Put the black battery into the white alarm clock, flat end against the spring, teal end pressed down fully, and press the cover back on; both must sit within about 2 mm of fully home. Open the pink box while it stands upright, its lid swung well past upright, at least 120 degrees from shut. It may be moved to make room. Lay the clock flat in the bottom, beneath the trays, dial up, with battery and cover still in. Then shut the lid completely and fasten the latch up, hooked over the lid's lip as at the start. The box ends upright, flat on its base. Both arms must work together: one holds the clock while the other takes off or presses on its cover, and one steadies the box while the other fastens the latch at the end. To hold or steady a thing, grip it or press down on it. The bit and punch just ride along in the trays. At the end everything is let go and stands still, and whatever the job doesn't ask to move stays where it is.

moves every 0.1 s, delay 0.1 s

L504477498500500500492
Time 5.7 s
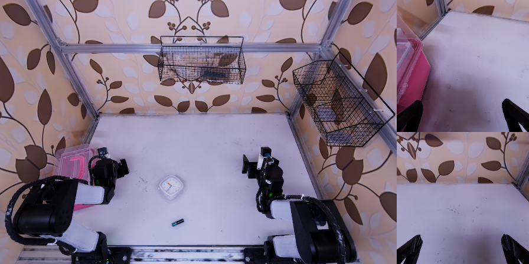C550 R565691373497521598600502503093 L405708378473549583595501531093

L508453496500500500492
L509431496501500500487
L509423496501499500491
L497447483493497502488
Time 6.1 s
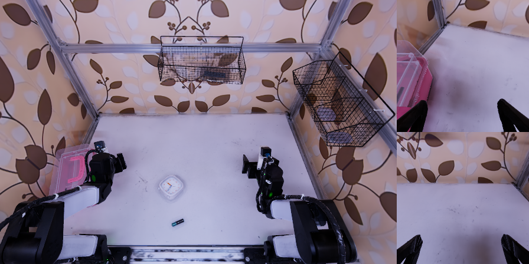C550 R565691373497521598600502503093 L408687379475542587596498529078

L487471471486496504492
L475494463482496505489
L467503461482496506493
L465505464484497506500
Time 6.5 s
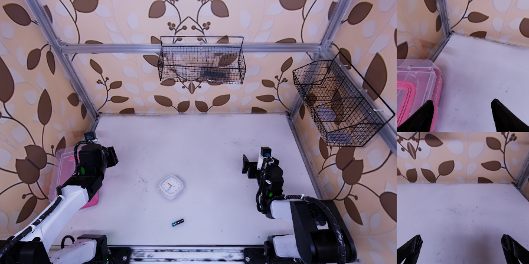C550 R565691373497521598600502503093 L402679370469550581594503534064

L478503475488501505500
L485498481491503504493
L487495486494503504493
L486492487496502503500
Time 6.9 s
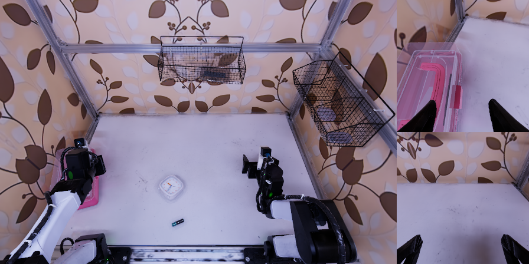C550 R565691373497521598600502503093 L394682362465559573593512535057

L487490489497502503500
L490490492498502503500
L492489494499503503500
L493489496500502503500
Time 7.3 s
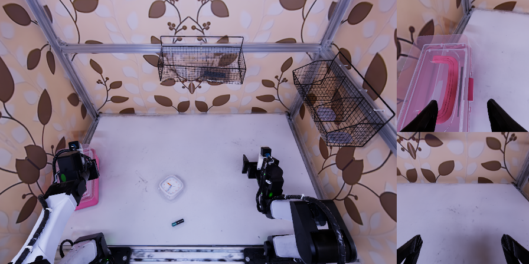C550 R565691373497521598600502503093 L390683358464562570593515535057

L493488496500502503500
L494488497501502502500
L493488496501502502500
L495487498502502502500
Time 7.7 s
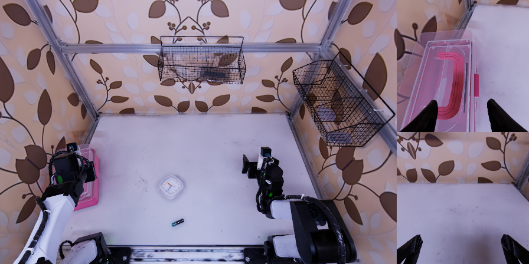C550 R565691373497521598600502503093 L388683356463563568592517534057

L497487500502502502500
L499487502502502502500
L499487503503501502500
L499487503503501502500
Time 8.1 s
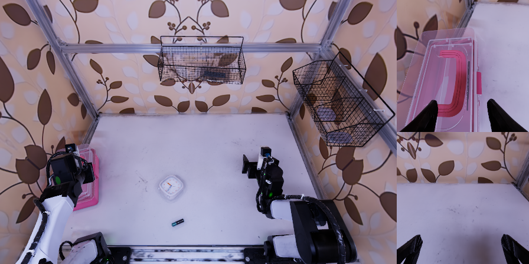C550 R565691373497521598600502503093 L388683355464564568593517533057

L499487503503501502500
L499488503503500501500
L499492502
L499497501
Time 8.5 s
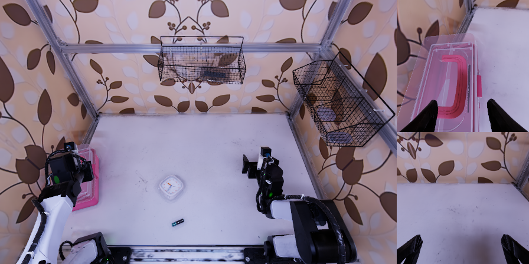C550 R565691373497521598600502503093 L387680356463561570593518533057

hold
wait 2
L497508506501502500500
L494515512503503501500
L493522518504505502500
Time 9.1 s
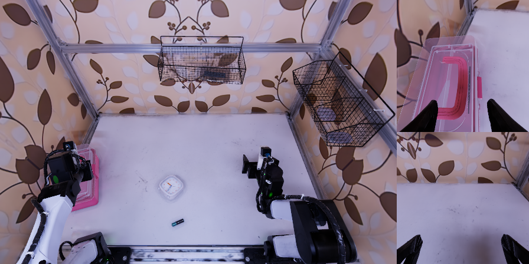C550 R565691373497521598600502503093 L386680357463560571593517533057

L495527519504506502500
L497521517504506502500
L497513516505505502500
L497510514505504502500
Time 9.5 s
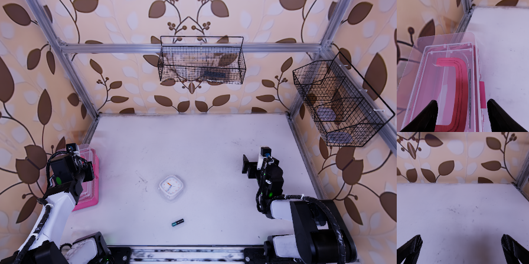C550 R565691373497521598600502503093 L384687362466558574594517530057

L498512511504503501500
L499514508502503501500
L500514506
L500514505
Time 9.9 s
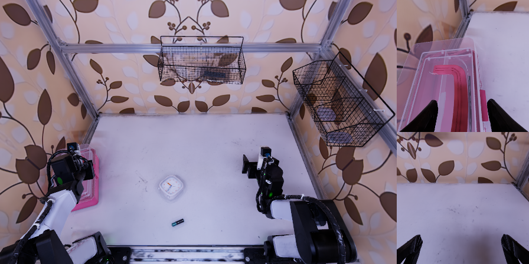C550 R565691373497521598600502503093 L383689365467556576594517528057

L500516504499501500500
L500516503
L501514502
L501510500
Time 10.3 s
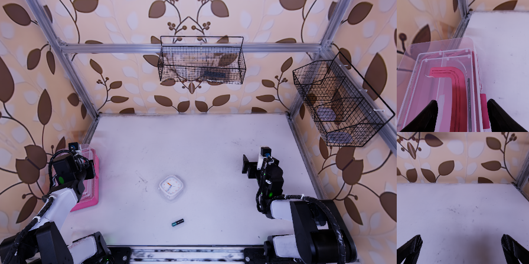C550 R565691373497521598600502503093 L383691366467557575594517528057

L502509499
L502509498
L502510498
L502510498
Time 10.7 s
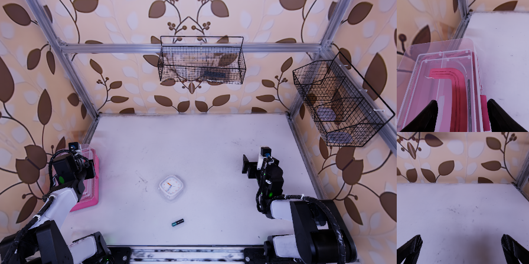C550 R565691373497521598600502503093 L383691367467556576594517528057

L502509498
L501506499
L501502500
hold
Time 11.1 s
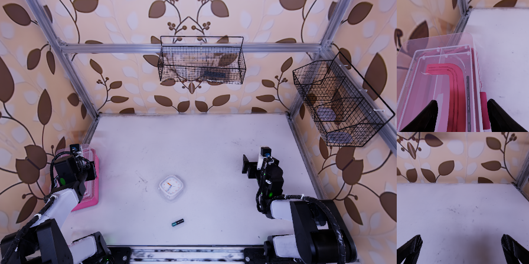C550 R565691373497521598600502503093 L383693366467557575595517528057

hold
L500501500500500500463
L500501499500500500463
L500501499500500500480
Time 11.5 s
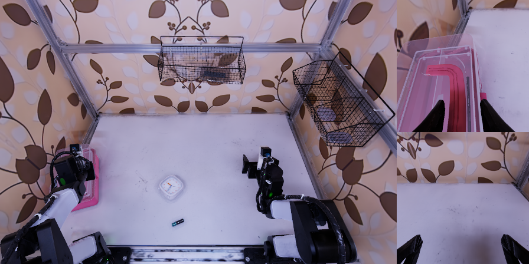C550 R565691373497521598600502503093 L383693366467557576594518528039

L501501499500500500482
L501502499499500500482
L501501499499500500482
hold
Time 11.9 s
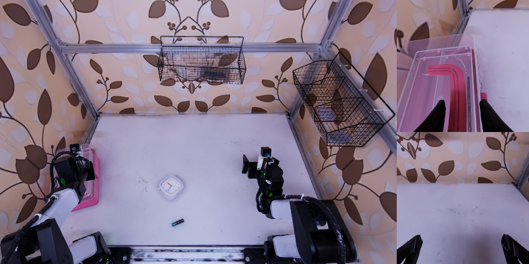C550 R565691373497521598600502503093 L383693366467557576594518528039

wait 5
R487500508498494499500 L508502500
R474500516497489497500 L517502502
R468499521496486496500 L521502502
R460498522496483495495 L525502502
R458500521496481495495 L525502501
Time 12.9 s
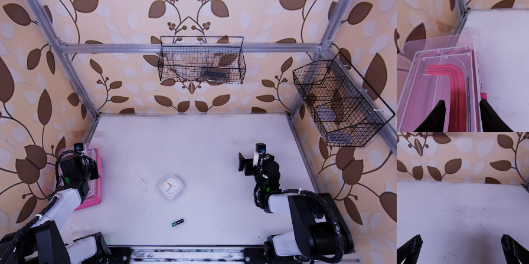C550 R558690378488524596599500513091 L388693367467556576594518528039

R460503518496482495500 L522502500
R458504517495481495500 L523503501500500499490
R455504515495480495500 L525503501
R456502514496481495500 L524503501499501499490
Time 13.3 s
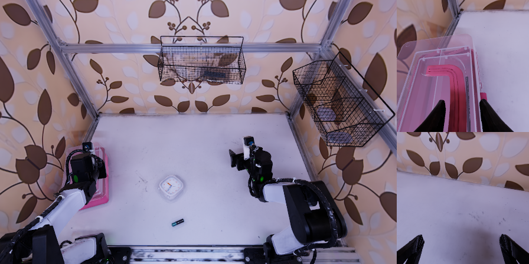C550 R546691385473529592596497529089 L395692368467556576594519527039

R455504512496480495494 L527503501499502499490
R454506509496480495494 L528503501499503499490
R456506508496481496500 L527503501499503499490
R454505506496480496500 L529504502499503499490
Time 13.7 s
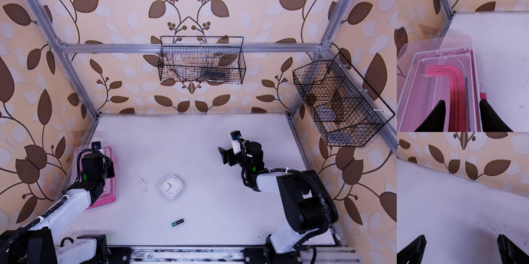C550 R533691389458533584589495546084 L404692369470555578596518523039

R452505505496479496500 L530504503498503499490
R455505504497481496500 L528504503498503499490
R454506501497480496494 L529504504498504499490
R453508498496479496494 L531504504497504499490
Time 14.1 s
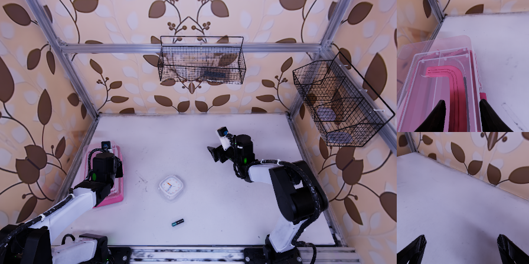C550 R519692392443537574577494563080 L413692370472554579596519520039

R456507498496480497500 L530504504497504499490
R453507496496480497500 L532505504497505498490
R452508493496479497500 L532505503497505499490
R455508492497480497500 L530505503497504499490
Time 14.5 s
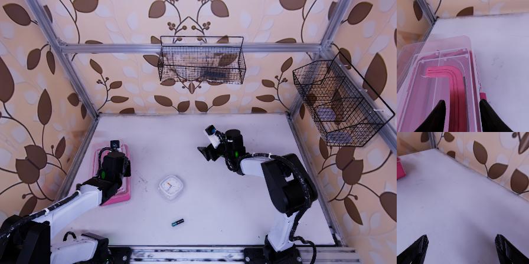C550 R507693393433540563566494575078 L421692371475554580597519517039

R454508490497479498495 L533505503497505499490
R454509488496479498495 L534506503496505499490
R457508488496480498500 L531506503496505499490
R456508484496479499500 L522506501496504499490
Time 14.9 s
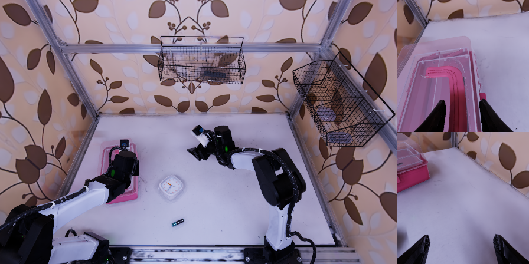C550 R494694392424542549552494586074 L430692373479554582597518513039

R455509482496478499500 L513506499496503499490
R458509482496480499500 L507506498496502500490
R457510479496479499494 L507506499496502500490
R457510476496478500494 L507506499496503500490
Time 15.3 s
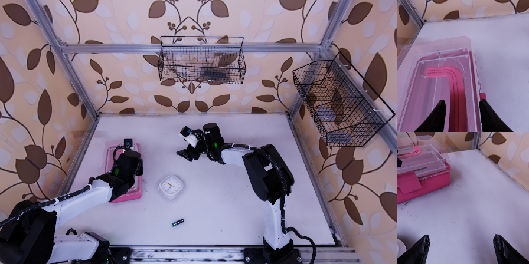C550 R480696389416543532533496594070 L432692373479554582598518513039

R460509477496479500500 L507506499496503500490
R460510474496479500500 L506506498496503500490
R462509472496479500500 L505506498497503500490
R464509472496480500500 L504506498497502501490
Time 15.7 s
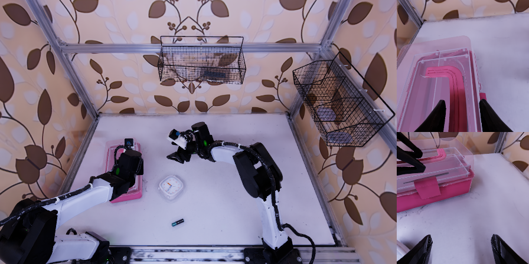C550 R469697385412543517518497598069 L432692373480554581598517513039

R475508478496485500500 L503505497497502501490
R480508479496487500494 L503505497497502501490
R484507482496488500494 L501506497
R483506483497488501500 L500505497
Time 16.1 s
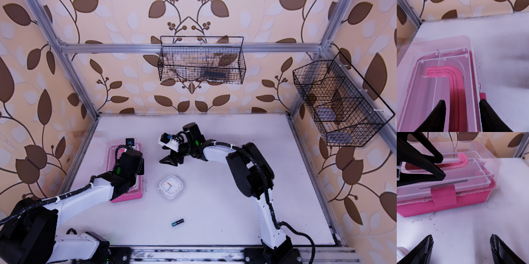C550 R462698380410543506506498600063 L433692373480555581598518512039

R483506483497489501500 L501505497
R485507483496490501500 L501505497
R487506485496491500500 L500505497
R488506486497492500500 L500505497
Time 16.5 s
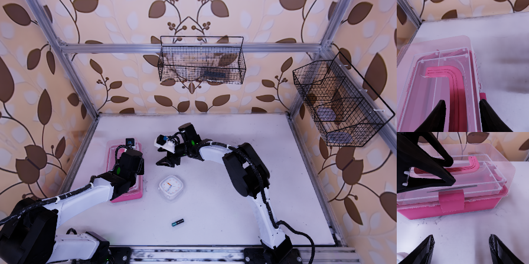C550 R457698377409542499498499600063 L433692373480555581598518512039

R489505487497492500500 L500505497
R489506487497492500500 L501505498
R490506488497493500500 L501504498
R493506489497494500500 L501504498
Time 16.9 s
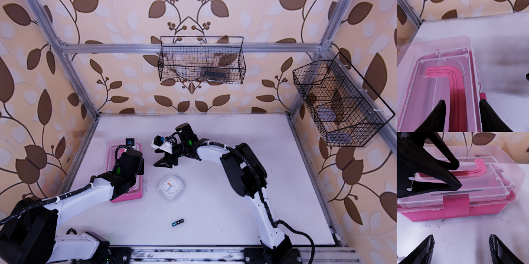C550 R455698376409542496495499600063 L433692373480555581598518512039

R495506490497495500500 L501504498
R496505492497496500500 L501503498
R496505493497496500500 L501504498
R496505493497496500500 L501504498
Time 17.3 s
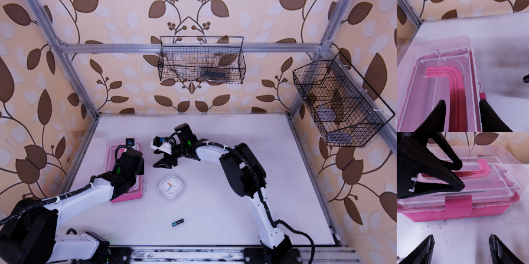C550 R455699376410542494494500600063 L433692373480555581598518512039

R496505493498496500500 L501504498
R497504493498497500500 L501503498
R498503495 L501504498
R499500498 L501504498
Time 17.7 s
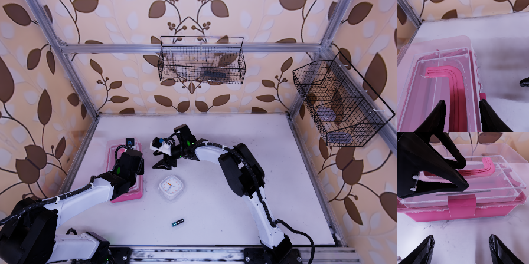C550 R454700374410542491491502600063 L433692373480555581598518512039

L501504498
L501504498
L501504498
L501504498
R492501501500498500500 L501504498
R483502501500496500500 L501504498
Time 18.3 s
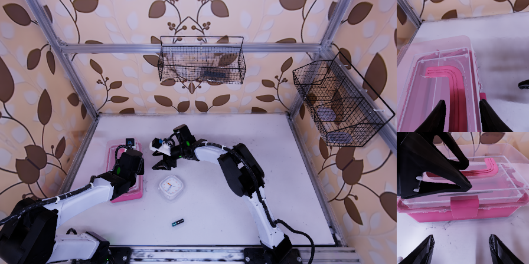C550 R453699374410542490490502599063 L433692373480555581598518512039

R477503500500495500500 L501504498
R477505496499494499500 L501504498
R484505494499495499500 L501503498
R487505495499497499500 L501504498
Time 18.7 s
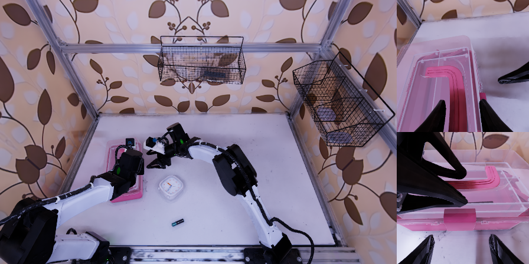C550 R446700375410541486485500599063 L433692373480555581598518512039

R491505496 L501504498
R490505497 L501503498
R492504498 L501504498
R493504498 L501504498
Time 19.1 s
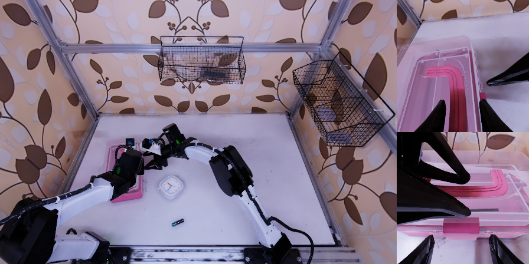C550 R443701374410541484483500598063 L433692373480555581598518512039

R493503499 L501504498
R492504499 L501503498
R494503500 L501504498
R496503501498502498500 L501504498
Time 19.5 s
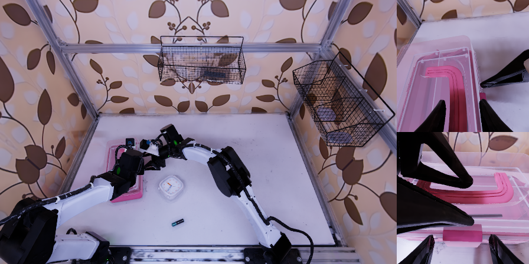C550 R440701373410541483481500598063 L433692373480555581598518512039

R499503502498502498500 L501503498
R500503503498502498500 L501503498
R500504502498502498500 L501504498
R500504502498502498500 L501504498
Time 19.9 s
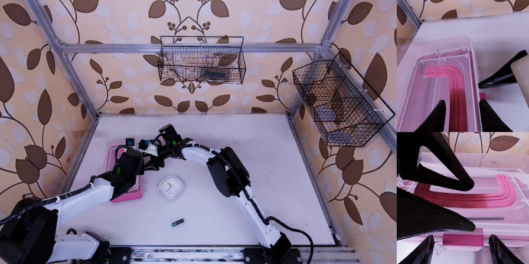C550 R440701373410541483481500598063 L433692373480555581598518512038

R500503502499502499500 L501504498
R500502502 L501503498
R500501502 L501504498
L501504498
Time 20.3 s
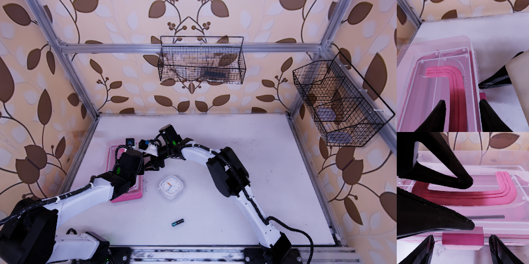C550 R440702373411542483482502598063 L433692373480555581598518512038

L501504498
L501504498
L501504498
L501504498
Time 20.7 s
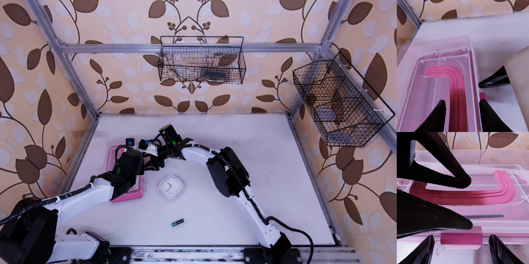C550 R440702374411542484483502599063 L433692373480555581598518512038

L501504498
L501504498
L501504498
R501502499 L501503498
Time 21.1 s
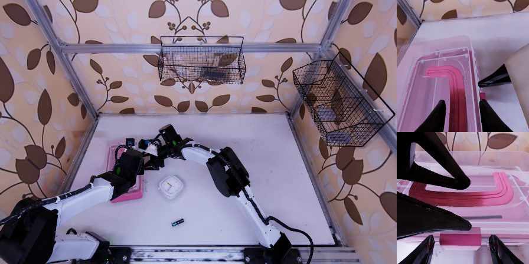C550 R440702374410541484483501599063 L433692373480555581598518512038

R501501499499500499467 L501504498
R501501499499500499467 L501504498
R501500499499500499483 L501504498
R501500501500501499487 L500504498
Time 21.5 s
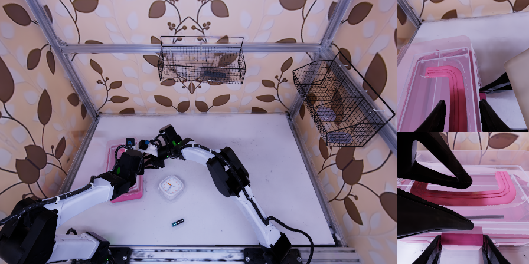C550 R440702373410541483482502598044 L433692373480555581598518512038

R501500501500501499487 L501504498
R501500501500501499487 L501504498
L501504498
L500504498
L501504498
L501504498
L500504498
L501503498
L501504498
L501504498
L500504498
L501504498
L501504498
L501504498
L501503498
R503500500499500501490 L501504498
R506499500 L500504498
R508499500499500503490 L500504498
R509499500499500505490 L500504498
R508498499498499508490 L498504498
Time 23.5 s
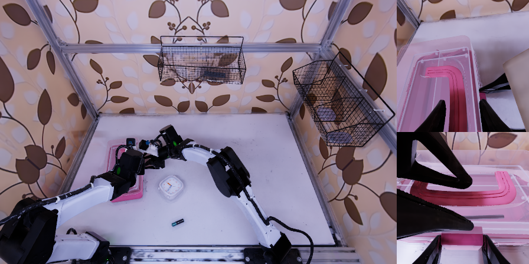C550 R441702373410540485485501599044 L434692373482555582598518509038

R508498499498498511490 L497504498
R507497499497497513490 L496504498
R507496499497497515490 L496504498
R507495499497497515490 L496504498
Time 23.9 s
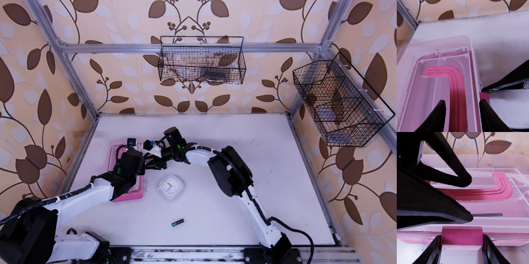C550 R443702373406532486485501599044 L435692373482555582598518509038

R508495500497497516490 L495504498
R508494500497497516490 L495504498499497499490
R508493500497496517490 L494504498499497499490
R506493500497496514490 L493504498499496500490
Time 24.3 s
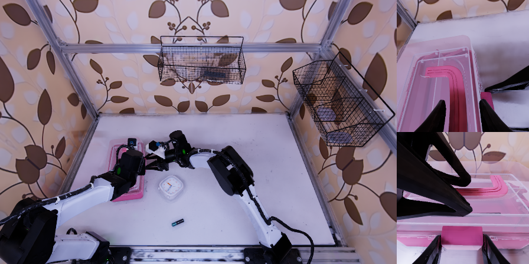C550 R444702373403521486486501599044 L435692373484555582598518508038

R504493500498495510490 L493504498499496500490
R503492500498496507490 L493504498499496500490
R503493500498496506490 L493504498499496500490
R502493500498496505490 L493503498499497500490
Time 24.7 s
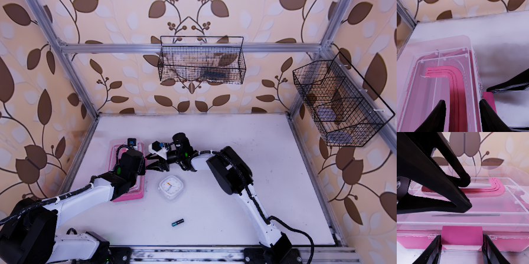C550 R445702373402516486486501599044 L435692373484555582598517508038

R502493500498496505490 L493503498499497501490
R502492500498496504490 L493503498499497501490
R502493500499497503490 L494503498
R501493499499497503490 L494503498
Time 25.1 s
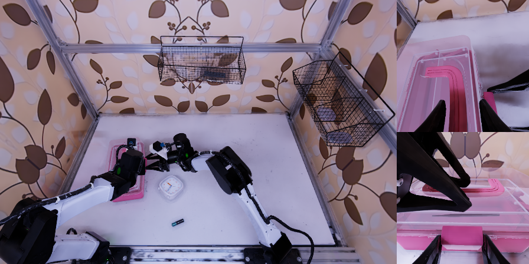C550 R445702373402513485485501599044 L435692373483555582598517509038

R501493499499497502490 L494503498
R501493499499497501490 L494503498
R501493499 L494503498
R500493498 L495503498
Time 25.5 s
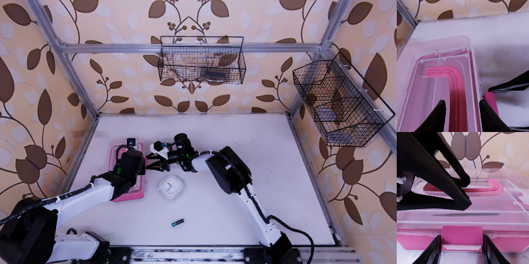C550 R446702374402512484484501599044 L435692374483555582598516510038

R499494498 L496504498
R498495498 L497504497
R497495498 L497504498
R497496497 L497504498
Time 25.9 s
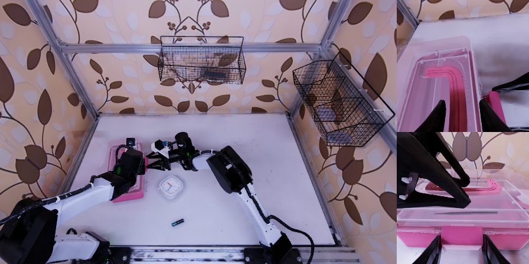C550 R446701374402512482482501598044 L434692374482555582598516511038

R497497497 L497504498
R498498499 L497504497
R498498500 L498504497
R498498500 L498504498
R498498500 L498504497
R498498500 L498504497
R498498500 L498504497
R498498500 L498504498
R499498500 L498504498
R499498500 L498504497
R499499500 L498504497
L498504498
L493495497500498493490
L489485496501497485490
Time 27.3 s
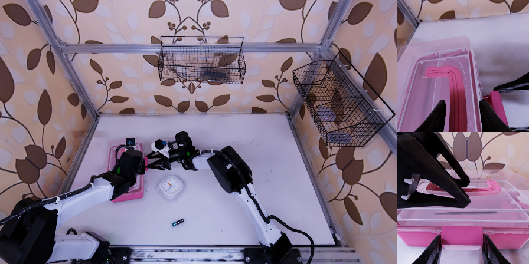C550 R446701374402512482482502598044 L434692374482555582598516511038

L485477495502496478490
R502501502 L484470496504495472490
R505507504 L484467498506495469490
R506513503 L484464500508496468490
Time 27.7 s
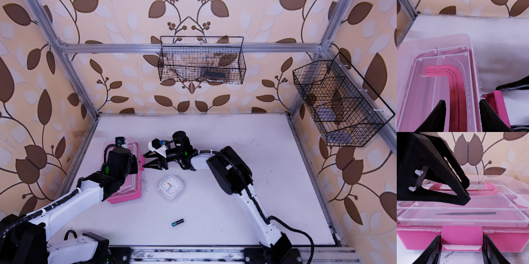C550 R444697372402511482482501598044 L428687371494559581599494512038

R506515504 L482464500508496467490
R506515504 L480465500508496467490
R506515504 L478468499507496467490
R505514503 L476470499507496467490
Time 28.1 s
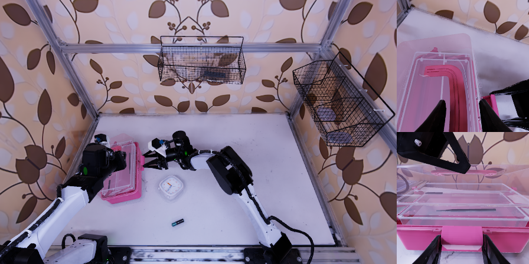C550 R444697373402510482482501598044 L422680370508555583594469511038

R504514502 L475474499507496468490
R502514502 L475476498507496468490
R501514501 L474477498507497469490
R500511501 L472479498507497470490
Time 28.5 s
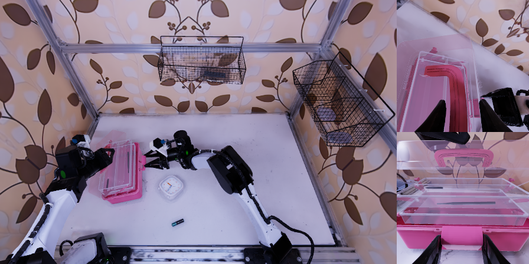C550 R446698373402511481481501598044 L413674369523546586580441510038

R499507500 L471482498506497471490
R498504499 L470485498506497471490
R498503499 L472489498505497473490
R498502499 L475491499505497476490
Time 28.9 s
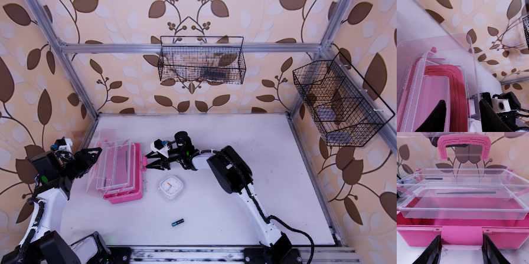C550 R446700373403511481481501598044 L404671367535534587560420507038

R498500500 L479492499504497480490
R497499500 L485494501502496486490
R497499500 L487495502502496488490
R497499500 L487498502500495489490
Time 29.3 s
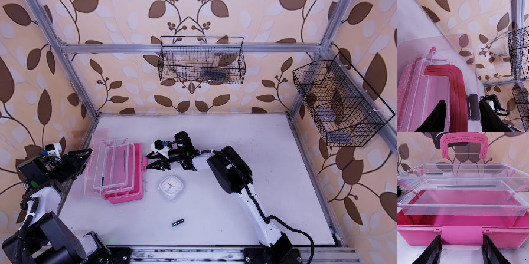C550 R446700373402511481481501598044 L398671367540525588545411505038

R498499500 L487498502500495489490
R499499501 L487499502500496489490
R499499502 L487499502500496489490
R499499502 L487499502500496489490
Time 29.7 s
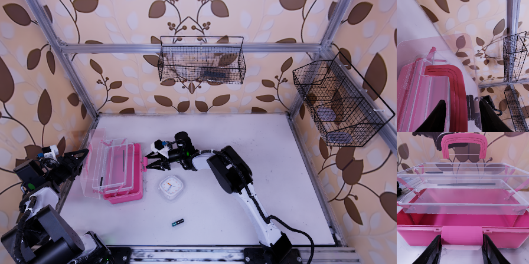C550 R446700373402511481481501598044 L395671366542521588538408503038

R499499502 L489498502499496491490
R499499502 L492498503499496494490
R500499502 L495497503499496495490
R500499502 L496497503499496496490
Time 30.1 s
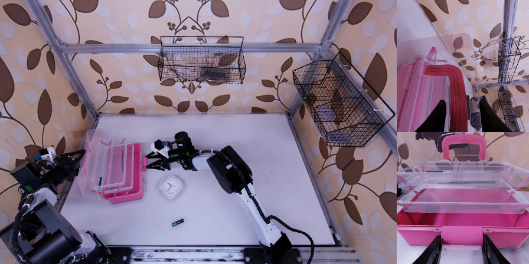C550 R446700373402511481481501598044 L393672366543518588534406503038

R500499502 L496497504498496497490
R499499502 L496497504498496497490
L496497503498496497490
L497497503498496497490
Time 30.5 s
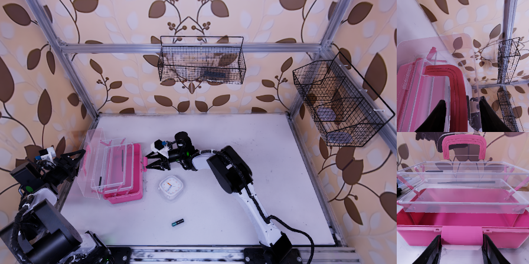C550 R446700373402511481481501598044 L393672366542518589532405504038

R500499502 L497498503499497498490
L498498502
L498499501
L498499501
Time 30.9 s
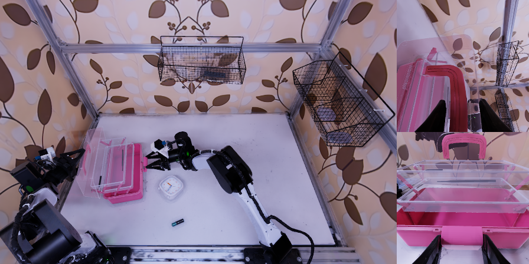C550 R446701373403512481481503598044 L393671367542518589529405505038

hold
R499498501
R499498501
R500499502
R500499502 L499499500500499501508
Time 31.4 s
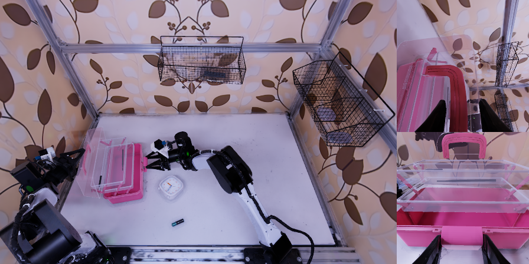C550 R446701373403512481481503598044 L393671367542518589529404505038

R500499501
R499499501
hold
R500498500
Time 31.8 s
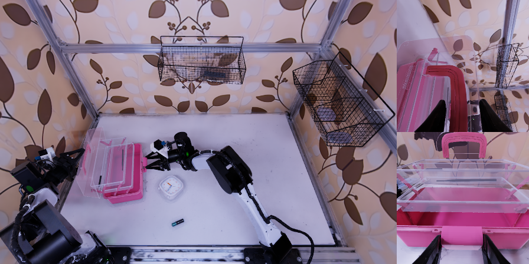C550 R445701373402512482482503598044 L393671367540518590528404507038

R500498500501500501507 L500500500501501502514
R501497500 L500500500501501502507
R501497500501499502518 L499498500503501504514
R502497498500498502518 L498493501505502506508
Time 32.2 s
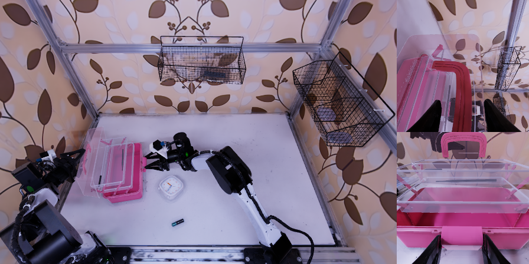C550 R445701375402513486486504599051 L393673366540521589524404512050

R503496495502496502511 L491491494508494509506
R503495491504493503500 L485488486511487511500
R507491490505493503500 L486480482510486515500
R513486491504493503500 L485471484507487518500
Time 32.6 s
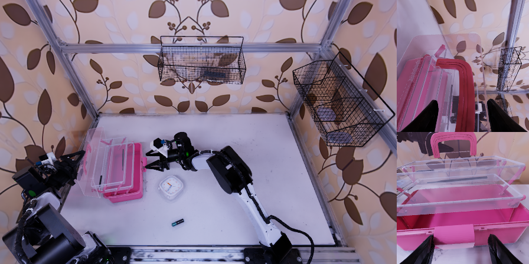C550 R446702376402514488489507599061 L392673362531519593529405510057

R516483491505494502500 L489458491503495524500
R518475490505495502500 L493451494500500528500
R514468481507500498485 L500450498497504530500
R509464472508504493485 L509460499494506530500
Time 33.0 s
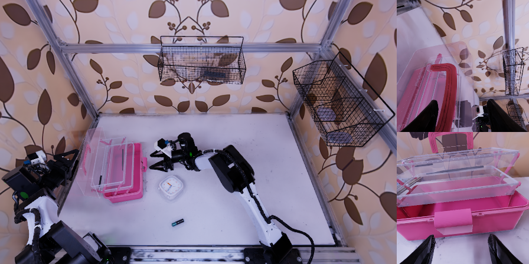C550 R452702375402518491493510599051 L390660360525526593550414511057

R506467467509509489477 L522478501489508527494
R502472465509511486484 L529488503487509526494
R500482465507513484477 L532493505486509526492
R501489468506514482484 L530495506486508526495
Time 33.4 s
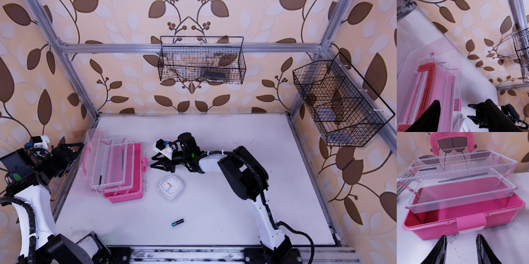C550 R453695367405530503506507600025 L400657362529543586567427514049

R492497478505510486485 L527495508486507526492
R482501485505506490493 L524495510487506526494
R472505491504502495493 L520497511487505525492
R464504494504499498500 L517499511487504525495
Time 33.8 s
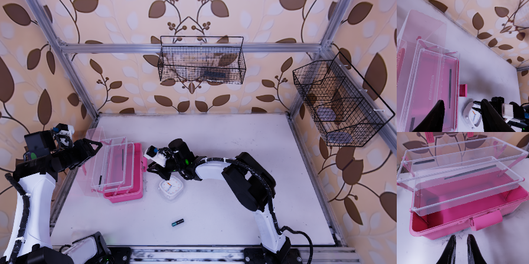C550 R449696362411542515518503598008 L414659364529564572583446515039

R465509495503498500492 L512503511486503524493
R470514493501497500500 L510507511486502523500
R481516492501496500500 L507512511485502521493
R486514493502496502500 L506515511485501520500
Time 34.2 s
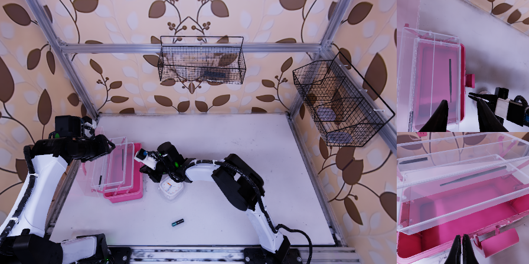C550 R441703363412546516520503598000 L423666366518584551594470516030

R490510493503495503500 L504515512486501518494
R490506493503495504500 L502512511488500515500
R491506492503495504500 L500507511491499513500
R493506490502494503500 L497498510497498509500
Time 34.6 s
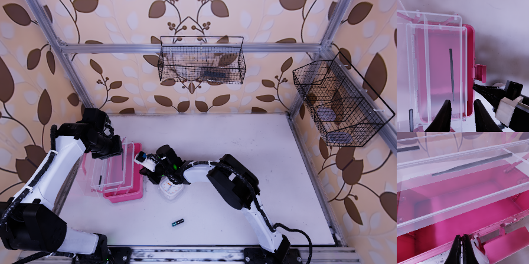C550 R440705364412544518521502598000 L426675368506594534598488515026

R494506489502494502500 L499496510499498507495
R495506488501494501500 L499495510500498506495
R495506488501494501500 L501496512499499505500
R495506488501494501500 L502497512499499504500
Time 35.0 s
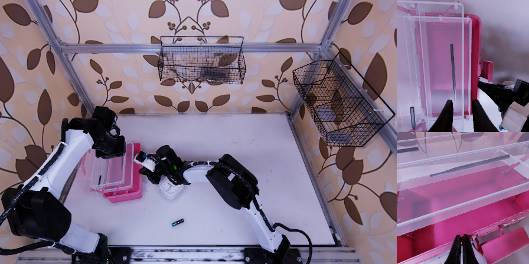C550 R440704364412543518521502598000 L426677368501596528599494515021

R495506488501494501500 L501496512500499504500
R496506488501494500500 L502496512501499504500
R497506488500495500500 L502496512501499504500
R498506489500495499500 L501494512502499503500
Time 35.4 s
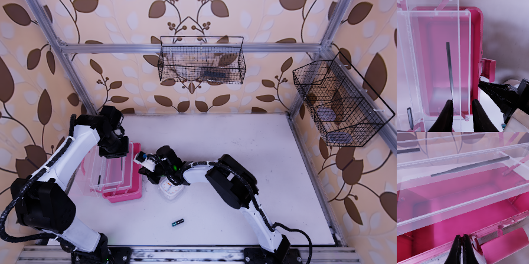C550 R439704364411541518519500598000 L428680368498598522599499514021

R498506489499496499500 L500492511503498502500
R499506491499497498500 L499490511504498501500
R500506494498498498500 L499489511505498501500
R501506497 L499489511506498501500
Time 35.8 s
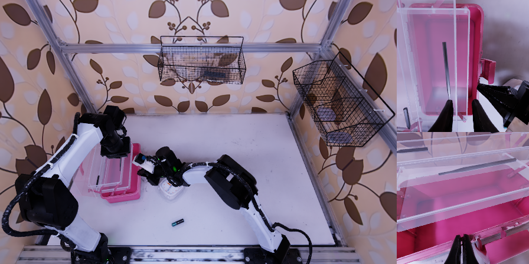C550 R438704362410540515516500599000 L428680368496598520599501514021

R502506499 L499489511506498501500
R502506499 L500491510505499500500
R502505499 L500493509504499500500
R502505499 L500497506
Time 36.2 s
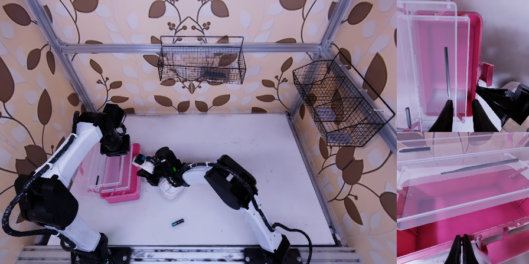C550 R438704361410540515516500599000 L427678370496597524599501515021

R502505500 L500499504
R502505499 L500501502
R502505500
R502504500
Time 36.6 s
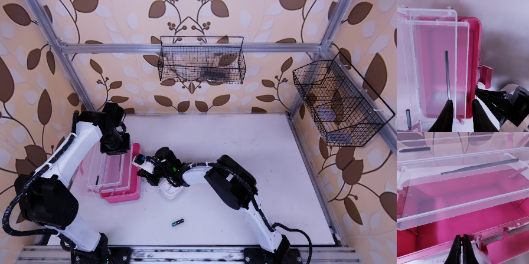C550 R438704361410540515516500599000 L427677371496597525599501516021

R502504500
R502504500
R502504500
R502504500
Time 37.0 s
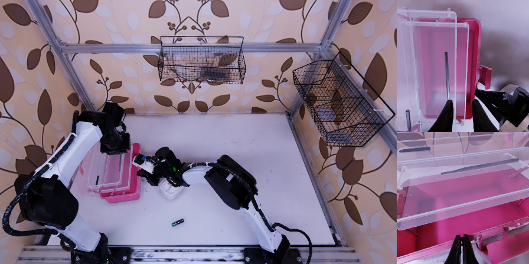C550 R438704361410541515516500599000 L427677371496597525599500516021

R502504500
R502504500
R502503500
R502503500
R501503500
R501503500 L496509499
R501503500 L492515500500501500500
R501503500 L491517499
R501503500 L492515500
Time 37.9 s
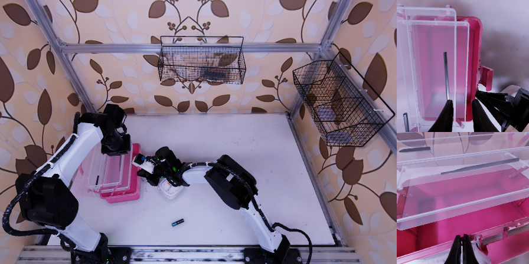C550 R438704361410541514516500599000 L427681371495597523599501515021

R501503500 L494511501
R501503500 L496510501
R501503500 L497507500
R501503500 L498504500
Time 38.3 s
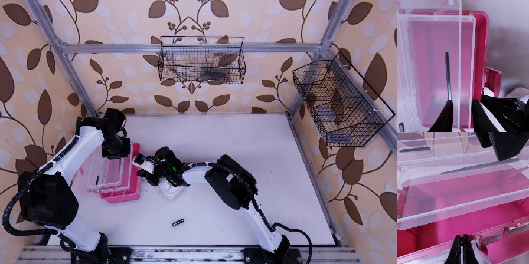C550 R438704361410541514516500599000 L426686371495597524599502515021

R501503500 L498505500
R501503500 L498506499
R501503500 L498507498
R501503500 L498504499
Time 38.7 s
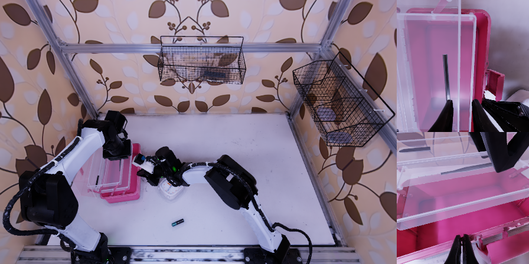C550 R438704361410541514516500599000 L426688371495597524599502515021

R501503500 L498501499
R501503500 L498498499
R501503500 L498498498
R501503500 L498498497
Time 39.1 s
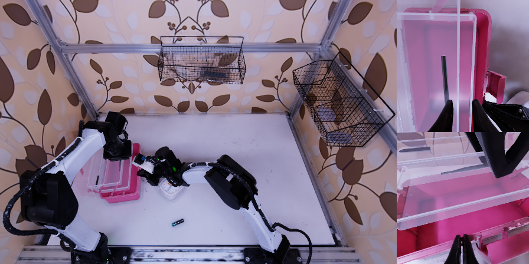C550 R438704361410541514516500599000 L426689372495597525599501515021

R501503500 L497498497
R501503500 L498497497
R501503500 L499496498
R501503500 L501497499
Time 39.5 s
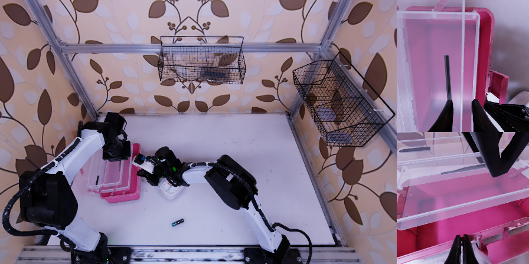C550 R438704361410541514516500599000 L425689371495597525599501515021

R501503500
R501503500
R501503500
R501503500
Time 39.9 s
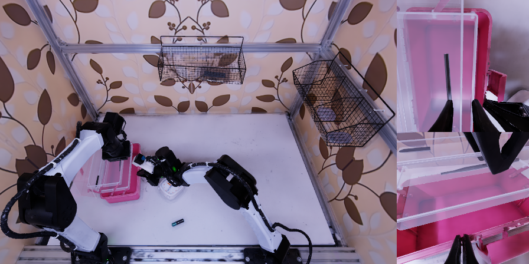C550 R438704361410541514516500599000 L425688371496597525599500514021

R501503500
R501503500 L500500500499500500480
R501503500 L500500500499500500480
R501503500 L500500500499500500493
R501503500 L502500501
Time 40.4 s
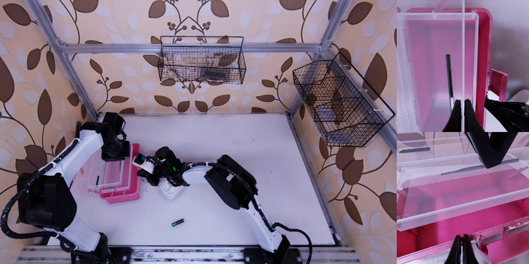C550 R438704361410541514516500599000 L425688371496597525599501513002

R501503500
R501503500
R501503500
R501503500
R501503500
R501503500
R501503500
R501503500
R501503500
R501503500
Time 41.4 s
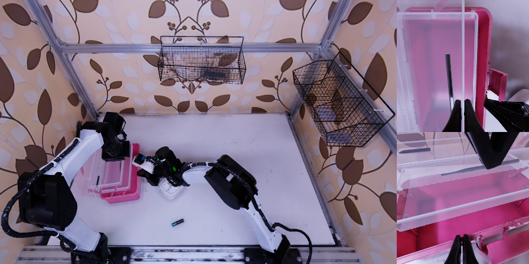C550 R438704361410541514516500599000 L425689371496597524599501513002

R501503500
R501503500
R501503500
R501503500
R501503500
R501503500
R501503500 L487494499
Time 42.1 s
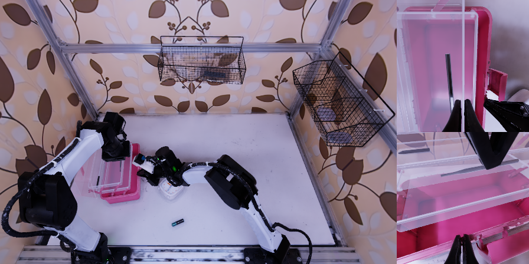C550 R438704361410541514515501599000 L425689371496597524599501514002

R501503500 L474489497
R501503500 L463487495
R501503500 L453488493
R501503500 L449494492502502502499
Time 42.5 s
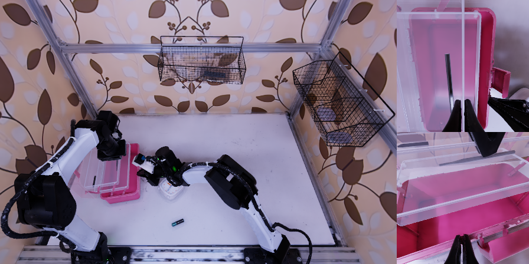C550 R438704361410541514515501599000 L416685370498597523599499516002

R501503500 L450502492501503502499
R501503500 L454511493501504502499
R501503500 L459518494501504502499
R501503500 L465524496502504501499
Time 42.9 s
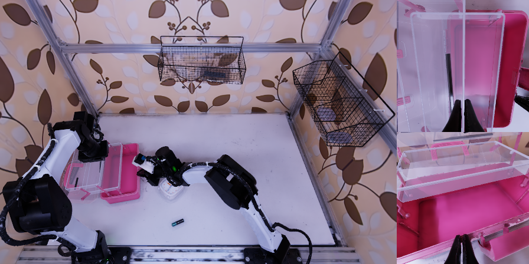C550 R438704361410541514515501599000 L402686368497597523599499517002

R501503500 L471527497502504501499
R501503500 L479524499502504501499
R502496501 L490517501502505501499
R502490501 L497511503502505501499
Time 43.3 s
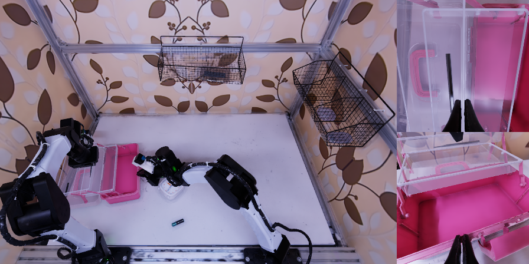C550 R438704361410541514515501599000 L394691366496597523598500518002

R502486501 L499508503502505501499
R502482500 L500507503502504501499
R502479501 L500507503502504501499
R501477502 L501507503502505501499
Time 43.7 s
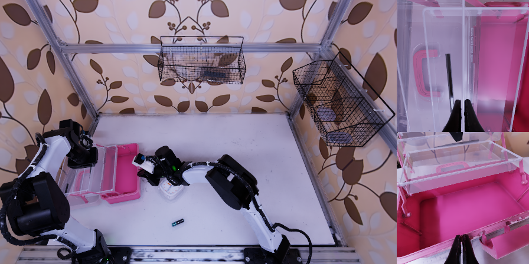C550 R439705360411544513515503599000 L393692366496597523598500518002

R499474503503501503500 L500505503502504501499
R498471504504501504500 L501502504502504501499
R497468505504501504500 L501501503501503501499
R497468506505501505500 L501501503501503501499
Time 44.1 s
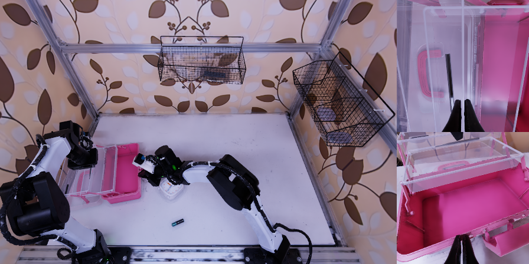C550 R440705360412547511515505599000 L393693366496597523598500517003

R496468506505501506500 L501501503501503501499
R494467507506501507500 L501501503501503501499
R494467508507501508500 L501501503501503500499
R494467508507501508500 L501501503501503500499
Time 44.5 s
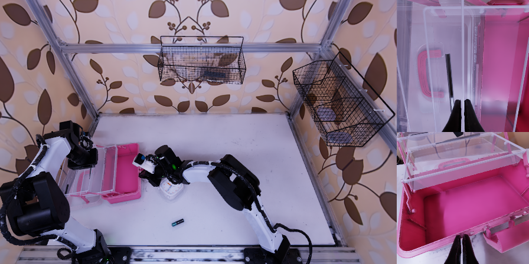C550 R441705359413548511515506599000 L393693366496597523599500517003

R494467508507501508500 L501501503501503501499
R494468508507501507500 L501501503501503501499
R492465508508501509500 L501501502
R491464509508500510500
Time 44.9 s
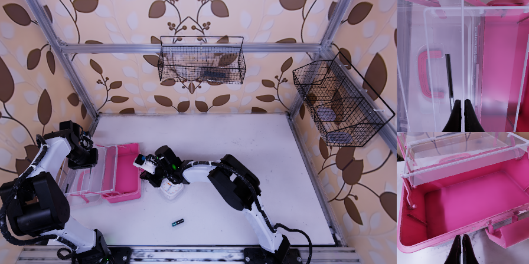C550 R442706359414551510516507598000 L393693366496597525599500516002

R491464509508500510500
R491466509508500510500
R491471508507500508500
R493480507505500507500
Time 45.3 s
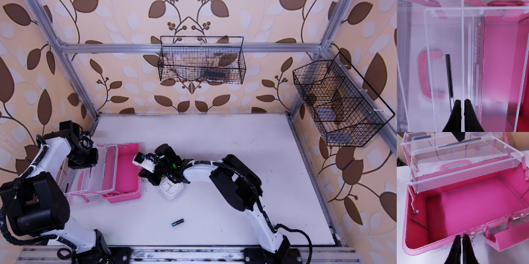C550 R440700360412546512516504599000 L393693367496597525599500516002

R495488505504500504500
R498496502
L500501498
L500501497
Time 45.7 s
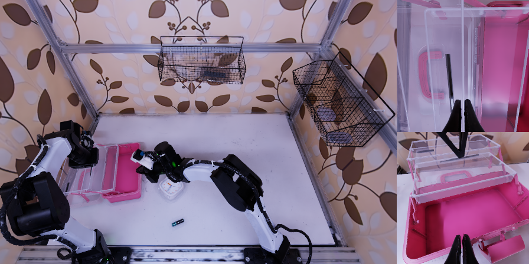C550 R439697361410542514516501599000 L393693367496597526599500514002

L500501497
L500501497
R512493500500500499514 L500500497499500499519
R524483499500500500510 L500500497499500499519
R524484497499500499508 L500500497499499499514
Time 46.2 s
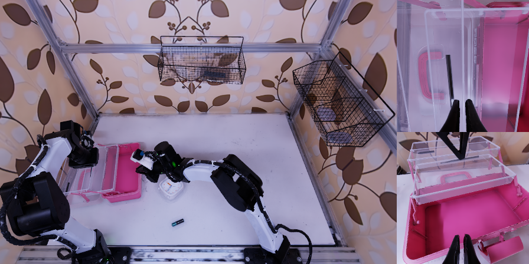C550 R440694361410541514515500599012 L393693368496596526599501513020

R532486495500500498509 L500500495
R535494493501499496509 L500499495
R541507487504497492510 L507486493498497499500
R541509486508496490506 L514473492497495500500
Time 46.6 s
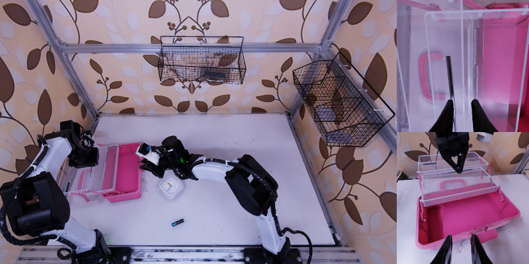C550 R449685360410539518517494598022 L393693367496597525599500513020

R531512487507496491500 L514471494498495500500
R528515487508496491506 L522473494500492501500
R528519488510497490506 L530482489500489501500
R531522489511498489500 L537486486499487501500
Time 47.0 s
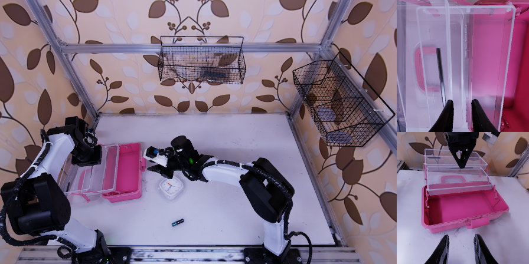C550 R457683357411541519512481597030 L401689366496598522599501516020

R532519491513498489506 L538489484499485501500
R532516492514498490506 L536494481498482502500
R532517492515498489500 L535496480497481502500
R532518491515499489506 L535496480497481503500
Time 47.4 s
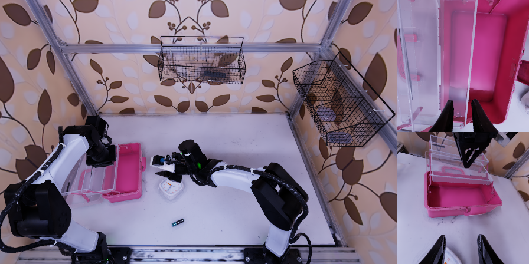C550 R466683354413543525508463592037 L418688362493598518597503525020

R532518491515499489505 L534495481498480503500
R532517492515499490500 L533495482498480503500
R531516493515499490506 L533494484498480503500
R531515494516498490506 L533494485498480503500
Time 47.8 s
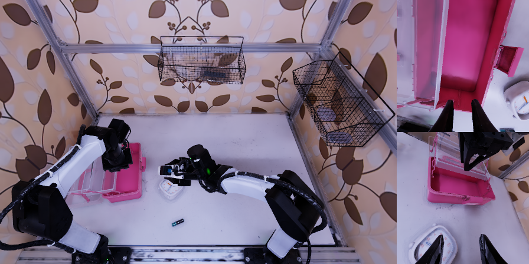C550 R474683351416545530503449586043 L430688357490598514594505535020

R530515493516498490500 L534494488499480503500
R530514493516498490506 L535495488499480504500
R530515492516498490506 L534496488498480504500
R530515493516498491500 L533496488498481504500
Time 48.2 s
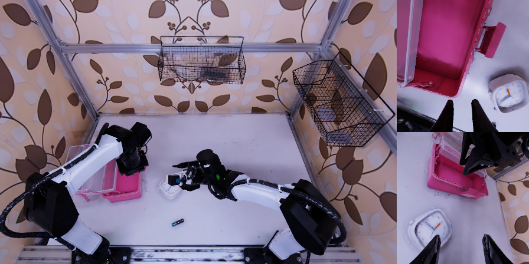C550 R482683348418545536497434575051 L445689353486599510589508546020

R531515493516499490506 L531501488498480504500
R531515493516499490506 L531505487499481504500
R529514492515499490500 L529509487498481505500
R529515492515498490506 L529513488499482505500
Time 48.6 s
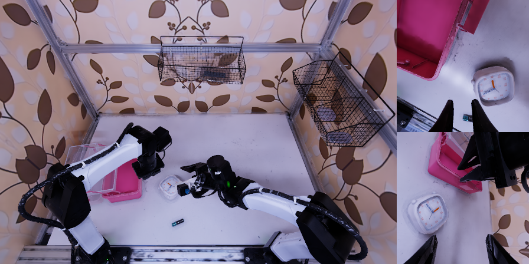C550 R491682345420542543490420559057 L459693349482598505581512558020

R529516492515498490506 L529516489499482504500
R529517493514498490500 L528517490499482504500
R521517495509499492500 L519510494500486502500
R522516494510499492505 L510502498501489501500
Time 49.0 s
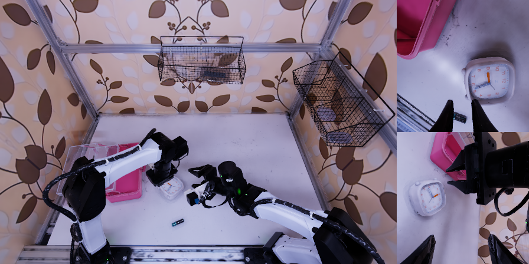C550 R499681343422539548485412545062 L467700346478597501573516567020

R524517492511499491505 L502495500501493500500
R527518491512499491500 L500493500501495500500
R519517494508499492500 L500493500500496500500
R516519495505499492506 L499493500500497500500
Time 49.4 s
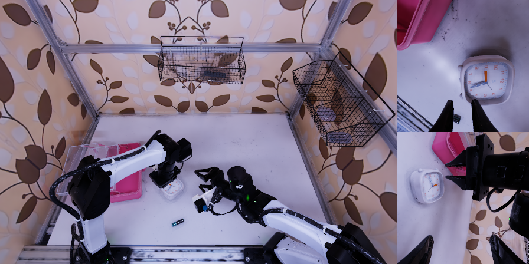C550 R505681342423535553480407532067 L468699346478598501570514570020

R514520495504499492506 L499494499
R515521494503499493500 L497497497
R514521493502499493500 L497499497
R513521493501499493500 L498499498
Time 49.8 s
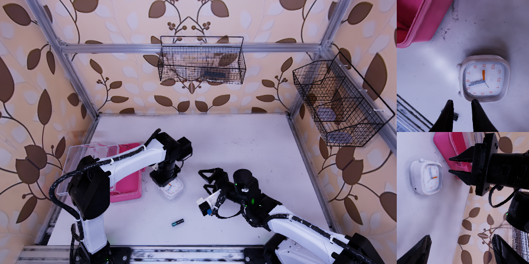C550 R508680341424533556477406524071 L468699346478598501569515571020

R512522493500498493500
R512523492500498493500
R510525492498498494500
R506525492496498494500
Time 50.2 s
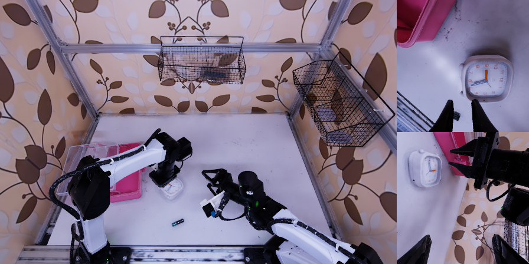C550 R511679341424530558475405517071 L468698345478597500569516571020

R504525493494498495500
R503524494493498495500
R503524494493499496500
R502524494493499496500
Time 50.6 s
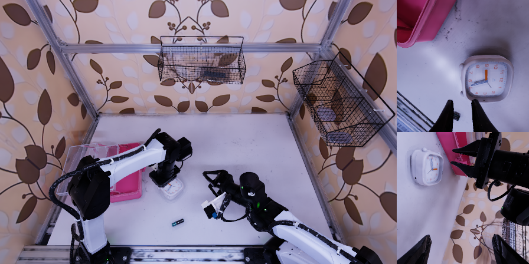C550 R511681340425532558473405517071 L468698345478597500569516571020

R502521495494499497500
R501514497495499498500
R500507498497500499500
R500502499
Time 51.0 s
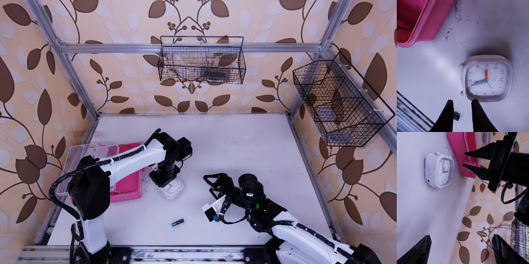C550 R512685339425536555471407521071 L468698345478597500569516571020

hold
hold
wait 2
L499511500501499500500
L499520499501498501500
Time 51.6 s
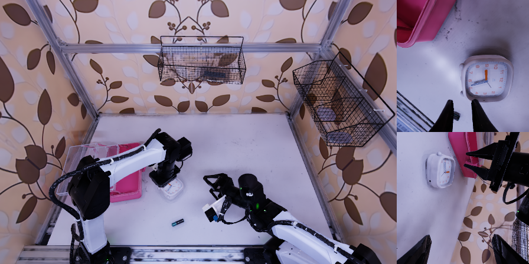C550 R512685339425536555471407522071 L468699346478598501569515571020

L498521499
L496523498
L497523498501498502500
L496524497501498502500
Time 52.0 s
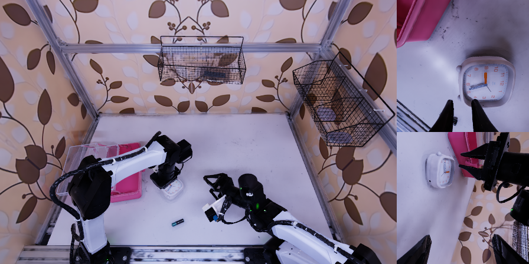C550 R512686339425536556471407522071 L468703346479598501568514572020

L496522497501498503500
L497519498
L496517498
L495517497
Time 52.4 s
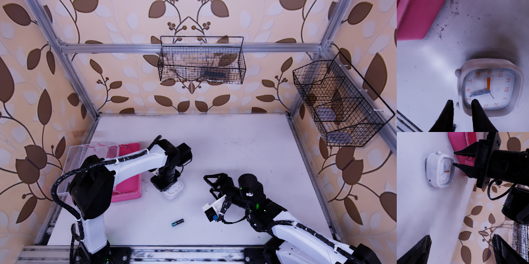C550 R512685339426536556471407522071 L468707345479598502567513573020

L494517497
L494518497500500503500
L494515497500500503500
L494512497500500503500
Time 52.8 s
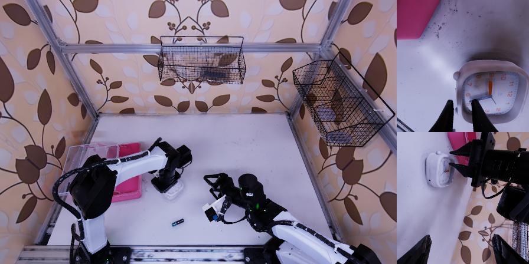C550 R512685339426536556471407522071 L468710345479598502567513573020

L495509498500500503500
L495508497500500503500
L494508496499500504500
L494508496499500504500
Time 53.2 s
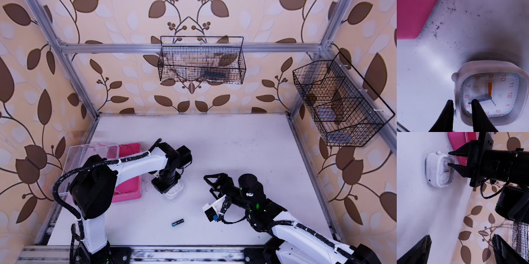C550 R512685339426536556471407522071 L468711345479598502567513573020

L494507497499500504500
L496504498
L498501500
hold
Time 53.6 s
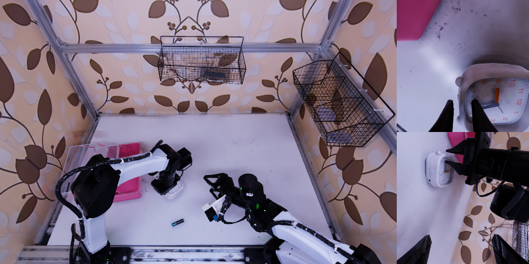C550 R512685339426536556471407522071 L466712345477597501567515573020

hold
L499500500500500500480
L500500499500500500480
L500500499500500500494
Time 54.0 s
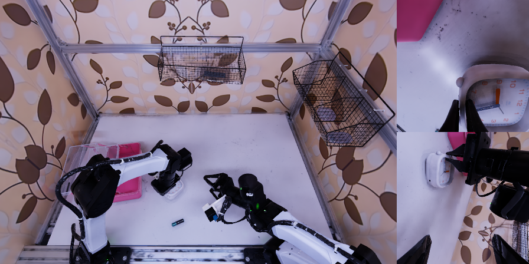C550 R512685339426536556471407522071 L466712344476597501567516573006

L500499500500500499495
L500499500500500499495
L501499500500500499495
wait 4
L510488502499501498495
L520476505499501496495
L522474505498502495495
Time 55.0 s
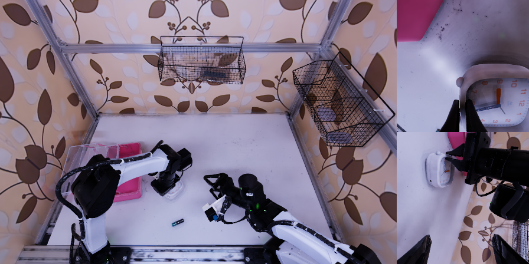C550 R512685339426536556471407522071 L467710345477597501567515573006

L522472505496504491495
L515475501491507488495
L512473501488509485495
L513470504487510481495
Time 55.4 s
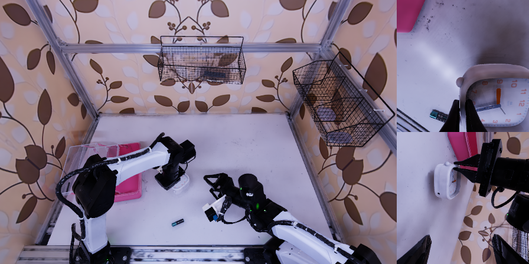C550 R512685339426536556471407522071 L474703347487599499572510569000

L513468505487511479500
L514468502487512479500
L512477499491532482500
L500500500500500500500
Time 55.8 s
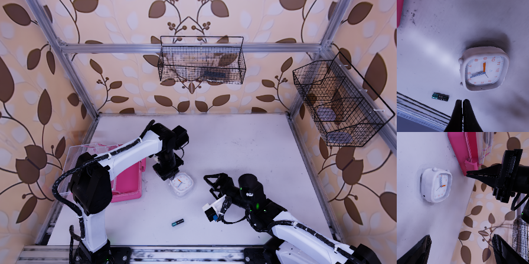C550 R512685339426536556471407522071 L477694350505599490580502559000

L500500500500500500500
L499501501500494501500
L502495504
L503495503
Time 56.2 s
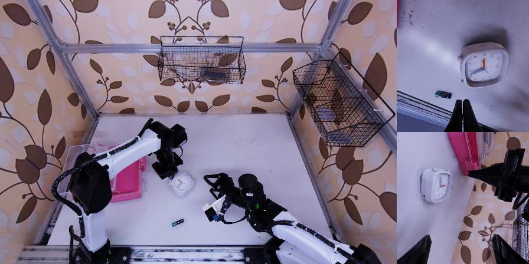C550 R512685339426536556471407522071 L476695350504599489581503559000

L505502503504497505514
L506508503507496511509
L507514504510494516513
L508519505511493519505
L505521508512492518509
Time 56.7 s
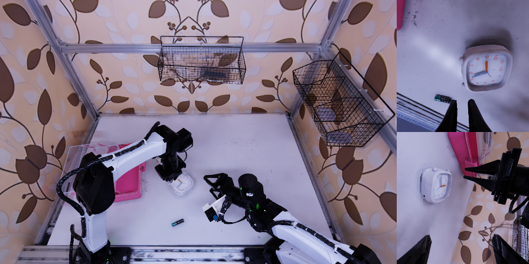C550 R512685339426536556471407522071 L478699348491599494578511561015

L503520510512492516505
L501512510510494510500
L500512509507495505500
L499512507505497502500
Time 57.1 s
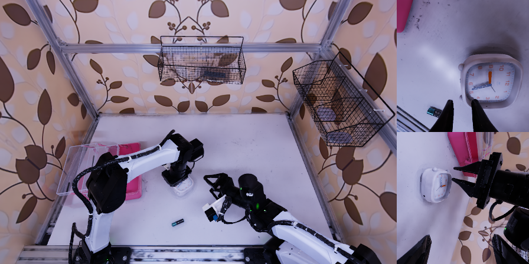C550 R512685339426536556471407522071 L479704349479598502574514566020

L498515505503498502500
L498513503
L499512504
L499512503
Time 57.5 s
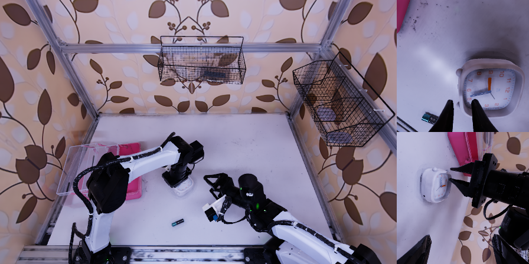C550 R512685339426536556471407522071 L478707349479598503573513567020

L498514502
L498514502
L498513502
L499510502
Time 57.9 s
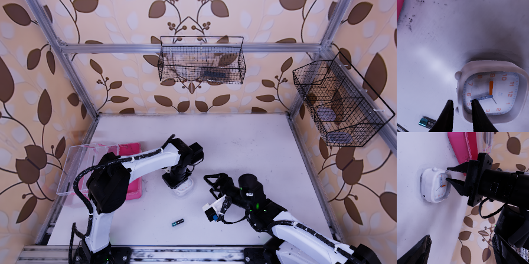C550 R512685339426536556471407522071 L478709349479598504573513567020

L499508502
L499506502
L498506502
L498505501
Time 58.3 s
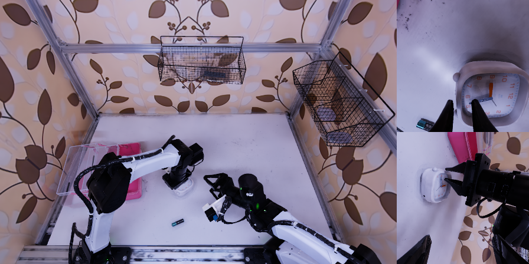C550 R512685339426536556471407522071 L478710349479598504573513567020

L498505501
L498505501
L499503501
hold
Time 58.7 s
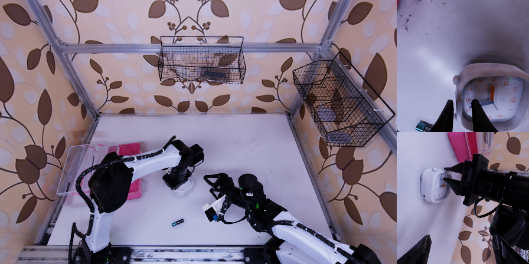C550 R512685339426536556471407522071 L478711350478597504572514568020

hold
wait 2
L500499499500500500494
L500499498500500500494
hold
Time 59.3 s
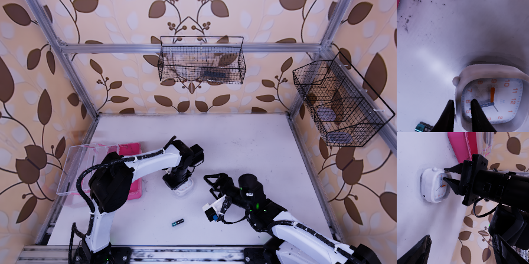C550 R512685339426536556471407522071 L478712350477597504572514568015

hold
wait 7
L500500500
L500501500
hold
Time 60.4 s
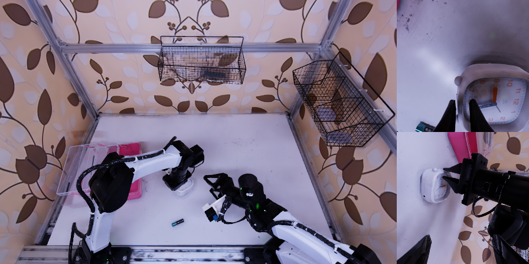C550 R512685339426536556471407522071 L477712349477597504572515568015

hold
L502499502500500499486
L502499501500500499486
L502499502501500499495
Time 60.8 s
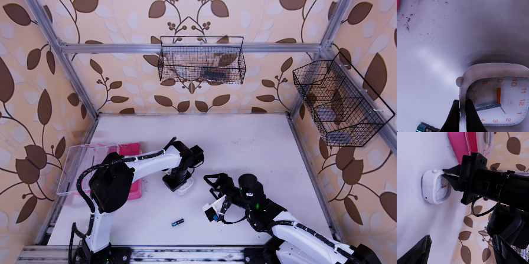C550 R512685339426536556471407522071 L477712349477597504572515568006

L502499501500500499495
L501499501500500499495
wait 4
L502489502
L503479502500501499495
R495502495 L504476503501507498495
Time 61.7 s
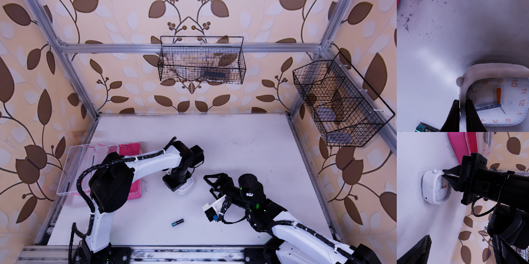C550 R512685339426536556471407522071 L478711349477597504572514568006

R490505490 L504477502501513498495
R486506487 L502481501501519497495
R486505488 L503481502502522497495
R486504491500503502500 L504482502503525496495
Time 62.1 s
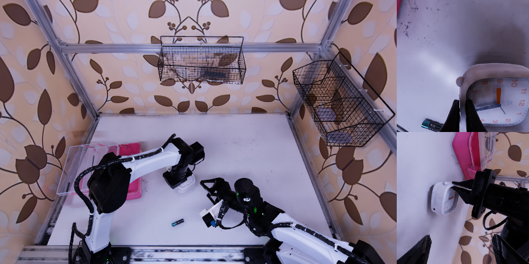C550 R507688333424538552469407521071 L479706350481598507582512556006

R487504492500504502500 L505486502504527496495
R487505493500505502500 L505489503504529496495
R487503493500505502500 L506489504504529495495
R492500498500505502500 L507489506505530494495
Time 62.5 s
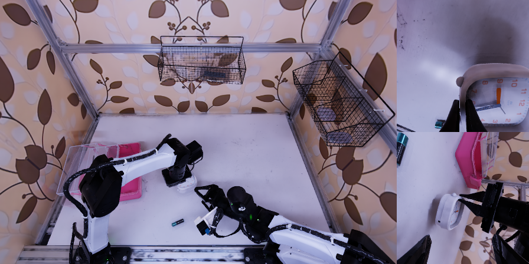C550 R503691329423538552468408521071 L479704350486598511593509536006

R497497503501505503500 L508489506505530494495
R500496506501505503500 L509490507505530493495
R500497504500504502500 L510490507505530493495
R499498503500503502500 L511491507505531492495
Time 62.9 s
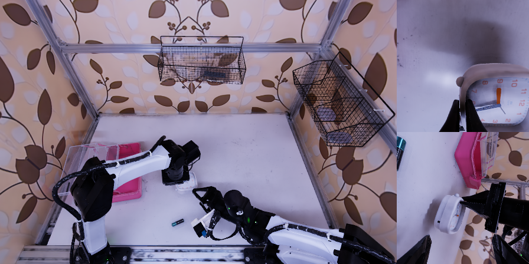C550 R502691329425537554469407521071 L480703350494598517600505505006

R499498502 L512490506505531492495
R499499502 L512489508505531491495
L512489509505530491495
L511489509505530491495
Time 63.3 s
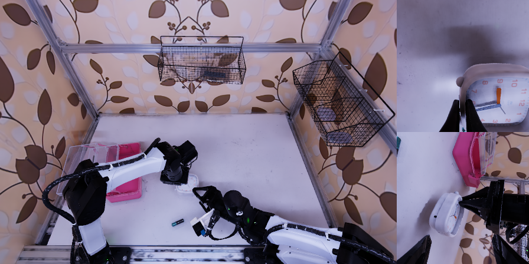C550 R502690330425536556471407521071 L481702350502598518598502480006

L512489508505530491495
L512489507505531490495
L513488507505531490495
L513488507505531490495
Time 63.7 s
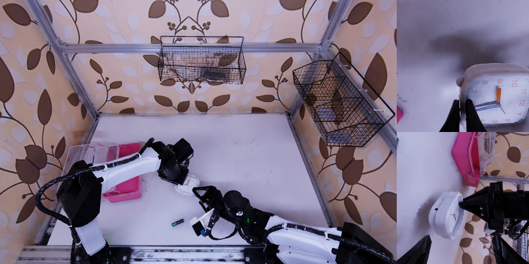C550 R502690330425536556471407521071 L482702351512598517587498451006

L514487508505531489495
L514488507505531489495
L514487506505532489495
L514487505505532489495
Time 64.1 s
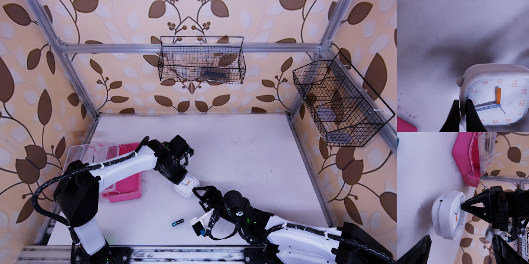C550 R502690330425536556471407521071 L483701352520597513573494431006

L515486505505532489495
L515485505505532488495
L516485506505532488495
L517484507505532488495
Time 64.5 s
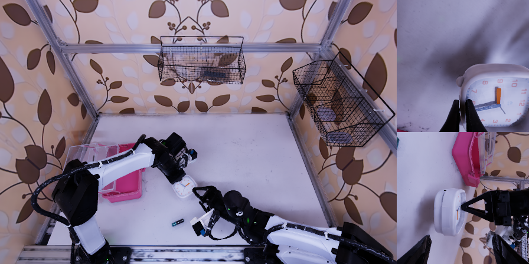C550 R502690330425536556471407521071 L484700353528596506547492412006

L518484507505532488495
L517487506504532489495
L515492503502532490495
L514493502501532490495
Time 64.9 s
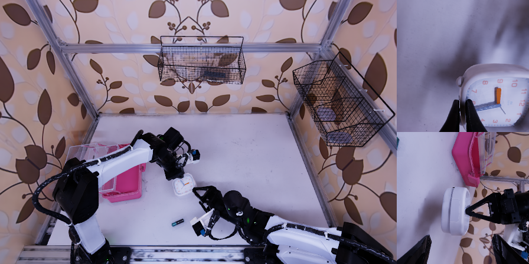C550 R502690330425536556471407521071 L486697354535594500519493402006

L513492502501532490495
L513491501501532489495
L513491501501532489495
L513491499501532489495
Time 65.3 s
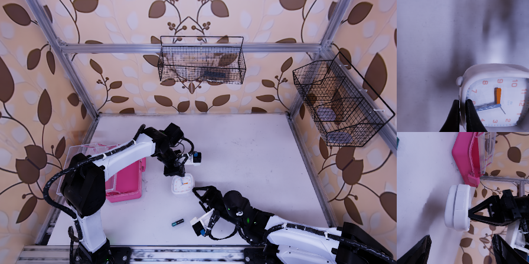C550 R502690330425536556471407521071 L488696356538592491490494401006

L512492499501531490495
L511492498500531490495
L510492498499531490495
L509492497499531490495
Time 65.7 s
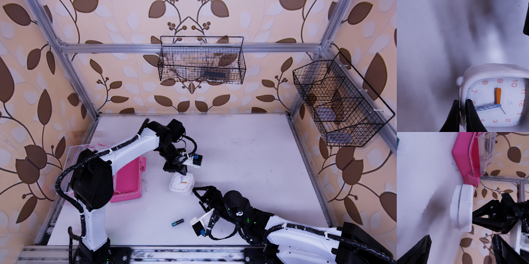C550 R502690330425536556471407521071 L490695357538591483465497406006

L508493496498531490495
L506494494498522491495
L505495493497514493495
L504496492496507494495
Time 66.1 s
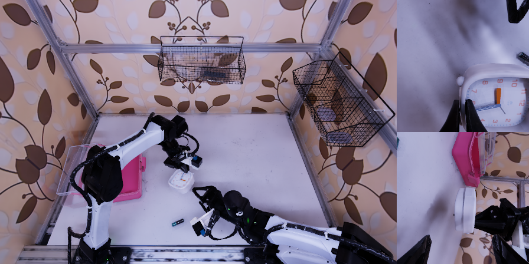C550 R502690330425536556471407521071 L491694357536590476444501417006

L505496495495504494495
L506496497496502494495
L507496498496501494495
L506497499496500495495
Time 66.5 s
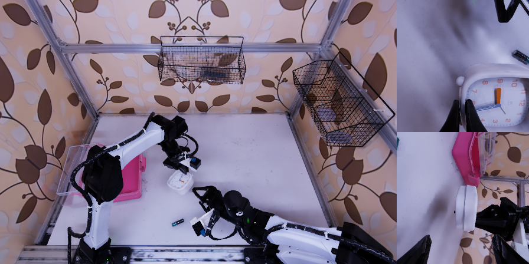C550 R502690330425536556471407521071 L491694356537589474441501419006

L504497499497500497495
L502498500
L501499499
hold
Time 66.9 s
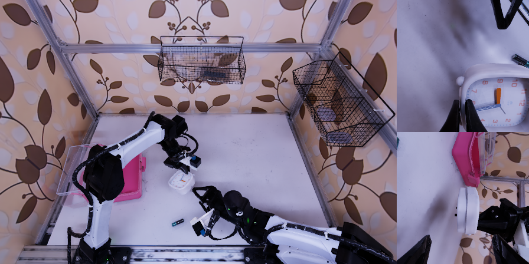C550 R502690330425536556471407521071 L493693356540587471441501419006

hold
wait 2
R492500509499499501500
R484501518498499503500
R476498524499499505500
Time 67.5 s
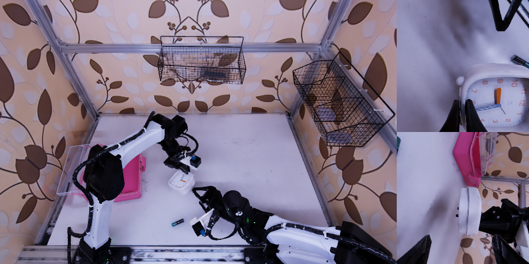C550 R501696332427541554467409525071 L493693356540587471441500419006

R471488527501499509500
R475474520504498512500
R475471519505499513500
R477477516504499510500
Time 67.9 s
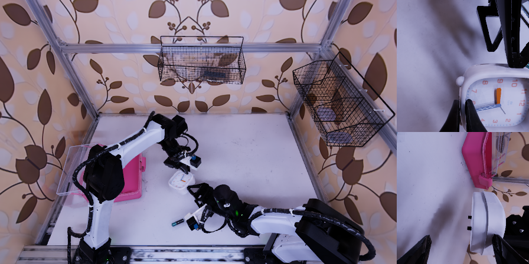C550 R495697337426540554469408526071 L492693356539587471441500419006

R478484515503499508500
R482484512503499507500 L503499498
R484483511503499507500 L506497495
R483483511502499507500 L508496494498500497495
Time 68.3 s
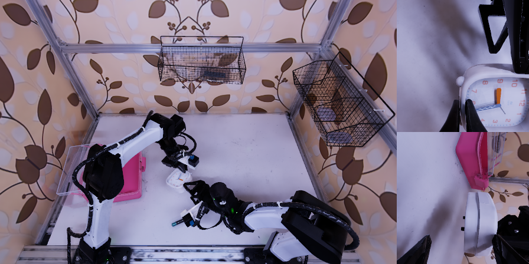C550 R493698339426540554469408525071 L490694358537589473442500419006

R482483512502499507500 L509496493498500496495
R481482513502499507500 L510495492497500495495
R481482513502499507500 L512494491496500495495
R481482513502500507500 L513494489496500494495
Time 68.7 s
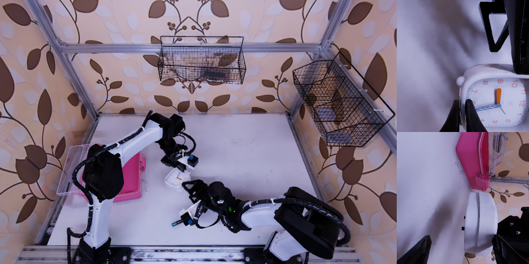C550 R491700340426540554469408526071 L488695360534591476441501419006

R482481512503500507500 L515493487495500493495
R485480511503500507500 L517492485494500493495
R486479510503500507500 L518492484493499492495
R488482507502499506500 L517492484493500493495
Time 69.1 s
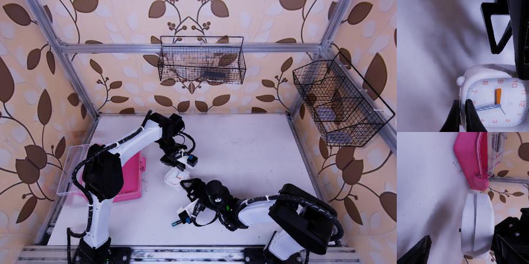C550 R488698342425537555471407524071 L492694357539588473441501419006

R492488505501499505500 L507495491496500496495
R494490504500499504500 L495499501
R494490503500500504500 L491501505502498502495
R496492502500500503500 L490502506502499503495
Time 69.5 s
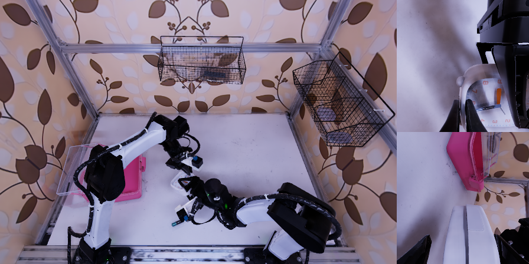C550 R487696343424536554473407523071 L495693355542585469440501420006

R498495501 L491502504502499503495
L493501503502500503495
L495501502503500503495
L496501501502501502495
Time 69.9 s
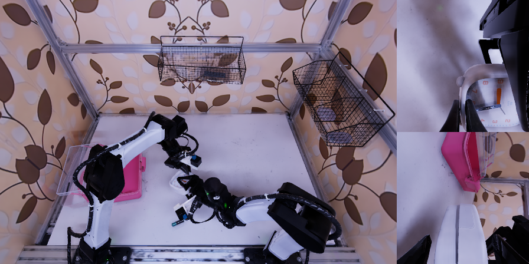C550 R486695343423534554475406524071 L493693356541586470442500419006

L498500501
L499498501
L500498500
L500497500
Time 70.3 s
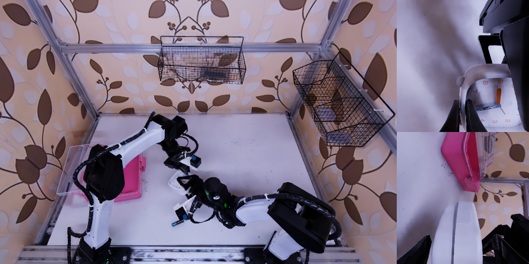C550 R486695343423534554475406524071 L492694356540587471441499419006

L501497500
L501498500
hold
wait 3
R501500500500500500460
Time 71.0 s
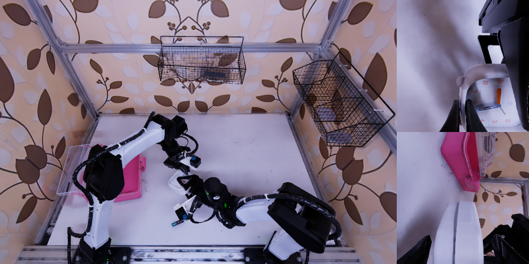C550 R486695343423534554475406524071 L492694356540587471441500419006

R501500500500500500460
R500500500500500500463
R500498500501500501478
R500498500501500501478
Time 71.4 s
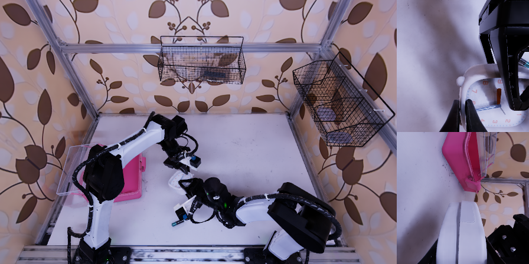C550 R486695343424535554474406524037 L492694356540587471441500419006

R500498500501500501478
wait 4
L501499500500500500515
L501499500500500500515
L500499500500500500513
L500499500
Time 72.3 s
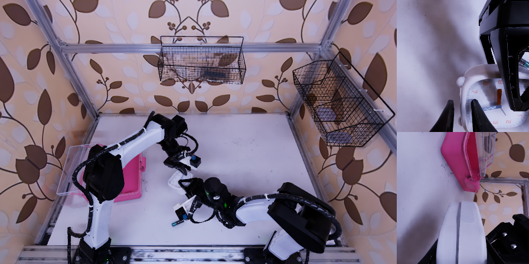C550 R486695343423534554475406523037 L492693356540587471441500419020

L495487503501499500500
L490474507
L476476509507496497500
R501502500 L462485508511494495500
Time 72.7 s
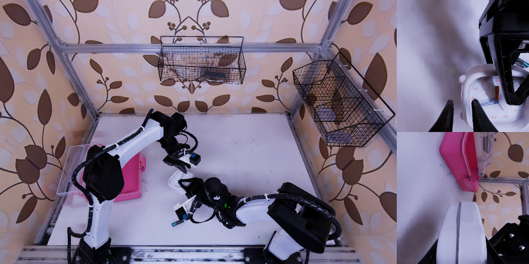C550 R486694343423533554475406523037 L491687358542587474442504419020

R501502500483507511490 L452500504514492495500
R500502500466513522490 L454506510518492494500
R500501500467513522490 L472510514516495495500
R500501500459516528490 L475511518517495495500
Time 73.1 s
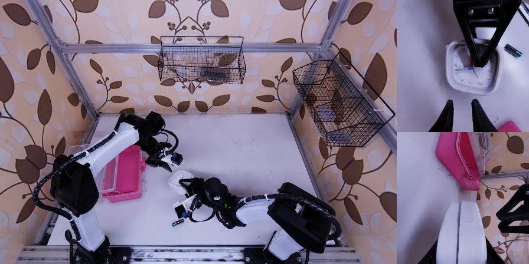C550 R486695343423534554490410542037 L475684356549586488451516414020

R500501500451519533490 L473512519518495495500
R500501500443523538490 L474512514516495497500
R499501500438524541490 L481507513514497497500
R499501500436525543490 L493505512511499498495
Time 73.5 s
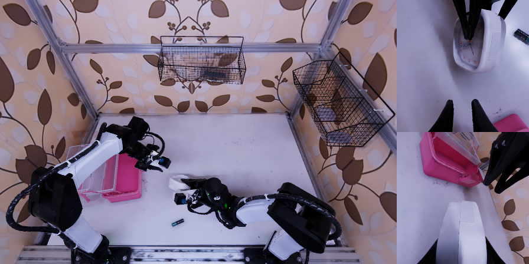C550 R487695343423533554533448579037 L467685358555584504457532415020

R500501500435526544490 L496509509508500500495
R499501500434526544490 L497511506505500501494
R500501500434526544490 L497510505504501501500
R500501501434526544490 L498509504504501501500
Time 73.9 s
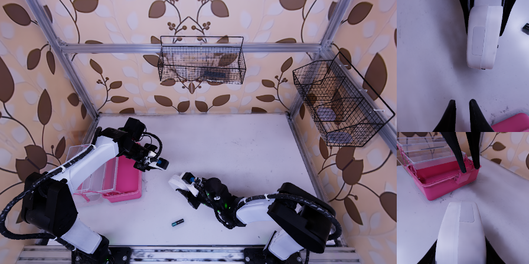C550 R486695343423533554560510579037 L467685359556583507457535417013

R500501501434526544490 L498509503504501502500
R500501500434526544490 L499510501503501502500
R499501500434526544490 L500510501503501502500
R499501500434526544490 L501511501502501502494
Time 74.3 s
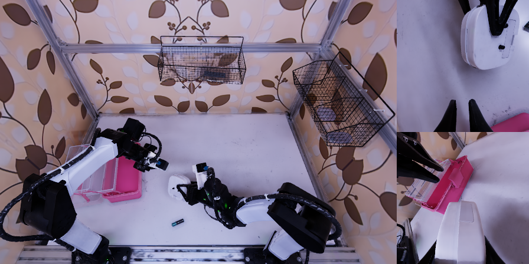C550 R486695342423532555557574537037 L467685359556582508457538418013

R500501500434526544490 L501511500502501502494
R505511511453521531490 L503512499502501503500
R510521521471517518490 L504513498502501503500
R511523521486511507490 L503512499502501503500
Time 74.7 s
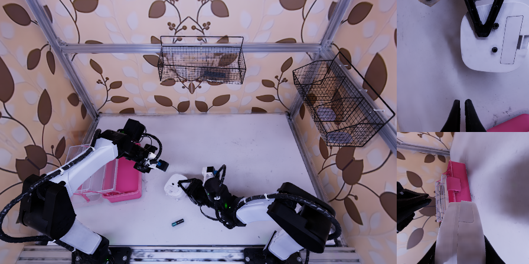C550 R487696344424532556528595484037 L468685358556582508455538419005

R512528523493508501490 L504514499502501502496
R512526524498507500490 L505515498502500502500
R508519521500505500490 L504515498502500502500
R505520515501503500490 L510520494502499502500
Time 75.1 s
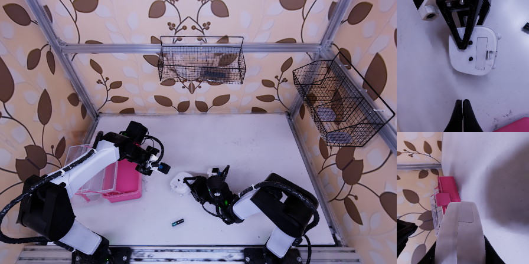C550 R492707351430538560528593475037 L470687356556582507453539420000

R501517509 L515525492502499502500
R499513506 L512523493501498502500
R500515504 L512523496502497502514
R499513503 L510522500503496502506
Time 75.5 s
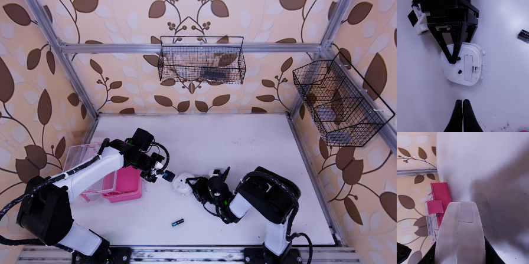C550 R492711353430537561527593475037 L474691352556583506452538421003

R499515502 L510524498503497502500
R500514502 L508520500502497501500
R500507502 L505518503502497501505
R501507501 L504517504503497501505
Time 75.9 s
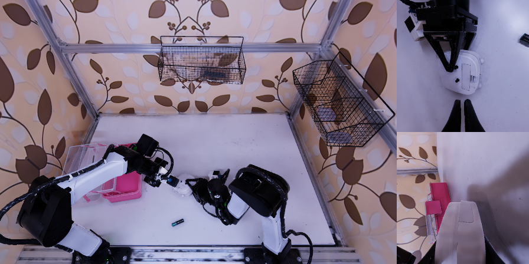C550 R492714353429534562525594476037 L477696350556583507453538421004

R502507501 L504519503502498502505
R502507500 L503520501502498502500
R502508500 L503519502501498502500
R502508500500501497490 L502521502501498502500
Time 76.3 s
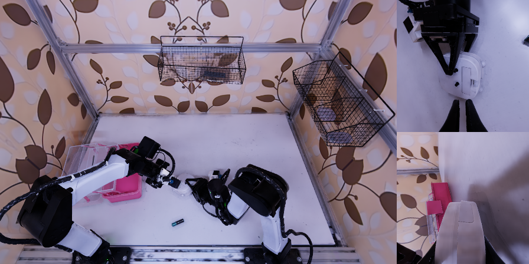C550 R492714354429534562524594477037 L478698349556582508453539421006

R502507500 L502520502
R502506500 L501519502501498502500
R501506499 L501518502500498503500
R501506499 L500516503500498503500
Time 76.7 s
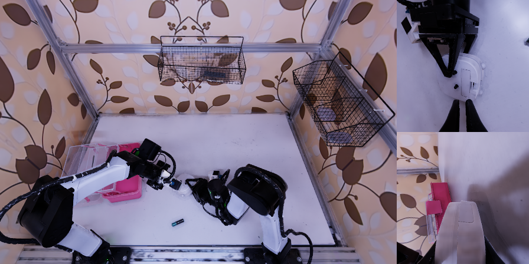C550 R492714354429533562525594478037 L479699349557582509454540421006

R502505500 L500515503500498503500
R503506501 L499515502500498503500
R503505501 L499516502500498503500
R502505500 L499514501
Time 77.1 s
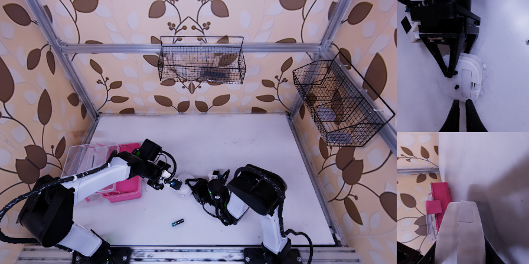C550 R492714354429533562525594478037 L479701349555583509454540421006

R502505500 L499510501
R502505500 L500504502
R502505501
R502505500
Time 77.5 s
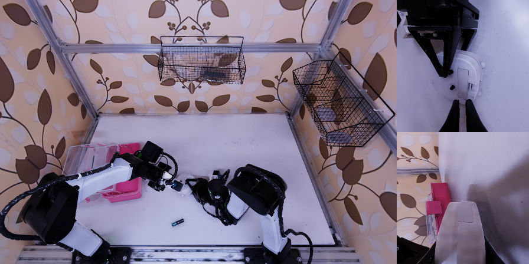C550 R492714354429533562525594478037 L479703350554583510454540421006

R502505500
R502505500
R502505500
R502505500
R501505499
R501505499 L501504498
R501504499 L502507498498501500500
R502505499 L503509498
R501504499 L503506500
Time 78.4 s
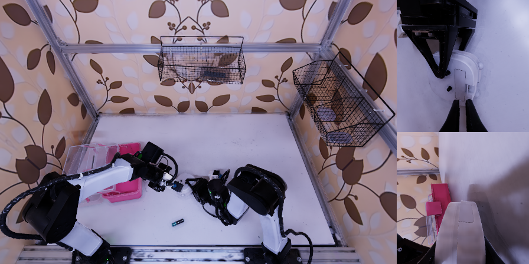C550 R492714354430533563525594478037 L479705349553584509453538420006

R501504499 L504504500
R501504499 L505504500
R501503499 L505506499500501499500
R501503499 L505506500
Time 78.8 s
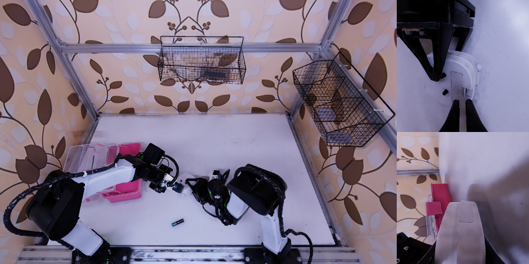C550 R492714354430533563525594478037 L479708348553584508453537420006

R501503499 L504503501
R501503499 L503500501
R501503498 L502498501
R501503499 L502498501
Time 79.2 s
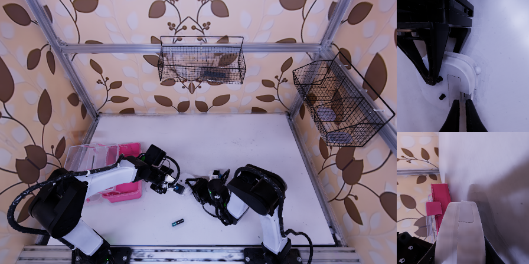C550 R492714354430533563525594478037 L480708349553584507453537420006

R501503499 L501498501
R501503499 L501498501
R500503499 L501498501
R501503499 L501498500
R501503499 L501498500
R501503499
R500502499
R500502499
R501502499
R501502499 L502501500
R501502499 L502503499
R501502499 L503504498
R501502499 L503507498
R500502499 L503508498
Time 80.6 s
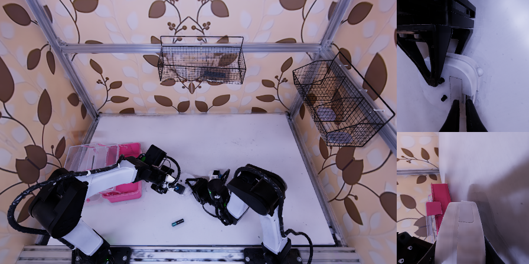C550 R492714354430533563525594478037 L481709349554584508453538421006

R500502499 L502509498
R501502499 L501508498
R501502499 L500506499
R501502499 L500505500
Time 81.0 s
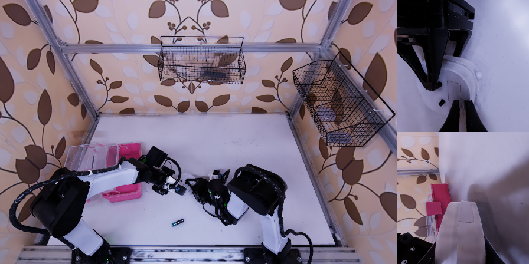C550 R492714354430533563525594478037 L481710348555583508453539421006

R501502499 L500505499
R501502499 L499505499
R501502499 L499504499
R500502499 L499504498
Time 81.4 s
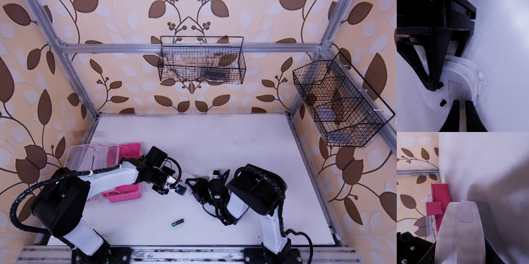C550 R492714354430533563525594478037 L481710349554583508453538420006

R501502499 L499504498
R501502499 L499504498
R501502499 L499504498
R501502499 L499504498
R501502499 L499504498
R501502499 L499503498
R501502499 L497497500
R501502499 L494492502
R501502499 L495492502
R501502499 L495492501
R501502499 L497492501
L498492502
R500502499 L498492502
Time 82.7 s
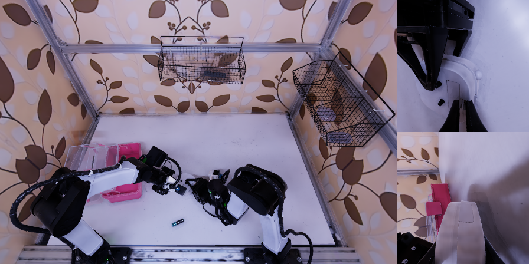C550 R492714354430533563525594478037 L481710348554584508453537420006

R501502499 L498492502
R501502499 L499492503
R501502500 L501491506502500498500
L502491506503500497500
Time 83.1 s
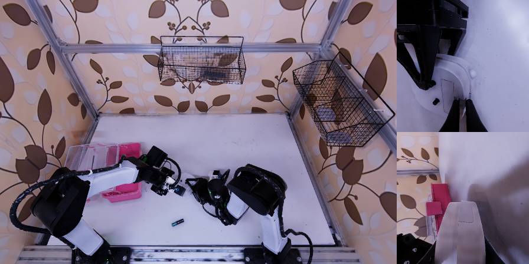C550 R492714354430533563525594478037 L480710347552585506452535420006

R500502499 L503493505503500497500
R500502499 L503494503502500498500
L503494503
R501502500 L502495503
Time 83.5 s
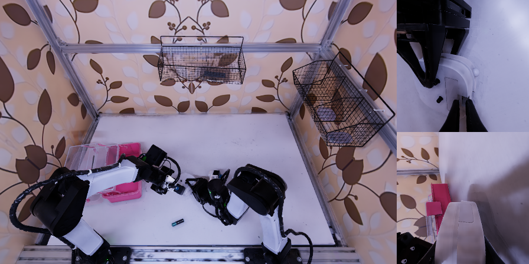C550 R492714354430533563525594478037 L480709348553585506452535420006

R501502499 L502495503
R500502499 L502496502
R500502499 L501498501
R501502499
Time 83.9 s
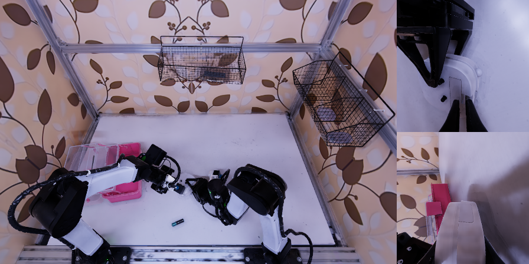C550 R492714354430533563525594478037 L481708349554584507452538420006

R501502500
R501502500
L500503499
L501504499
R500502499 L501507499
R500502499 L500509497
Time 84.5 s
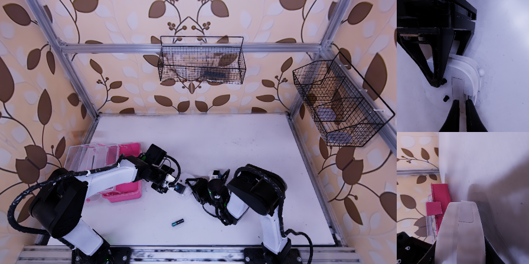C550 R492714354430533563525594478037 L481707349555583509453539421006

L500512496
L499514494
L498515493497499502500
L497516492497499502500
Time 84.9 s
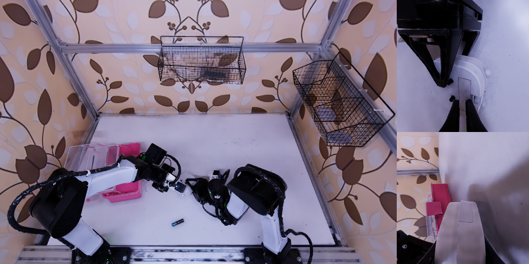C550 R492714354430533563525594478037 L482707350556582510453542422006

L496516492496499503500
L496515492496499503500
L496514493496499503500
L496514492496499503500
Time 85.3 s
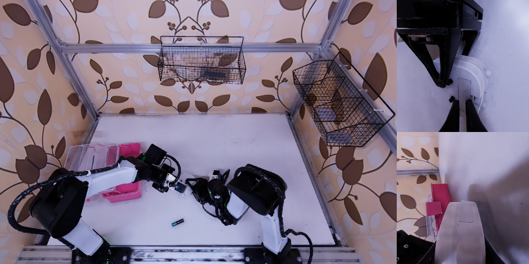C550 R492714354430533563525594478037 L482708350556582510454542422006

L496514493496499503500
R501502500 L497512494497499503500
L498507497
L499503499
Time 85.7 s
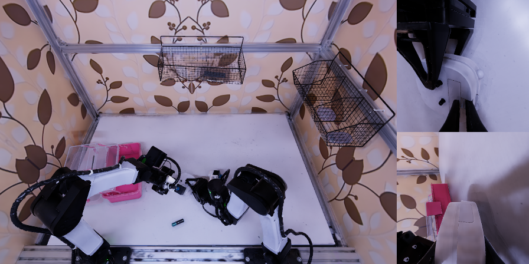C550 R492714354430533563525594478037 L481710348555583508454538420006

hold
hold
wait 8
L499501500500500500494
L499501500500500500494
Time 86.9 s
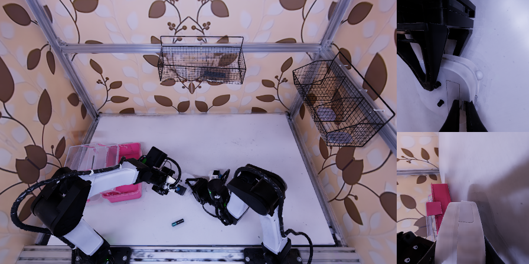C550 R492714354430533563525594478037 L481711348555583508454538420001

hold
hold
hold
L500500500
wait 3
L499496501
L497491502
L496486504
L494481505
L493473506
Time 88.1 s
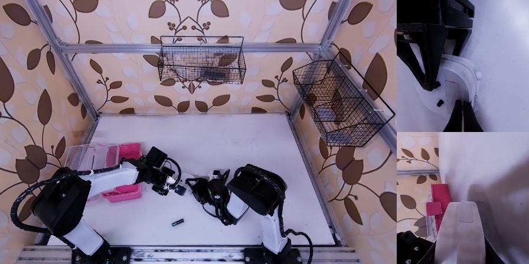C550 R492714354430533563525594478037 L481710348554584508453538421001

L490465508
L491468507
L494474506
L500480502502502497500
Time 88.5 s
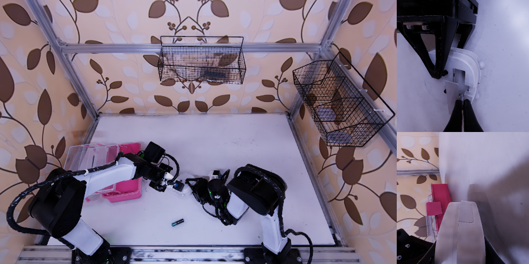C550 R492714354430533563525594478037 L478706350552585508454535419001

L502482503502503497500
L504480504503502496500
L504480505503502496500
L504481505503502495500
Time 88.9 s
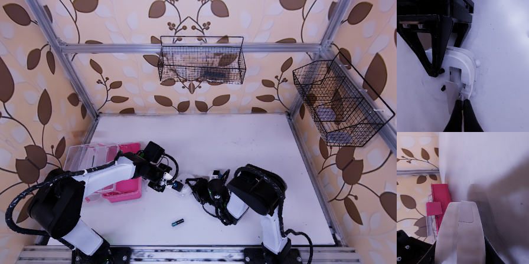C550 R492714354430533563525594478037 L478704350552585508453536419001

L504486504502501496500
L503493500500501497500
L503499498
L502500498
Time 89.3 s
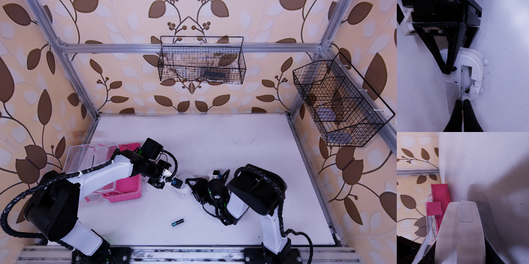C550 R492714354430533563525594478037 L478702351554584509453538420001

hold
hold
hold
hold
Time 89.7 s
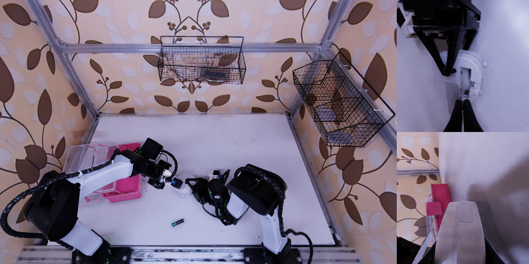C550 R492714354430533563525594478037 L479701351554584508453538420001

L492501489497494505500
L484502477495489511500
L475503467492483516500
L469508460490480520500
L464515458488477522500
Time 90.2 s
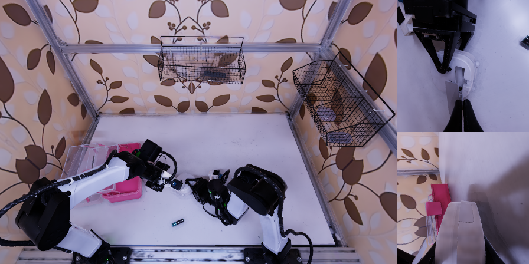C550 R492714354430533563525594478037 L476698344548587510459533415001

L461518458487476524500
L460517458487475525500
L459515459488475525500
L458515459489475525500
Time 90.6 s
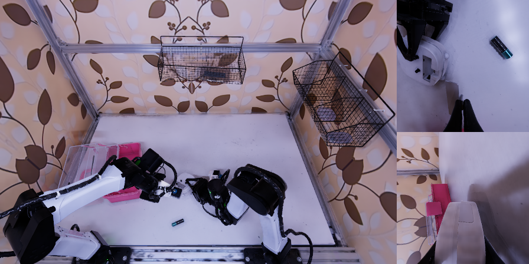C550 R492714354430533563525594478037 L467700331527596507474514405001

L457515459489475525500
L459520463490477524500
L462524467492479522500
L469532477495485518500
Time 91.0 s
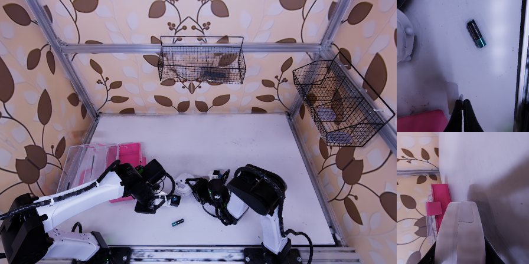C550 R492714354430533563525594478037 L459704321509600500490501400001

L477534486498490513500
L484533494500493509500
L490530499501496506500
L493525501502498505500
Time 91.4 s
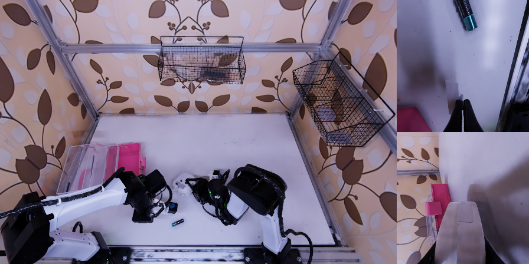C550 R492714354430533563525594478037 L456711318504600498497498400001

L494521502502499505500
L494519501502499505500
L493519501502499505500
L491519499501499505500
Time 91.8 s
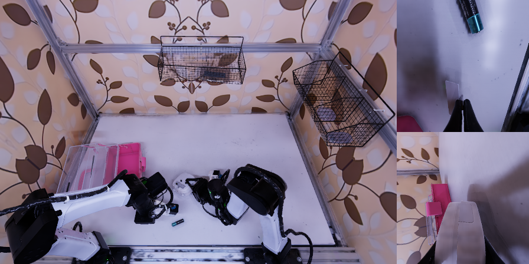C550 R492714354430533563525594478037 L457714318504600498497499400001

L491519499501499506500
L491518499501499506500
L491515499501499506500
L490512498501500505500
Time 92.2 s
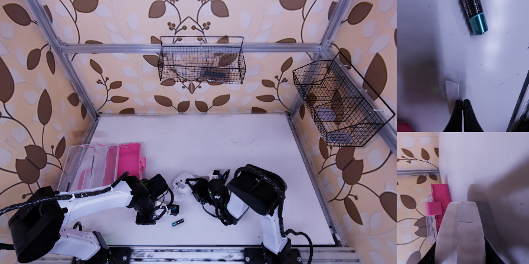C550 R492714354430533563525594478037 L457717318504600498498499400001

L490510498501500506500
L489510497501500506500
L489510497501500506500
L489509497501500506500
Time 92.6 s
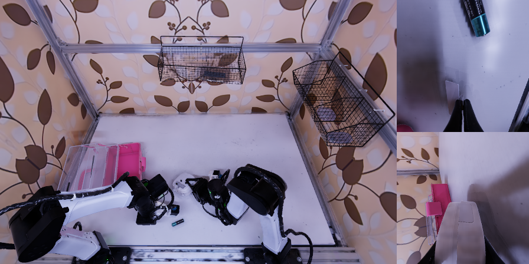C550 R492714354430533563525594478037 L457718319504600499498499400001

L490508498501500505500
L494504499501500504500
L497502500
hold
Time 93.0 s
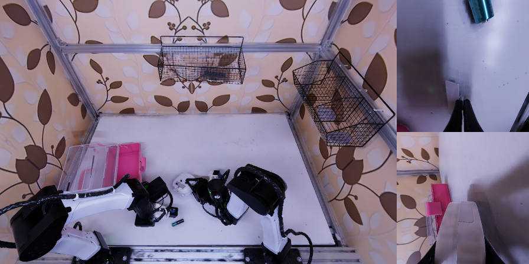C550 R492714354430533563525594478037 L454720318499600500497500400001

hold
hold
L500500500499500499514
L500499500499500499509
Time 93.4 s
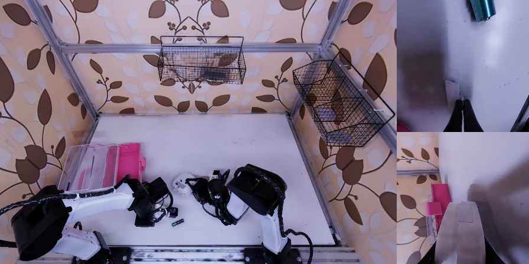C550 R492714354430533563525594478037 L454720318499600500498500400007

L500499500499500499505
L501498499
L502477499
L503455498499499499500
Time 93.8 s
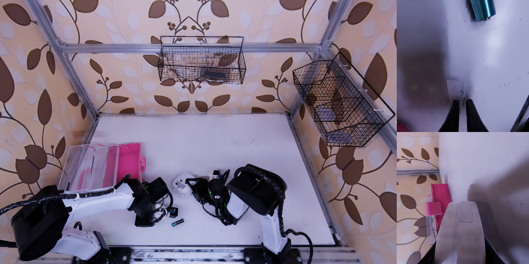C550 R492714354430533563525594478037 L454719318499600500498500400007

L513451497501494494500
L521459493503489490500
L525480484501484488508
L528492483500480487508
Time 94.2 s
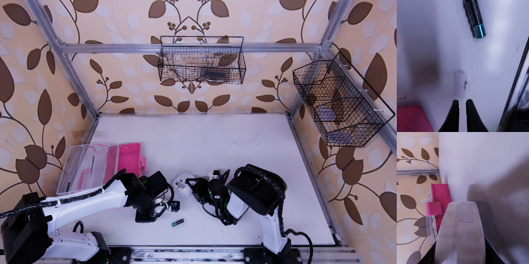C550 R492714354430533563525594478037 L460707316506600504506504400012

L524495490500483488505
L524497494501482487505
L524498496502483487505
L525498495503484486500
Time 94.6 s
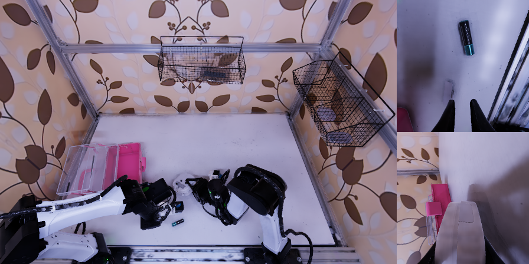C550 R492714354430533563525594478037 L465708313513599506519503402019

L522497498503487488500
L517499501503488488505
L514501504503490489505
L511503503502491490500
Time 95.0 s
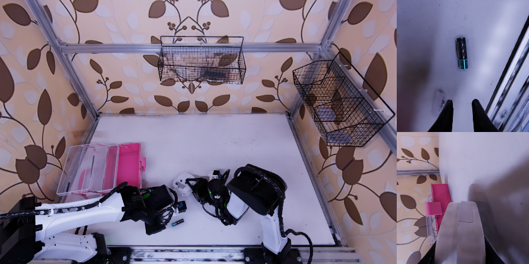C550 R492714354430533563525594478037 L469709311520598509530502405024

L511503504503491490500
L512502504503492489500
L512502504503492489500
L512498504503494490500
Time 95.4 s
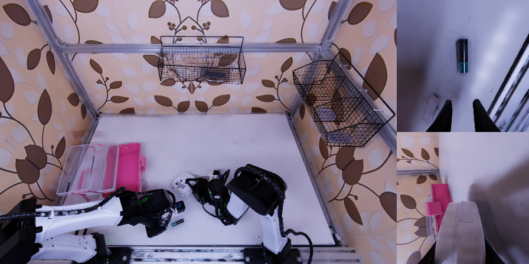C550 R492714354430533563525594478037 L469713311525596511538500408024

L512495505503496492500
L511493505503498494500
L509494504503499495500
L507494503503499495500
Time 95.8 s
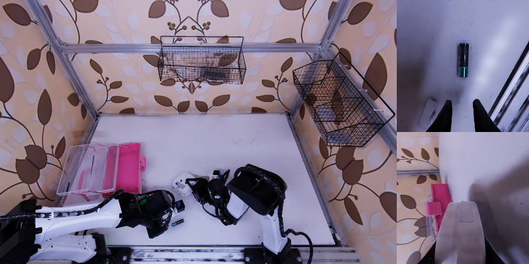C550 R492714354430533563525594478037 L471713311528595512540500408024

L507494503502499496500
L505495503502499497500
L503497503
L502498502
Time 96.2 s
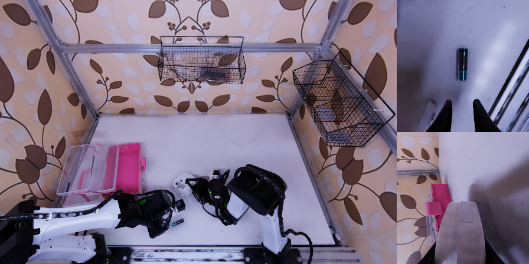C550 R492714354430533563525594478037 L472712311530595513541499409024

L501498502
hold
hold
hold
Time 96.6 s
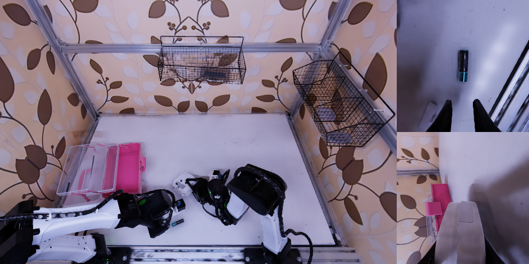C550 R492714354430533563525594478037 L472712312530594514541500409024

hold
L507506502500501499500
L512511504
L514515505
L512517504500502500500
L510515503
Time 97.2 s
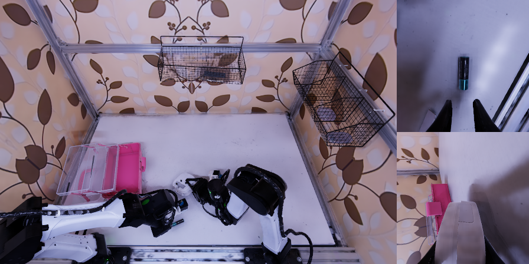C550 R492714354430533563525594478037 L476715313531594514541500409024

L508514502
L504513500
L502513499
L501514498
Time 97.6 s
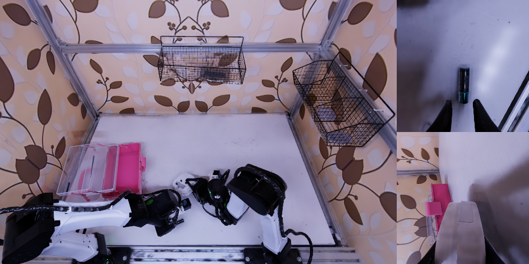C550 R492714354430533563525594478037 L478717314533593515540500409024

L500515499
L499516498
L499513498
L498510498
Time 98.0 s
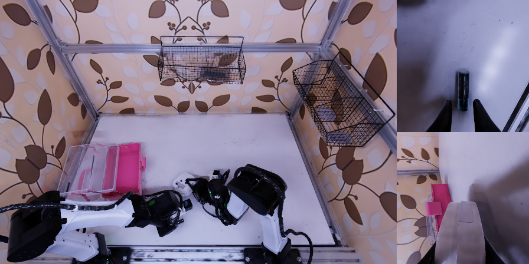C550 R492714354430533563525594478037 L479719314533593514540500408024

L497508498
L496508497
L496509497499501503500
L495509497499501503500
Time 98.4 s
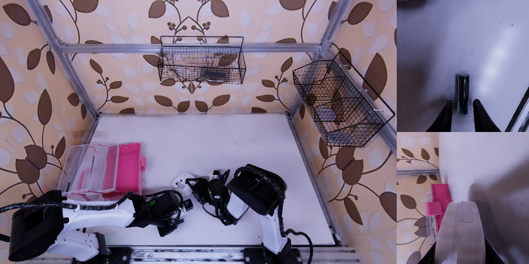C550 R492714354430533563525594478037 L479719315533593515540500408024

L496508497499501503500
L497504498
hold
hold
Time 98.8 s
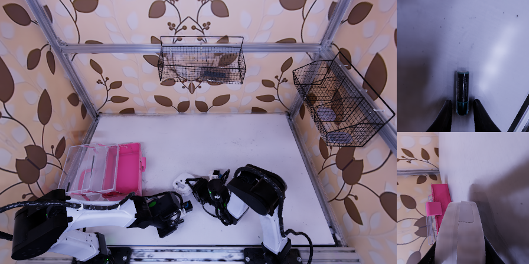C550 R492714354430533563525594478037 L478721314531594514540500408024

hold
L500500500500500500483
L500500500500500500483
L500500500500500500492
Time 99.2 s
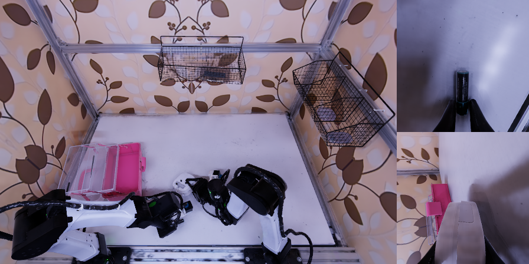C550 R492714354430533563525594478037 L478721314531594514539500408013

L500500500500500500494
L500500500500500500494
L500500500500500500494
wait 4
L500477500496493499490
L500454500492486498490
L500435501488479497490
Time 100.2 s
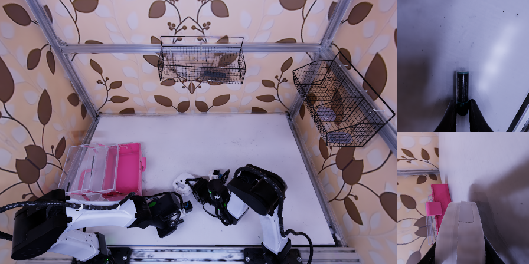C550 R492714354430533563525594478037 L477718314529595513542499409013

L502426502487476496490
L496443503484474499490
L489463503481473502490
L488479505480473504490
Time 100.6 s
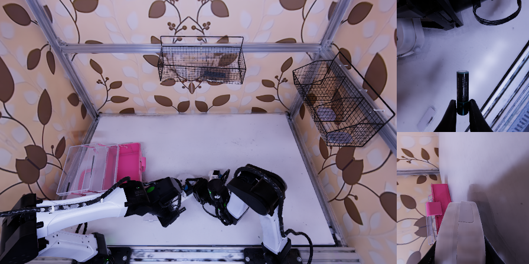C550 R492714354430533563525594478037 L481697318532594511563487424013

L491486507481473504490
L496489510482473502490
L499489513483473501490
L501490516484473500490
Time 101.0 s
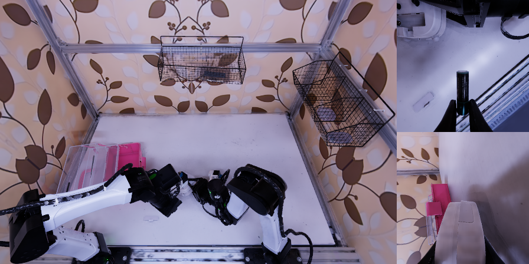C550 R492714354430533563525594478037 L480695322526596504581481444013

L502492517484473500490
L502493517484473500490
L502494517484473500490
L503494517484473500490
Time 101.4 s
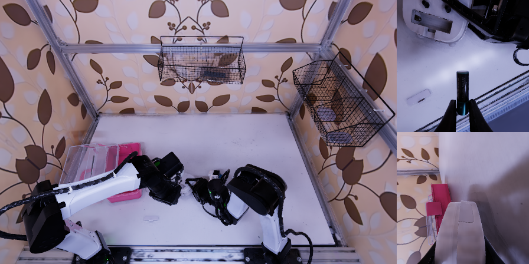C550 R492714354430533563525594478037 L480695328524597499591477466013

L503494517484473500490
L502494517484472500490
L502494517484472501490
L502494517484472501490
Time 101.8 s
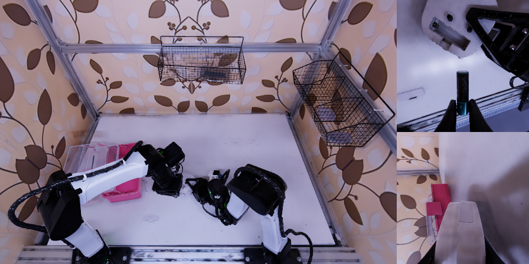C550 R492714354430533563525594478037 L481696335524597493597476493013

L502494517484473501490
L501494517484472501490
L501495516484472501490
L501495515483472501490
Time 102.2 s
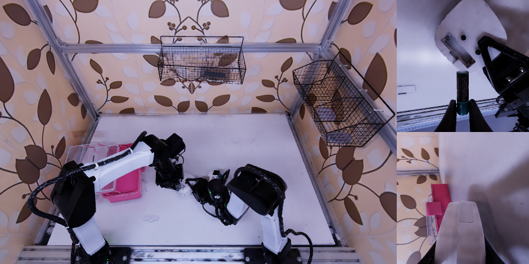C550 R492714354430533563525594478037 L483696342524596488596478520013

L502496515483472501490
L502496514483472502490
L501497513483472502490
L500496506486479501490
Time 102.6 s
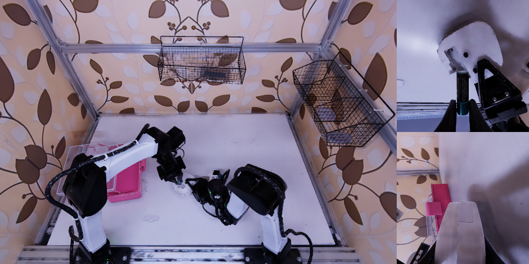C550 R492714354430533563525594478037 L485697349527595483587484547013

L500498504486479502490
L500499502486479502490
L501498503487481502490
L500500500488483502490
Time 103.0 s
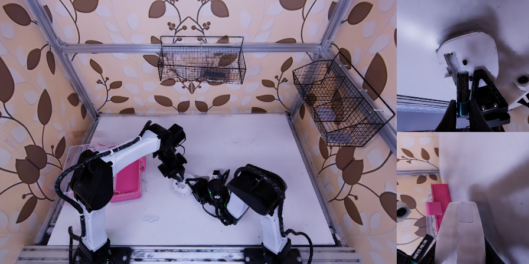C550 R492714354430533563525594478037 L485699350528594479578491562013

L500500498489485502490
L501501496489485502490
L501503495489485502490
L501502496490487502490
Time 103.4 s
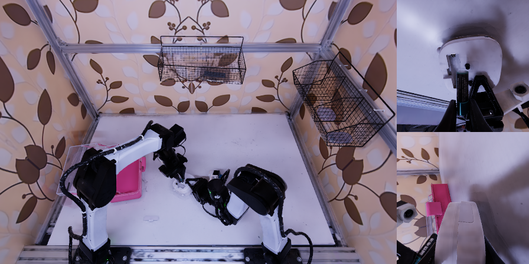C550 R492714354430533563525594478037 L486700350528593477572496569013

L500501496492490501490
L500500496493493501490
L499498497494495500490
L499498496495496500490
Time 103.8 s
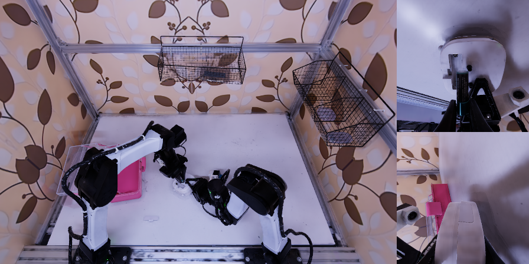C550 R492714354430533563525594478037 L486701350528593476568498573013

L499498497495496500490
L499498497495496500490
L498498497496497500490
L498498498497498500490
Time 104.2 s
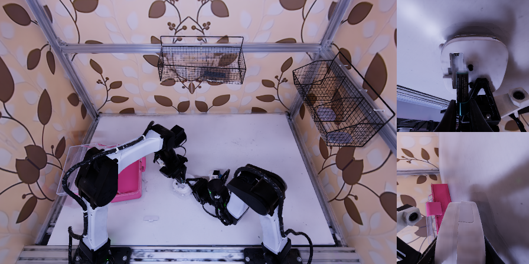C550 R492714354430533563525594478037 L486701349529592474566501575013

L498497499
L499497500
hold
hold
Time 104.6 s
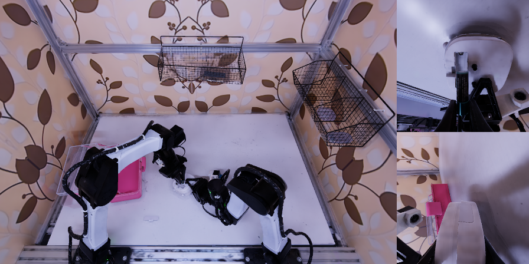C550 R492714354430533563525594478037 L486700349529592473565502576013

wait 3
L500504499
L499509497501502500490
L500512496
L500516495
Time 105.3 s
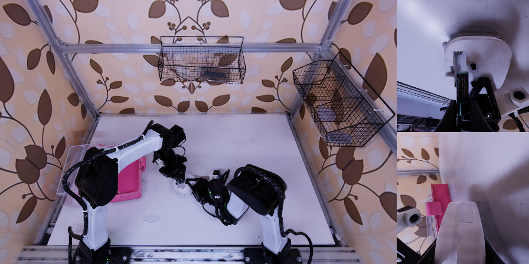C550 R492714354430533563525594478037 L486702349529592473565502576013

L502516495
L503515495
L503512496
L502512496
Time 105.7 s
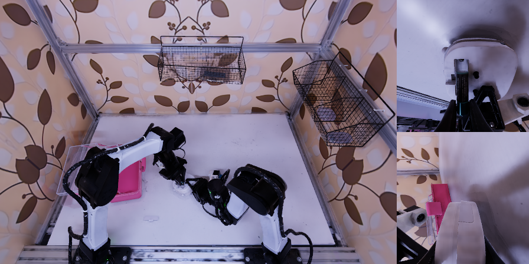C550 R492714354430533563525594478037 L486704349530592473565501576013

L502513496
L500514496
L500514497501501502490
L498513499
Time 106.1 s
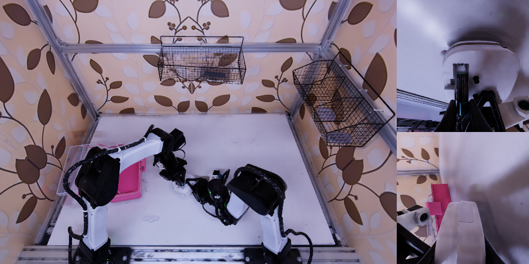C550 R492714354430533563525594478037 L486706349530592473565501576013

L497512500502501503490
L497511499501501503490
L497511499501501503490
L497510498
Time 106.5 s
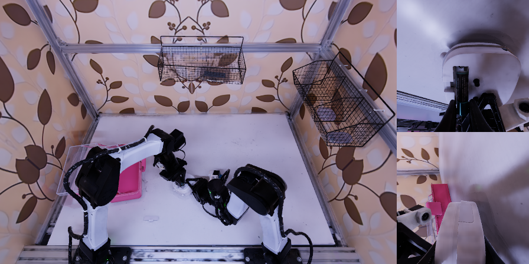C550 R492714354430533563525594478037 L486706349529592474565501576013

L497510498
L498509498
L498509498
L498508499
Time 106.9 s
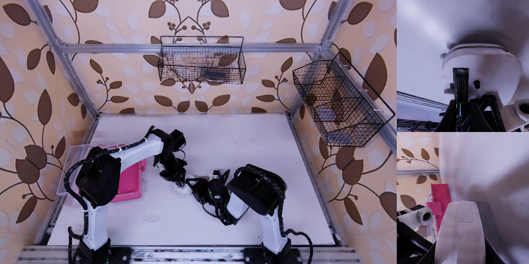C550 R492714354430533563525594478037 L486707349530592473565501576013

L498507499
L497505500
L497504500
L497504500
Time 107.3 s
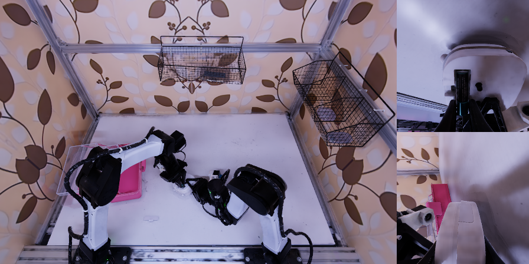C550 R492714354430533563525594478037 L486708348529592473566501575013

L497504500
L497504500
L497503500
L497503500
L497503500
L497503500
L497503500
L497503500
L497503500
L498501500500500501514
L500499500500500501505
L500498500
L504492499
L504485497502500502500
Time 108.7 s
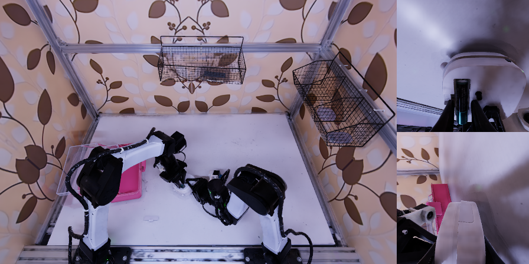C550 R492714354430533563525594478037 L485710349526593475566501575018

L505479496505500506500
L505474496508499510500
L505469496510499511500
L504470497511520502500
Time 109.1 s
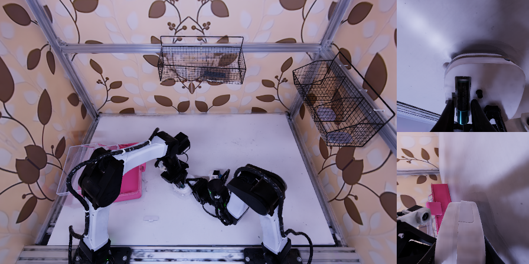C550 R492714354430533563525594478037 L485709348514597481567504574018

L503472500512541494500
L503474501512560487500
L505474500512571484500
L505474499511577484500
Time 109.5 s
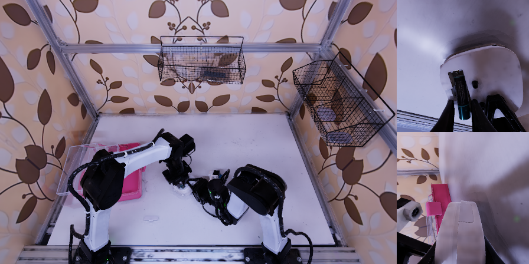C550 R492714354430533563525594478037 L485708349510598486592496538018

L504475498511579484500
L503475496510581484500
L502476494510582484500
L503479491506560488490
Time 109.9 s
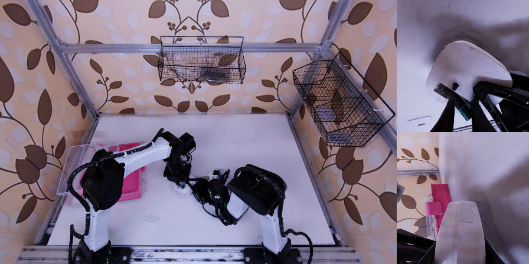C550 R492714354430533563525594478037 L485708351511599490593486465018

L504481488502538491490
L502481487499520493500
L503481488497511494500
L503481488497507494500
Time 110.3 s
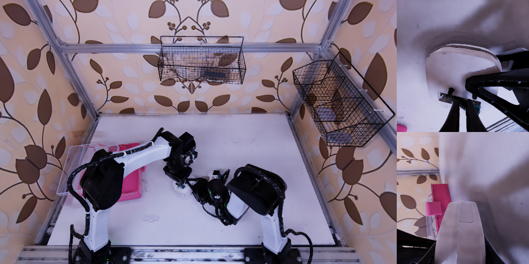C550 R492714354430533563525594478037 L485707351511599490577485438006

L503481488496504495500
L503481488496503495500
L504483489496502495500
L507485495499501494500
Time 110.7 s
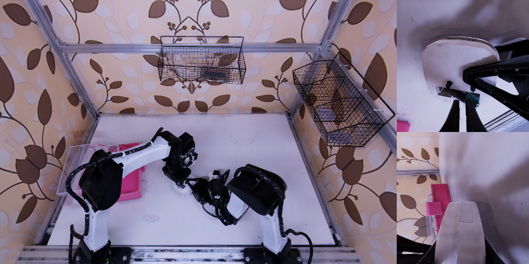C550 R492714354430533563525594478037 L483705347510598485576483437006

L509489501501500494500
L509493505502500495500
L507497506502500497500
L505499506502500498500
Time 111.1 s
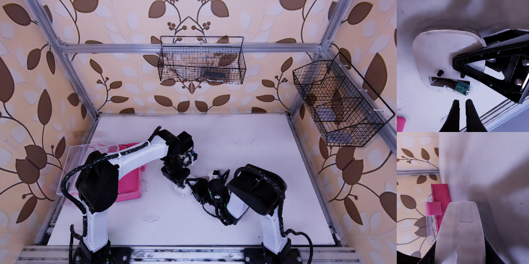C550 R492714354430533563525594478037 L485703347514598484575479437006

L504500505
L502502504
L501502503
L501502502
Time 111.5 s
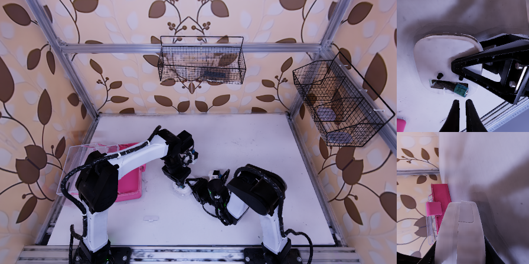C550 R492714354430533563525594478037 L485702348515598485574479437006

L500502501
L499502501
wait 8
L500504499501500501500
L501507499502500500500
L502510498
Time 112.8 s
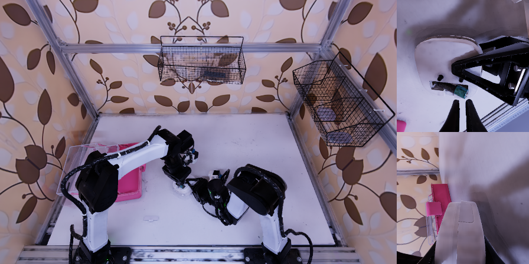C550 R492714354430533563525594478037 L486703349516598487574480436006

L502513495502500500500
L501513494
L500512495502500500500
L499510497
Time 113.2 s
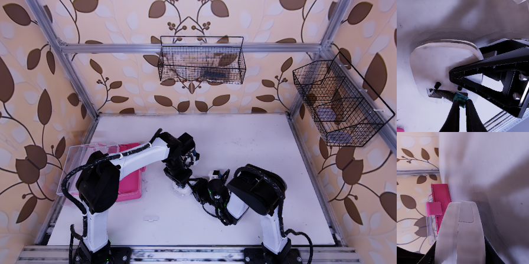C550 R492714354430533563525594478037 L487705348516598488573480435006

L497511498
L497513499
L496515499
L494513501498499499500
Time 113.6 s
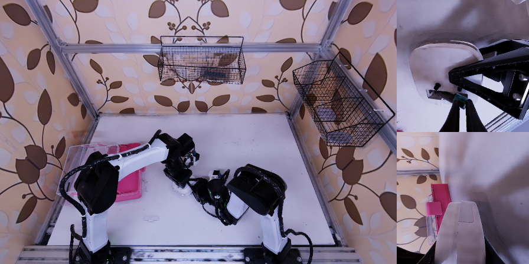C550 R492714354430533563525594478037 L487706348517598489573480435006

L492512502496499497500
L491509502493500494500
L488507503492501492500
L487509502492501493500
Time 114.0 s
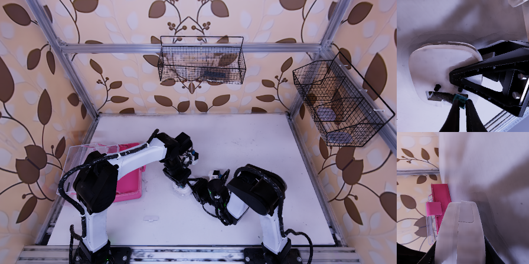C550 R492714354430533563525594478037 L487705349524596485572472436006

L486512501492501495500
L488517499494501498500
L489520498495501500500
L491523497496500502500
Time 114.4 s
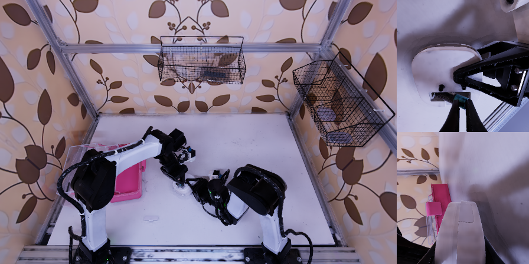C550 R492714354430533563525594478037 L486705349532593479568463437006

L491525497497500503500
L490525498498499504500
L490525498499499505500
L489526499499499506500
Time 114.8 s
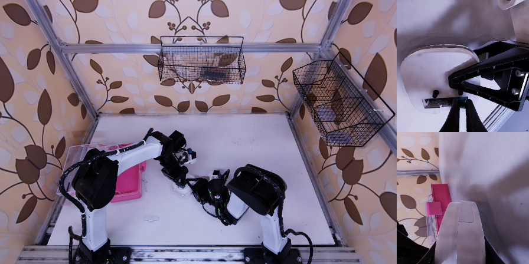C550 R492714354430533563525594478037 L487707349534591478567460437006

L489527499499499506500
L489525499499499507500
L488522500500499507500
L488520499500499507500
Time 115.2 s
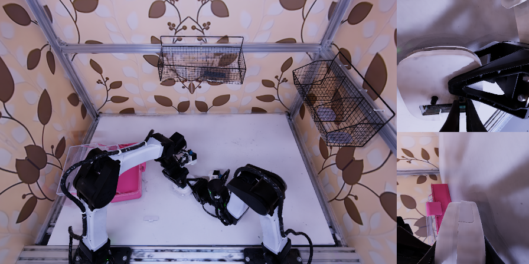C550 R492714354430533563525594478037 L487709349534591478567460437006

L488519499500499507500
L489519498499499506500
L489519497499499506500
L489519497499499506500
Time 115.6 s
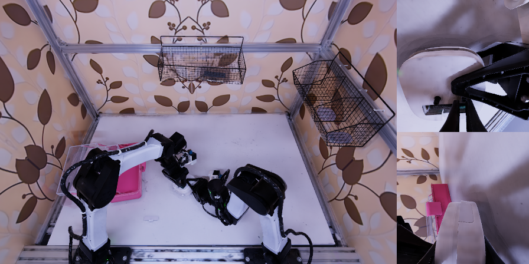C550 R492714354430533563525594478037 L487709349533592478567461437006

L489518497499499506500
L489518497499499506500
L489518497499499506500
L489518497499499506500
L490518497499499506500
L489518497499499506500
L489518497499499506500
L500500500500500500500
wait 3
L500496499501499505500
L501492499502499509500
L499488498504498511500
L500484494505499511500
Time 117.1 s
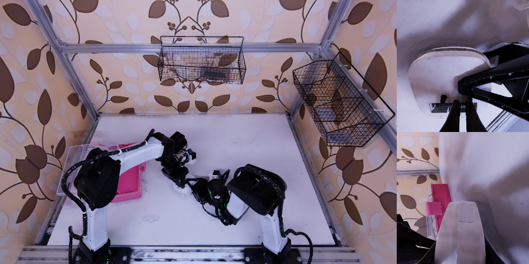C550 R492714354430533563525594478037 L487708350525595482570469436006

L498483491506498511500
L496480491507498510500
L496480494505498506500
L497480497504498502500
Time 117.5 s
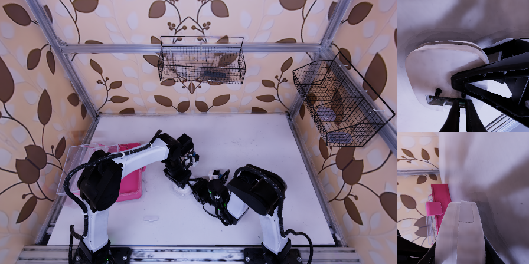C550 R492714354430533563525594478037 L486708348515598486572479434006

L499480500503498500500
L501481500503498498500
L502481499502498498500
L502482499502499497500
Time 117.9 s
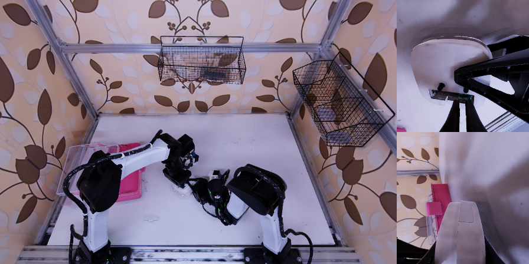C550 R492714354430533563525594478037 L485706348513598488574482435006

L503484499502499497500
L503489499
L502496498
L501501498
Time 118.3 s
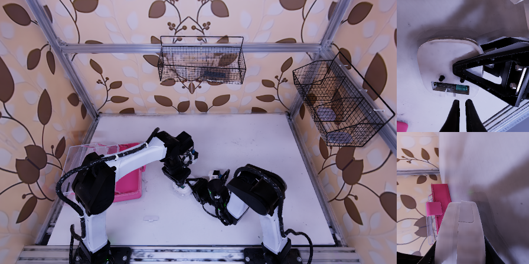C550 R492714354430533563525594478037 L486702348516598490574482435006

L500502498
L500502499
L500502499
L501502499
L501502499
L500502499
L500502499
L500502499
L500502500
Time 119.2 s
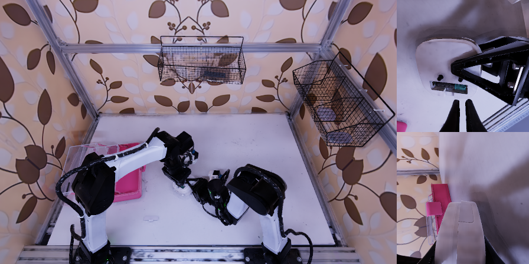C550 R492714354430533563525594478037 L486702348516598490574481435006

L501505499
L502508498
L503511497
L503514496
L502515497
L501515499
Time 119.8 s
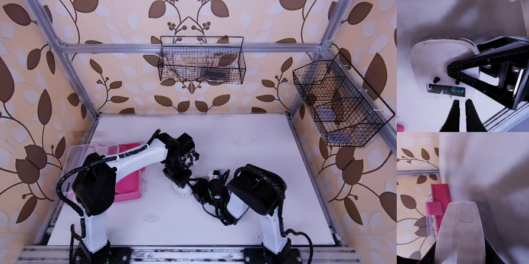C550 R492714354430533563525594478037 L487704347516598490573481435006

L500514501
L498514502
L497515502
L496516502
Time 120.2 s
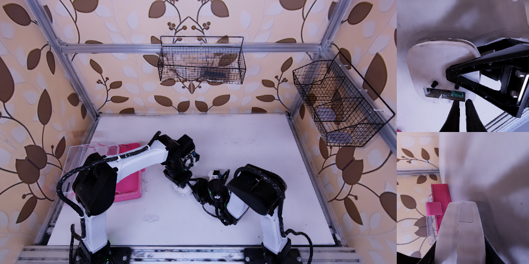C550 R492714354430533563525594478037 L487706347517598490573481435006

L494514503497500500500
L493511504495500498500
L491508505493501495500
L488506507491501493500
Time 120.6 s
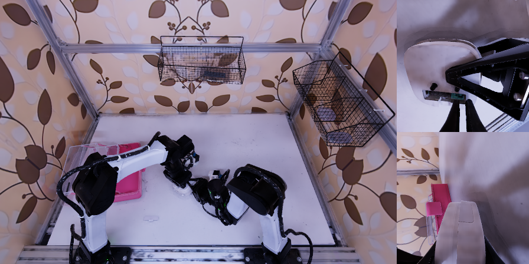C550 R492714354430533563525594478037 L486706348521597488573476436006

L488507505491501493500
L489510503491502494500
L493513499492502496500
L495517497493503497500
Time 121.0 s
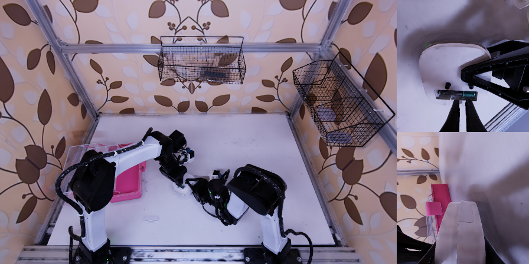C550 R492714354430533563525594478037 L484706350527595483571468437006

L497518495494502499500
L498519495496502499500
L499518497497501500500
L500518497
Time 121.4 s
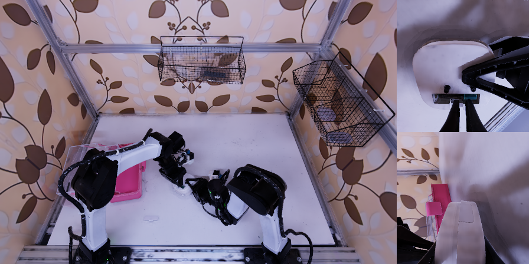C550 R492714354430533563525594478037 L484709349528594480570465438006

L501518498
L501518497
L500516498
L499515497
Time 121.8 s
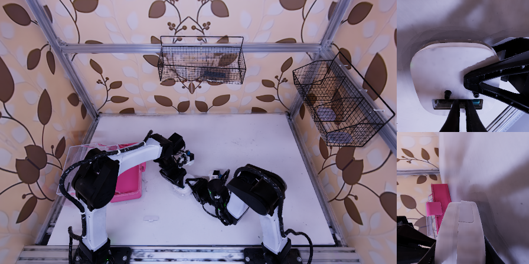C550 R492714354430533563525594478037 L484710349529594480570465437006

L499515497497500501500
L499515497497500501500
L499514497497500501500
L499514497497500501500
L498514497497500501500
L498514497497500501500
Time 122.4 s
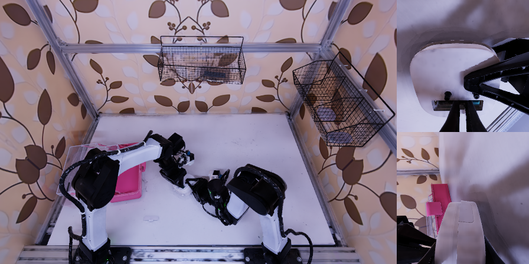C550 R492714354430533563525594478037 L484710349530593480570465437006

L499514497497500502500
L499513497498500502500
L498513497498500502500
L498513497498500502500
L498514497498501502500
L498514497498501502500
L497508498498500502500
L495503500498500502500
L494498501498500502500
L492493502498500502500
L493485501498501502500
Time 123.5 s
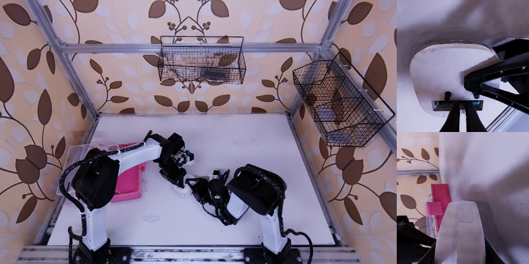C550 R492714354430533563525594478037 L484710349530593479570464438006

L494477502
L490474498498498503500
L487474494498495505500
L478481484496489509500
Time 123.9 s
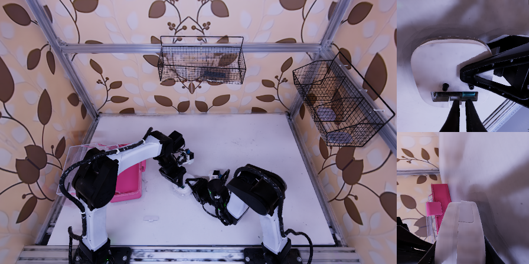C550 R492714354430533563525594478037 L483707348527593476571464440006

L471483478496485513500
L466485473496481515500
L464490469495480517500
L464493470495479518500
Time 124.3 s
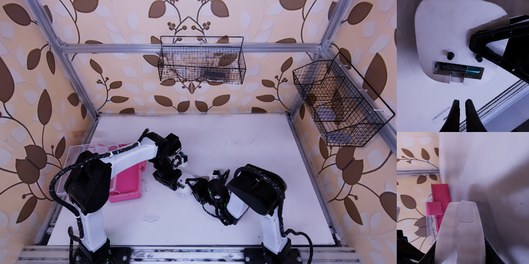C550 R492714354430533563525594478037 L474705340520594474585470456006

L464494469495479519500
L465494469495479519500
L465493469495479519500
L465494469495479519500
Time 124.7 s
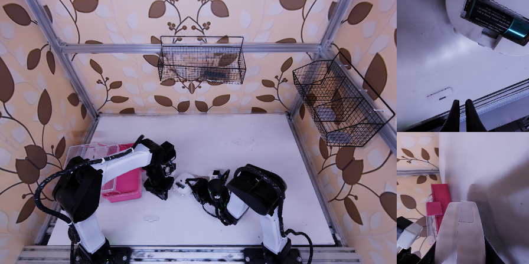C550 R492714354430533563525594478037 L466706330510595469595482475006

L465495469495480518500
L473494478497485514500
L477498482497488513518
L480502485498490511518
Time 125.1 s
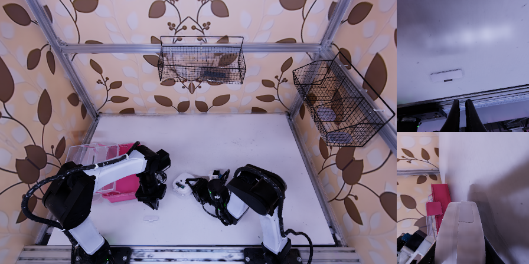C550 R492714354430533563525594478037 L459708323504594465599493491018

L481503486498492510510
L485505491500495507540
L491505498503497504540
L493506501504498503529
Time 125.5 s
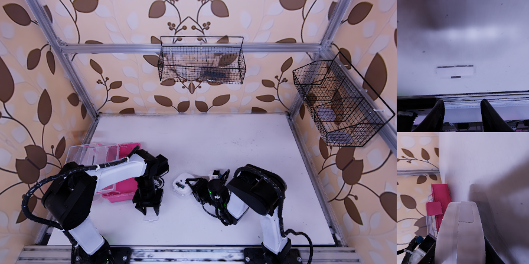C550 R492714354430533563525594478037 L457711320501592462600498496062

L493505502503499503509
L494504503503500503500
L494504502503500503500
L493506500502500504500
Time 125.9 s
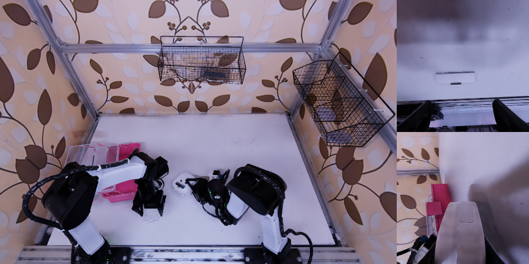C550 R492714354430533563525594478037 L457713320502593463600497497070

L492506499501500504500
L493504500501500504500
L493502500501500504500
L493500500501500504500
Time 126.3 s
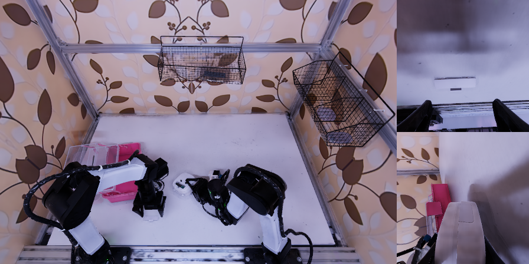C550 R492714354430533563525594478037 L457715320502593464600497498070

L492499499500501504500
L492498499500501504500
L492498499500501505500
L492498498500500504500
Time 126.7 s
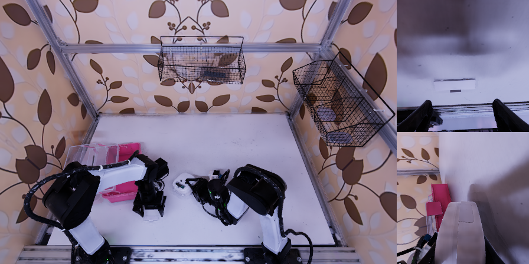C550 R492714354430533563525594478037 L456715321501594465600498498070

L494498498499500503500
L496498498
L498498499
hold
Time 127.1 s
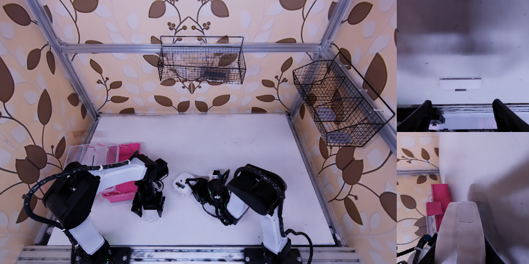C550 R492714354430533563525594478037 L455715320498593464600501497070

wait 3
L502499501
L502499501
L501499501
L501499501
L501499501
hold
L501505502501501500500
L500510502501502500500
L500513502501503499500
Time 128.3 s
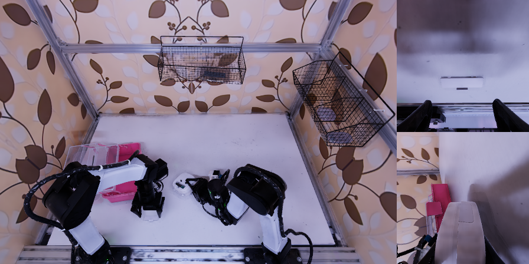C550 R492714354430533563525594478037 L455715320498593464600501497070

L499516502
L498516500
L498515499
L498515498
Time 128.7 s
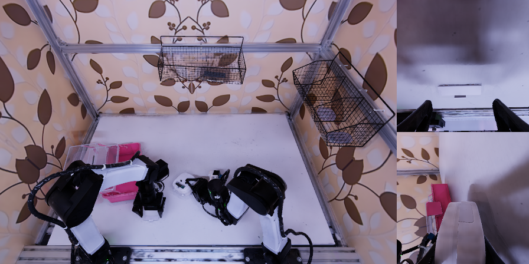C550 R492714354430533563525594478037 L455718321499594465600500496070

L497515498
L497515498
L497512498
L498509498
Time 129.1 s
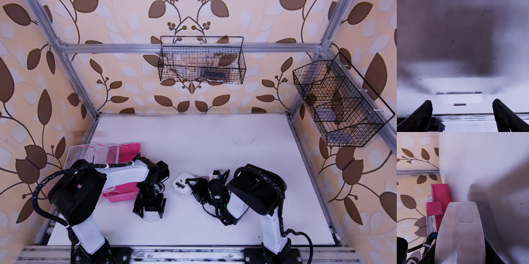C550 R492714354430533563525594478037 L456721321499594465600500496070

L497507497
L496507497
L496506497
L496506497
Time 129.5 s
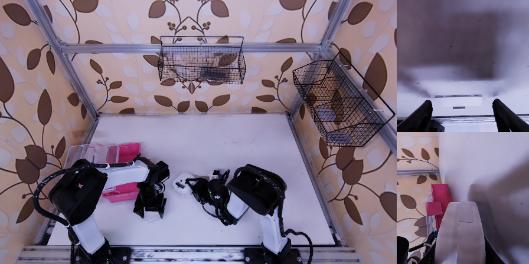C550 R492714354430533563525594478037 L455721321499594465600500496070

L497505497
L498504499
hold
hold
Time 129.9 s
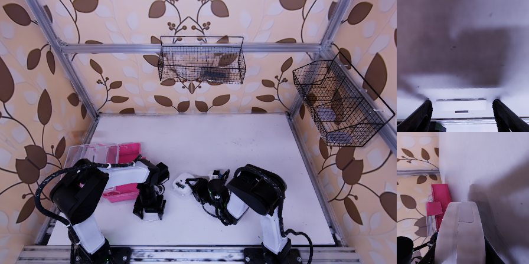C550 R492714354430533563525594478037 L455722320498593464600500495070

hold
hold
hold
L500500500500500501478
L500500500500500501478
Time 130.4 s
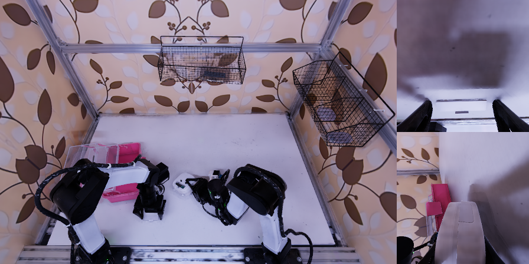C550 R492714354430533563525594478037 L455722320498593464600500494059

L500500500501499501487
L499500500500499501493
L499500500500499501493
L499500501501499501493
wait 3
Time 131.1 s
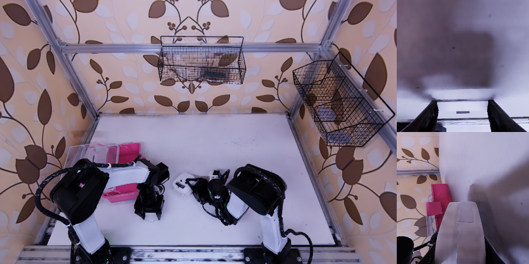C550 R492714354430533563525594478037 L455722320498593464600500495056

hold
hold
hold
hold
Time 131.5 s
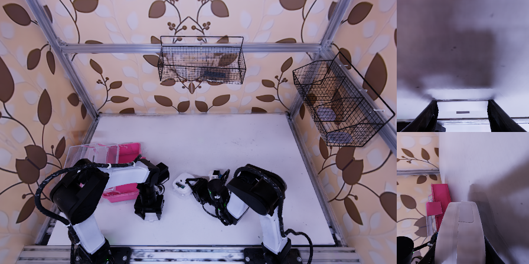C550 R492714354430533563525594478037 L454722320498594465600501495056

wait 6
L499477501501503498490
L499454501501505496490
L504438503501508492490
L512431504500510488490
L518446510499513486490
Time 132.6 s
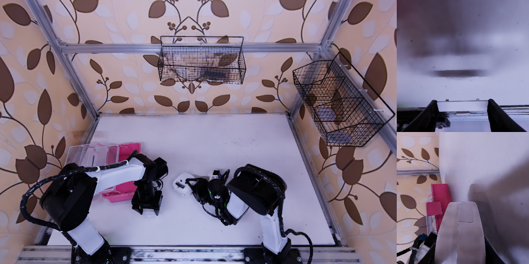C550 R492714354430533563525594478037 L455709324499596472599498490056

L521461513498516486490
L527477520498517484490
L532487525499518483490
L530494521498516484490
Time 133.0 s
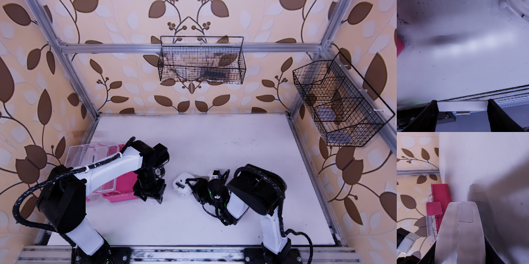C550 R492714354430533563525594478037 L460702332502597476596491475056

L533494524499516482490
L537493528501517480490
L537493528501515480490
L537494527501515480490
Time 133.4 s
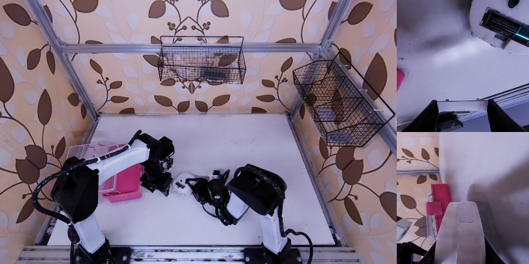C550 R492714354430533563525594478037 L467702340508597478591484461056

L535494524501515481490
L534493523501514481490
L531493519500512482490
L528495513500511483490
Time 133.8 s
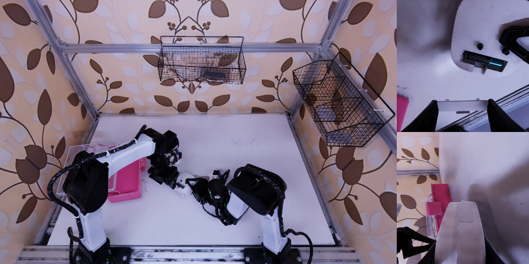C550 R492714354430533563525594478037 L473703348514597480583477449056

L526498509500511484490
L524499506500510485490
L524500505500509485490
L524500504499508485490
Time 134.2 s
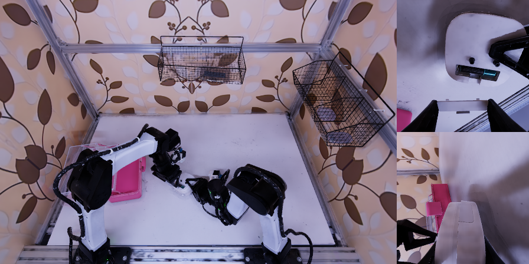C550 R492714354430533563525594478037 L475705350517597481578475443056

L523500503499508486490
L522502502498508486490
L520501501498507487490
L518499499497505488490
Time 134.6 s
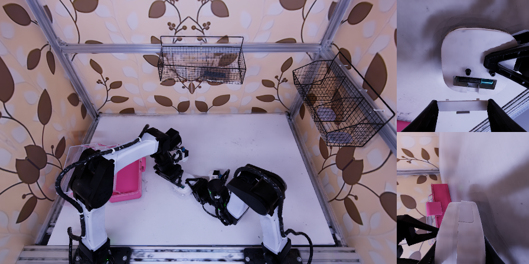C550 R492714354430533563525594478037 L478706352520596482575473439056

L516498497496504490490
L515498495496504490490
L514498495495503491490
L514498495495503491490
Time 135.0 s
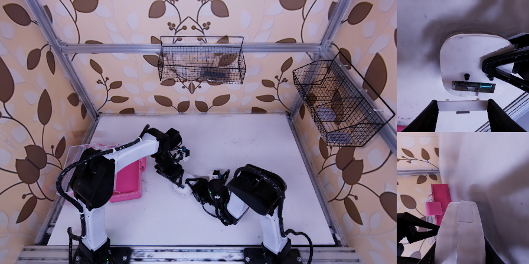C550 R492714354430533563525594478037 L478706352522596482573472438056

L512497495496502492490
L511496497497502493490
L508494498498501494490
L506496499499500496490
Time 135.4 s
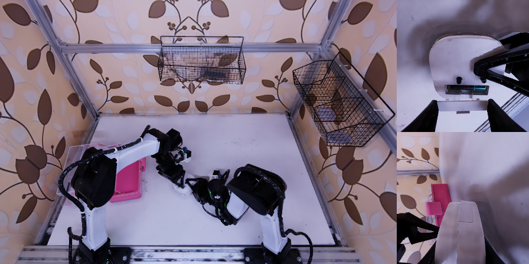C550 R492714354430533563525594478037 L481706351527594478570465437056

L503497501
L502497502
L500498502
L500498502
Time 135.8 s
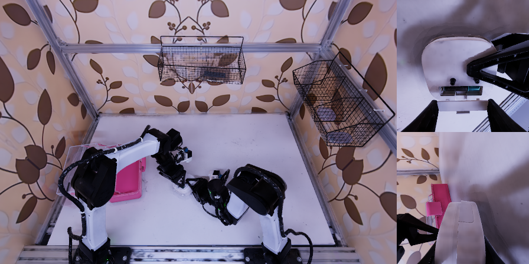C550 R492714354430533563525594478037 L482706350528593477569464438056

L500498502
L500498502
L500498502
hold
hold
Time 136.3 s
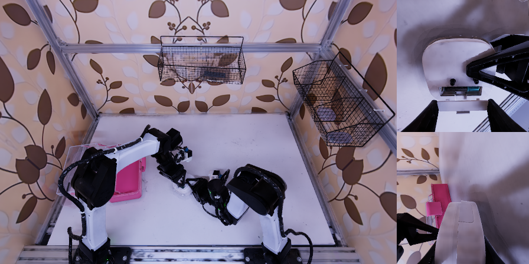C550 R492714354430533563525594478037 L482706351529593478569464438056

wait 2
L499502501
L499503501
L500505501499500500490
L500506501
L501509500
L502511499
L503513498
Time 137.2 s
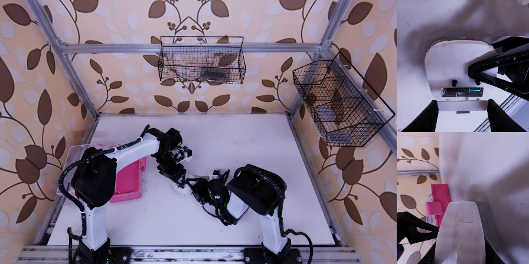C550 R492714354430533563525594478037 L482706352529593479569464438056

L503515496
L502514494
L501516492
L501517491497500501490
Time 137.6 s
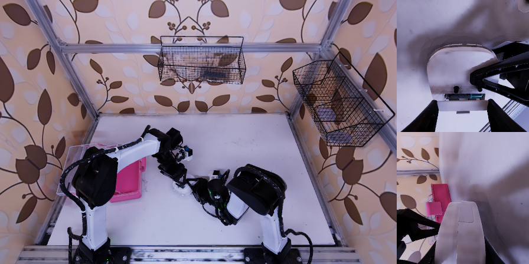C550 R492714354430533563525594478037 L483707353530593480570464438056

L500516491497500502490
L500514491497500502490
L499512492497501501490
L499512492497501501490
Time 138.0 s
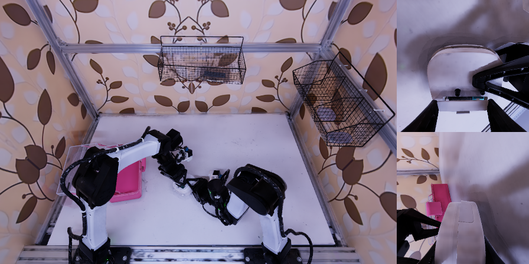C550 R492714354430533563525594478037 L483708353530593480570464439056

L499512491497501501490
L500512491497501502490
L500510495
L500508499
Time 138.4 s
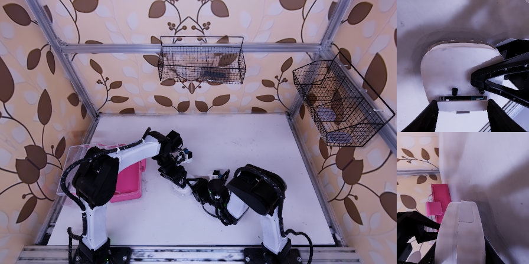C550 R492714354430533563525594478037 L483709351531593478570462439056

L500507499
L500507499
L500507499
L499504500
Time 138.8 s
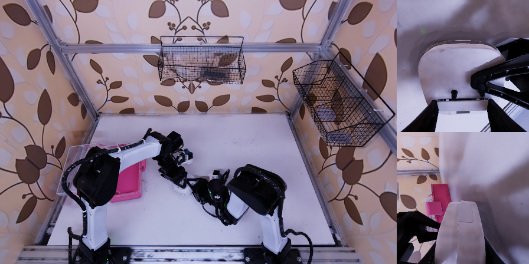C550 R492714354430533563525594478037 L483710351530593478569463439056

L499504500
L499504500
L499504500
L499504500
L499504500
L499504500
L499504500
L499504500
L499504500
L499504500500499501514
L499503500500499501509
L499502500500500501506
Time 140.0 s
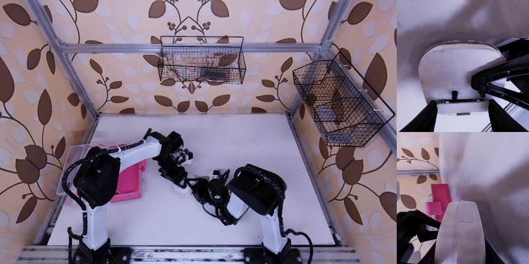C550 R492714354430533563525594478037 L483711351530593479570463439066

L498501498
L497496499
L495491500
L494486501
L492481503
L493482503
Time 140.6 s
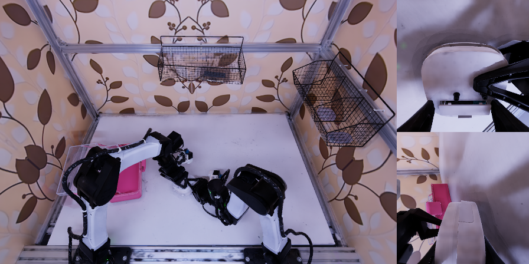C550 R492714354430533563525594478037 L483711351529593478570464439065

L496482503
L498482503
L499482505
L499482505502500497500
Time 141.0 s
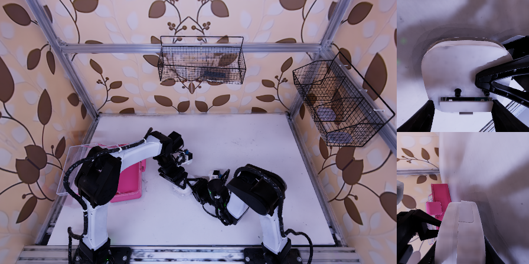C550 R492714354430533563525594478037 L482711351527593477571464439065

L500482505502500497500
L500484505501500497500
L500486503
L500489501
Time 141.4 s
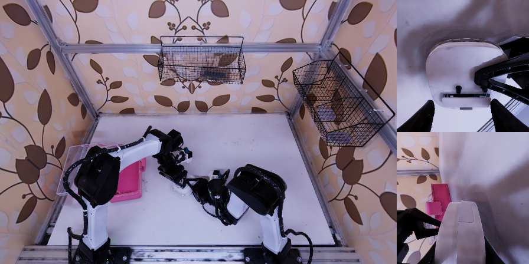C550 R492714354430533563525594478037 L482708352528594478570465438065

L501492498
L502493498
L502494499
L502497500
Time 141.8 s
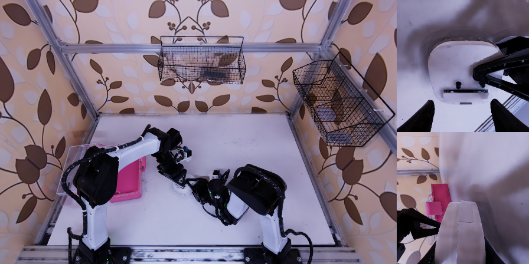C550 R492714354430533563525594478037 L481706352529593477570464438065

hold
hold
hold
L500502499500500501460
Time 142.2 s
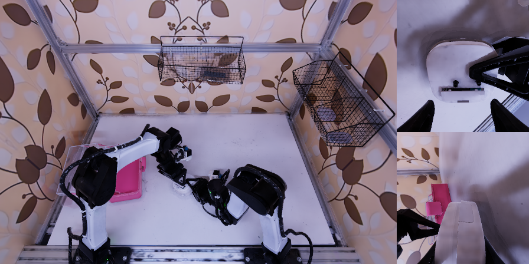C550 R492714354430533563525594478037 L482706352529593478570463438056

L500502499500500501460
L499503498500499501474
L499504497500499501494
L499505497
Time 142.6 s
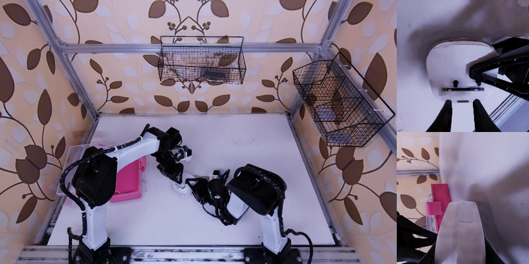C550 R492714354430533563525594478037 L482706352529593477570463438021

L500505496501499500500
L501507497
L503509497
L503507500
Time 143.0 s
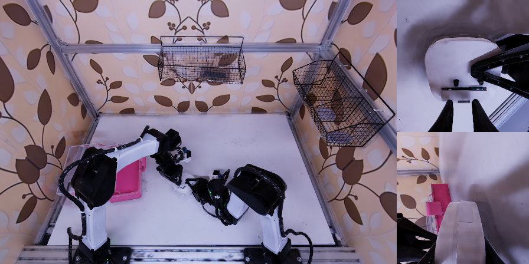C550 R492714354430533563525594478037 L481708351529593478570463439021

L503508500
L504510499
L503510497
L504511496
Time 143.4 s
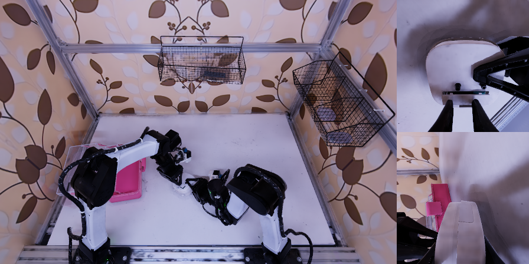C550 R492714354430533563525594478037 L481709351530593479570463439021

L505512496
L505511497
L504510497
L503509497
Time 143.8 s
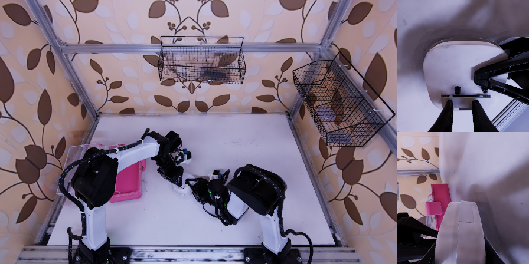C550 R492714354430533563525594478037 L482710351530593479570463439021

L503509497
L503508497
L503508497
L502508497
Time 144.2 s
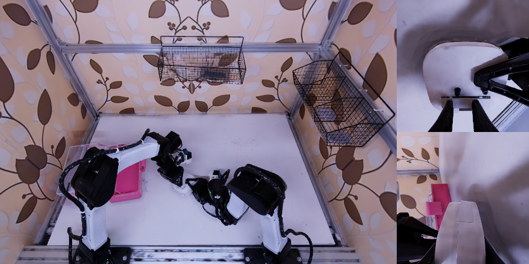C550 R492714354430533563525594478037 L483710351531593479570463439021

L500506498
L499505499
L499505499
L499505499
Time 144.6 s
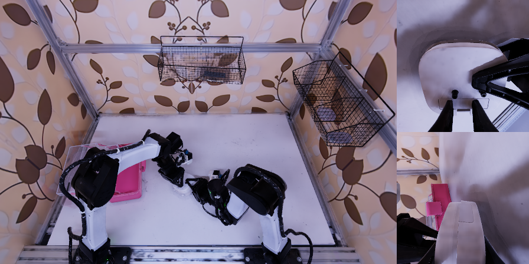C550 R492714354430533563525594478037 L483711351531593479570463439021

L499505499
L499505499
L499505499
L499505499
L499505499
L499505499
L499505499
L496494501
L492482504
L485472508499496502500
L479462513498492502500
L471456517498486502500
L465452519497480502500
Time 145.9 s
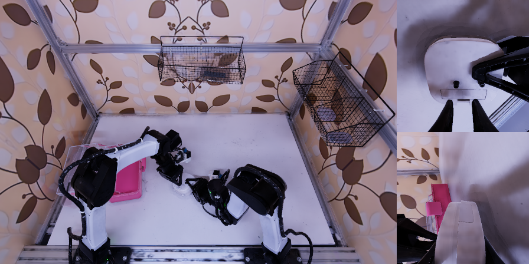C550 R492714354430533563525594478037 L478705354530593478575463446021

L471459513498483502500
R500492499 L472456511497482502500
R500482499 L471455512497480502500
R498473495499499500490 L474458511496476503500
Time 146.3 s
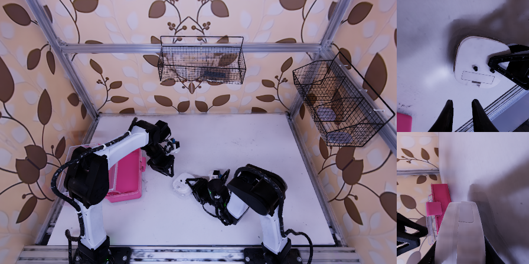C550 R492714354430535562526594476037 L472698357531593480584463459021

R495464492500498502490 L477462509495473504500
R488455486502496506490 L486469503493472504500
R480446481504494509490 L491473502493472504500
R474438478506493513490 L494476501493471505500
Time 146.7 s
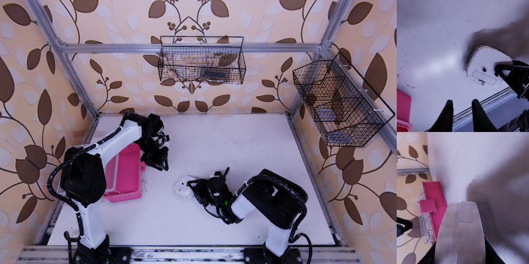C550 R493712346432548555536588468037 L468693359531593481593466488021

R471429480508493516490 L495477502493471505500
R474430492511496518490 L496478503496478503500
R476431505513498520490 L495479503499486501500
R477432515515500522490 L495481502501492500500
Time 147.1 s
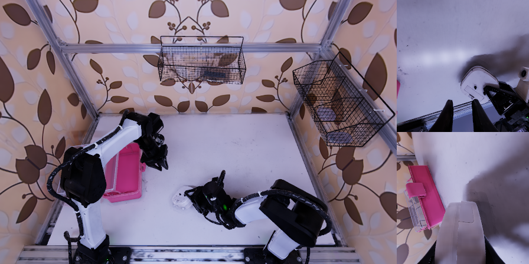C550 R492712338431555548541584464037 L468693359531593481595469507021

R476431517517501523490 L495481502502495500500
R476431517517501523490 L495481502502497500500
R476431517517501523490 L495481502503498499500
R476432518517501523490 L495483502503499499500
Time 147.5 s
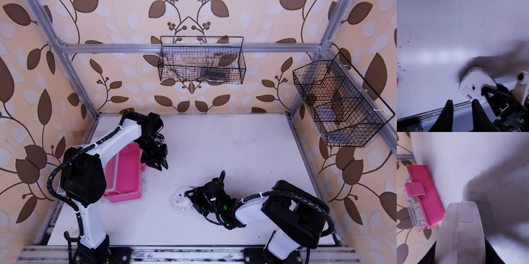C550 R492710338431554548540584464037 L468690360532593482595470510021

R477435518534491511490 L497487501500491501500
R479441518549482497490 L499493501495484503500
R482449515563474485490 L502499501492478504500
R484455513569471477490 L503502500490475505500
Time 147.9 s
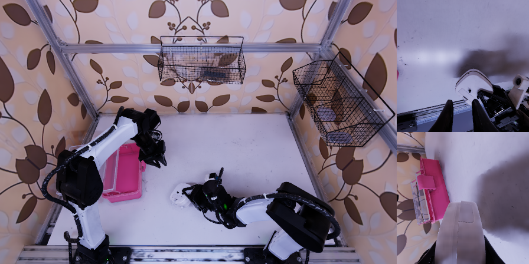C550 R490706339428549550555583498037 L468687360533593484593472525021

R485457513573469474490 L505504500489474505500
R485457513575468473490 L507504500489473505500
R485457512576467472490 L508504500489473505500
R485457512576467472490 L509505500489473505500
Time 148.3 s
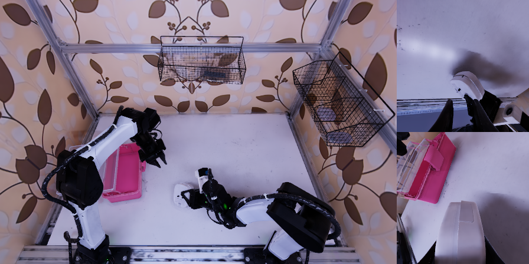C550 R490706339428548550569543559037 L468686360533593485583479551021

R485457512576467472490 L511506499489474505500
R486460512576467470490 L513506499490475505500
R487461512576467470490 L514506499490477505500
R487461511575467470490 L516506500490478505500
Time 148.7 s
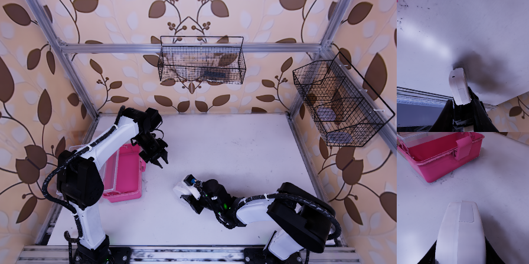C550 R490705340428548550543476587037 L471685359533593485569487571021

R487461511575467470490 L522506499492482504500
R487461511575467470490 L527508498493486504500
R487461511572469473490 L530511497493492504500
R487461511565472477490 L530512498494495503500
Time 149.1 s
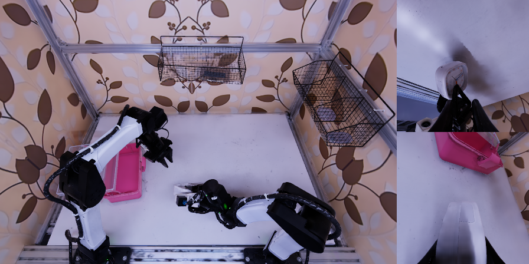C550 R490705340428548550499428569037 L477683359534593486560490579021

R487461511557476482490 L526513499495497503500
R487461511544484492490 L517514498496498503500
R487461511531490501490 L515513499496499503500
R486462511522494507490 L514513499497499503500
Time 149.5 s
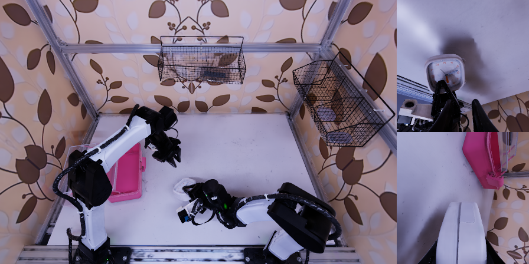C550 R490705340428549550468413538037 L483682358534593486558491581021

R486462511517497510490 L514514499497500503500
R486461511515498512490 L513515498497501503500
R486462511513499513490 L513515499497501503500
R486462510512499513490 L513515499497501503500
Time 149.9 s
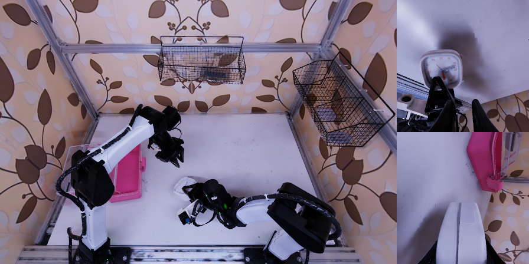C550 R490704341428548551465412533037 L486681358534593486558491581021

R487464510511499513490 L513514498497501503500
R489469508509500512490 L510515498496501503500
R492474506507500510490 L507515499496501503500
R494479505506500508490 L504516499496500503500
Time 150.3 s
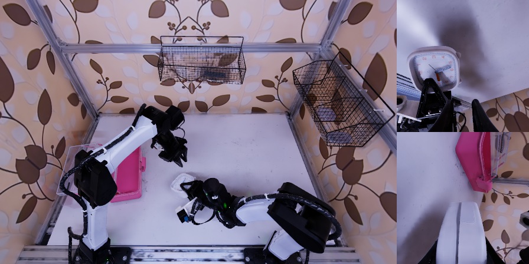C550 R488699342425541553469409527037 L489681358535593487558490581021

R496484504504500507490 L503517499497501503500
R497487503503500505490 L503516499497501503500
R498492502502500504490 L503517498497501503500
R499497500 L502515498497501503500
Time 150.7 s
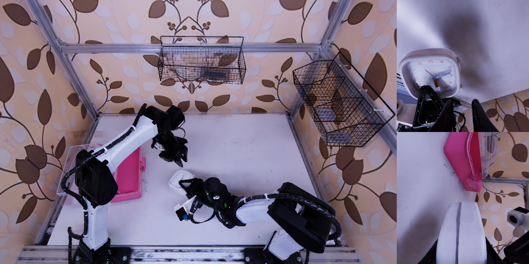C550 R486695343423534554475406523037 L489683358533593485558493581021

L502511498498501503500
R501502499 L500506498
R501504499 L500503499
R501504499
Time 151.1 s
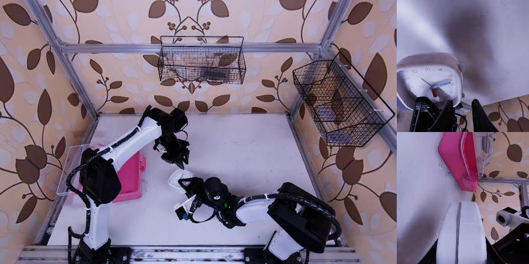C550 R486694343423533555476406522037 L490685358532593483558495581021

R501504498
R501504498
R501504498
R501504499
R501504499
R501504499 L501506498499500504500
R501504499 L501511497499500507500
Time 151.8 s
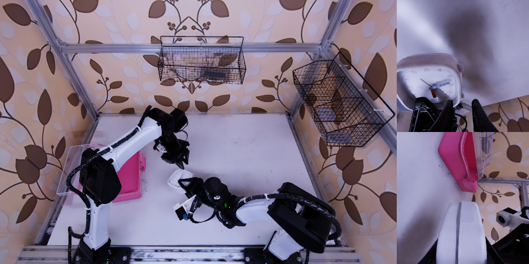C550 R486694343423533554476406522037 L490685358531594484558495581021

R501504499 L502514497499500509500
R501504499 L502510499500500507500
R501504499 L501505501500500505500
R501503499 L501501502500499503500
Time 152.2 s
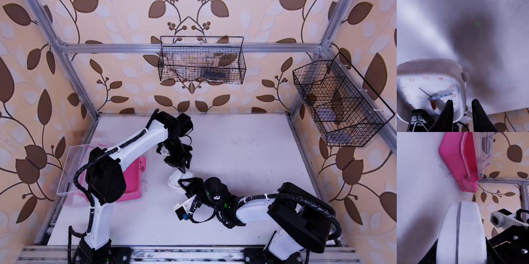C550 R486694343423533554476406523037 L491691356523596481559502581021

R501503500 L502502502
R501503500 L502504500499500502500
R501502500 L502504500499500502500
R501502499 L502503500
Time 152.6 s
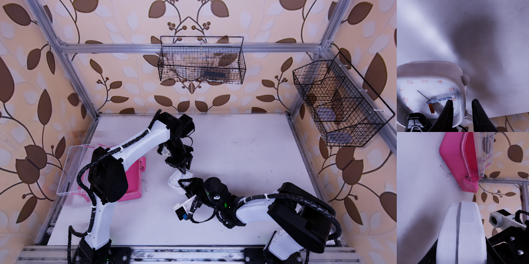C550 R486694343423533554475406523037 L491693356521596480559504581021

hold
L501496502
L501496502
L501496502
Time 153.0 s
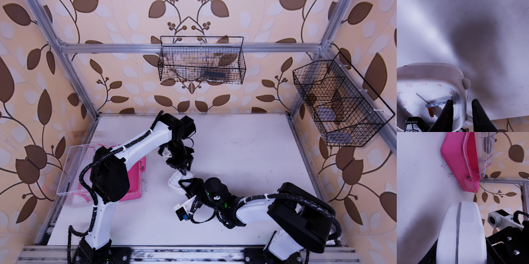C550 R486695343423534554475406523037 L491693356520596480559504581021

L501496501
L500498501
hold
hold
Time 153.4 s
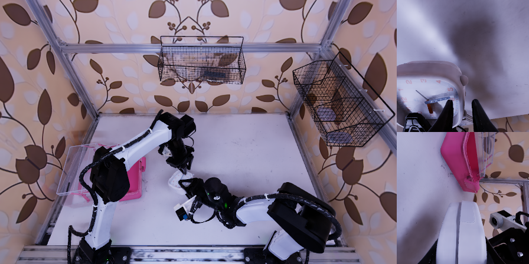C550 R486695343423534554475406523037 L492692356520596480559504581021

hold
L500500500500500500480
L500500500500500500480
L500500500500500500494
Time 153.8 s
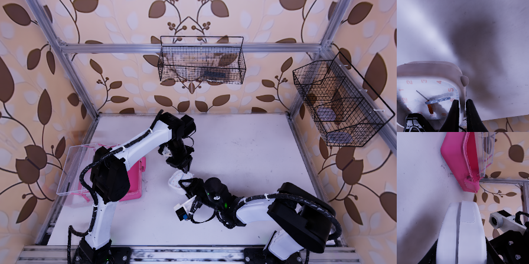C550 R486695343423534554475406523037 L491693356520596480559504581006

L500500501500500500495
hold
hold
hold
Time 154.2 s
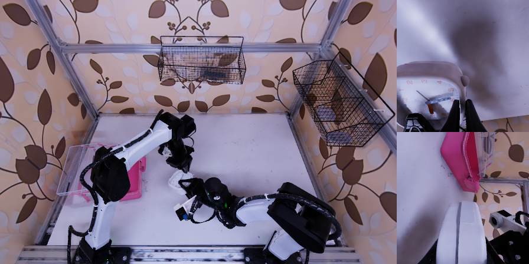C550 R486695343423534554475406524037 L491693356520596480559505581006

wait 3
L500500500500500500514
L500501500500500500506
L501502500
L501504499
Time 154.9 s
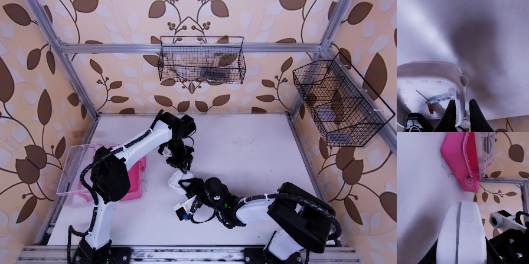C550 R486695343423534554475406524037 L492693356520596480559505581012

L501504499
L501504499
L500504499500500500489
L500504498500500500489
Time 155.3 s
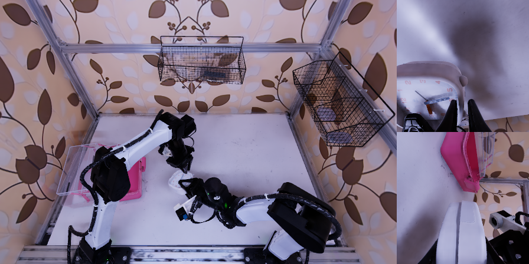C550 R487695343423534554475406524037 L492693356520596480559505581006

L500504498499500500495
L500504498499500500495
L500503498499500501495
L500503498
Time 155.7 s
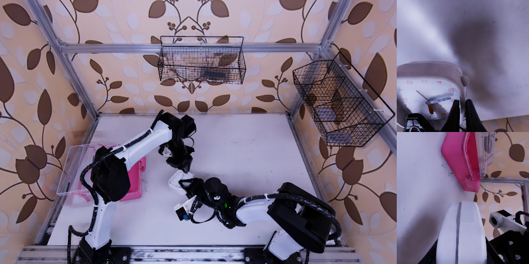C550 R487695343423534554475406524037 L492693356520596480559505581006

L499502499
L500502499
R499498501
R499498501
R499498501
R499498500
R499498500
R499498500
R499498501
R499498501
R499498501
R499498500
R499498500501500500530
R499498500501500500530
R500498501500500500523
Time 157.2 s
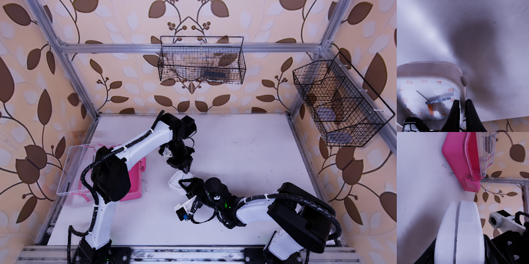C550 R487695343423533554475406522065 L492695356517596480559506581006

R501501500 L500494500
R513497492 L500491501501500496496
R524492483 L500492501501500496496
R534489476 L489489508502502497496
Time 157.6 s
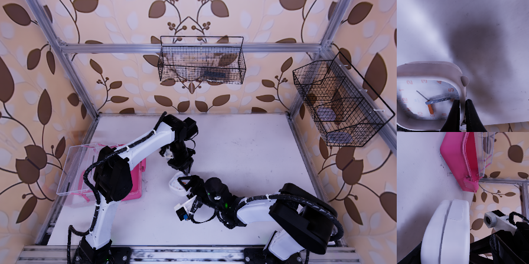C550 R490692340423533554475406522066 L493695355519596478559507581006

R537489474 L478488516504504498496
R526496483 L470486522508510498496
R516508491497501497500 L467483525510515498496
R509527494494500493500 L472479521513521497496
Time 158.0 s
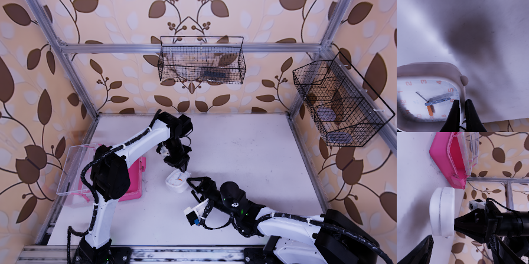C550 R496682336421525556482403517066 L484695361518597481564503577006

R507533495492500491500 L477474518514524496496
R507529495493500492500 L479470518516526494496
R506526496494500493500 L479469520517527494496
R505521496495500495500 L477470522517527494496
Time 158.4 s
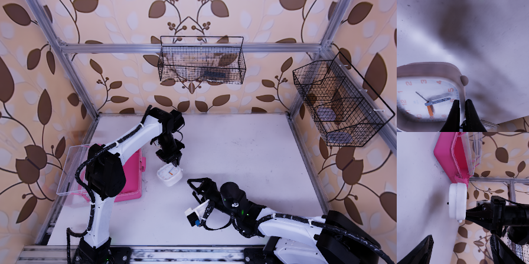C550 R497687335422531555477405521066 L478691366518597487580493560006

R504514497497500497500 L477471522517527495496
R501505499 L478472522517527494496
L477471522518527494496
L475471520518526493496
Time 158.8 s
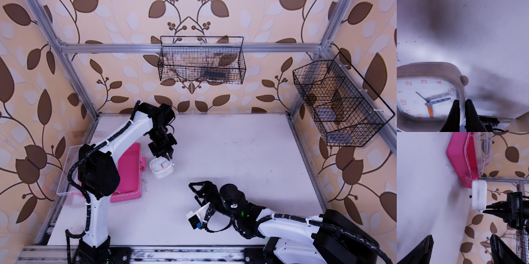C550 R498691335423535554474406523066 L471687371521598493591484539006

R499497500 L472471519519524492496
R499497501 L465475513517520489496
R499497501 L461479508515517487496
R500497501 L471483507512513488496
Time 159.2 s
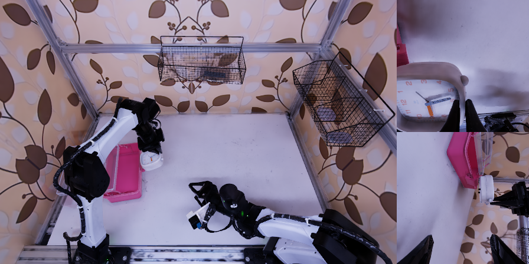C550 R498691335423534554474406523066 L457683374527596499594474524006

R499497500 L474485505511510485496
R500498500 L475488503511508481496
R500498500 L477490500510506481496
L476490503511504479496
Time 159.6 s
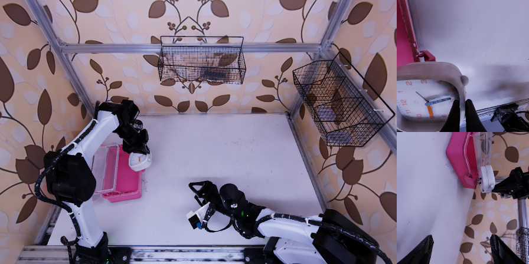C550 R498690335423534554475406523066 L447684372537593500591464521006

L483490505512505479496
L488492505512506479496
L495490506511505483496
L497489506511505485496
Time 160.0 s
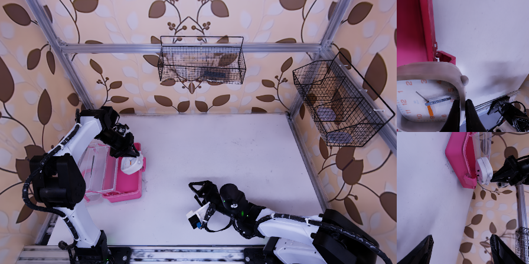C550 R498690335423534554475406523066 L439686372551586502584450521006

L499488506511504486496
L498489505511503486496
L496489505510502487496
L497488505510503488496
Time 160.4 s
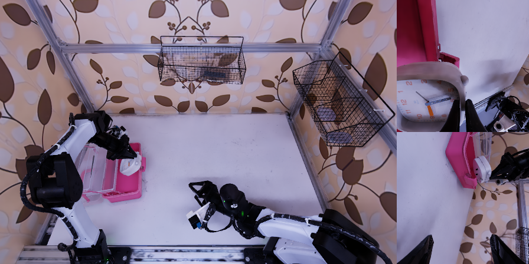C550 R498690335423534554475406523066 L436687371559581504579442519006

L498487506510503488496
L498488505509503489496
L499490504508502489496
L502491504507502491496
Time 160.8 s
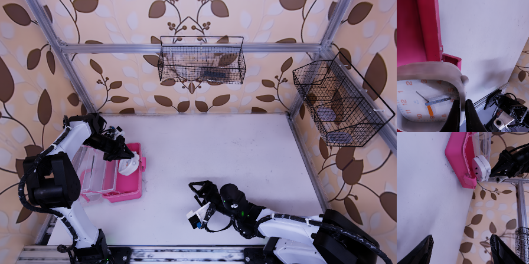C550 R498690335423533554475406523066 L434687372564577506576436516006

L504491504506502493496
L505490505506502494496
L505490506506501494496
L505490505506501494496
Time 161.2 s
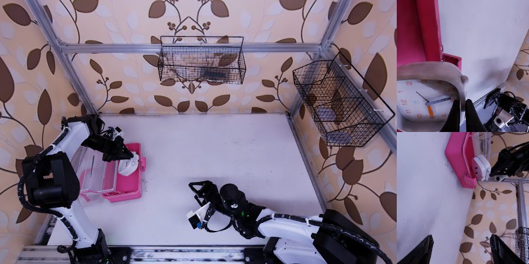C550 R498690335423533554475406523066 L435686372565575506574434514006

L504491505505501495496
L502493504504500497496
L501495502503500498496
L500496501
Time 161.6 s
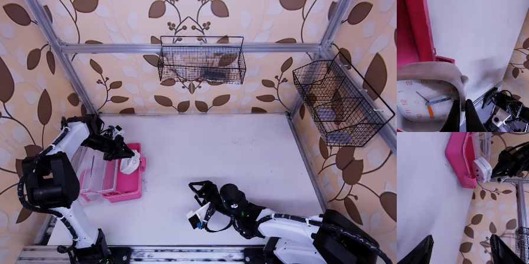C550 R498690335423533554475406523066 L435685373568573508572431512006

L499497500
L499498499
hold
hold
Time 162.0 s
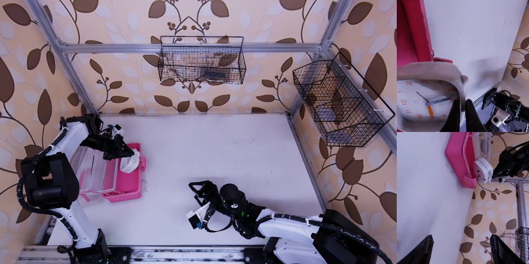C550 R498690335423533554475406523066 L435684373569572509571431511006

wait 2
L498508500
L496515500499499500496
L494521500499498499496
L493523502
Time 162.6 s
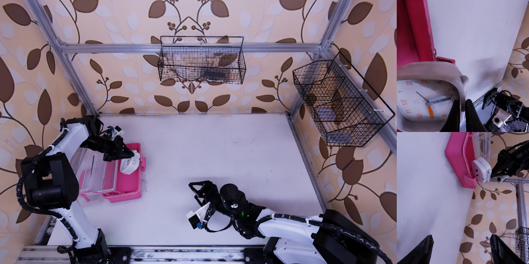C550 R498690335423533554475406523066 L434688372569572509571431513006

L491523503
L490522503
L488524502
L487526501
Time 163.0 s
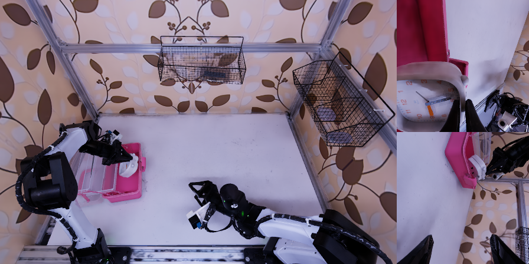C550 R498690335423533554475406523066 L430693372568572512571431512006

L489527501498501503496
L491527500497501507496
L494525500495501515496
L495526500494501522496
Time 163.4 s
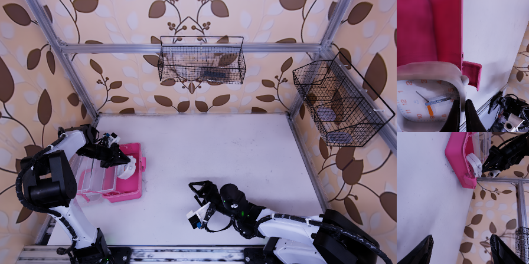C550 R498690335423533554475406523066 L428697372566574512573433512006

L496525500492500527496
L498523500492499529496
L496522501493498530496
L493520502494497531496
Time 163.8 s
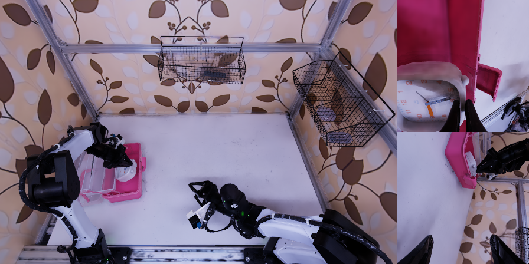C550 R498690335423533554475406523066 L430703371545589505588454513006

L491520504495497530496
L490518505496496528496
L489516506498496524496
L489515507499496518496
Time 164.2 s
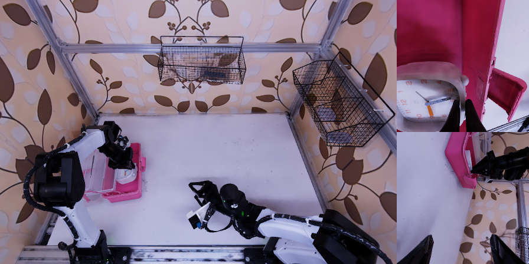C550 R498690335423533554475406523066 L431706370528596502595472514006

L489516507499497514496
L491517506498497512496
L493520505498498511496
L495521503497499510496
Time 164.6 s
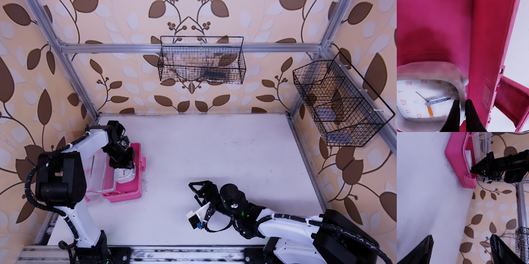C550 R498690335423533554475406523066 L430708371521598503597479515006

L495519502497499509496
L494517501497499508496
L494515500497498507496
L494514499497499506496
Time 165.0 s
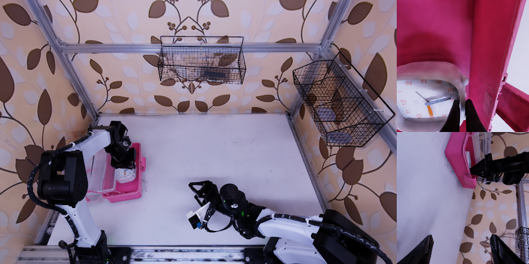C550 R498690335423533554475406523066 L430709372520598504597480515006

L495514499497499506496
L495513499497499506496
L495512499497499506496
L497507499498499504496
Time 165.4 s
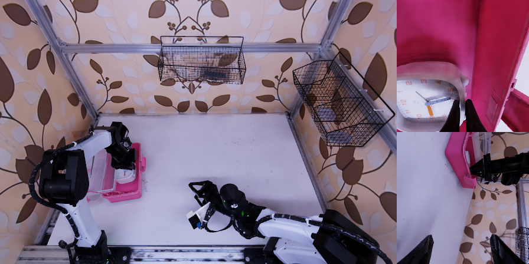C550 R498690335423533554475406523066 L430711372516599503597483516006

L496506499498499503496
L496506499
L496506499
L496505499
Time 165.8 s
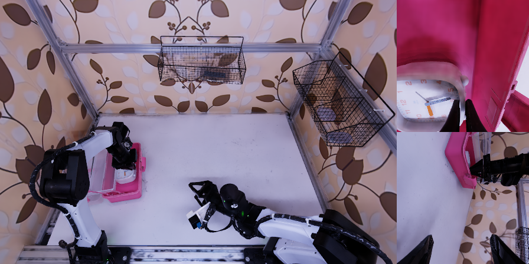C550 R498690335423533554475406523066 L430711372516599503597484516006

L496505499
L496505499
L496505499
L496505499
L496505499
L496505499
R490498505492500503493 L496505499498500502514
R481495509485501507493 L496505499498500502513
R473492514479501510489 L497504499499500502510
R469488516476501512493 L499496500
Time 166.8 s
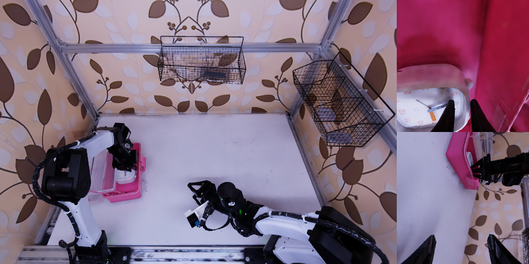C550 R493690337422537550480409535055 L429714371513599500598487517018

R469489516475501513489 L500483500
R469492515473501512493 L501474501
R470495514473501511489 L500459501501501501500
R471496514473501511493 L499446502502501502500
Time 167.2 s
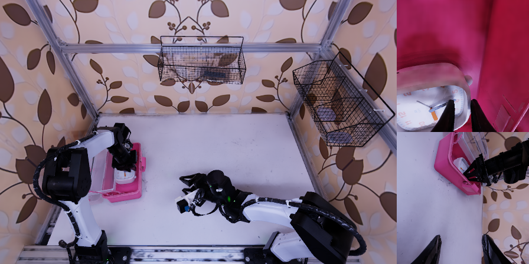C550 R485688342419539544490417554043 L428712371512599498598489517017

R479497509480501508500 L499453502503500501500
R482499508481501507493 L497452496502500503500
R482500509481501507493 L495451492500500505500
R481499511481501507500 L494449493500501506500
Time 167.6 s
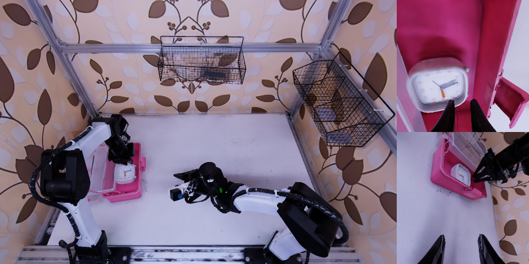C550 R479688346417541537498430571034 L426698373506600499598494517017

R478500514479502507492 L486449493503501507500
R476501515476502508492 L478454488504501507500
R474502516474502508489 L467463485507500506500
R475504516473502508493 L459469486510501504500
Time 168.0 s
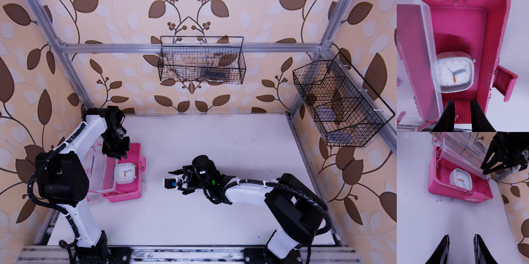C550 R472689351415542531505447584022 L419688371499600503598500517017

R482504511479501506500 L465477490510501503500
R483504510480501506493 L466485491510503502500
R483505510479501505493 L467491494512504501500
R483504511481501505500 L471492496512504501500
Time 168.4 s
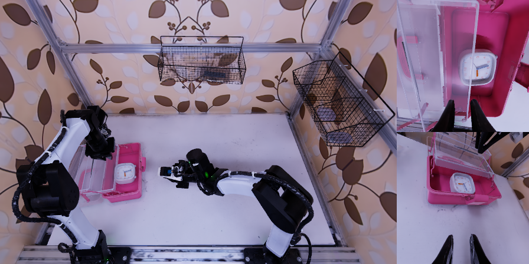C550 R468690354413542525509464593014 L407686367496600508598502519017

R485505511482501504495 L470489498513503501500
R487506509483501504495 L476487503514504501500
R488506509485501503500 L478489503513505500500
R489506508487500503500 L481490502512504500500
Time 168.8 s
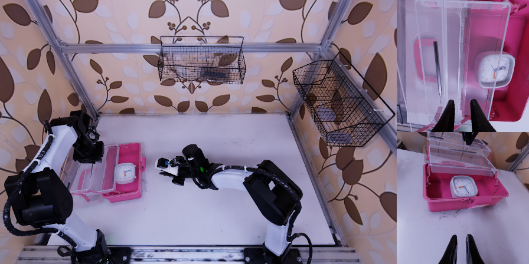C550 R464692357412543521513479597008 L397686365494599515598503520017

R491505507489500502500 L486489504511504500500
R491504507489500502492 L495489505509505499500
R491505507489500502492 L501489506508504498500
R490505508489500502500 L504490505507504498500
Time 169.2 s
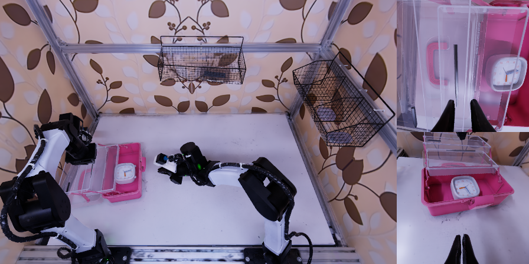C550 R462693358411543517514489598000 L393686365493598518598504518017

R491506508489500502500 L504490504507503498500
R491507508489500502500 L504490504507502498500
R492506507490500502500 L504490504507502498500
R493505505493500501500 L503490504506502498500
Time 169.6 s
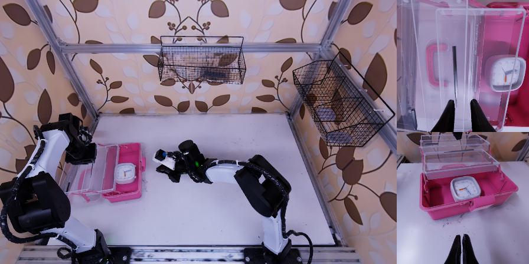C550 R461694360411542515515497599000 L394685366494598521599503517017

R495503504495500501500 L502494503504501498500
R496502503 L501499501
R496502503
R496502503
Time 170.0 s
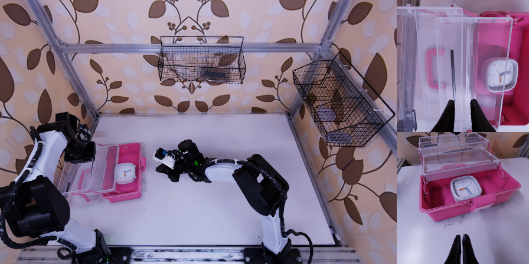C550 R460694360411543514516501599000 L394683366496597525599500516017

R496502504
R497502503
R499501502
hold
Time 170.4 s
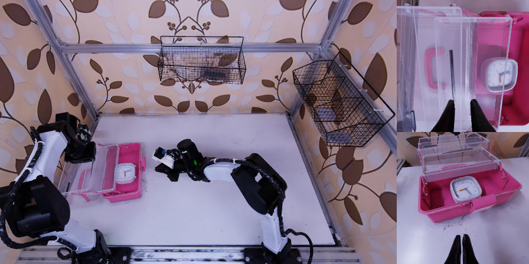C550 R460695361410542513515502599000 L395683366496597525599500516017

hold
hold
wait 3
R485502501 L499508499
R471504501 L499516498
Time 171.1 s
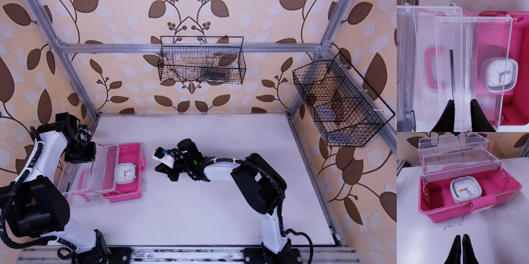C550 R458695362410542513515502599000 L394685366496597524599500516017

R459505502 L499520498
R455507498 L498518501
R457507498 L498514504
R463507500501502498500 L498511506
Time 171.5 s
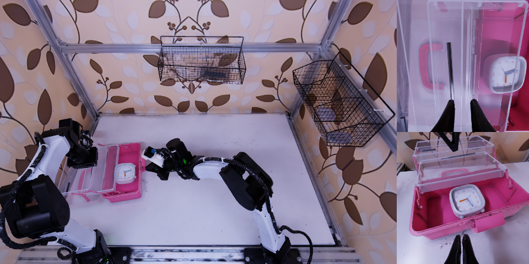C550 R445696362409541511513502599000 L394691364496597522599500517017

R474506502501503498500 L498508505
R482510502500503498500 L498503505
R488514501500503498500 L499501504
R492513501500503499500 L499499503
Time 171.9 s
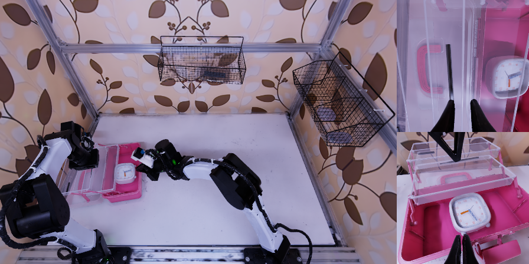C550 R438698363410542512513502599000 L394693365496597524599500517017

R495514499
R496511499
R496509499
R496507499
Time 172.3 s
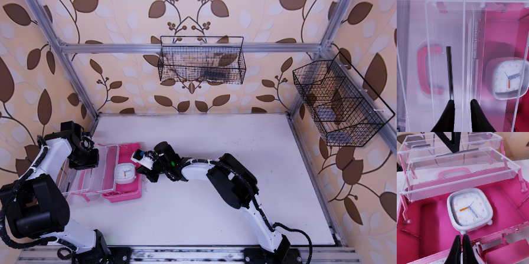C550 R438702363410543512514503599000 L394693365496597524599500516017

R497509498
R498510497
R498511497
R498514497
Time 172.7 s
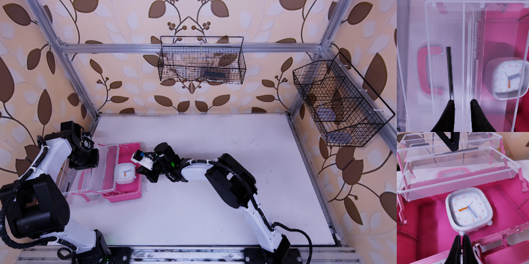C550 R437703364410542512514502599000 L394693365496597524599500516017

R499513496
R500512496
R500510495
R500510495
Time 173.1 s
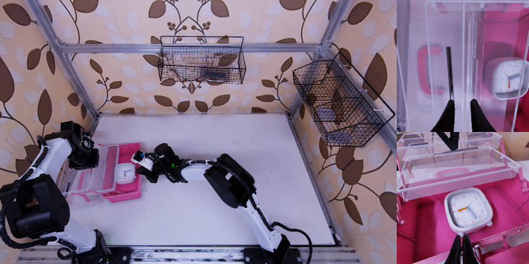C550 R437704364410541512514502599000 L394693365496597524599500516017

R500510495
R500510495
R501510495
R501510496
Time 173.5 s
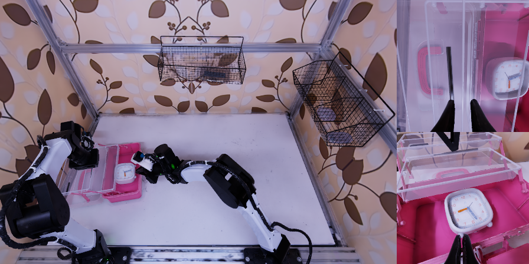C550 R436704363409540514515500599000 L394693365496597524599500516017

R502510497499501497500
R503509498498500497500
R503509498498500497500
R503509497498500497500
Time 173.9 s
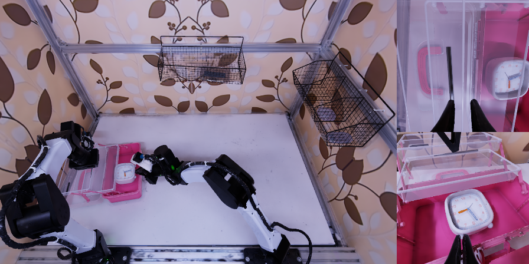C550 R436704363409539515516499599000 L394693365496597524599500516017

R503509498498500497500
R503509497498500497500
R503509497498500497500
R503509497498500497500
R503509497498500497500
R502508498498500497500
R502507498498500497500
R502507498498500497500
R502507498498500497500
R502507498498500497500
R502507498498500497500
R502507498498500497500
R502506498498500497500
R502507498498500497500
R502507498498500497500
R502507498498500497500
R502507498498500497500 L500501500499499500483
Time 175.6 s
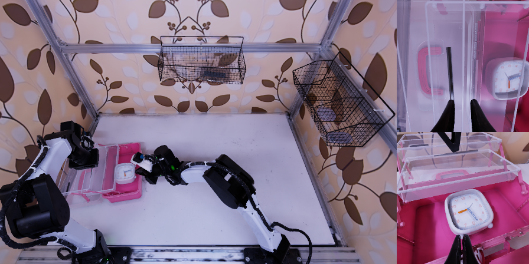C550 R436704363409539515516499599000 L394693365496597525599500516017

R502506498498500498500 L500501500499499501483
R502506498498500497500 L500501500499499500495
R502507498498500497500
R502507498498500497500
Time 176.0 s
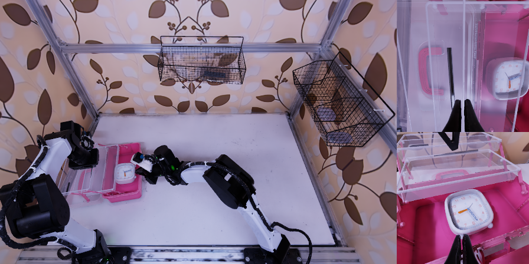C550 R436704363409539515516499599000 L394693365496597525599501516003

R502507498498500497500
R502507498498500497500
R502507498498500497500
R502507498498500497500
R502507498498500497500
R502506498498500497500
R502507498498500497500
R502507498498500497500
R502506498498500498500
R502507498498500497500
R502506498498500497500
R502507498498500497500
R502507498498500497500
R502507498498500497500
R502507498498500497500 L511491502
R502507498498500497500 L521482504
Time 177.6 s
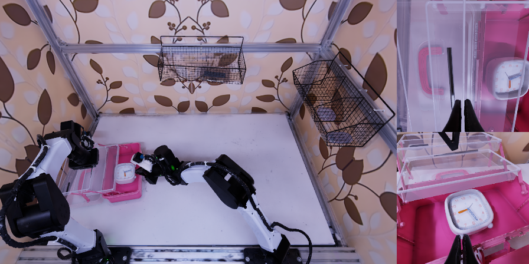C550 R436704363409539515516499599000 L395692366495597523599501517003

R502507498498499497500 L531477506
R502506498498499498500 L537477507
R502507498498499498500 L541483508
R502507498498500498500 L543488508
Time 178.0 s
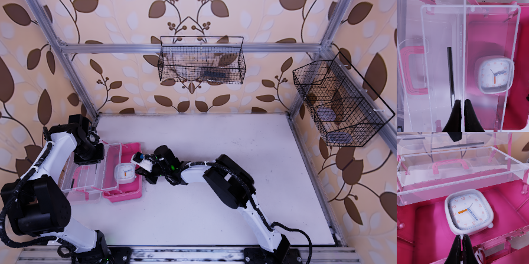C550 R436704363409539515516499599000 L404686367494597522599502517003

R502507498498499498500 L541495508
R502507498498500498500 L536501508
R502507498498499498500 L530504507
R502507498498499498500 L519504505
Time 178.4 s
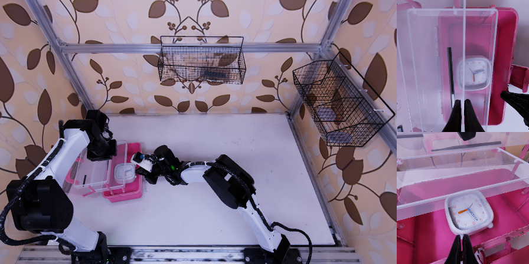C550 R436704363409539515516499599000 L415684369494597523599502517003

R502506498498500498500 L516506505
R502506498498500498500 L513507504
R502507498498500498500 L514507504
R502507498498499498500 L513508504
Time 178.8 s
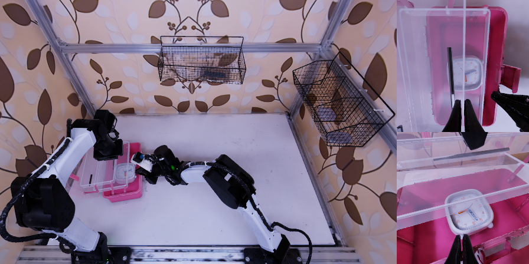C550 R436704363409539515516499599000 L420685370494597523599502517003

R502506498498499498500 L512508504
R502506498498500498500 L511508504
R502507498498499498500 L511508504
R502507498498500498500 L510507504
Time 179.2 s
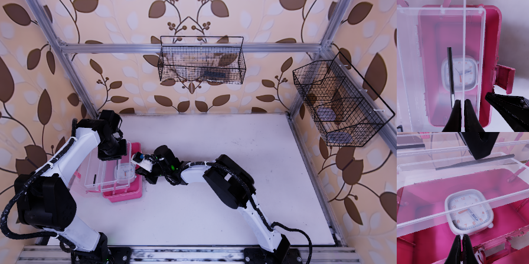C550 R436704363409539515516499599000 L423686370494597523598502518003

R502506498498500498500 L508506503
R502506498 L505505503
R502507498498499498500 L503504502
R502506498498499498500 L503504502
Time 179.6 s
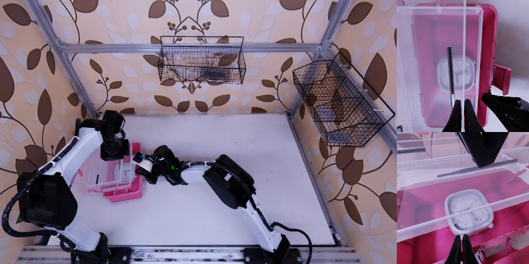C550 R436704364409539515516499599000 L424686370494597523598502518003

R502506498 L502504502
R502507498498499498500 L503504502
R502507498498499498500 L502504502
R502507498498499498500 L501503502
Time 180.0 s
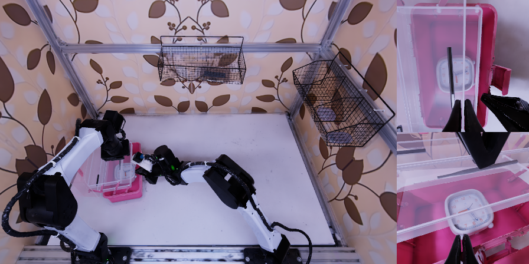C550 R436704364409539515516499599000 L425687370495597523598501517003

R502507498498499498500 L500502501
R502506498
R502506498 L497500501
R502506498 L497499500
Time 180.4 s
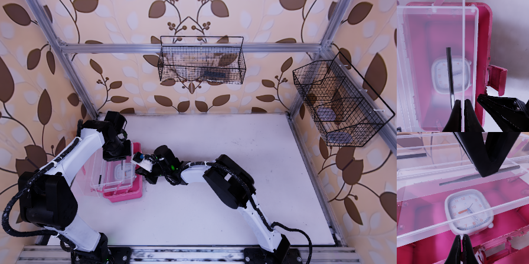C550 R436704364409539515516499599000 L426688371496597523599500517002

R502506498 L497499500
R502506498 L497499500
R502506498 L497499500
R502506498 L497499500
R502506498 L497499500
R502506498 L497499500501501502519
R502506498 L497499500501501502519
R502506498 L497498499500501501514
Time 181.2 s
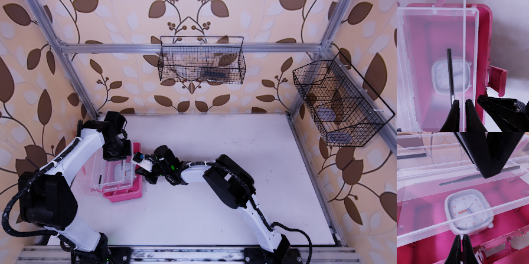C550 R436704364409539515516499599000 L425688372495597525598500518020

R502506498 L501497496
R502506498 L503497494498502500500
R502506498 L503497494498502500500
R502506498 L504483495
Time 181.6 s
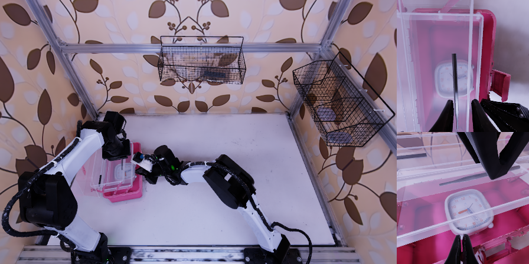C550 R436704364409539515516499599000 L424688372494597525598501519020

R502506498 L503469497
R502507498 L501458498505501497500
R502506498 L497458496508501495500
R502506498 L493464489512500491507
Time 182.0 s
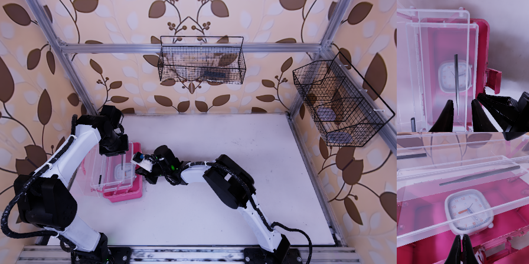C550 R436704364409539515516499599000 L424676371496595531598498519021

R502506498 L490464490517499488507
R502506498 L489465491521499486508
R502506498 L491468494522500485500
R502506498 L492471499523500484507
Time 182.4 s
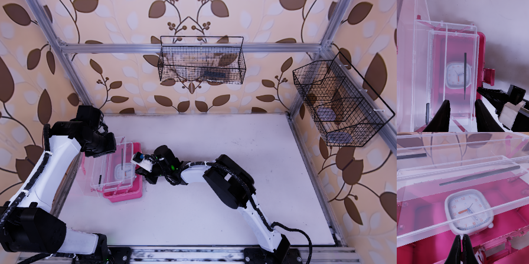C550 R436704364409539515516499599000 L418666366502588547596485523030

R502506498 L492472502524500483505
R502506498 L489476502524500482507
R502506498 L487477503524500482500
R502507498 L483481503524499481507
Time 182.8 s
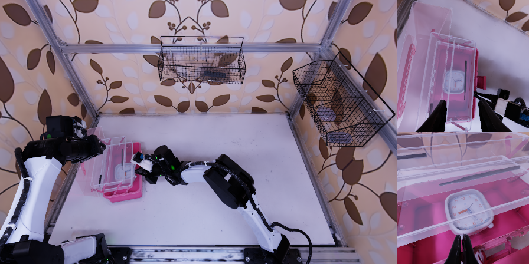C550 R436704364409539515516499599000 L409659362511574566589463526040

R502506498 L481483502524499481505
R502506498 L479486501524499480507
R502506498 L478486501525499480505
R502506498 L477485501525500480508
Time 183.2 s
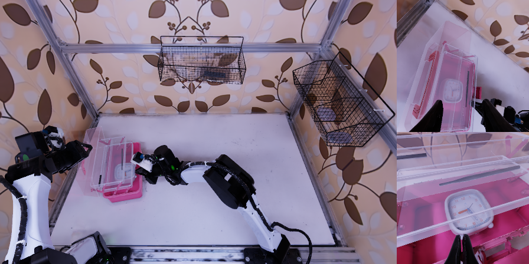C550 R436704364409539515516499599000 L397659359514558580577443528049

R502506498 L477484501525500480505
R502506498 L480488502525500480507
R502506498 L484493502524500480500
R502506498 L492501503522501480500
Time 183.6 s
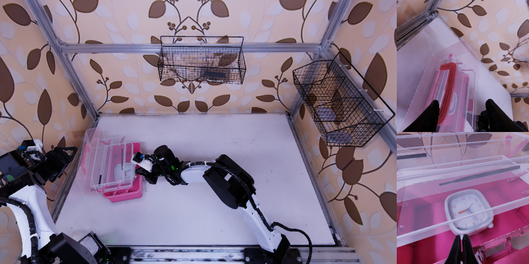C550 R436704364409539515516499599000 L388662357516540590559423524056

R502507498 L497503505520502481500
R502506498 L501500506517503485500
R502506498 L502497506515503489500
R502506498 L501495506513503492500
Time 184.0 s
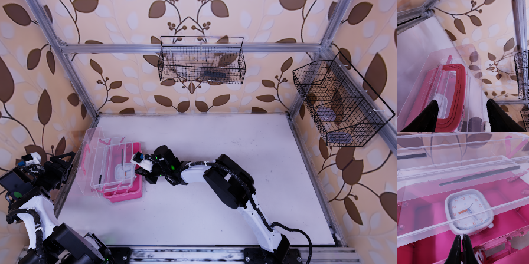C550 R436704364409539515516499599000 L387667358519528594545412517056

R502506498 L501499505510503493500
R502506498 L501500504508502494500
R502506498 L502500503507502495500
R502506498 L502501503507503496500
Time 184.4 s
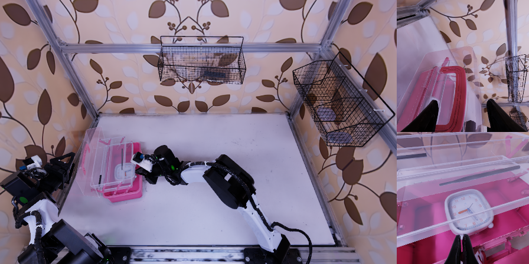C550 R436704364409539515516499599000 L386669359519521596537408513056

R502506498 L502502502506503496500
R502506498 L502503502506503496500
R502506498 L503500501505503497500
R502506498 L503498501505503499500
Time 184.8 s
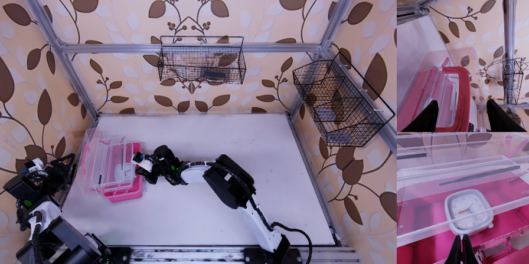C550 R436704364409539515516499599000 L386672359519518596533406512056

R502506498 L503495501504503500500
R502506498 L503497501504504501500
R502506498 L504498500503504500500
R502506498 L504499500503504500500
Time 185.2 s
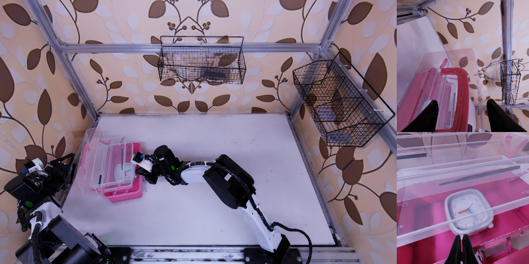C550 R436704364409539515516499599000 L386671359519516597533406509056

R502506498 L504500500502503500500
R502506498 L503499500
R502506498
R502506498
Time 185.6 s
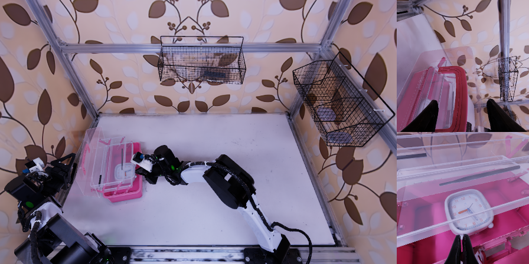C550 R436704364409539515516499599000 L387670359522515597533406507056

R502506498
R502506498
R502506498
R502506498 L504501507498503501500
R502506498 L509502512496506502500
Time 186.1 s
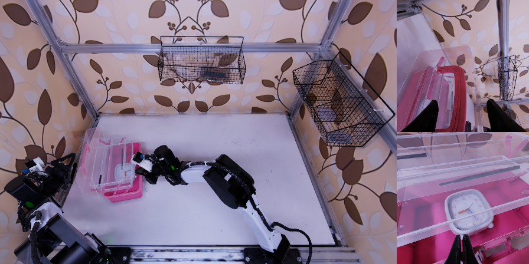C550 R436704364409539515516499599000 L387670359522514596533406506056

R502506498 L509501513496507503500
R502506498 L509497514496507504500
R502506498 L506496512497506504500
R502506498 L506497511497505503500
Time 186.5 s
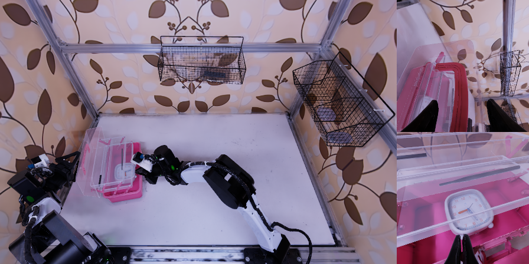C550 R436704364409539515516499599000 L390671363530518594534406507056

R502506498 L505499510497504503500
R502506498 L505499509497504503500
R502506498 L504498509498505503500
R502506498 L504497510498505502500
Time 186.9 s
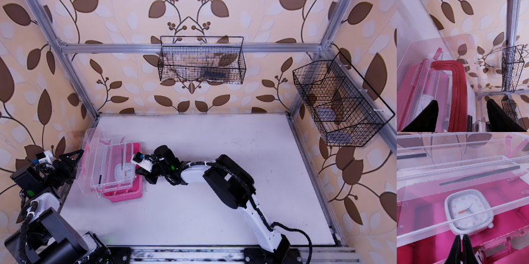C550 R436704364409539515516499599000 L392672365535521591535407508056

R502506498 L504497508498504502500
R502506498 L504496506499503502500
R502506498 L502495504500502502500
R502506498 L501495503
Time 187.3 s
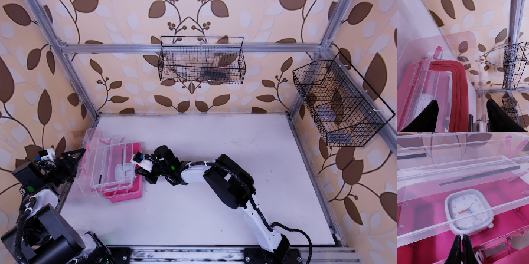C550 R436704364409539515516499599000 L393673366536522590535407509056

R502506498 L501495503
R502506498 L501495503
R502506498 L501496503
R502506498 L501498502
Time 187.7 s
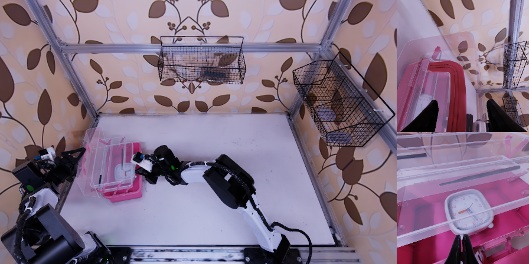C550 R436704364409539515516499599000 L393672367537523590537407508056

R502506498
R502506498
R502506498
R502506498
R502506498
R502506498
R502506498 L500500501499500501464
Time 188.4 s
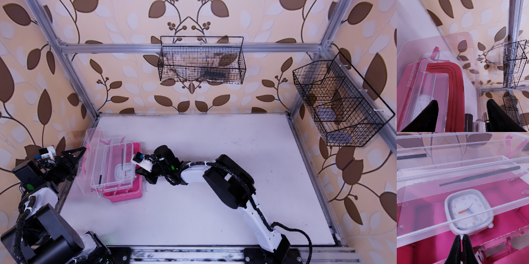C550 R436704364409539515516499599000 L393672367538523590537407508056

R502506498 L501499501499500502464
R502506498 L501499501500500502480
R502506498 L499498500500498502482
R502506498 L498499500500498501482
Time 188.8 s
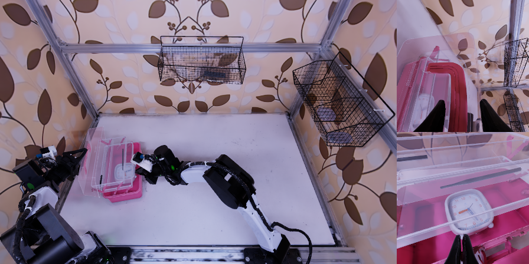C550 R436704363409539515516499599000 L394672367539523589538408508040

R502506498 L498499500500498501482
R502506498 L498499500
R502506498 L498499500
R502506498 L498499500
R502506498 L499498500
R502506499 L499498500
R502506498 L498498500
R502506498 L498499499
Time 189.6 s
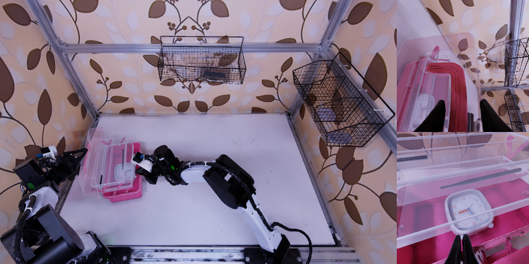C550 R436704363409539515516499599000 L394672367538524589538408508040

R502506499 L498499499
R502506498 L498499500
R502506498 L499499500
R502506498
R508496499 L510498502499500508490
R514486500 L521498504497500516490
R525481502 L528499505496499523490
R532477505 L529502506495499525490
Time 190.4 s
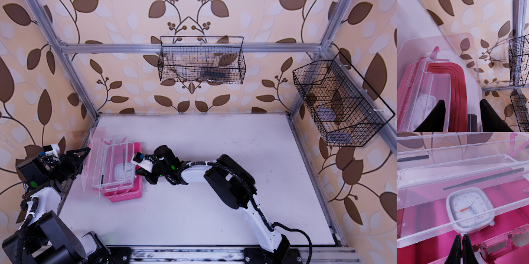C550 R439704361411543513516502599000 L400671368534530589550414510040

R537477511501498502500 L528506506494500525490
R538476518504498505500 L527509506494500526490
R525468525508492513500 L526510506494500527490
R508445532513487524500 L526511506494500527490
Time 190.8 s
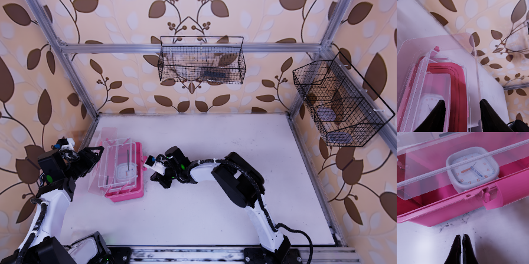C550 R457716361418556505517515597000 L411673370523543587573433514039

R491432530517487527500 L515509504495500519490
R484437531518484529500 L514512504495500519490
R482443534518481531500 L517514504495501521490
R482446538518478533500 L522520504494501526490
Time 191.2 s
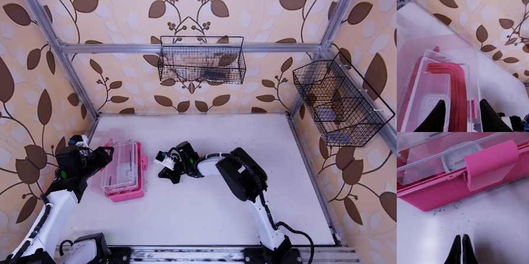C550 R457716366412546494504520598000 L418675371514549586584449516039

R487448540518477534500 L521523505493500528490
R490444532519483530500 L519527505493500529490
R489440522521487526500 L517530505493500529490
R489439514521491522500 L513531505493500528490
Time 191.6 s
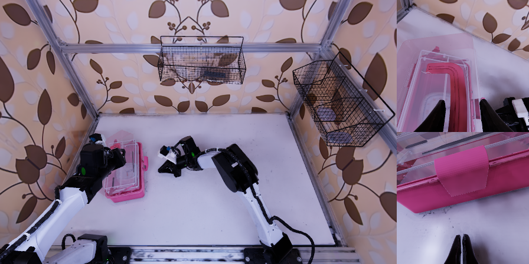C550 R458717372408535485493523597000 L425680372502554584594471517039

R486440513522493520500 L509530504493500525490
R487442516522495519500 L504525502495500519490
R487443517521496518500 L501523501495499517490
R488448516520497516500 L501523501495500515490
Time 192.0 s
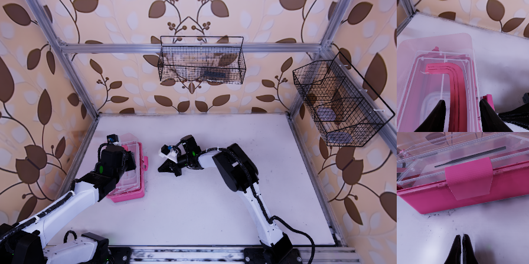C550 R457713372406530482487519597000 L430685373493556582598489516039

R492457514517498513500 L500523501495499515490
R495466511514500510500 L498521500495499512490
R497472509511501508500 L498520499495499511490
R497477507509501507500 L498520499495500511490
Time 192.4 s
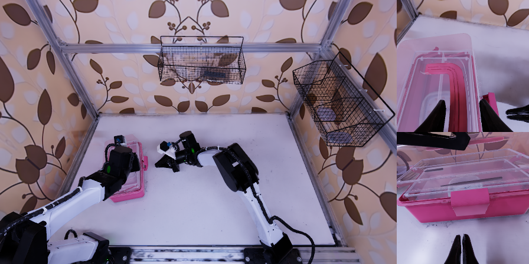C550 R455705374405524482484507598000 L432688373487556582599499516039

R498484506507501505500 L498521499495500512490
R499494503503501502500 L498522499495500512490
R500502501 L498521498495500511490
R500504500 L497518497495500509490
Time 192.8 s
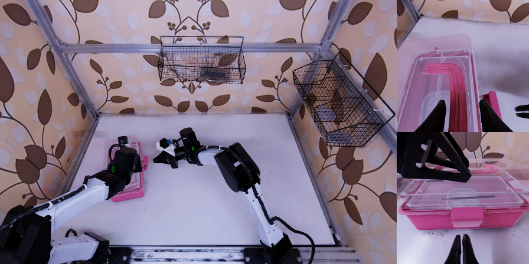C550 R454701375404521483483501599000 L432690374484556581599505516039

R501505500 L496516497496500507490
R501505500 L495515497496500506490
R501505500 L495515497496500506490
R501505500 L495515497496500506490
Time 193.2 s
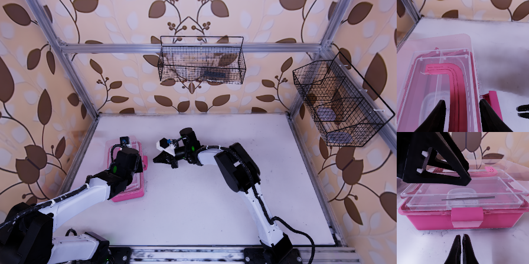C550 R454701375404521483483501599000 L433691374483555581598506516039

R501505500 L496514497496500505490
R501504500 L497512496496500503490
R500505500 L497510495496500502490
R500504500 L498508495496500501490
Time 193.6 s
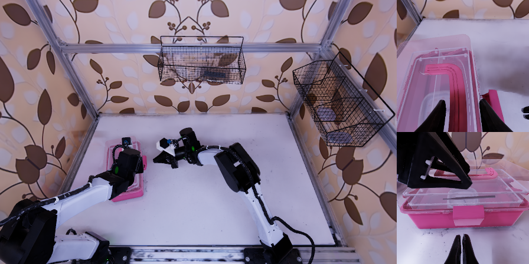C550 R454702375404521484484501599000 L432692374481555581598511516038

R501503500 L498508495496500500490
R501503500 L498507496496500500490
R500503500 L499507496496500500490
L499507496497500500490
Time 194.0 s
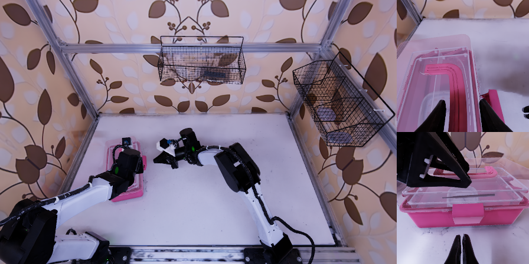C550 R454702375404522484484502599000 L432692374481555581598511516038

L499507496497500500490
L499506496
L499505497
L499506497
L499505497
L499505497
L499505497
L499505497
L499505497
L499505497
L499505497
L499505497
R492501501501498501500 L499505497
R483503502501496501500 L499505497
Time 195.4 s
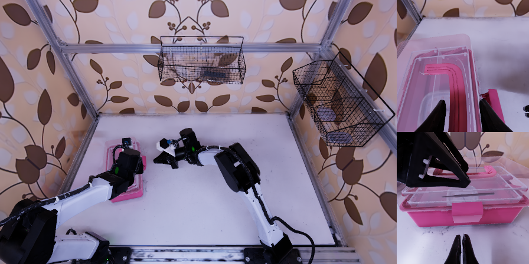C550 R454702376404522484484502599000 L432692374481556581598511516038

R478505502500495500500 L499505497
R477511497499494499500 L499505497
R480515490497495498500 L499505497
R483514489497496498500 L499505497
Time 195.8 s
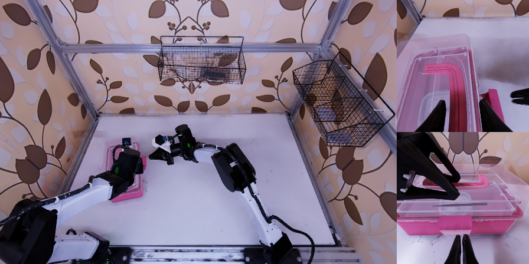C550 R448700379404521482482500598000 L432692374481556581598511516038

R485512490498497499500 L499505497
R486509492 L500504498
R486508493 L500504498
R485508494 L500504498
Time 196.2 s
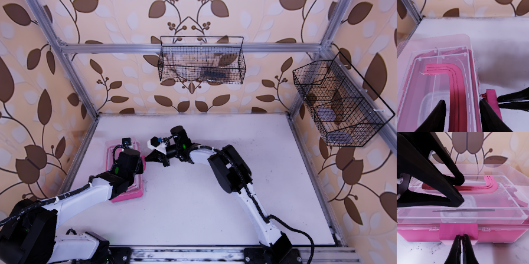C550 R444701377404521480480500598000 L432692374481556581598511516038

R488510495 L500504498
R493512496 L500504498
R498516497 L500504498
R501518498 L500504498
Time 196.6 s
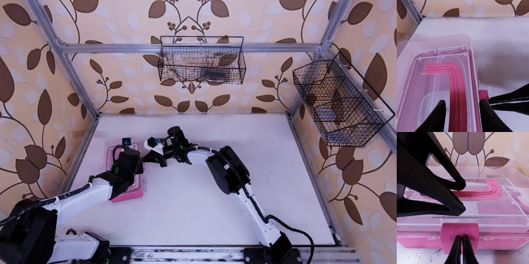C550 R442701376404521480479500598000 L432692374481556581598511516038

R503522499 L500504498
R504524499 L500504498
R502524498 L500504498
R499523496 L500504498
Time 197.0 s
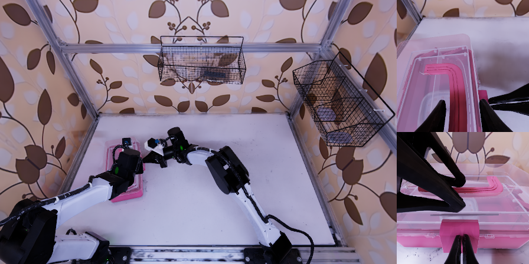C550 R442703376404521480479500598000 L432692374481556581598511516038

R496521495 L500504498
R495519496 L500504498
R495516496 L500504498
R492513496 L500504498
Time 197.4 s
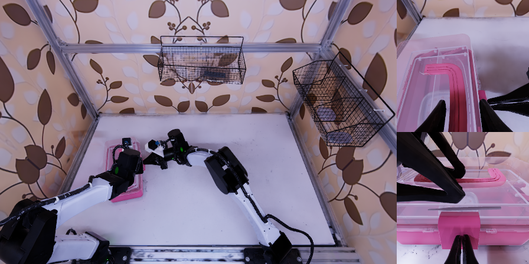C550 R442706376404521480480502598000 L432692374481556581598511516038

R489511495 L500504498
R489510495 L500504498
R491510494 L500504498
R492509494 L501504498
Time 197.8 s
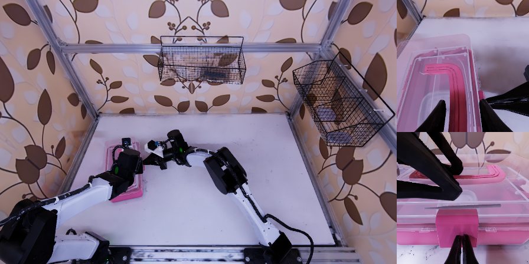C550 R441707377404521480480502598000 L432692374480555581598511516038

R493508494 L501504498
R493508494 L501504498
R493508494 L501504498
R494508494 L501504498
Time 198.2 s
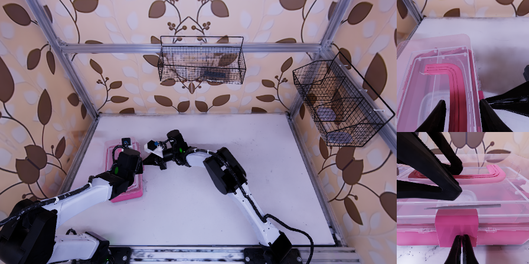C550 R440707377404521480480501598000 L431692374480555581598511517038

R495508494 L502504498
R497506494 L502504498
R498503495 L503503499
R499500496 L504504499
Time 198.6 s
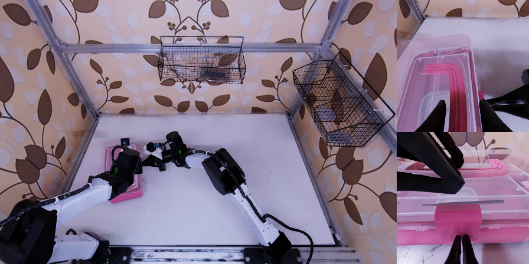C550 R439709376404522480480501598000 L431692374479555581598511518038

R499499497 L504504499
R499499497 L504503499
R499500497 L504503499
R499499497 L504503499
R499500497 L504503499
R499500497 L504503499
R499499497 L504503499
R500499498 L504503499
R500499497 L504503499
R500500498 L504503499
R509496500 L501501500499501500490
R518492502 L499499500500500500490
R527488504499499500514 L499498500500500500508
R534477511501500501509 L499497500
R537463520504502503527 L499496500500500501514
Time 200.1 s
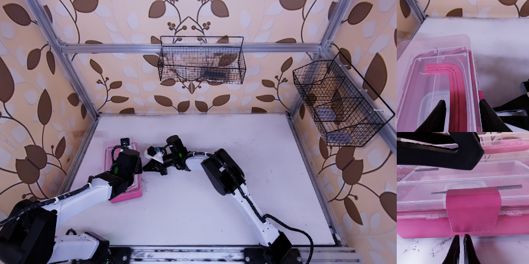C550 R442715371406524475477509597011 L431692374479555581598511518038

R536457524506502504519 L499496500500500501506
R535459527507503505511 L499495501
R529469523506503504500 L500495501
R527477518504503502521 L501495501500501501508
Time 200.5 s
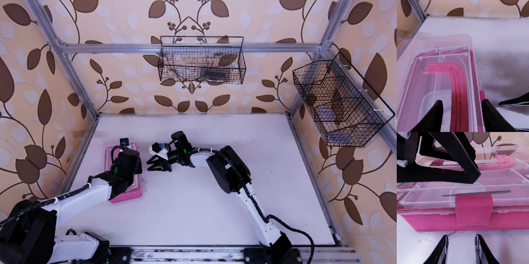C550 R448707374406523476477505597034 L430693373478555580598510519046

R525480517503502502521 L501495501500501501508
R525477518503503502511 L501495501500502501505
R525474519504503503500 L501494502
R526472520505503503500 L501494502
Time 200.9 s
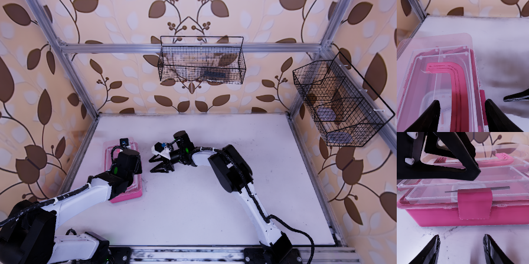C550 R450708373406523475476507597049 L430693373478556580598511519052

R526472521505503503500 L501494503
R524474519505503503500 L501494503
R521476518504503503500 L502494503
R519478517504503503500 L501495502
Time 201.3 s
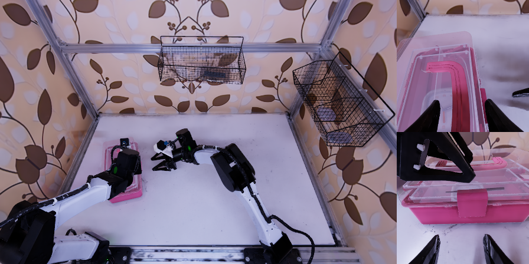C550 R452706374406523476476506597049 L430693373478557579598512518052

R518479517504503503500 L501495503
R518479517504503503500 L501495503
R518479517504503503500 L501495503
R515481515504503502500 L501495503
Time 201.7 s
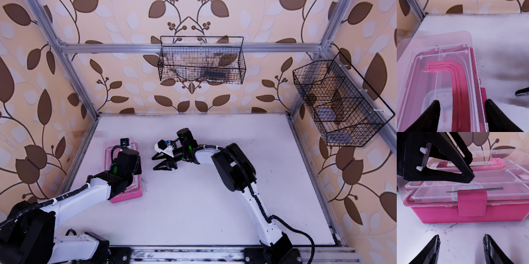C550 R454704376405522477477505597049 L430693373479557579598513517052

R509486509503502502500 L501495503
R502495502 L501495503
R499503498 L501495503
R498506497 L501495503
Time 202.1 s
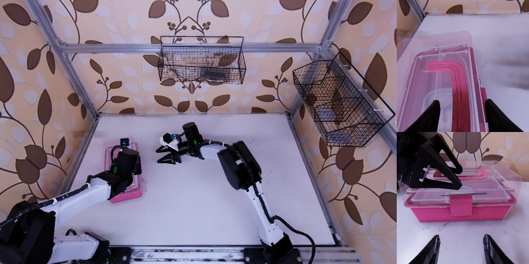C550 R458699379404521480480502598049 L430693373479557579598513517052

R498506497 L501495503
R498504498 L501495503
R498503499 L501495503
R498503499 L501495503
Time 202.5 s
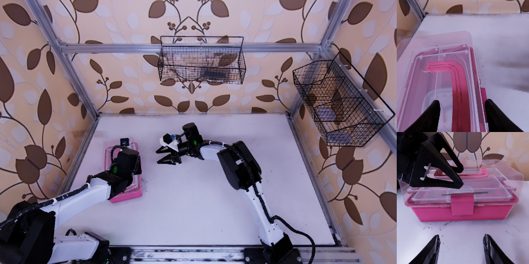C550 R457700379404521479479502598049 L430693373479557579598512517052

R499503500 L501496502
R500503501 L502496502
R500503501 L502496502
R500504501 L502496502
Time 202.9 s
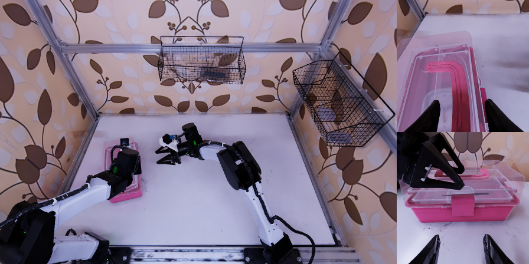C550 R457699379404521479479501598049 L430693373479557579598512517052

R500503501 L502496502
R500503501 L502496502
R500503501 L502496502
R500503501 L501496502
R500503501 L501496502
R500503501 L500496502
R500503501 L500497502
R500502501 L499497502
L500497501
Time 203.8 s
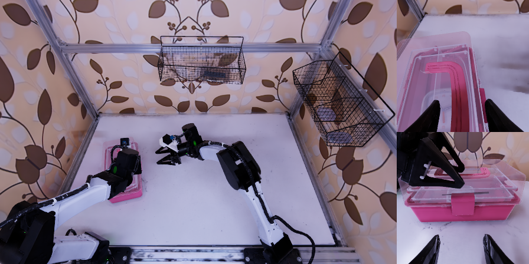C550 R457701379405521479479502598049 L430692373479557579598512517052

L500498501
L500498501
L499498501
hold
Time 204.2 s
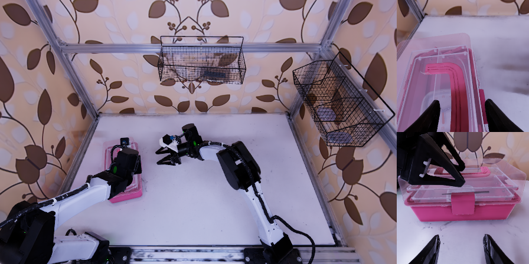C550 R457701379405521479479502598049 L430692373480557580598511517052

hold
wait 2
L499490499
L499480499
L501469488
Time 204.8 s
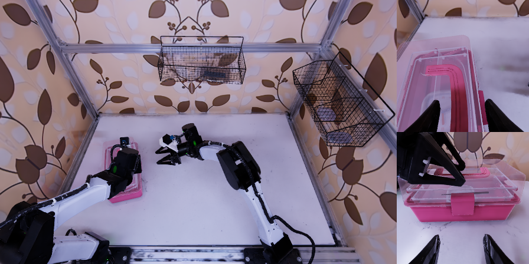C550 R457700379404521479479502598049 L431689374480555581598510517052

L502466475
L504469458495499503500
L503472449493498504500
L498489459491497505500
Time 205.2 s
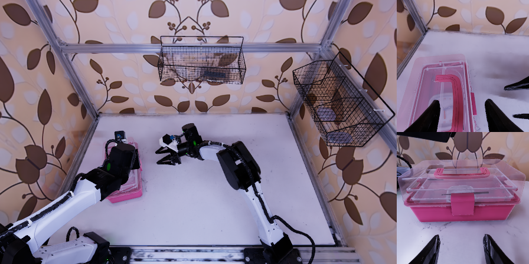C550 R457700379404521479479502598049 L435670365484551585599505515052

L490505473491496506500
L487518485491496507500
L490519491492497506500
L493516493494498505500
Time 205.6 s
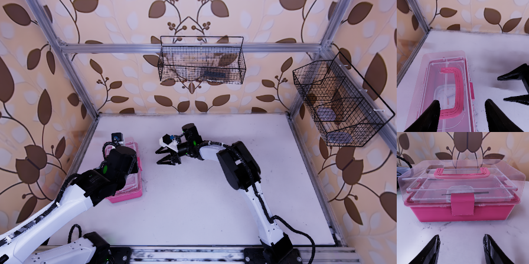C550 R457700379404521479479502598049 L434669361482553583598507517052

L494514495494499504500
L496513496495499504500
L497511497496499503500
L498508498498500502500
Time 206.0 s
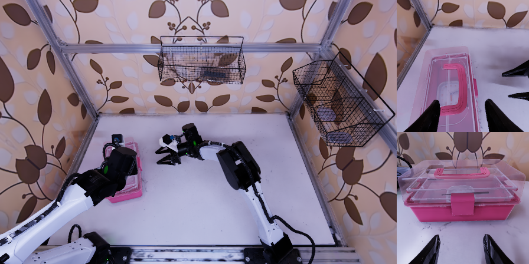C550 R457700379404521479479502598049 L433672360479556580598511518052

L499505499
hold
hold
L501498501
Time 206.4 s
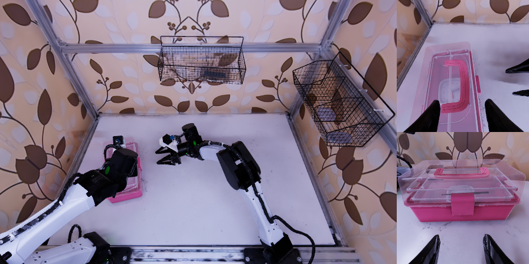C550 R457700379404521479479502598049 L433673360479557580598512518052

L501498501
L501498501
L501498501
L501498501
L500498501
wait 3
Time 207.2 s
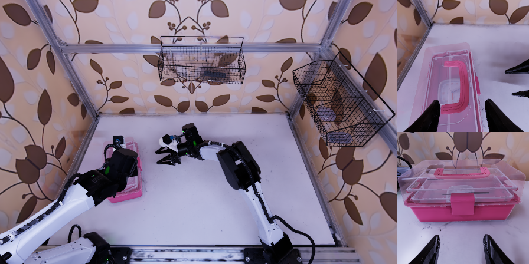C550 R457700379404521479479502598049 L433673360479556580598512517052

hold
hold
hold
hold
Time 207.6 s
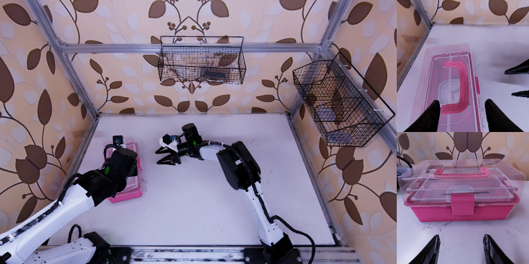C550 R457700379404521479479502598049 L433673360479556580598512517052

hold
hold
hold
hold
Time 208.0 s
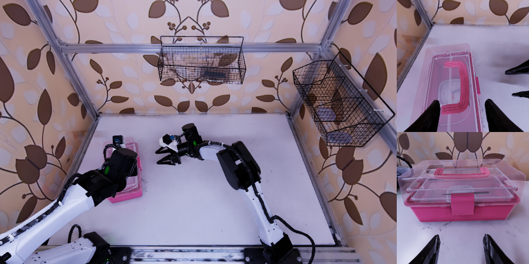C550 R457700379404521479479502598049 L433673360479556580598512518052

hold
hold
hold
hold
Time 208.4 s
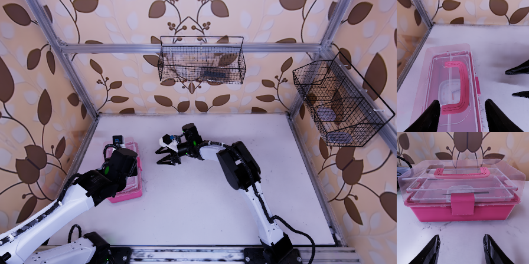C550 R457700379404521479479502598049 L433673360479556580598512518052

done
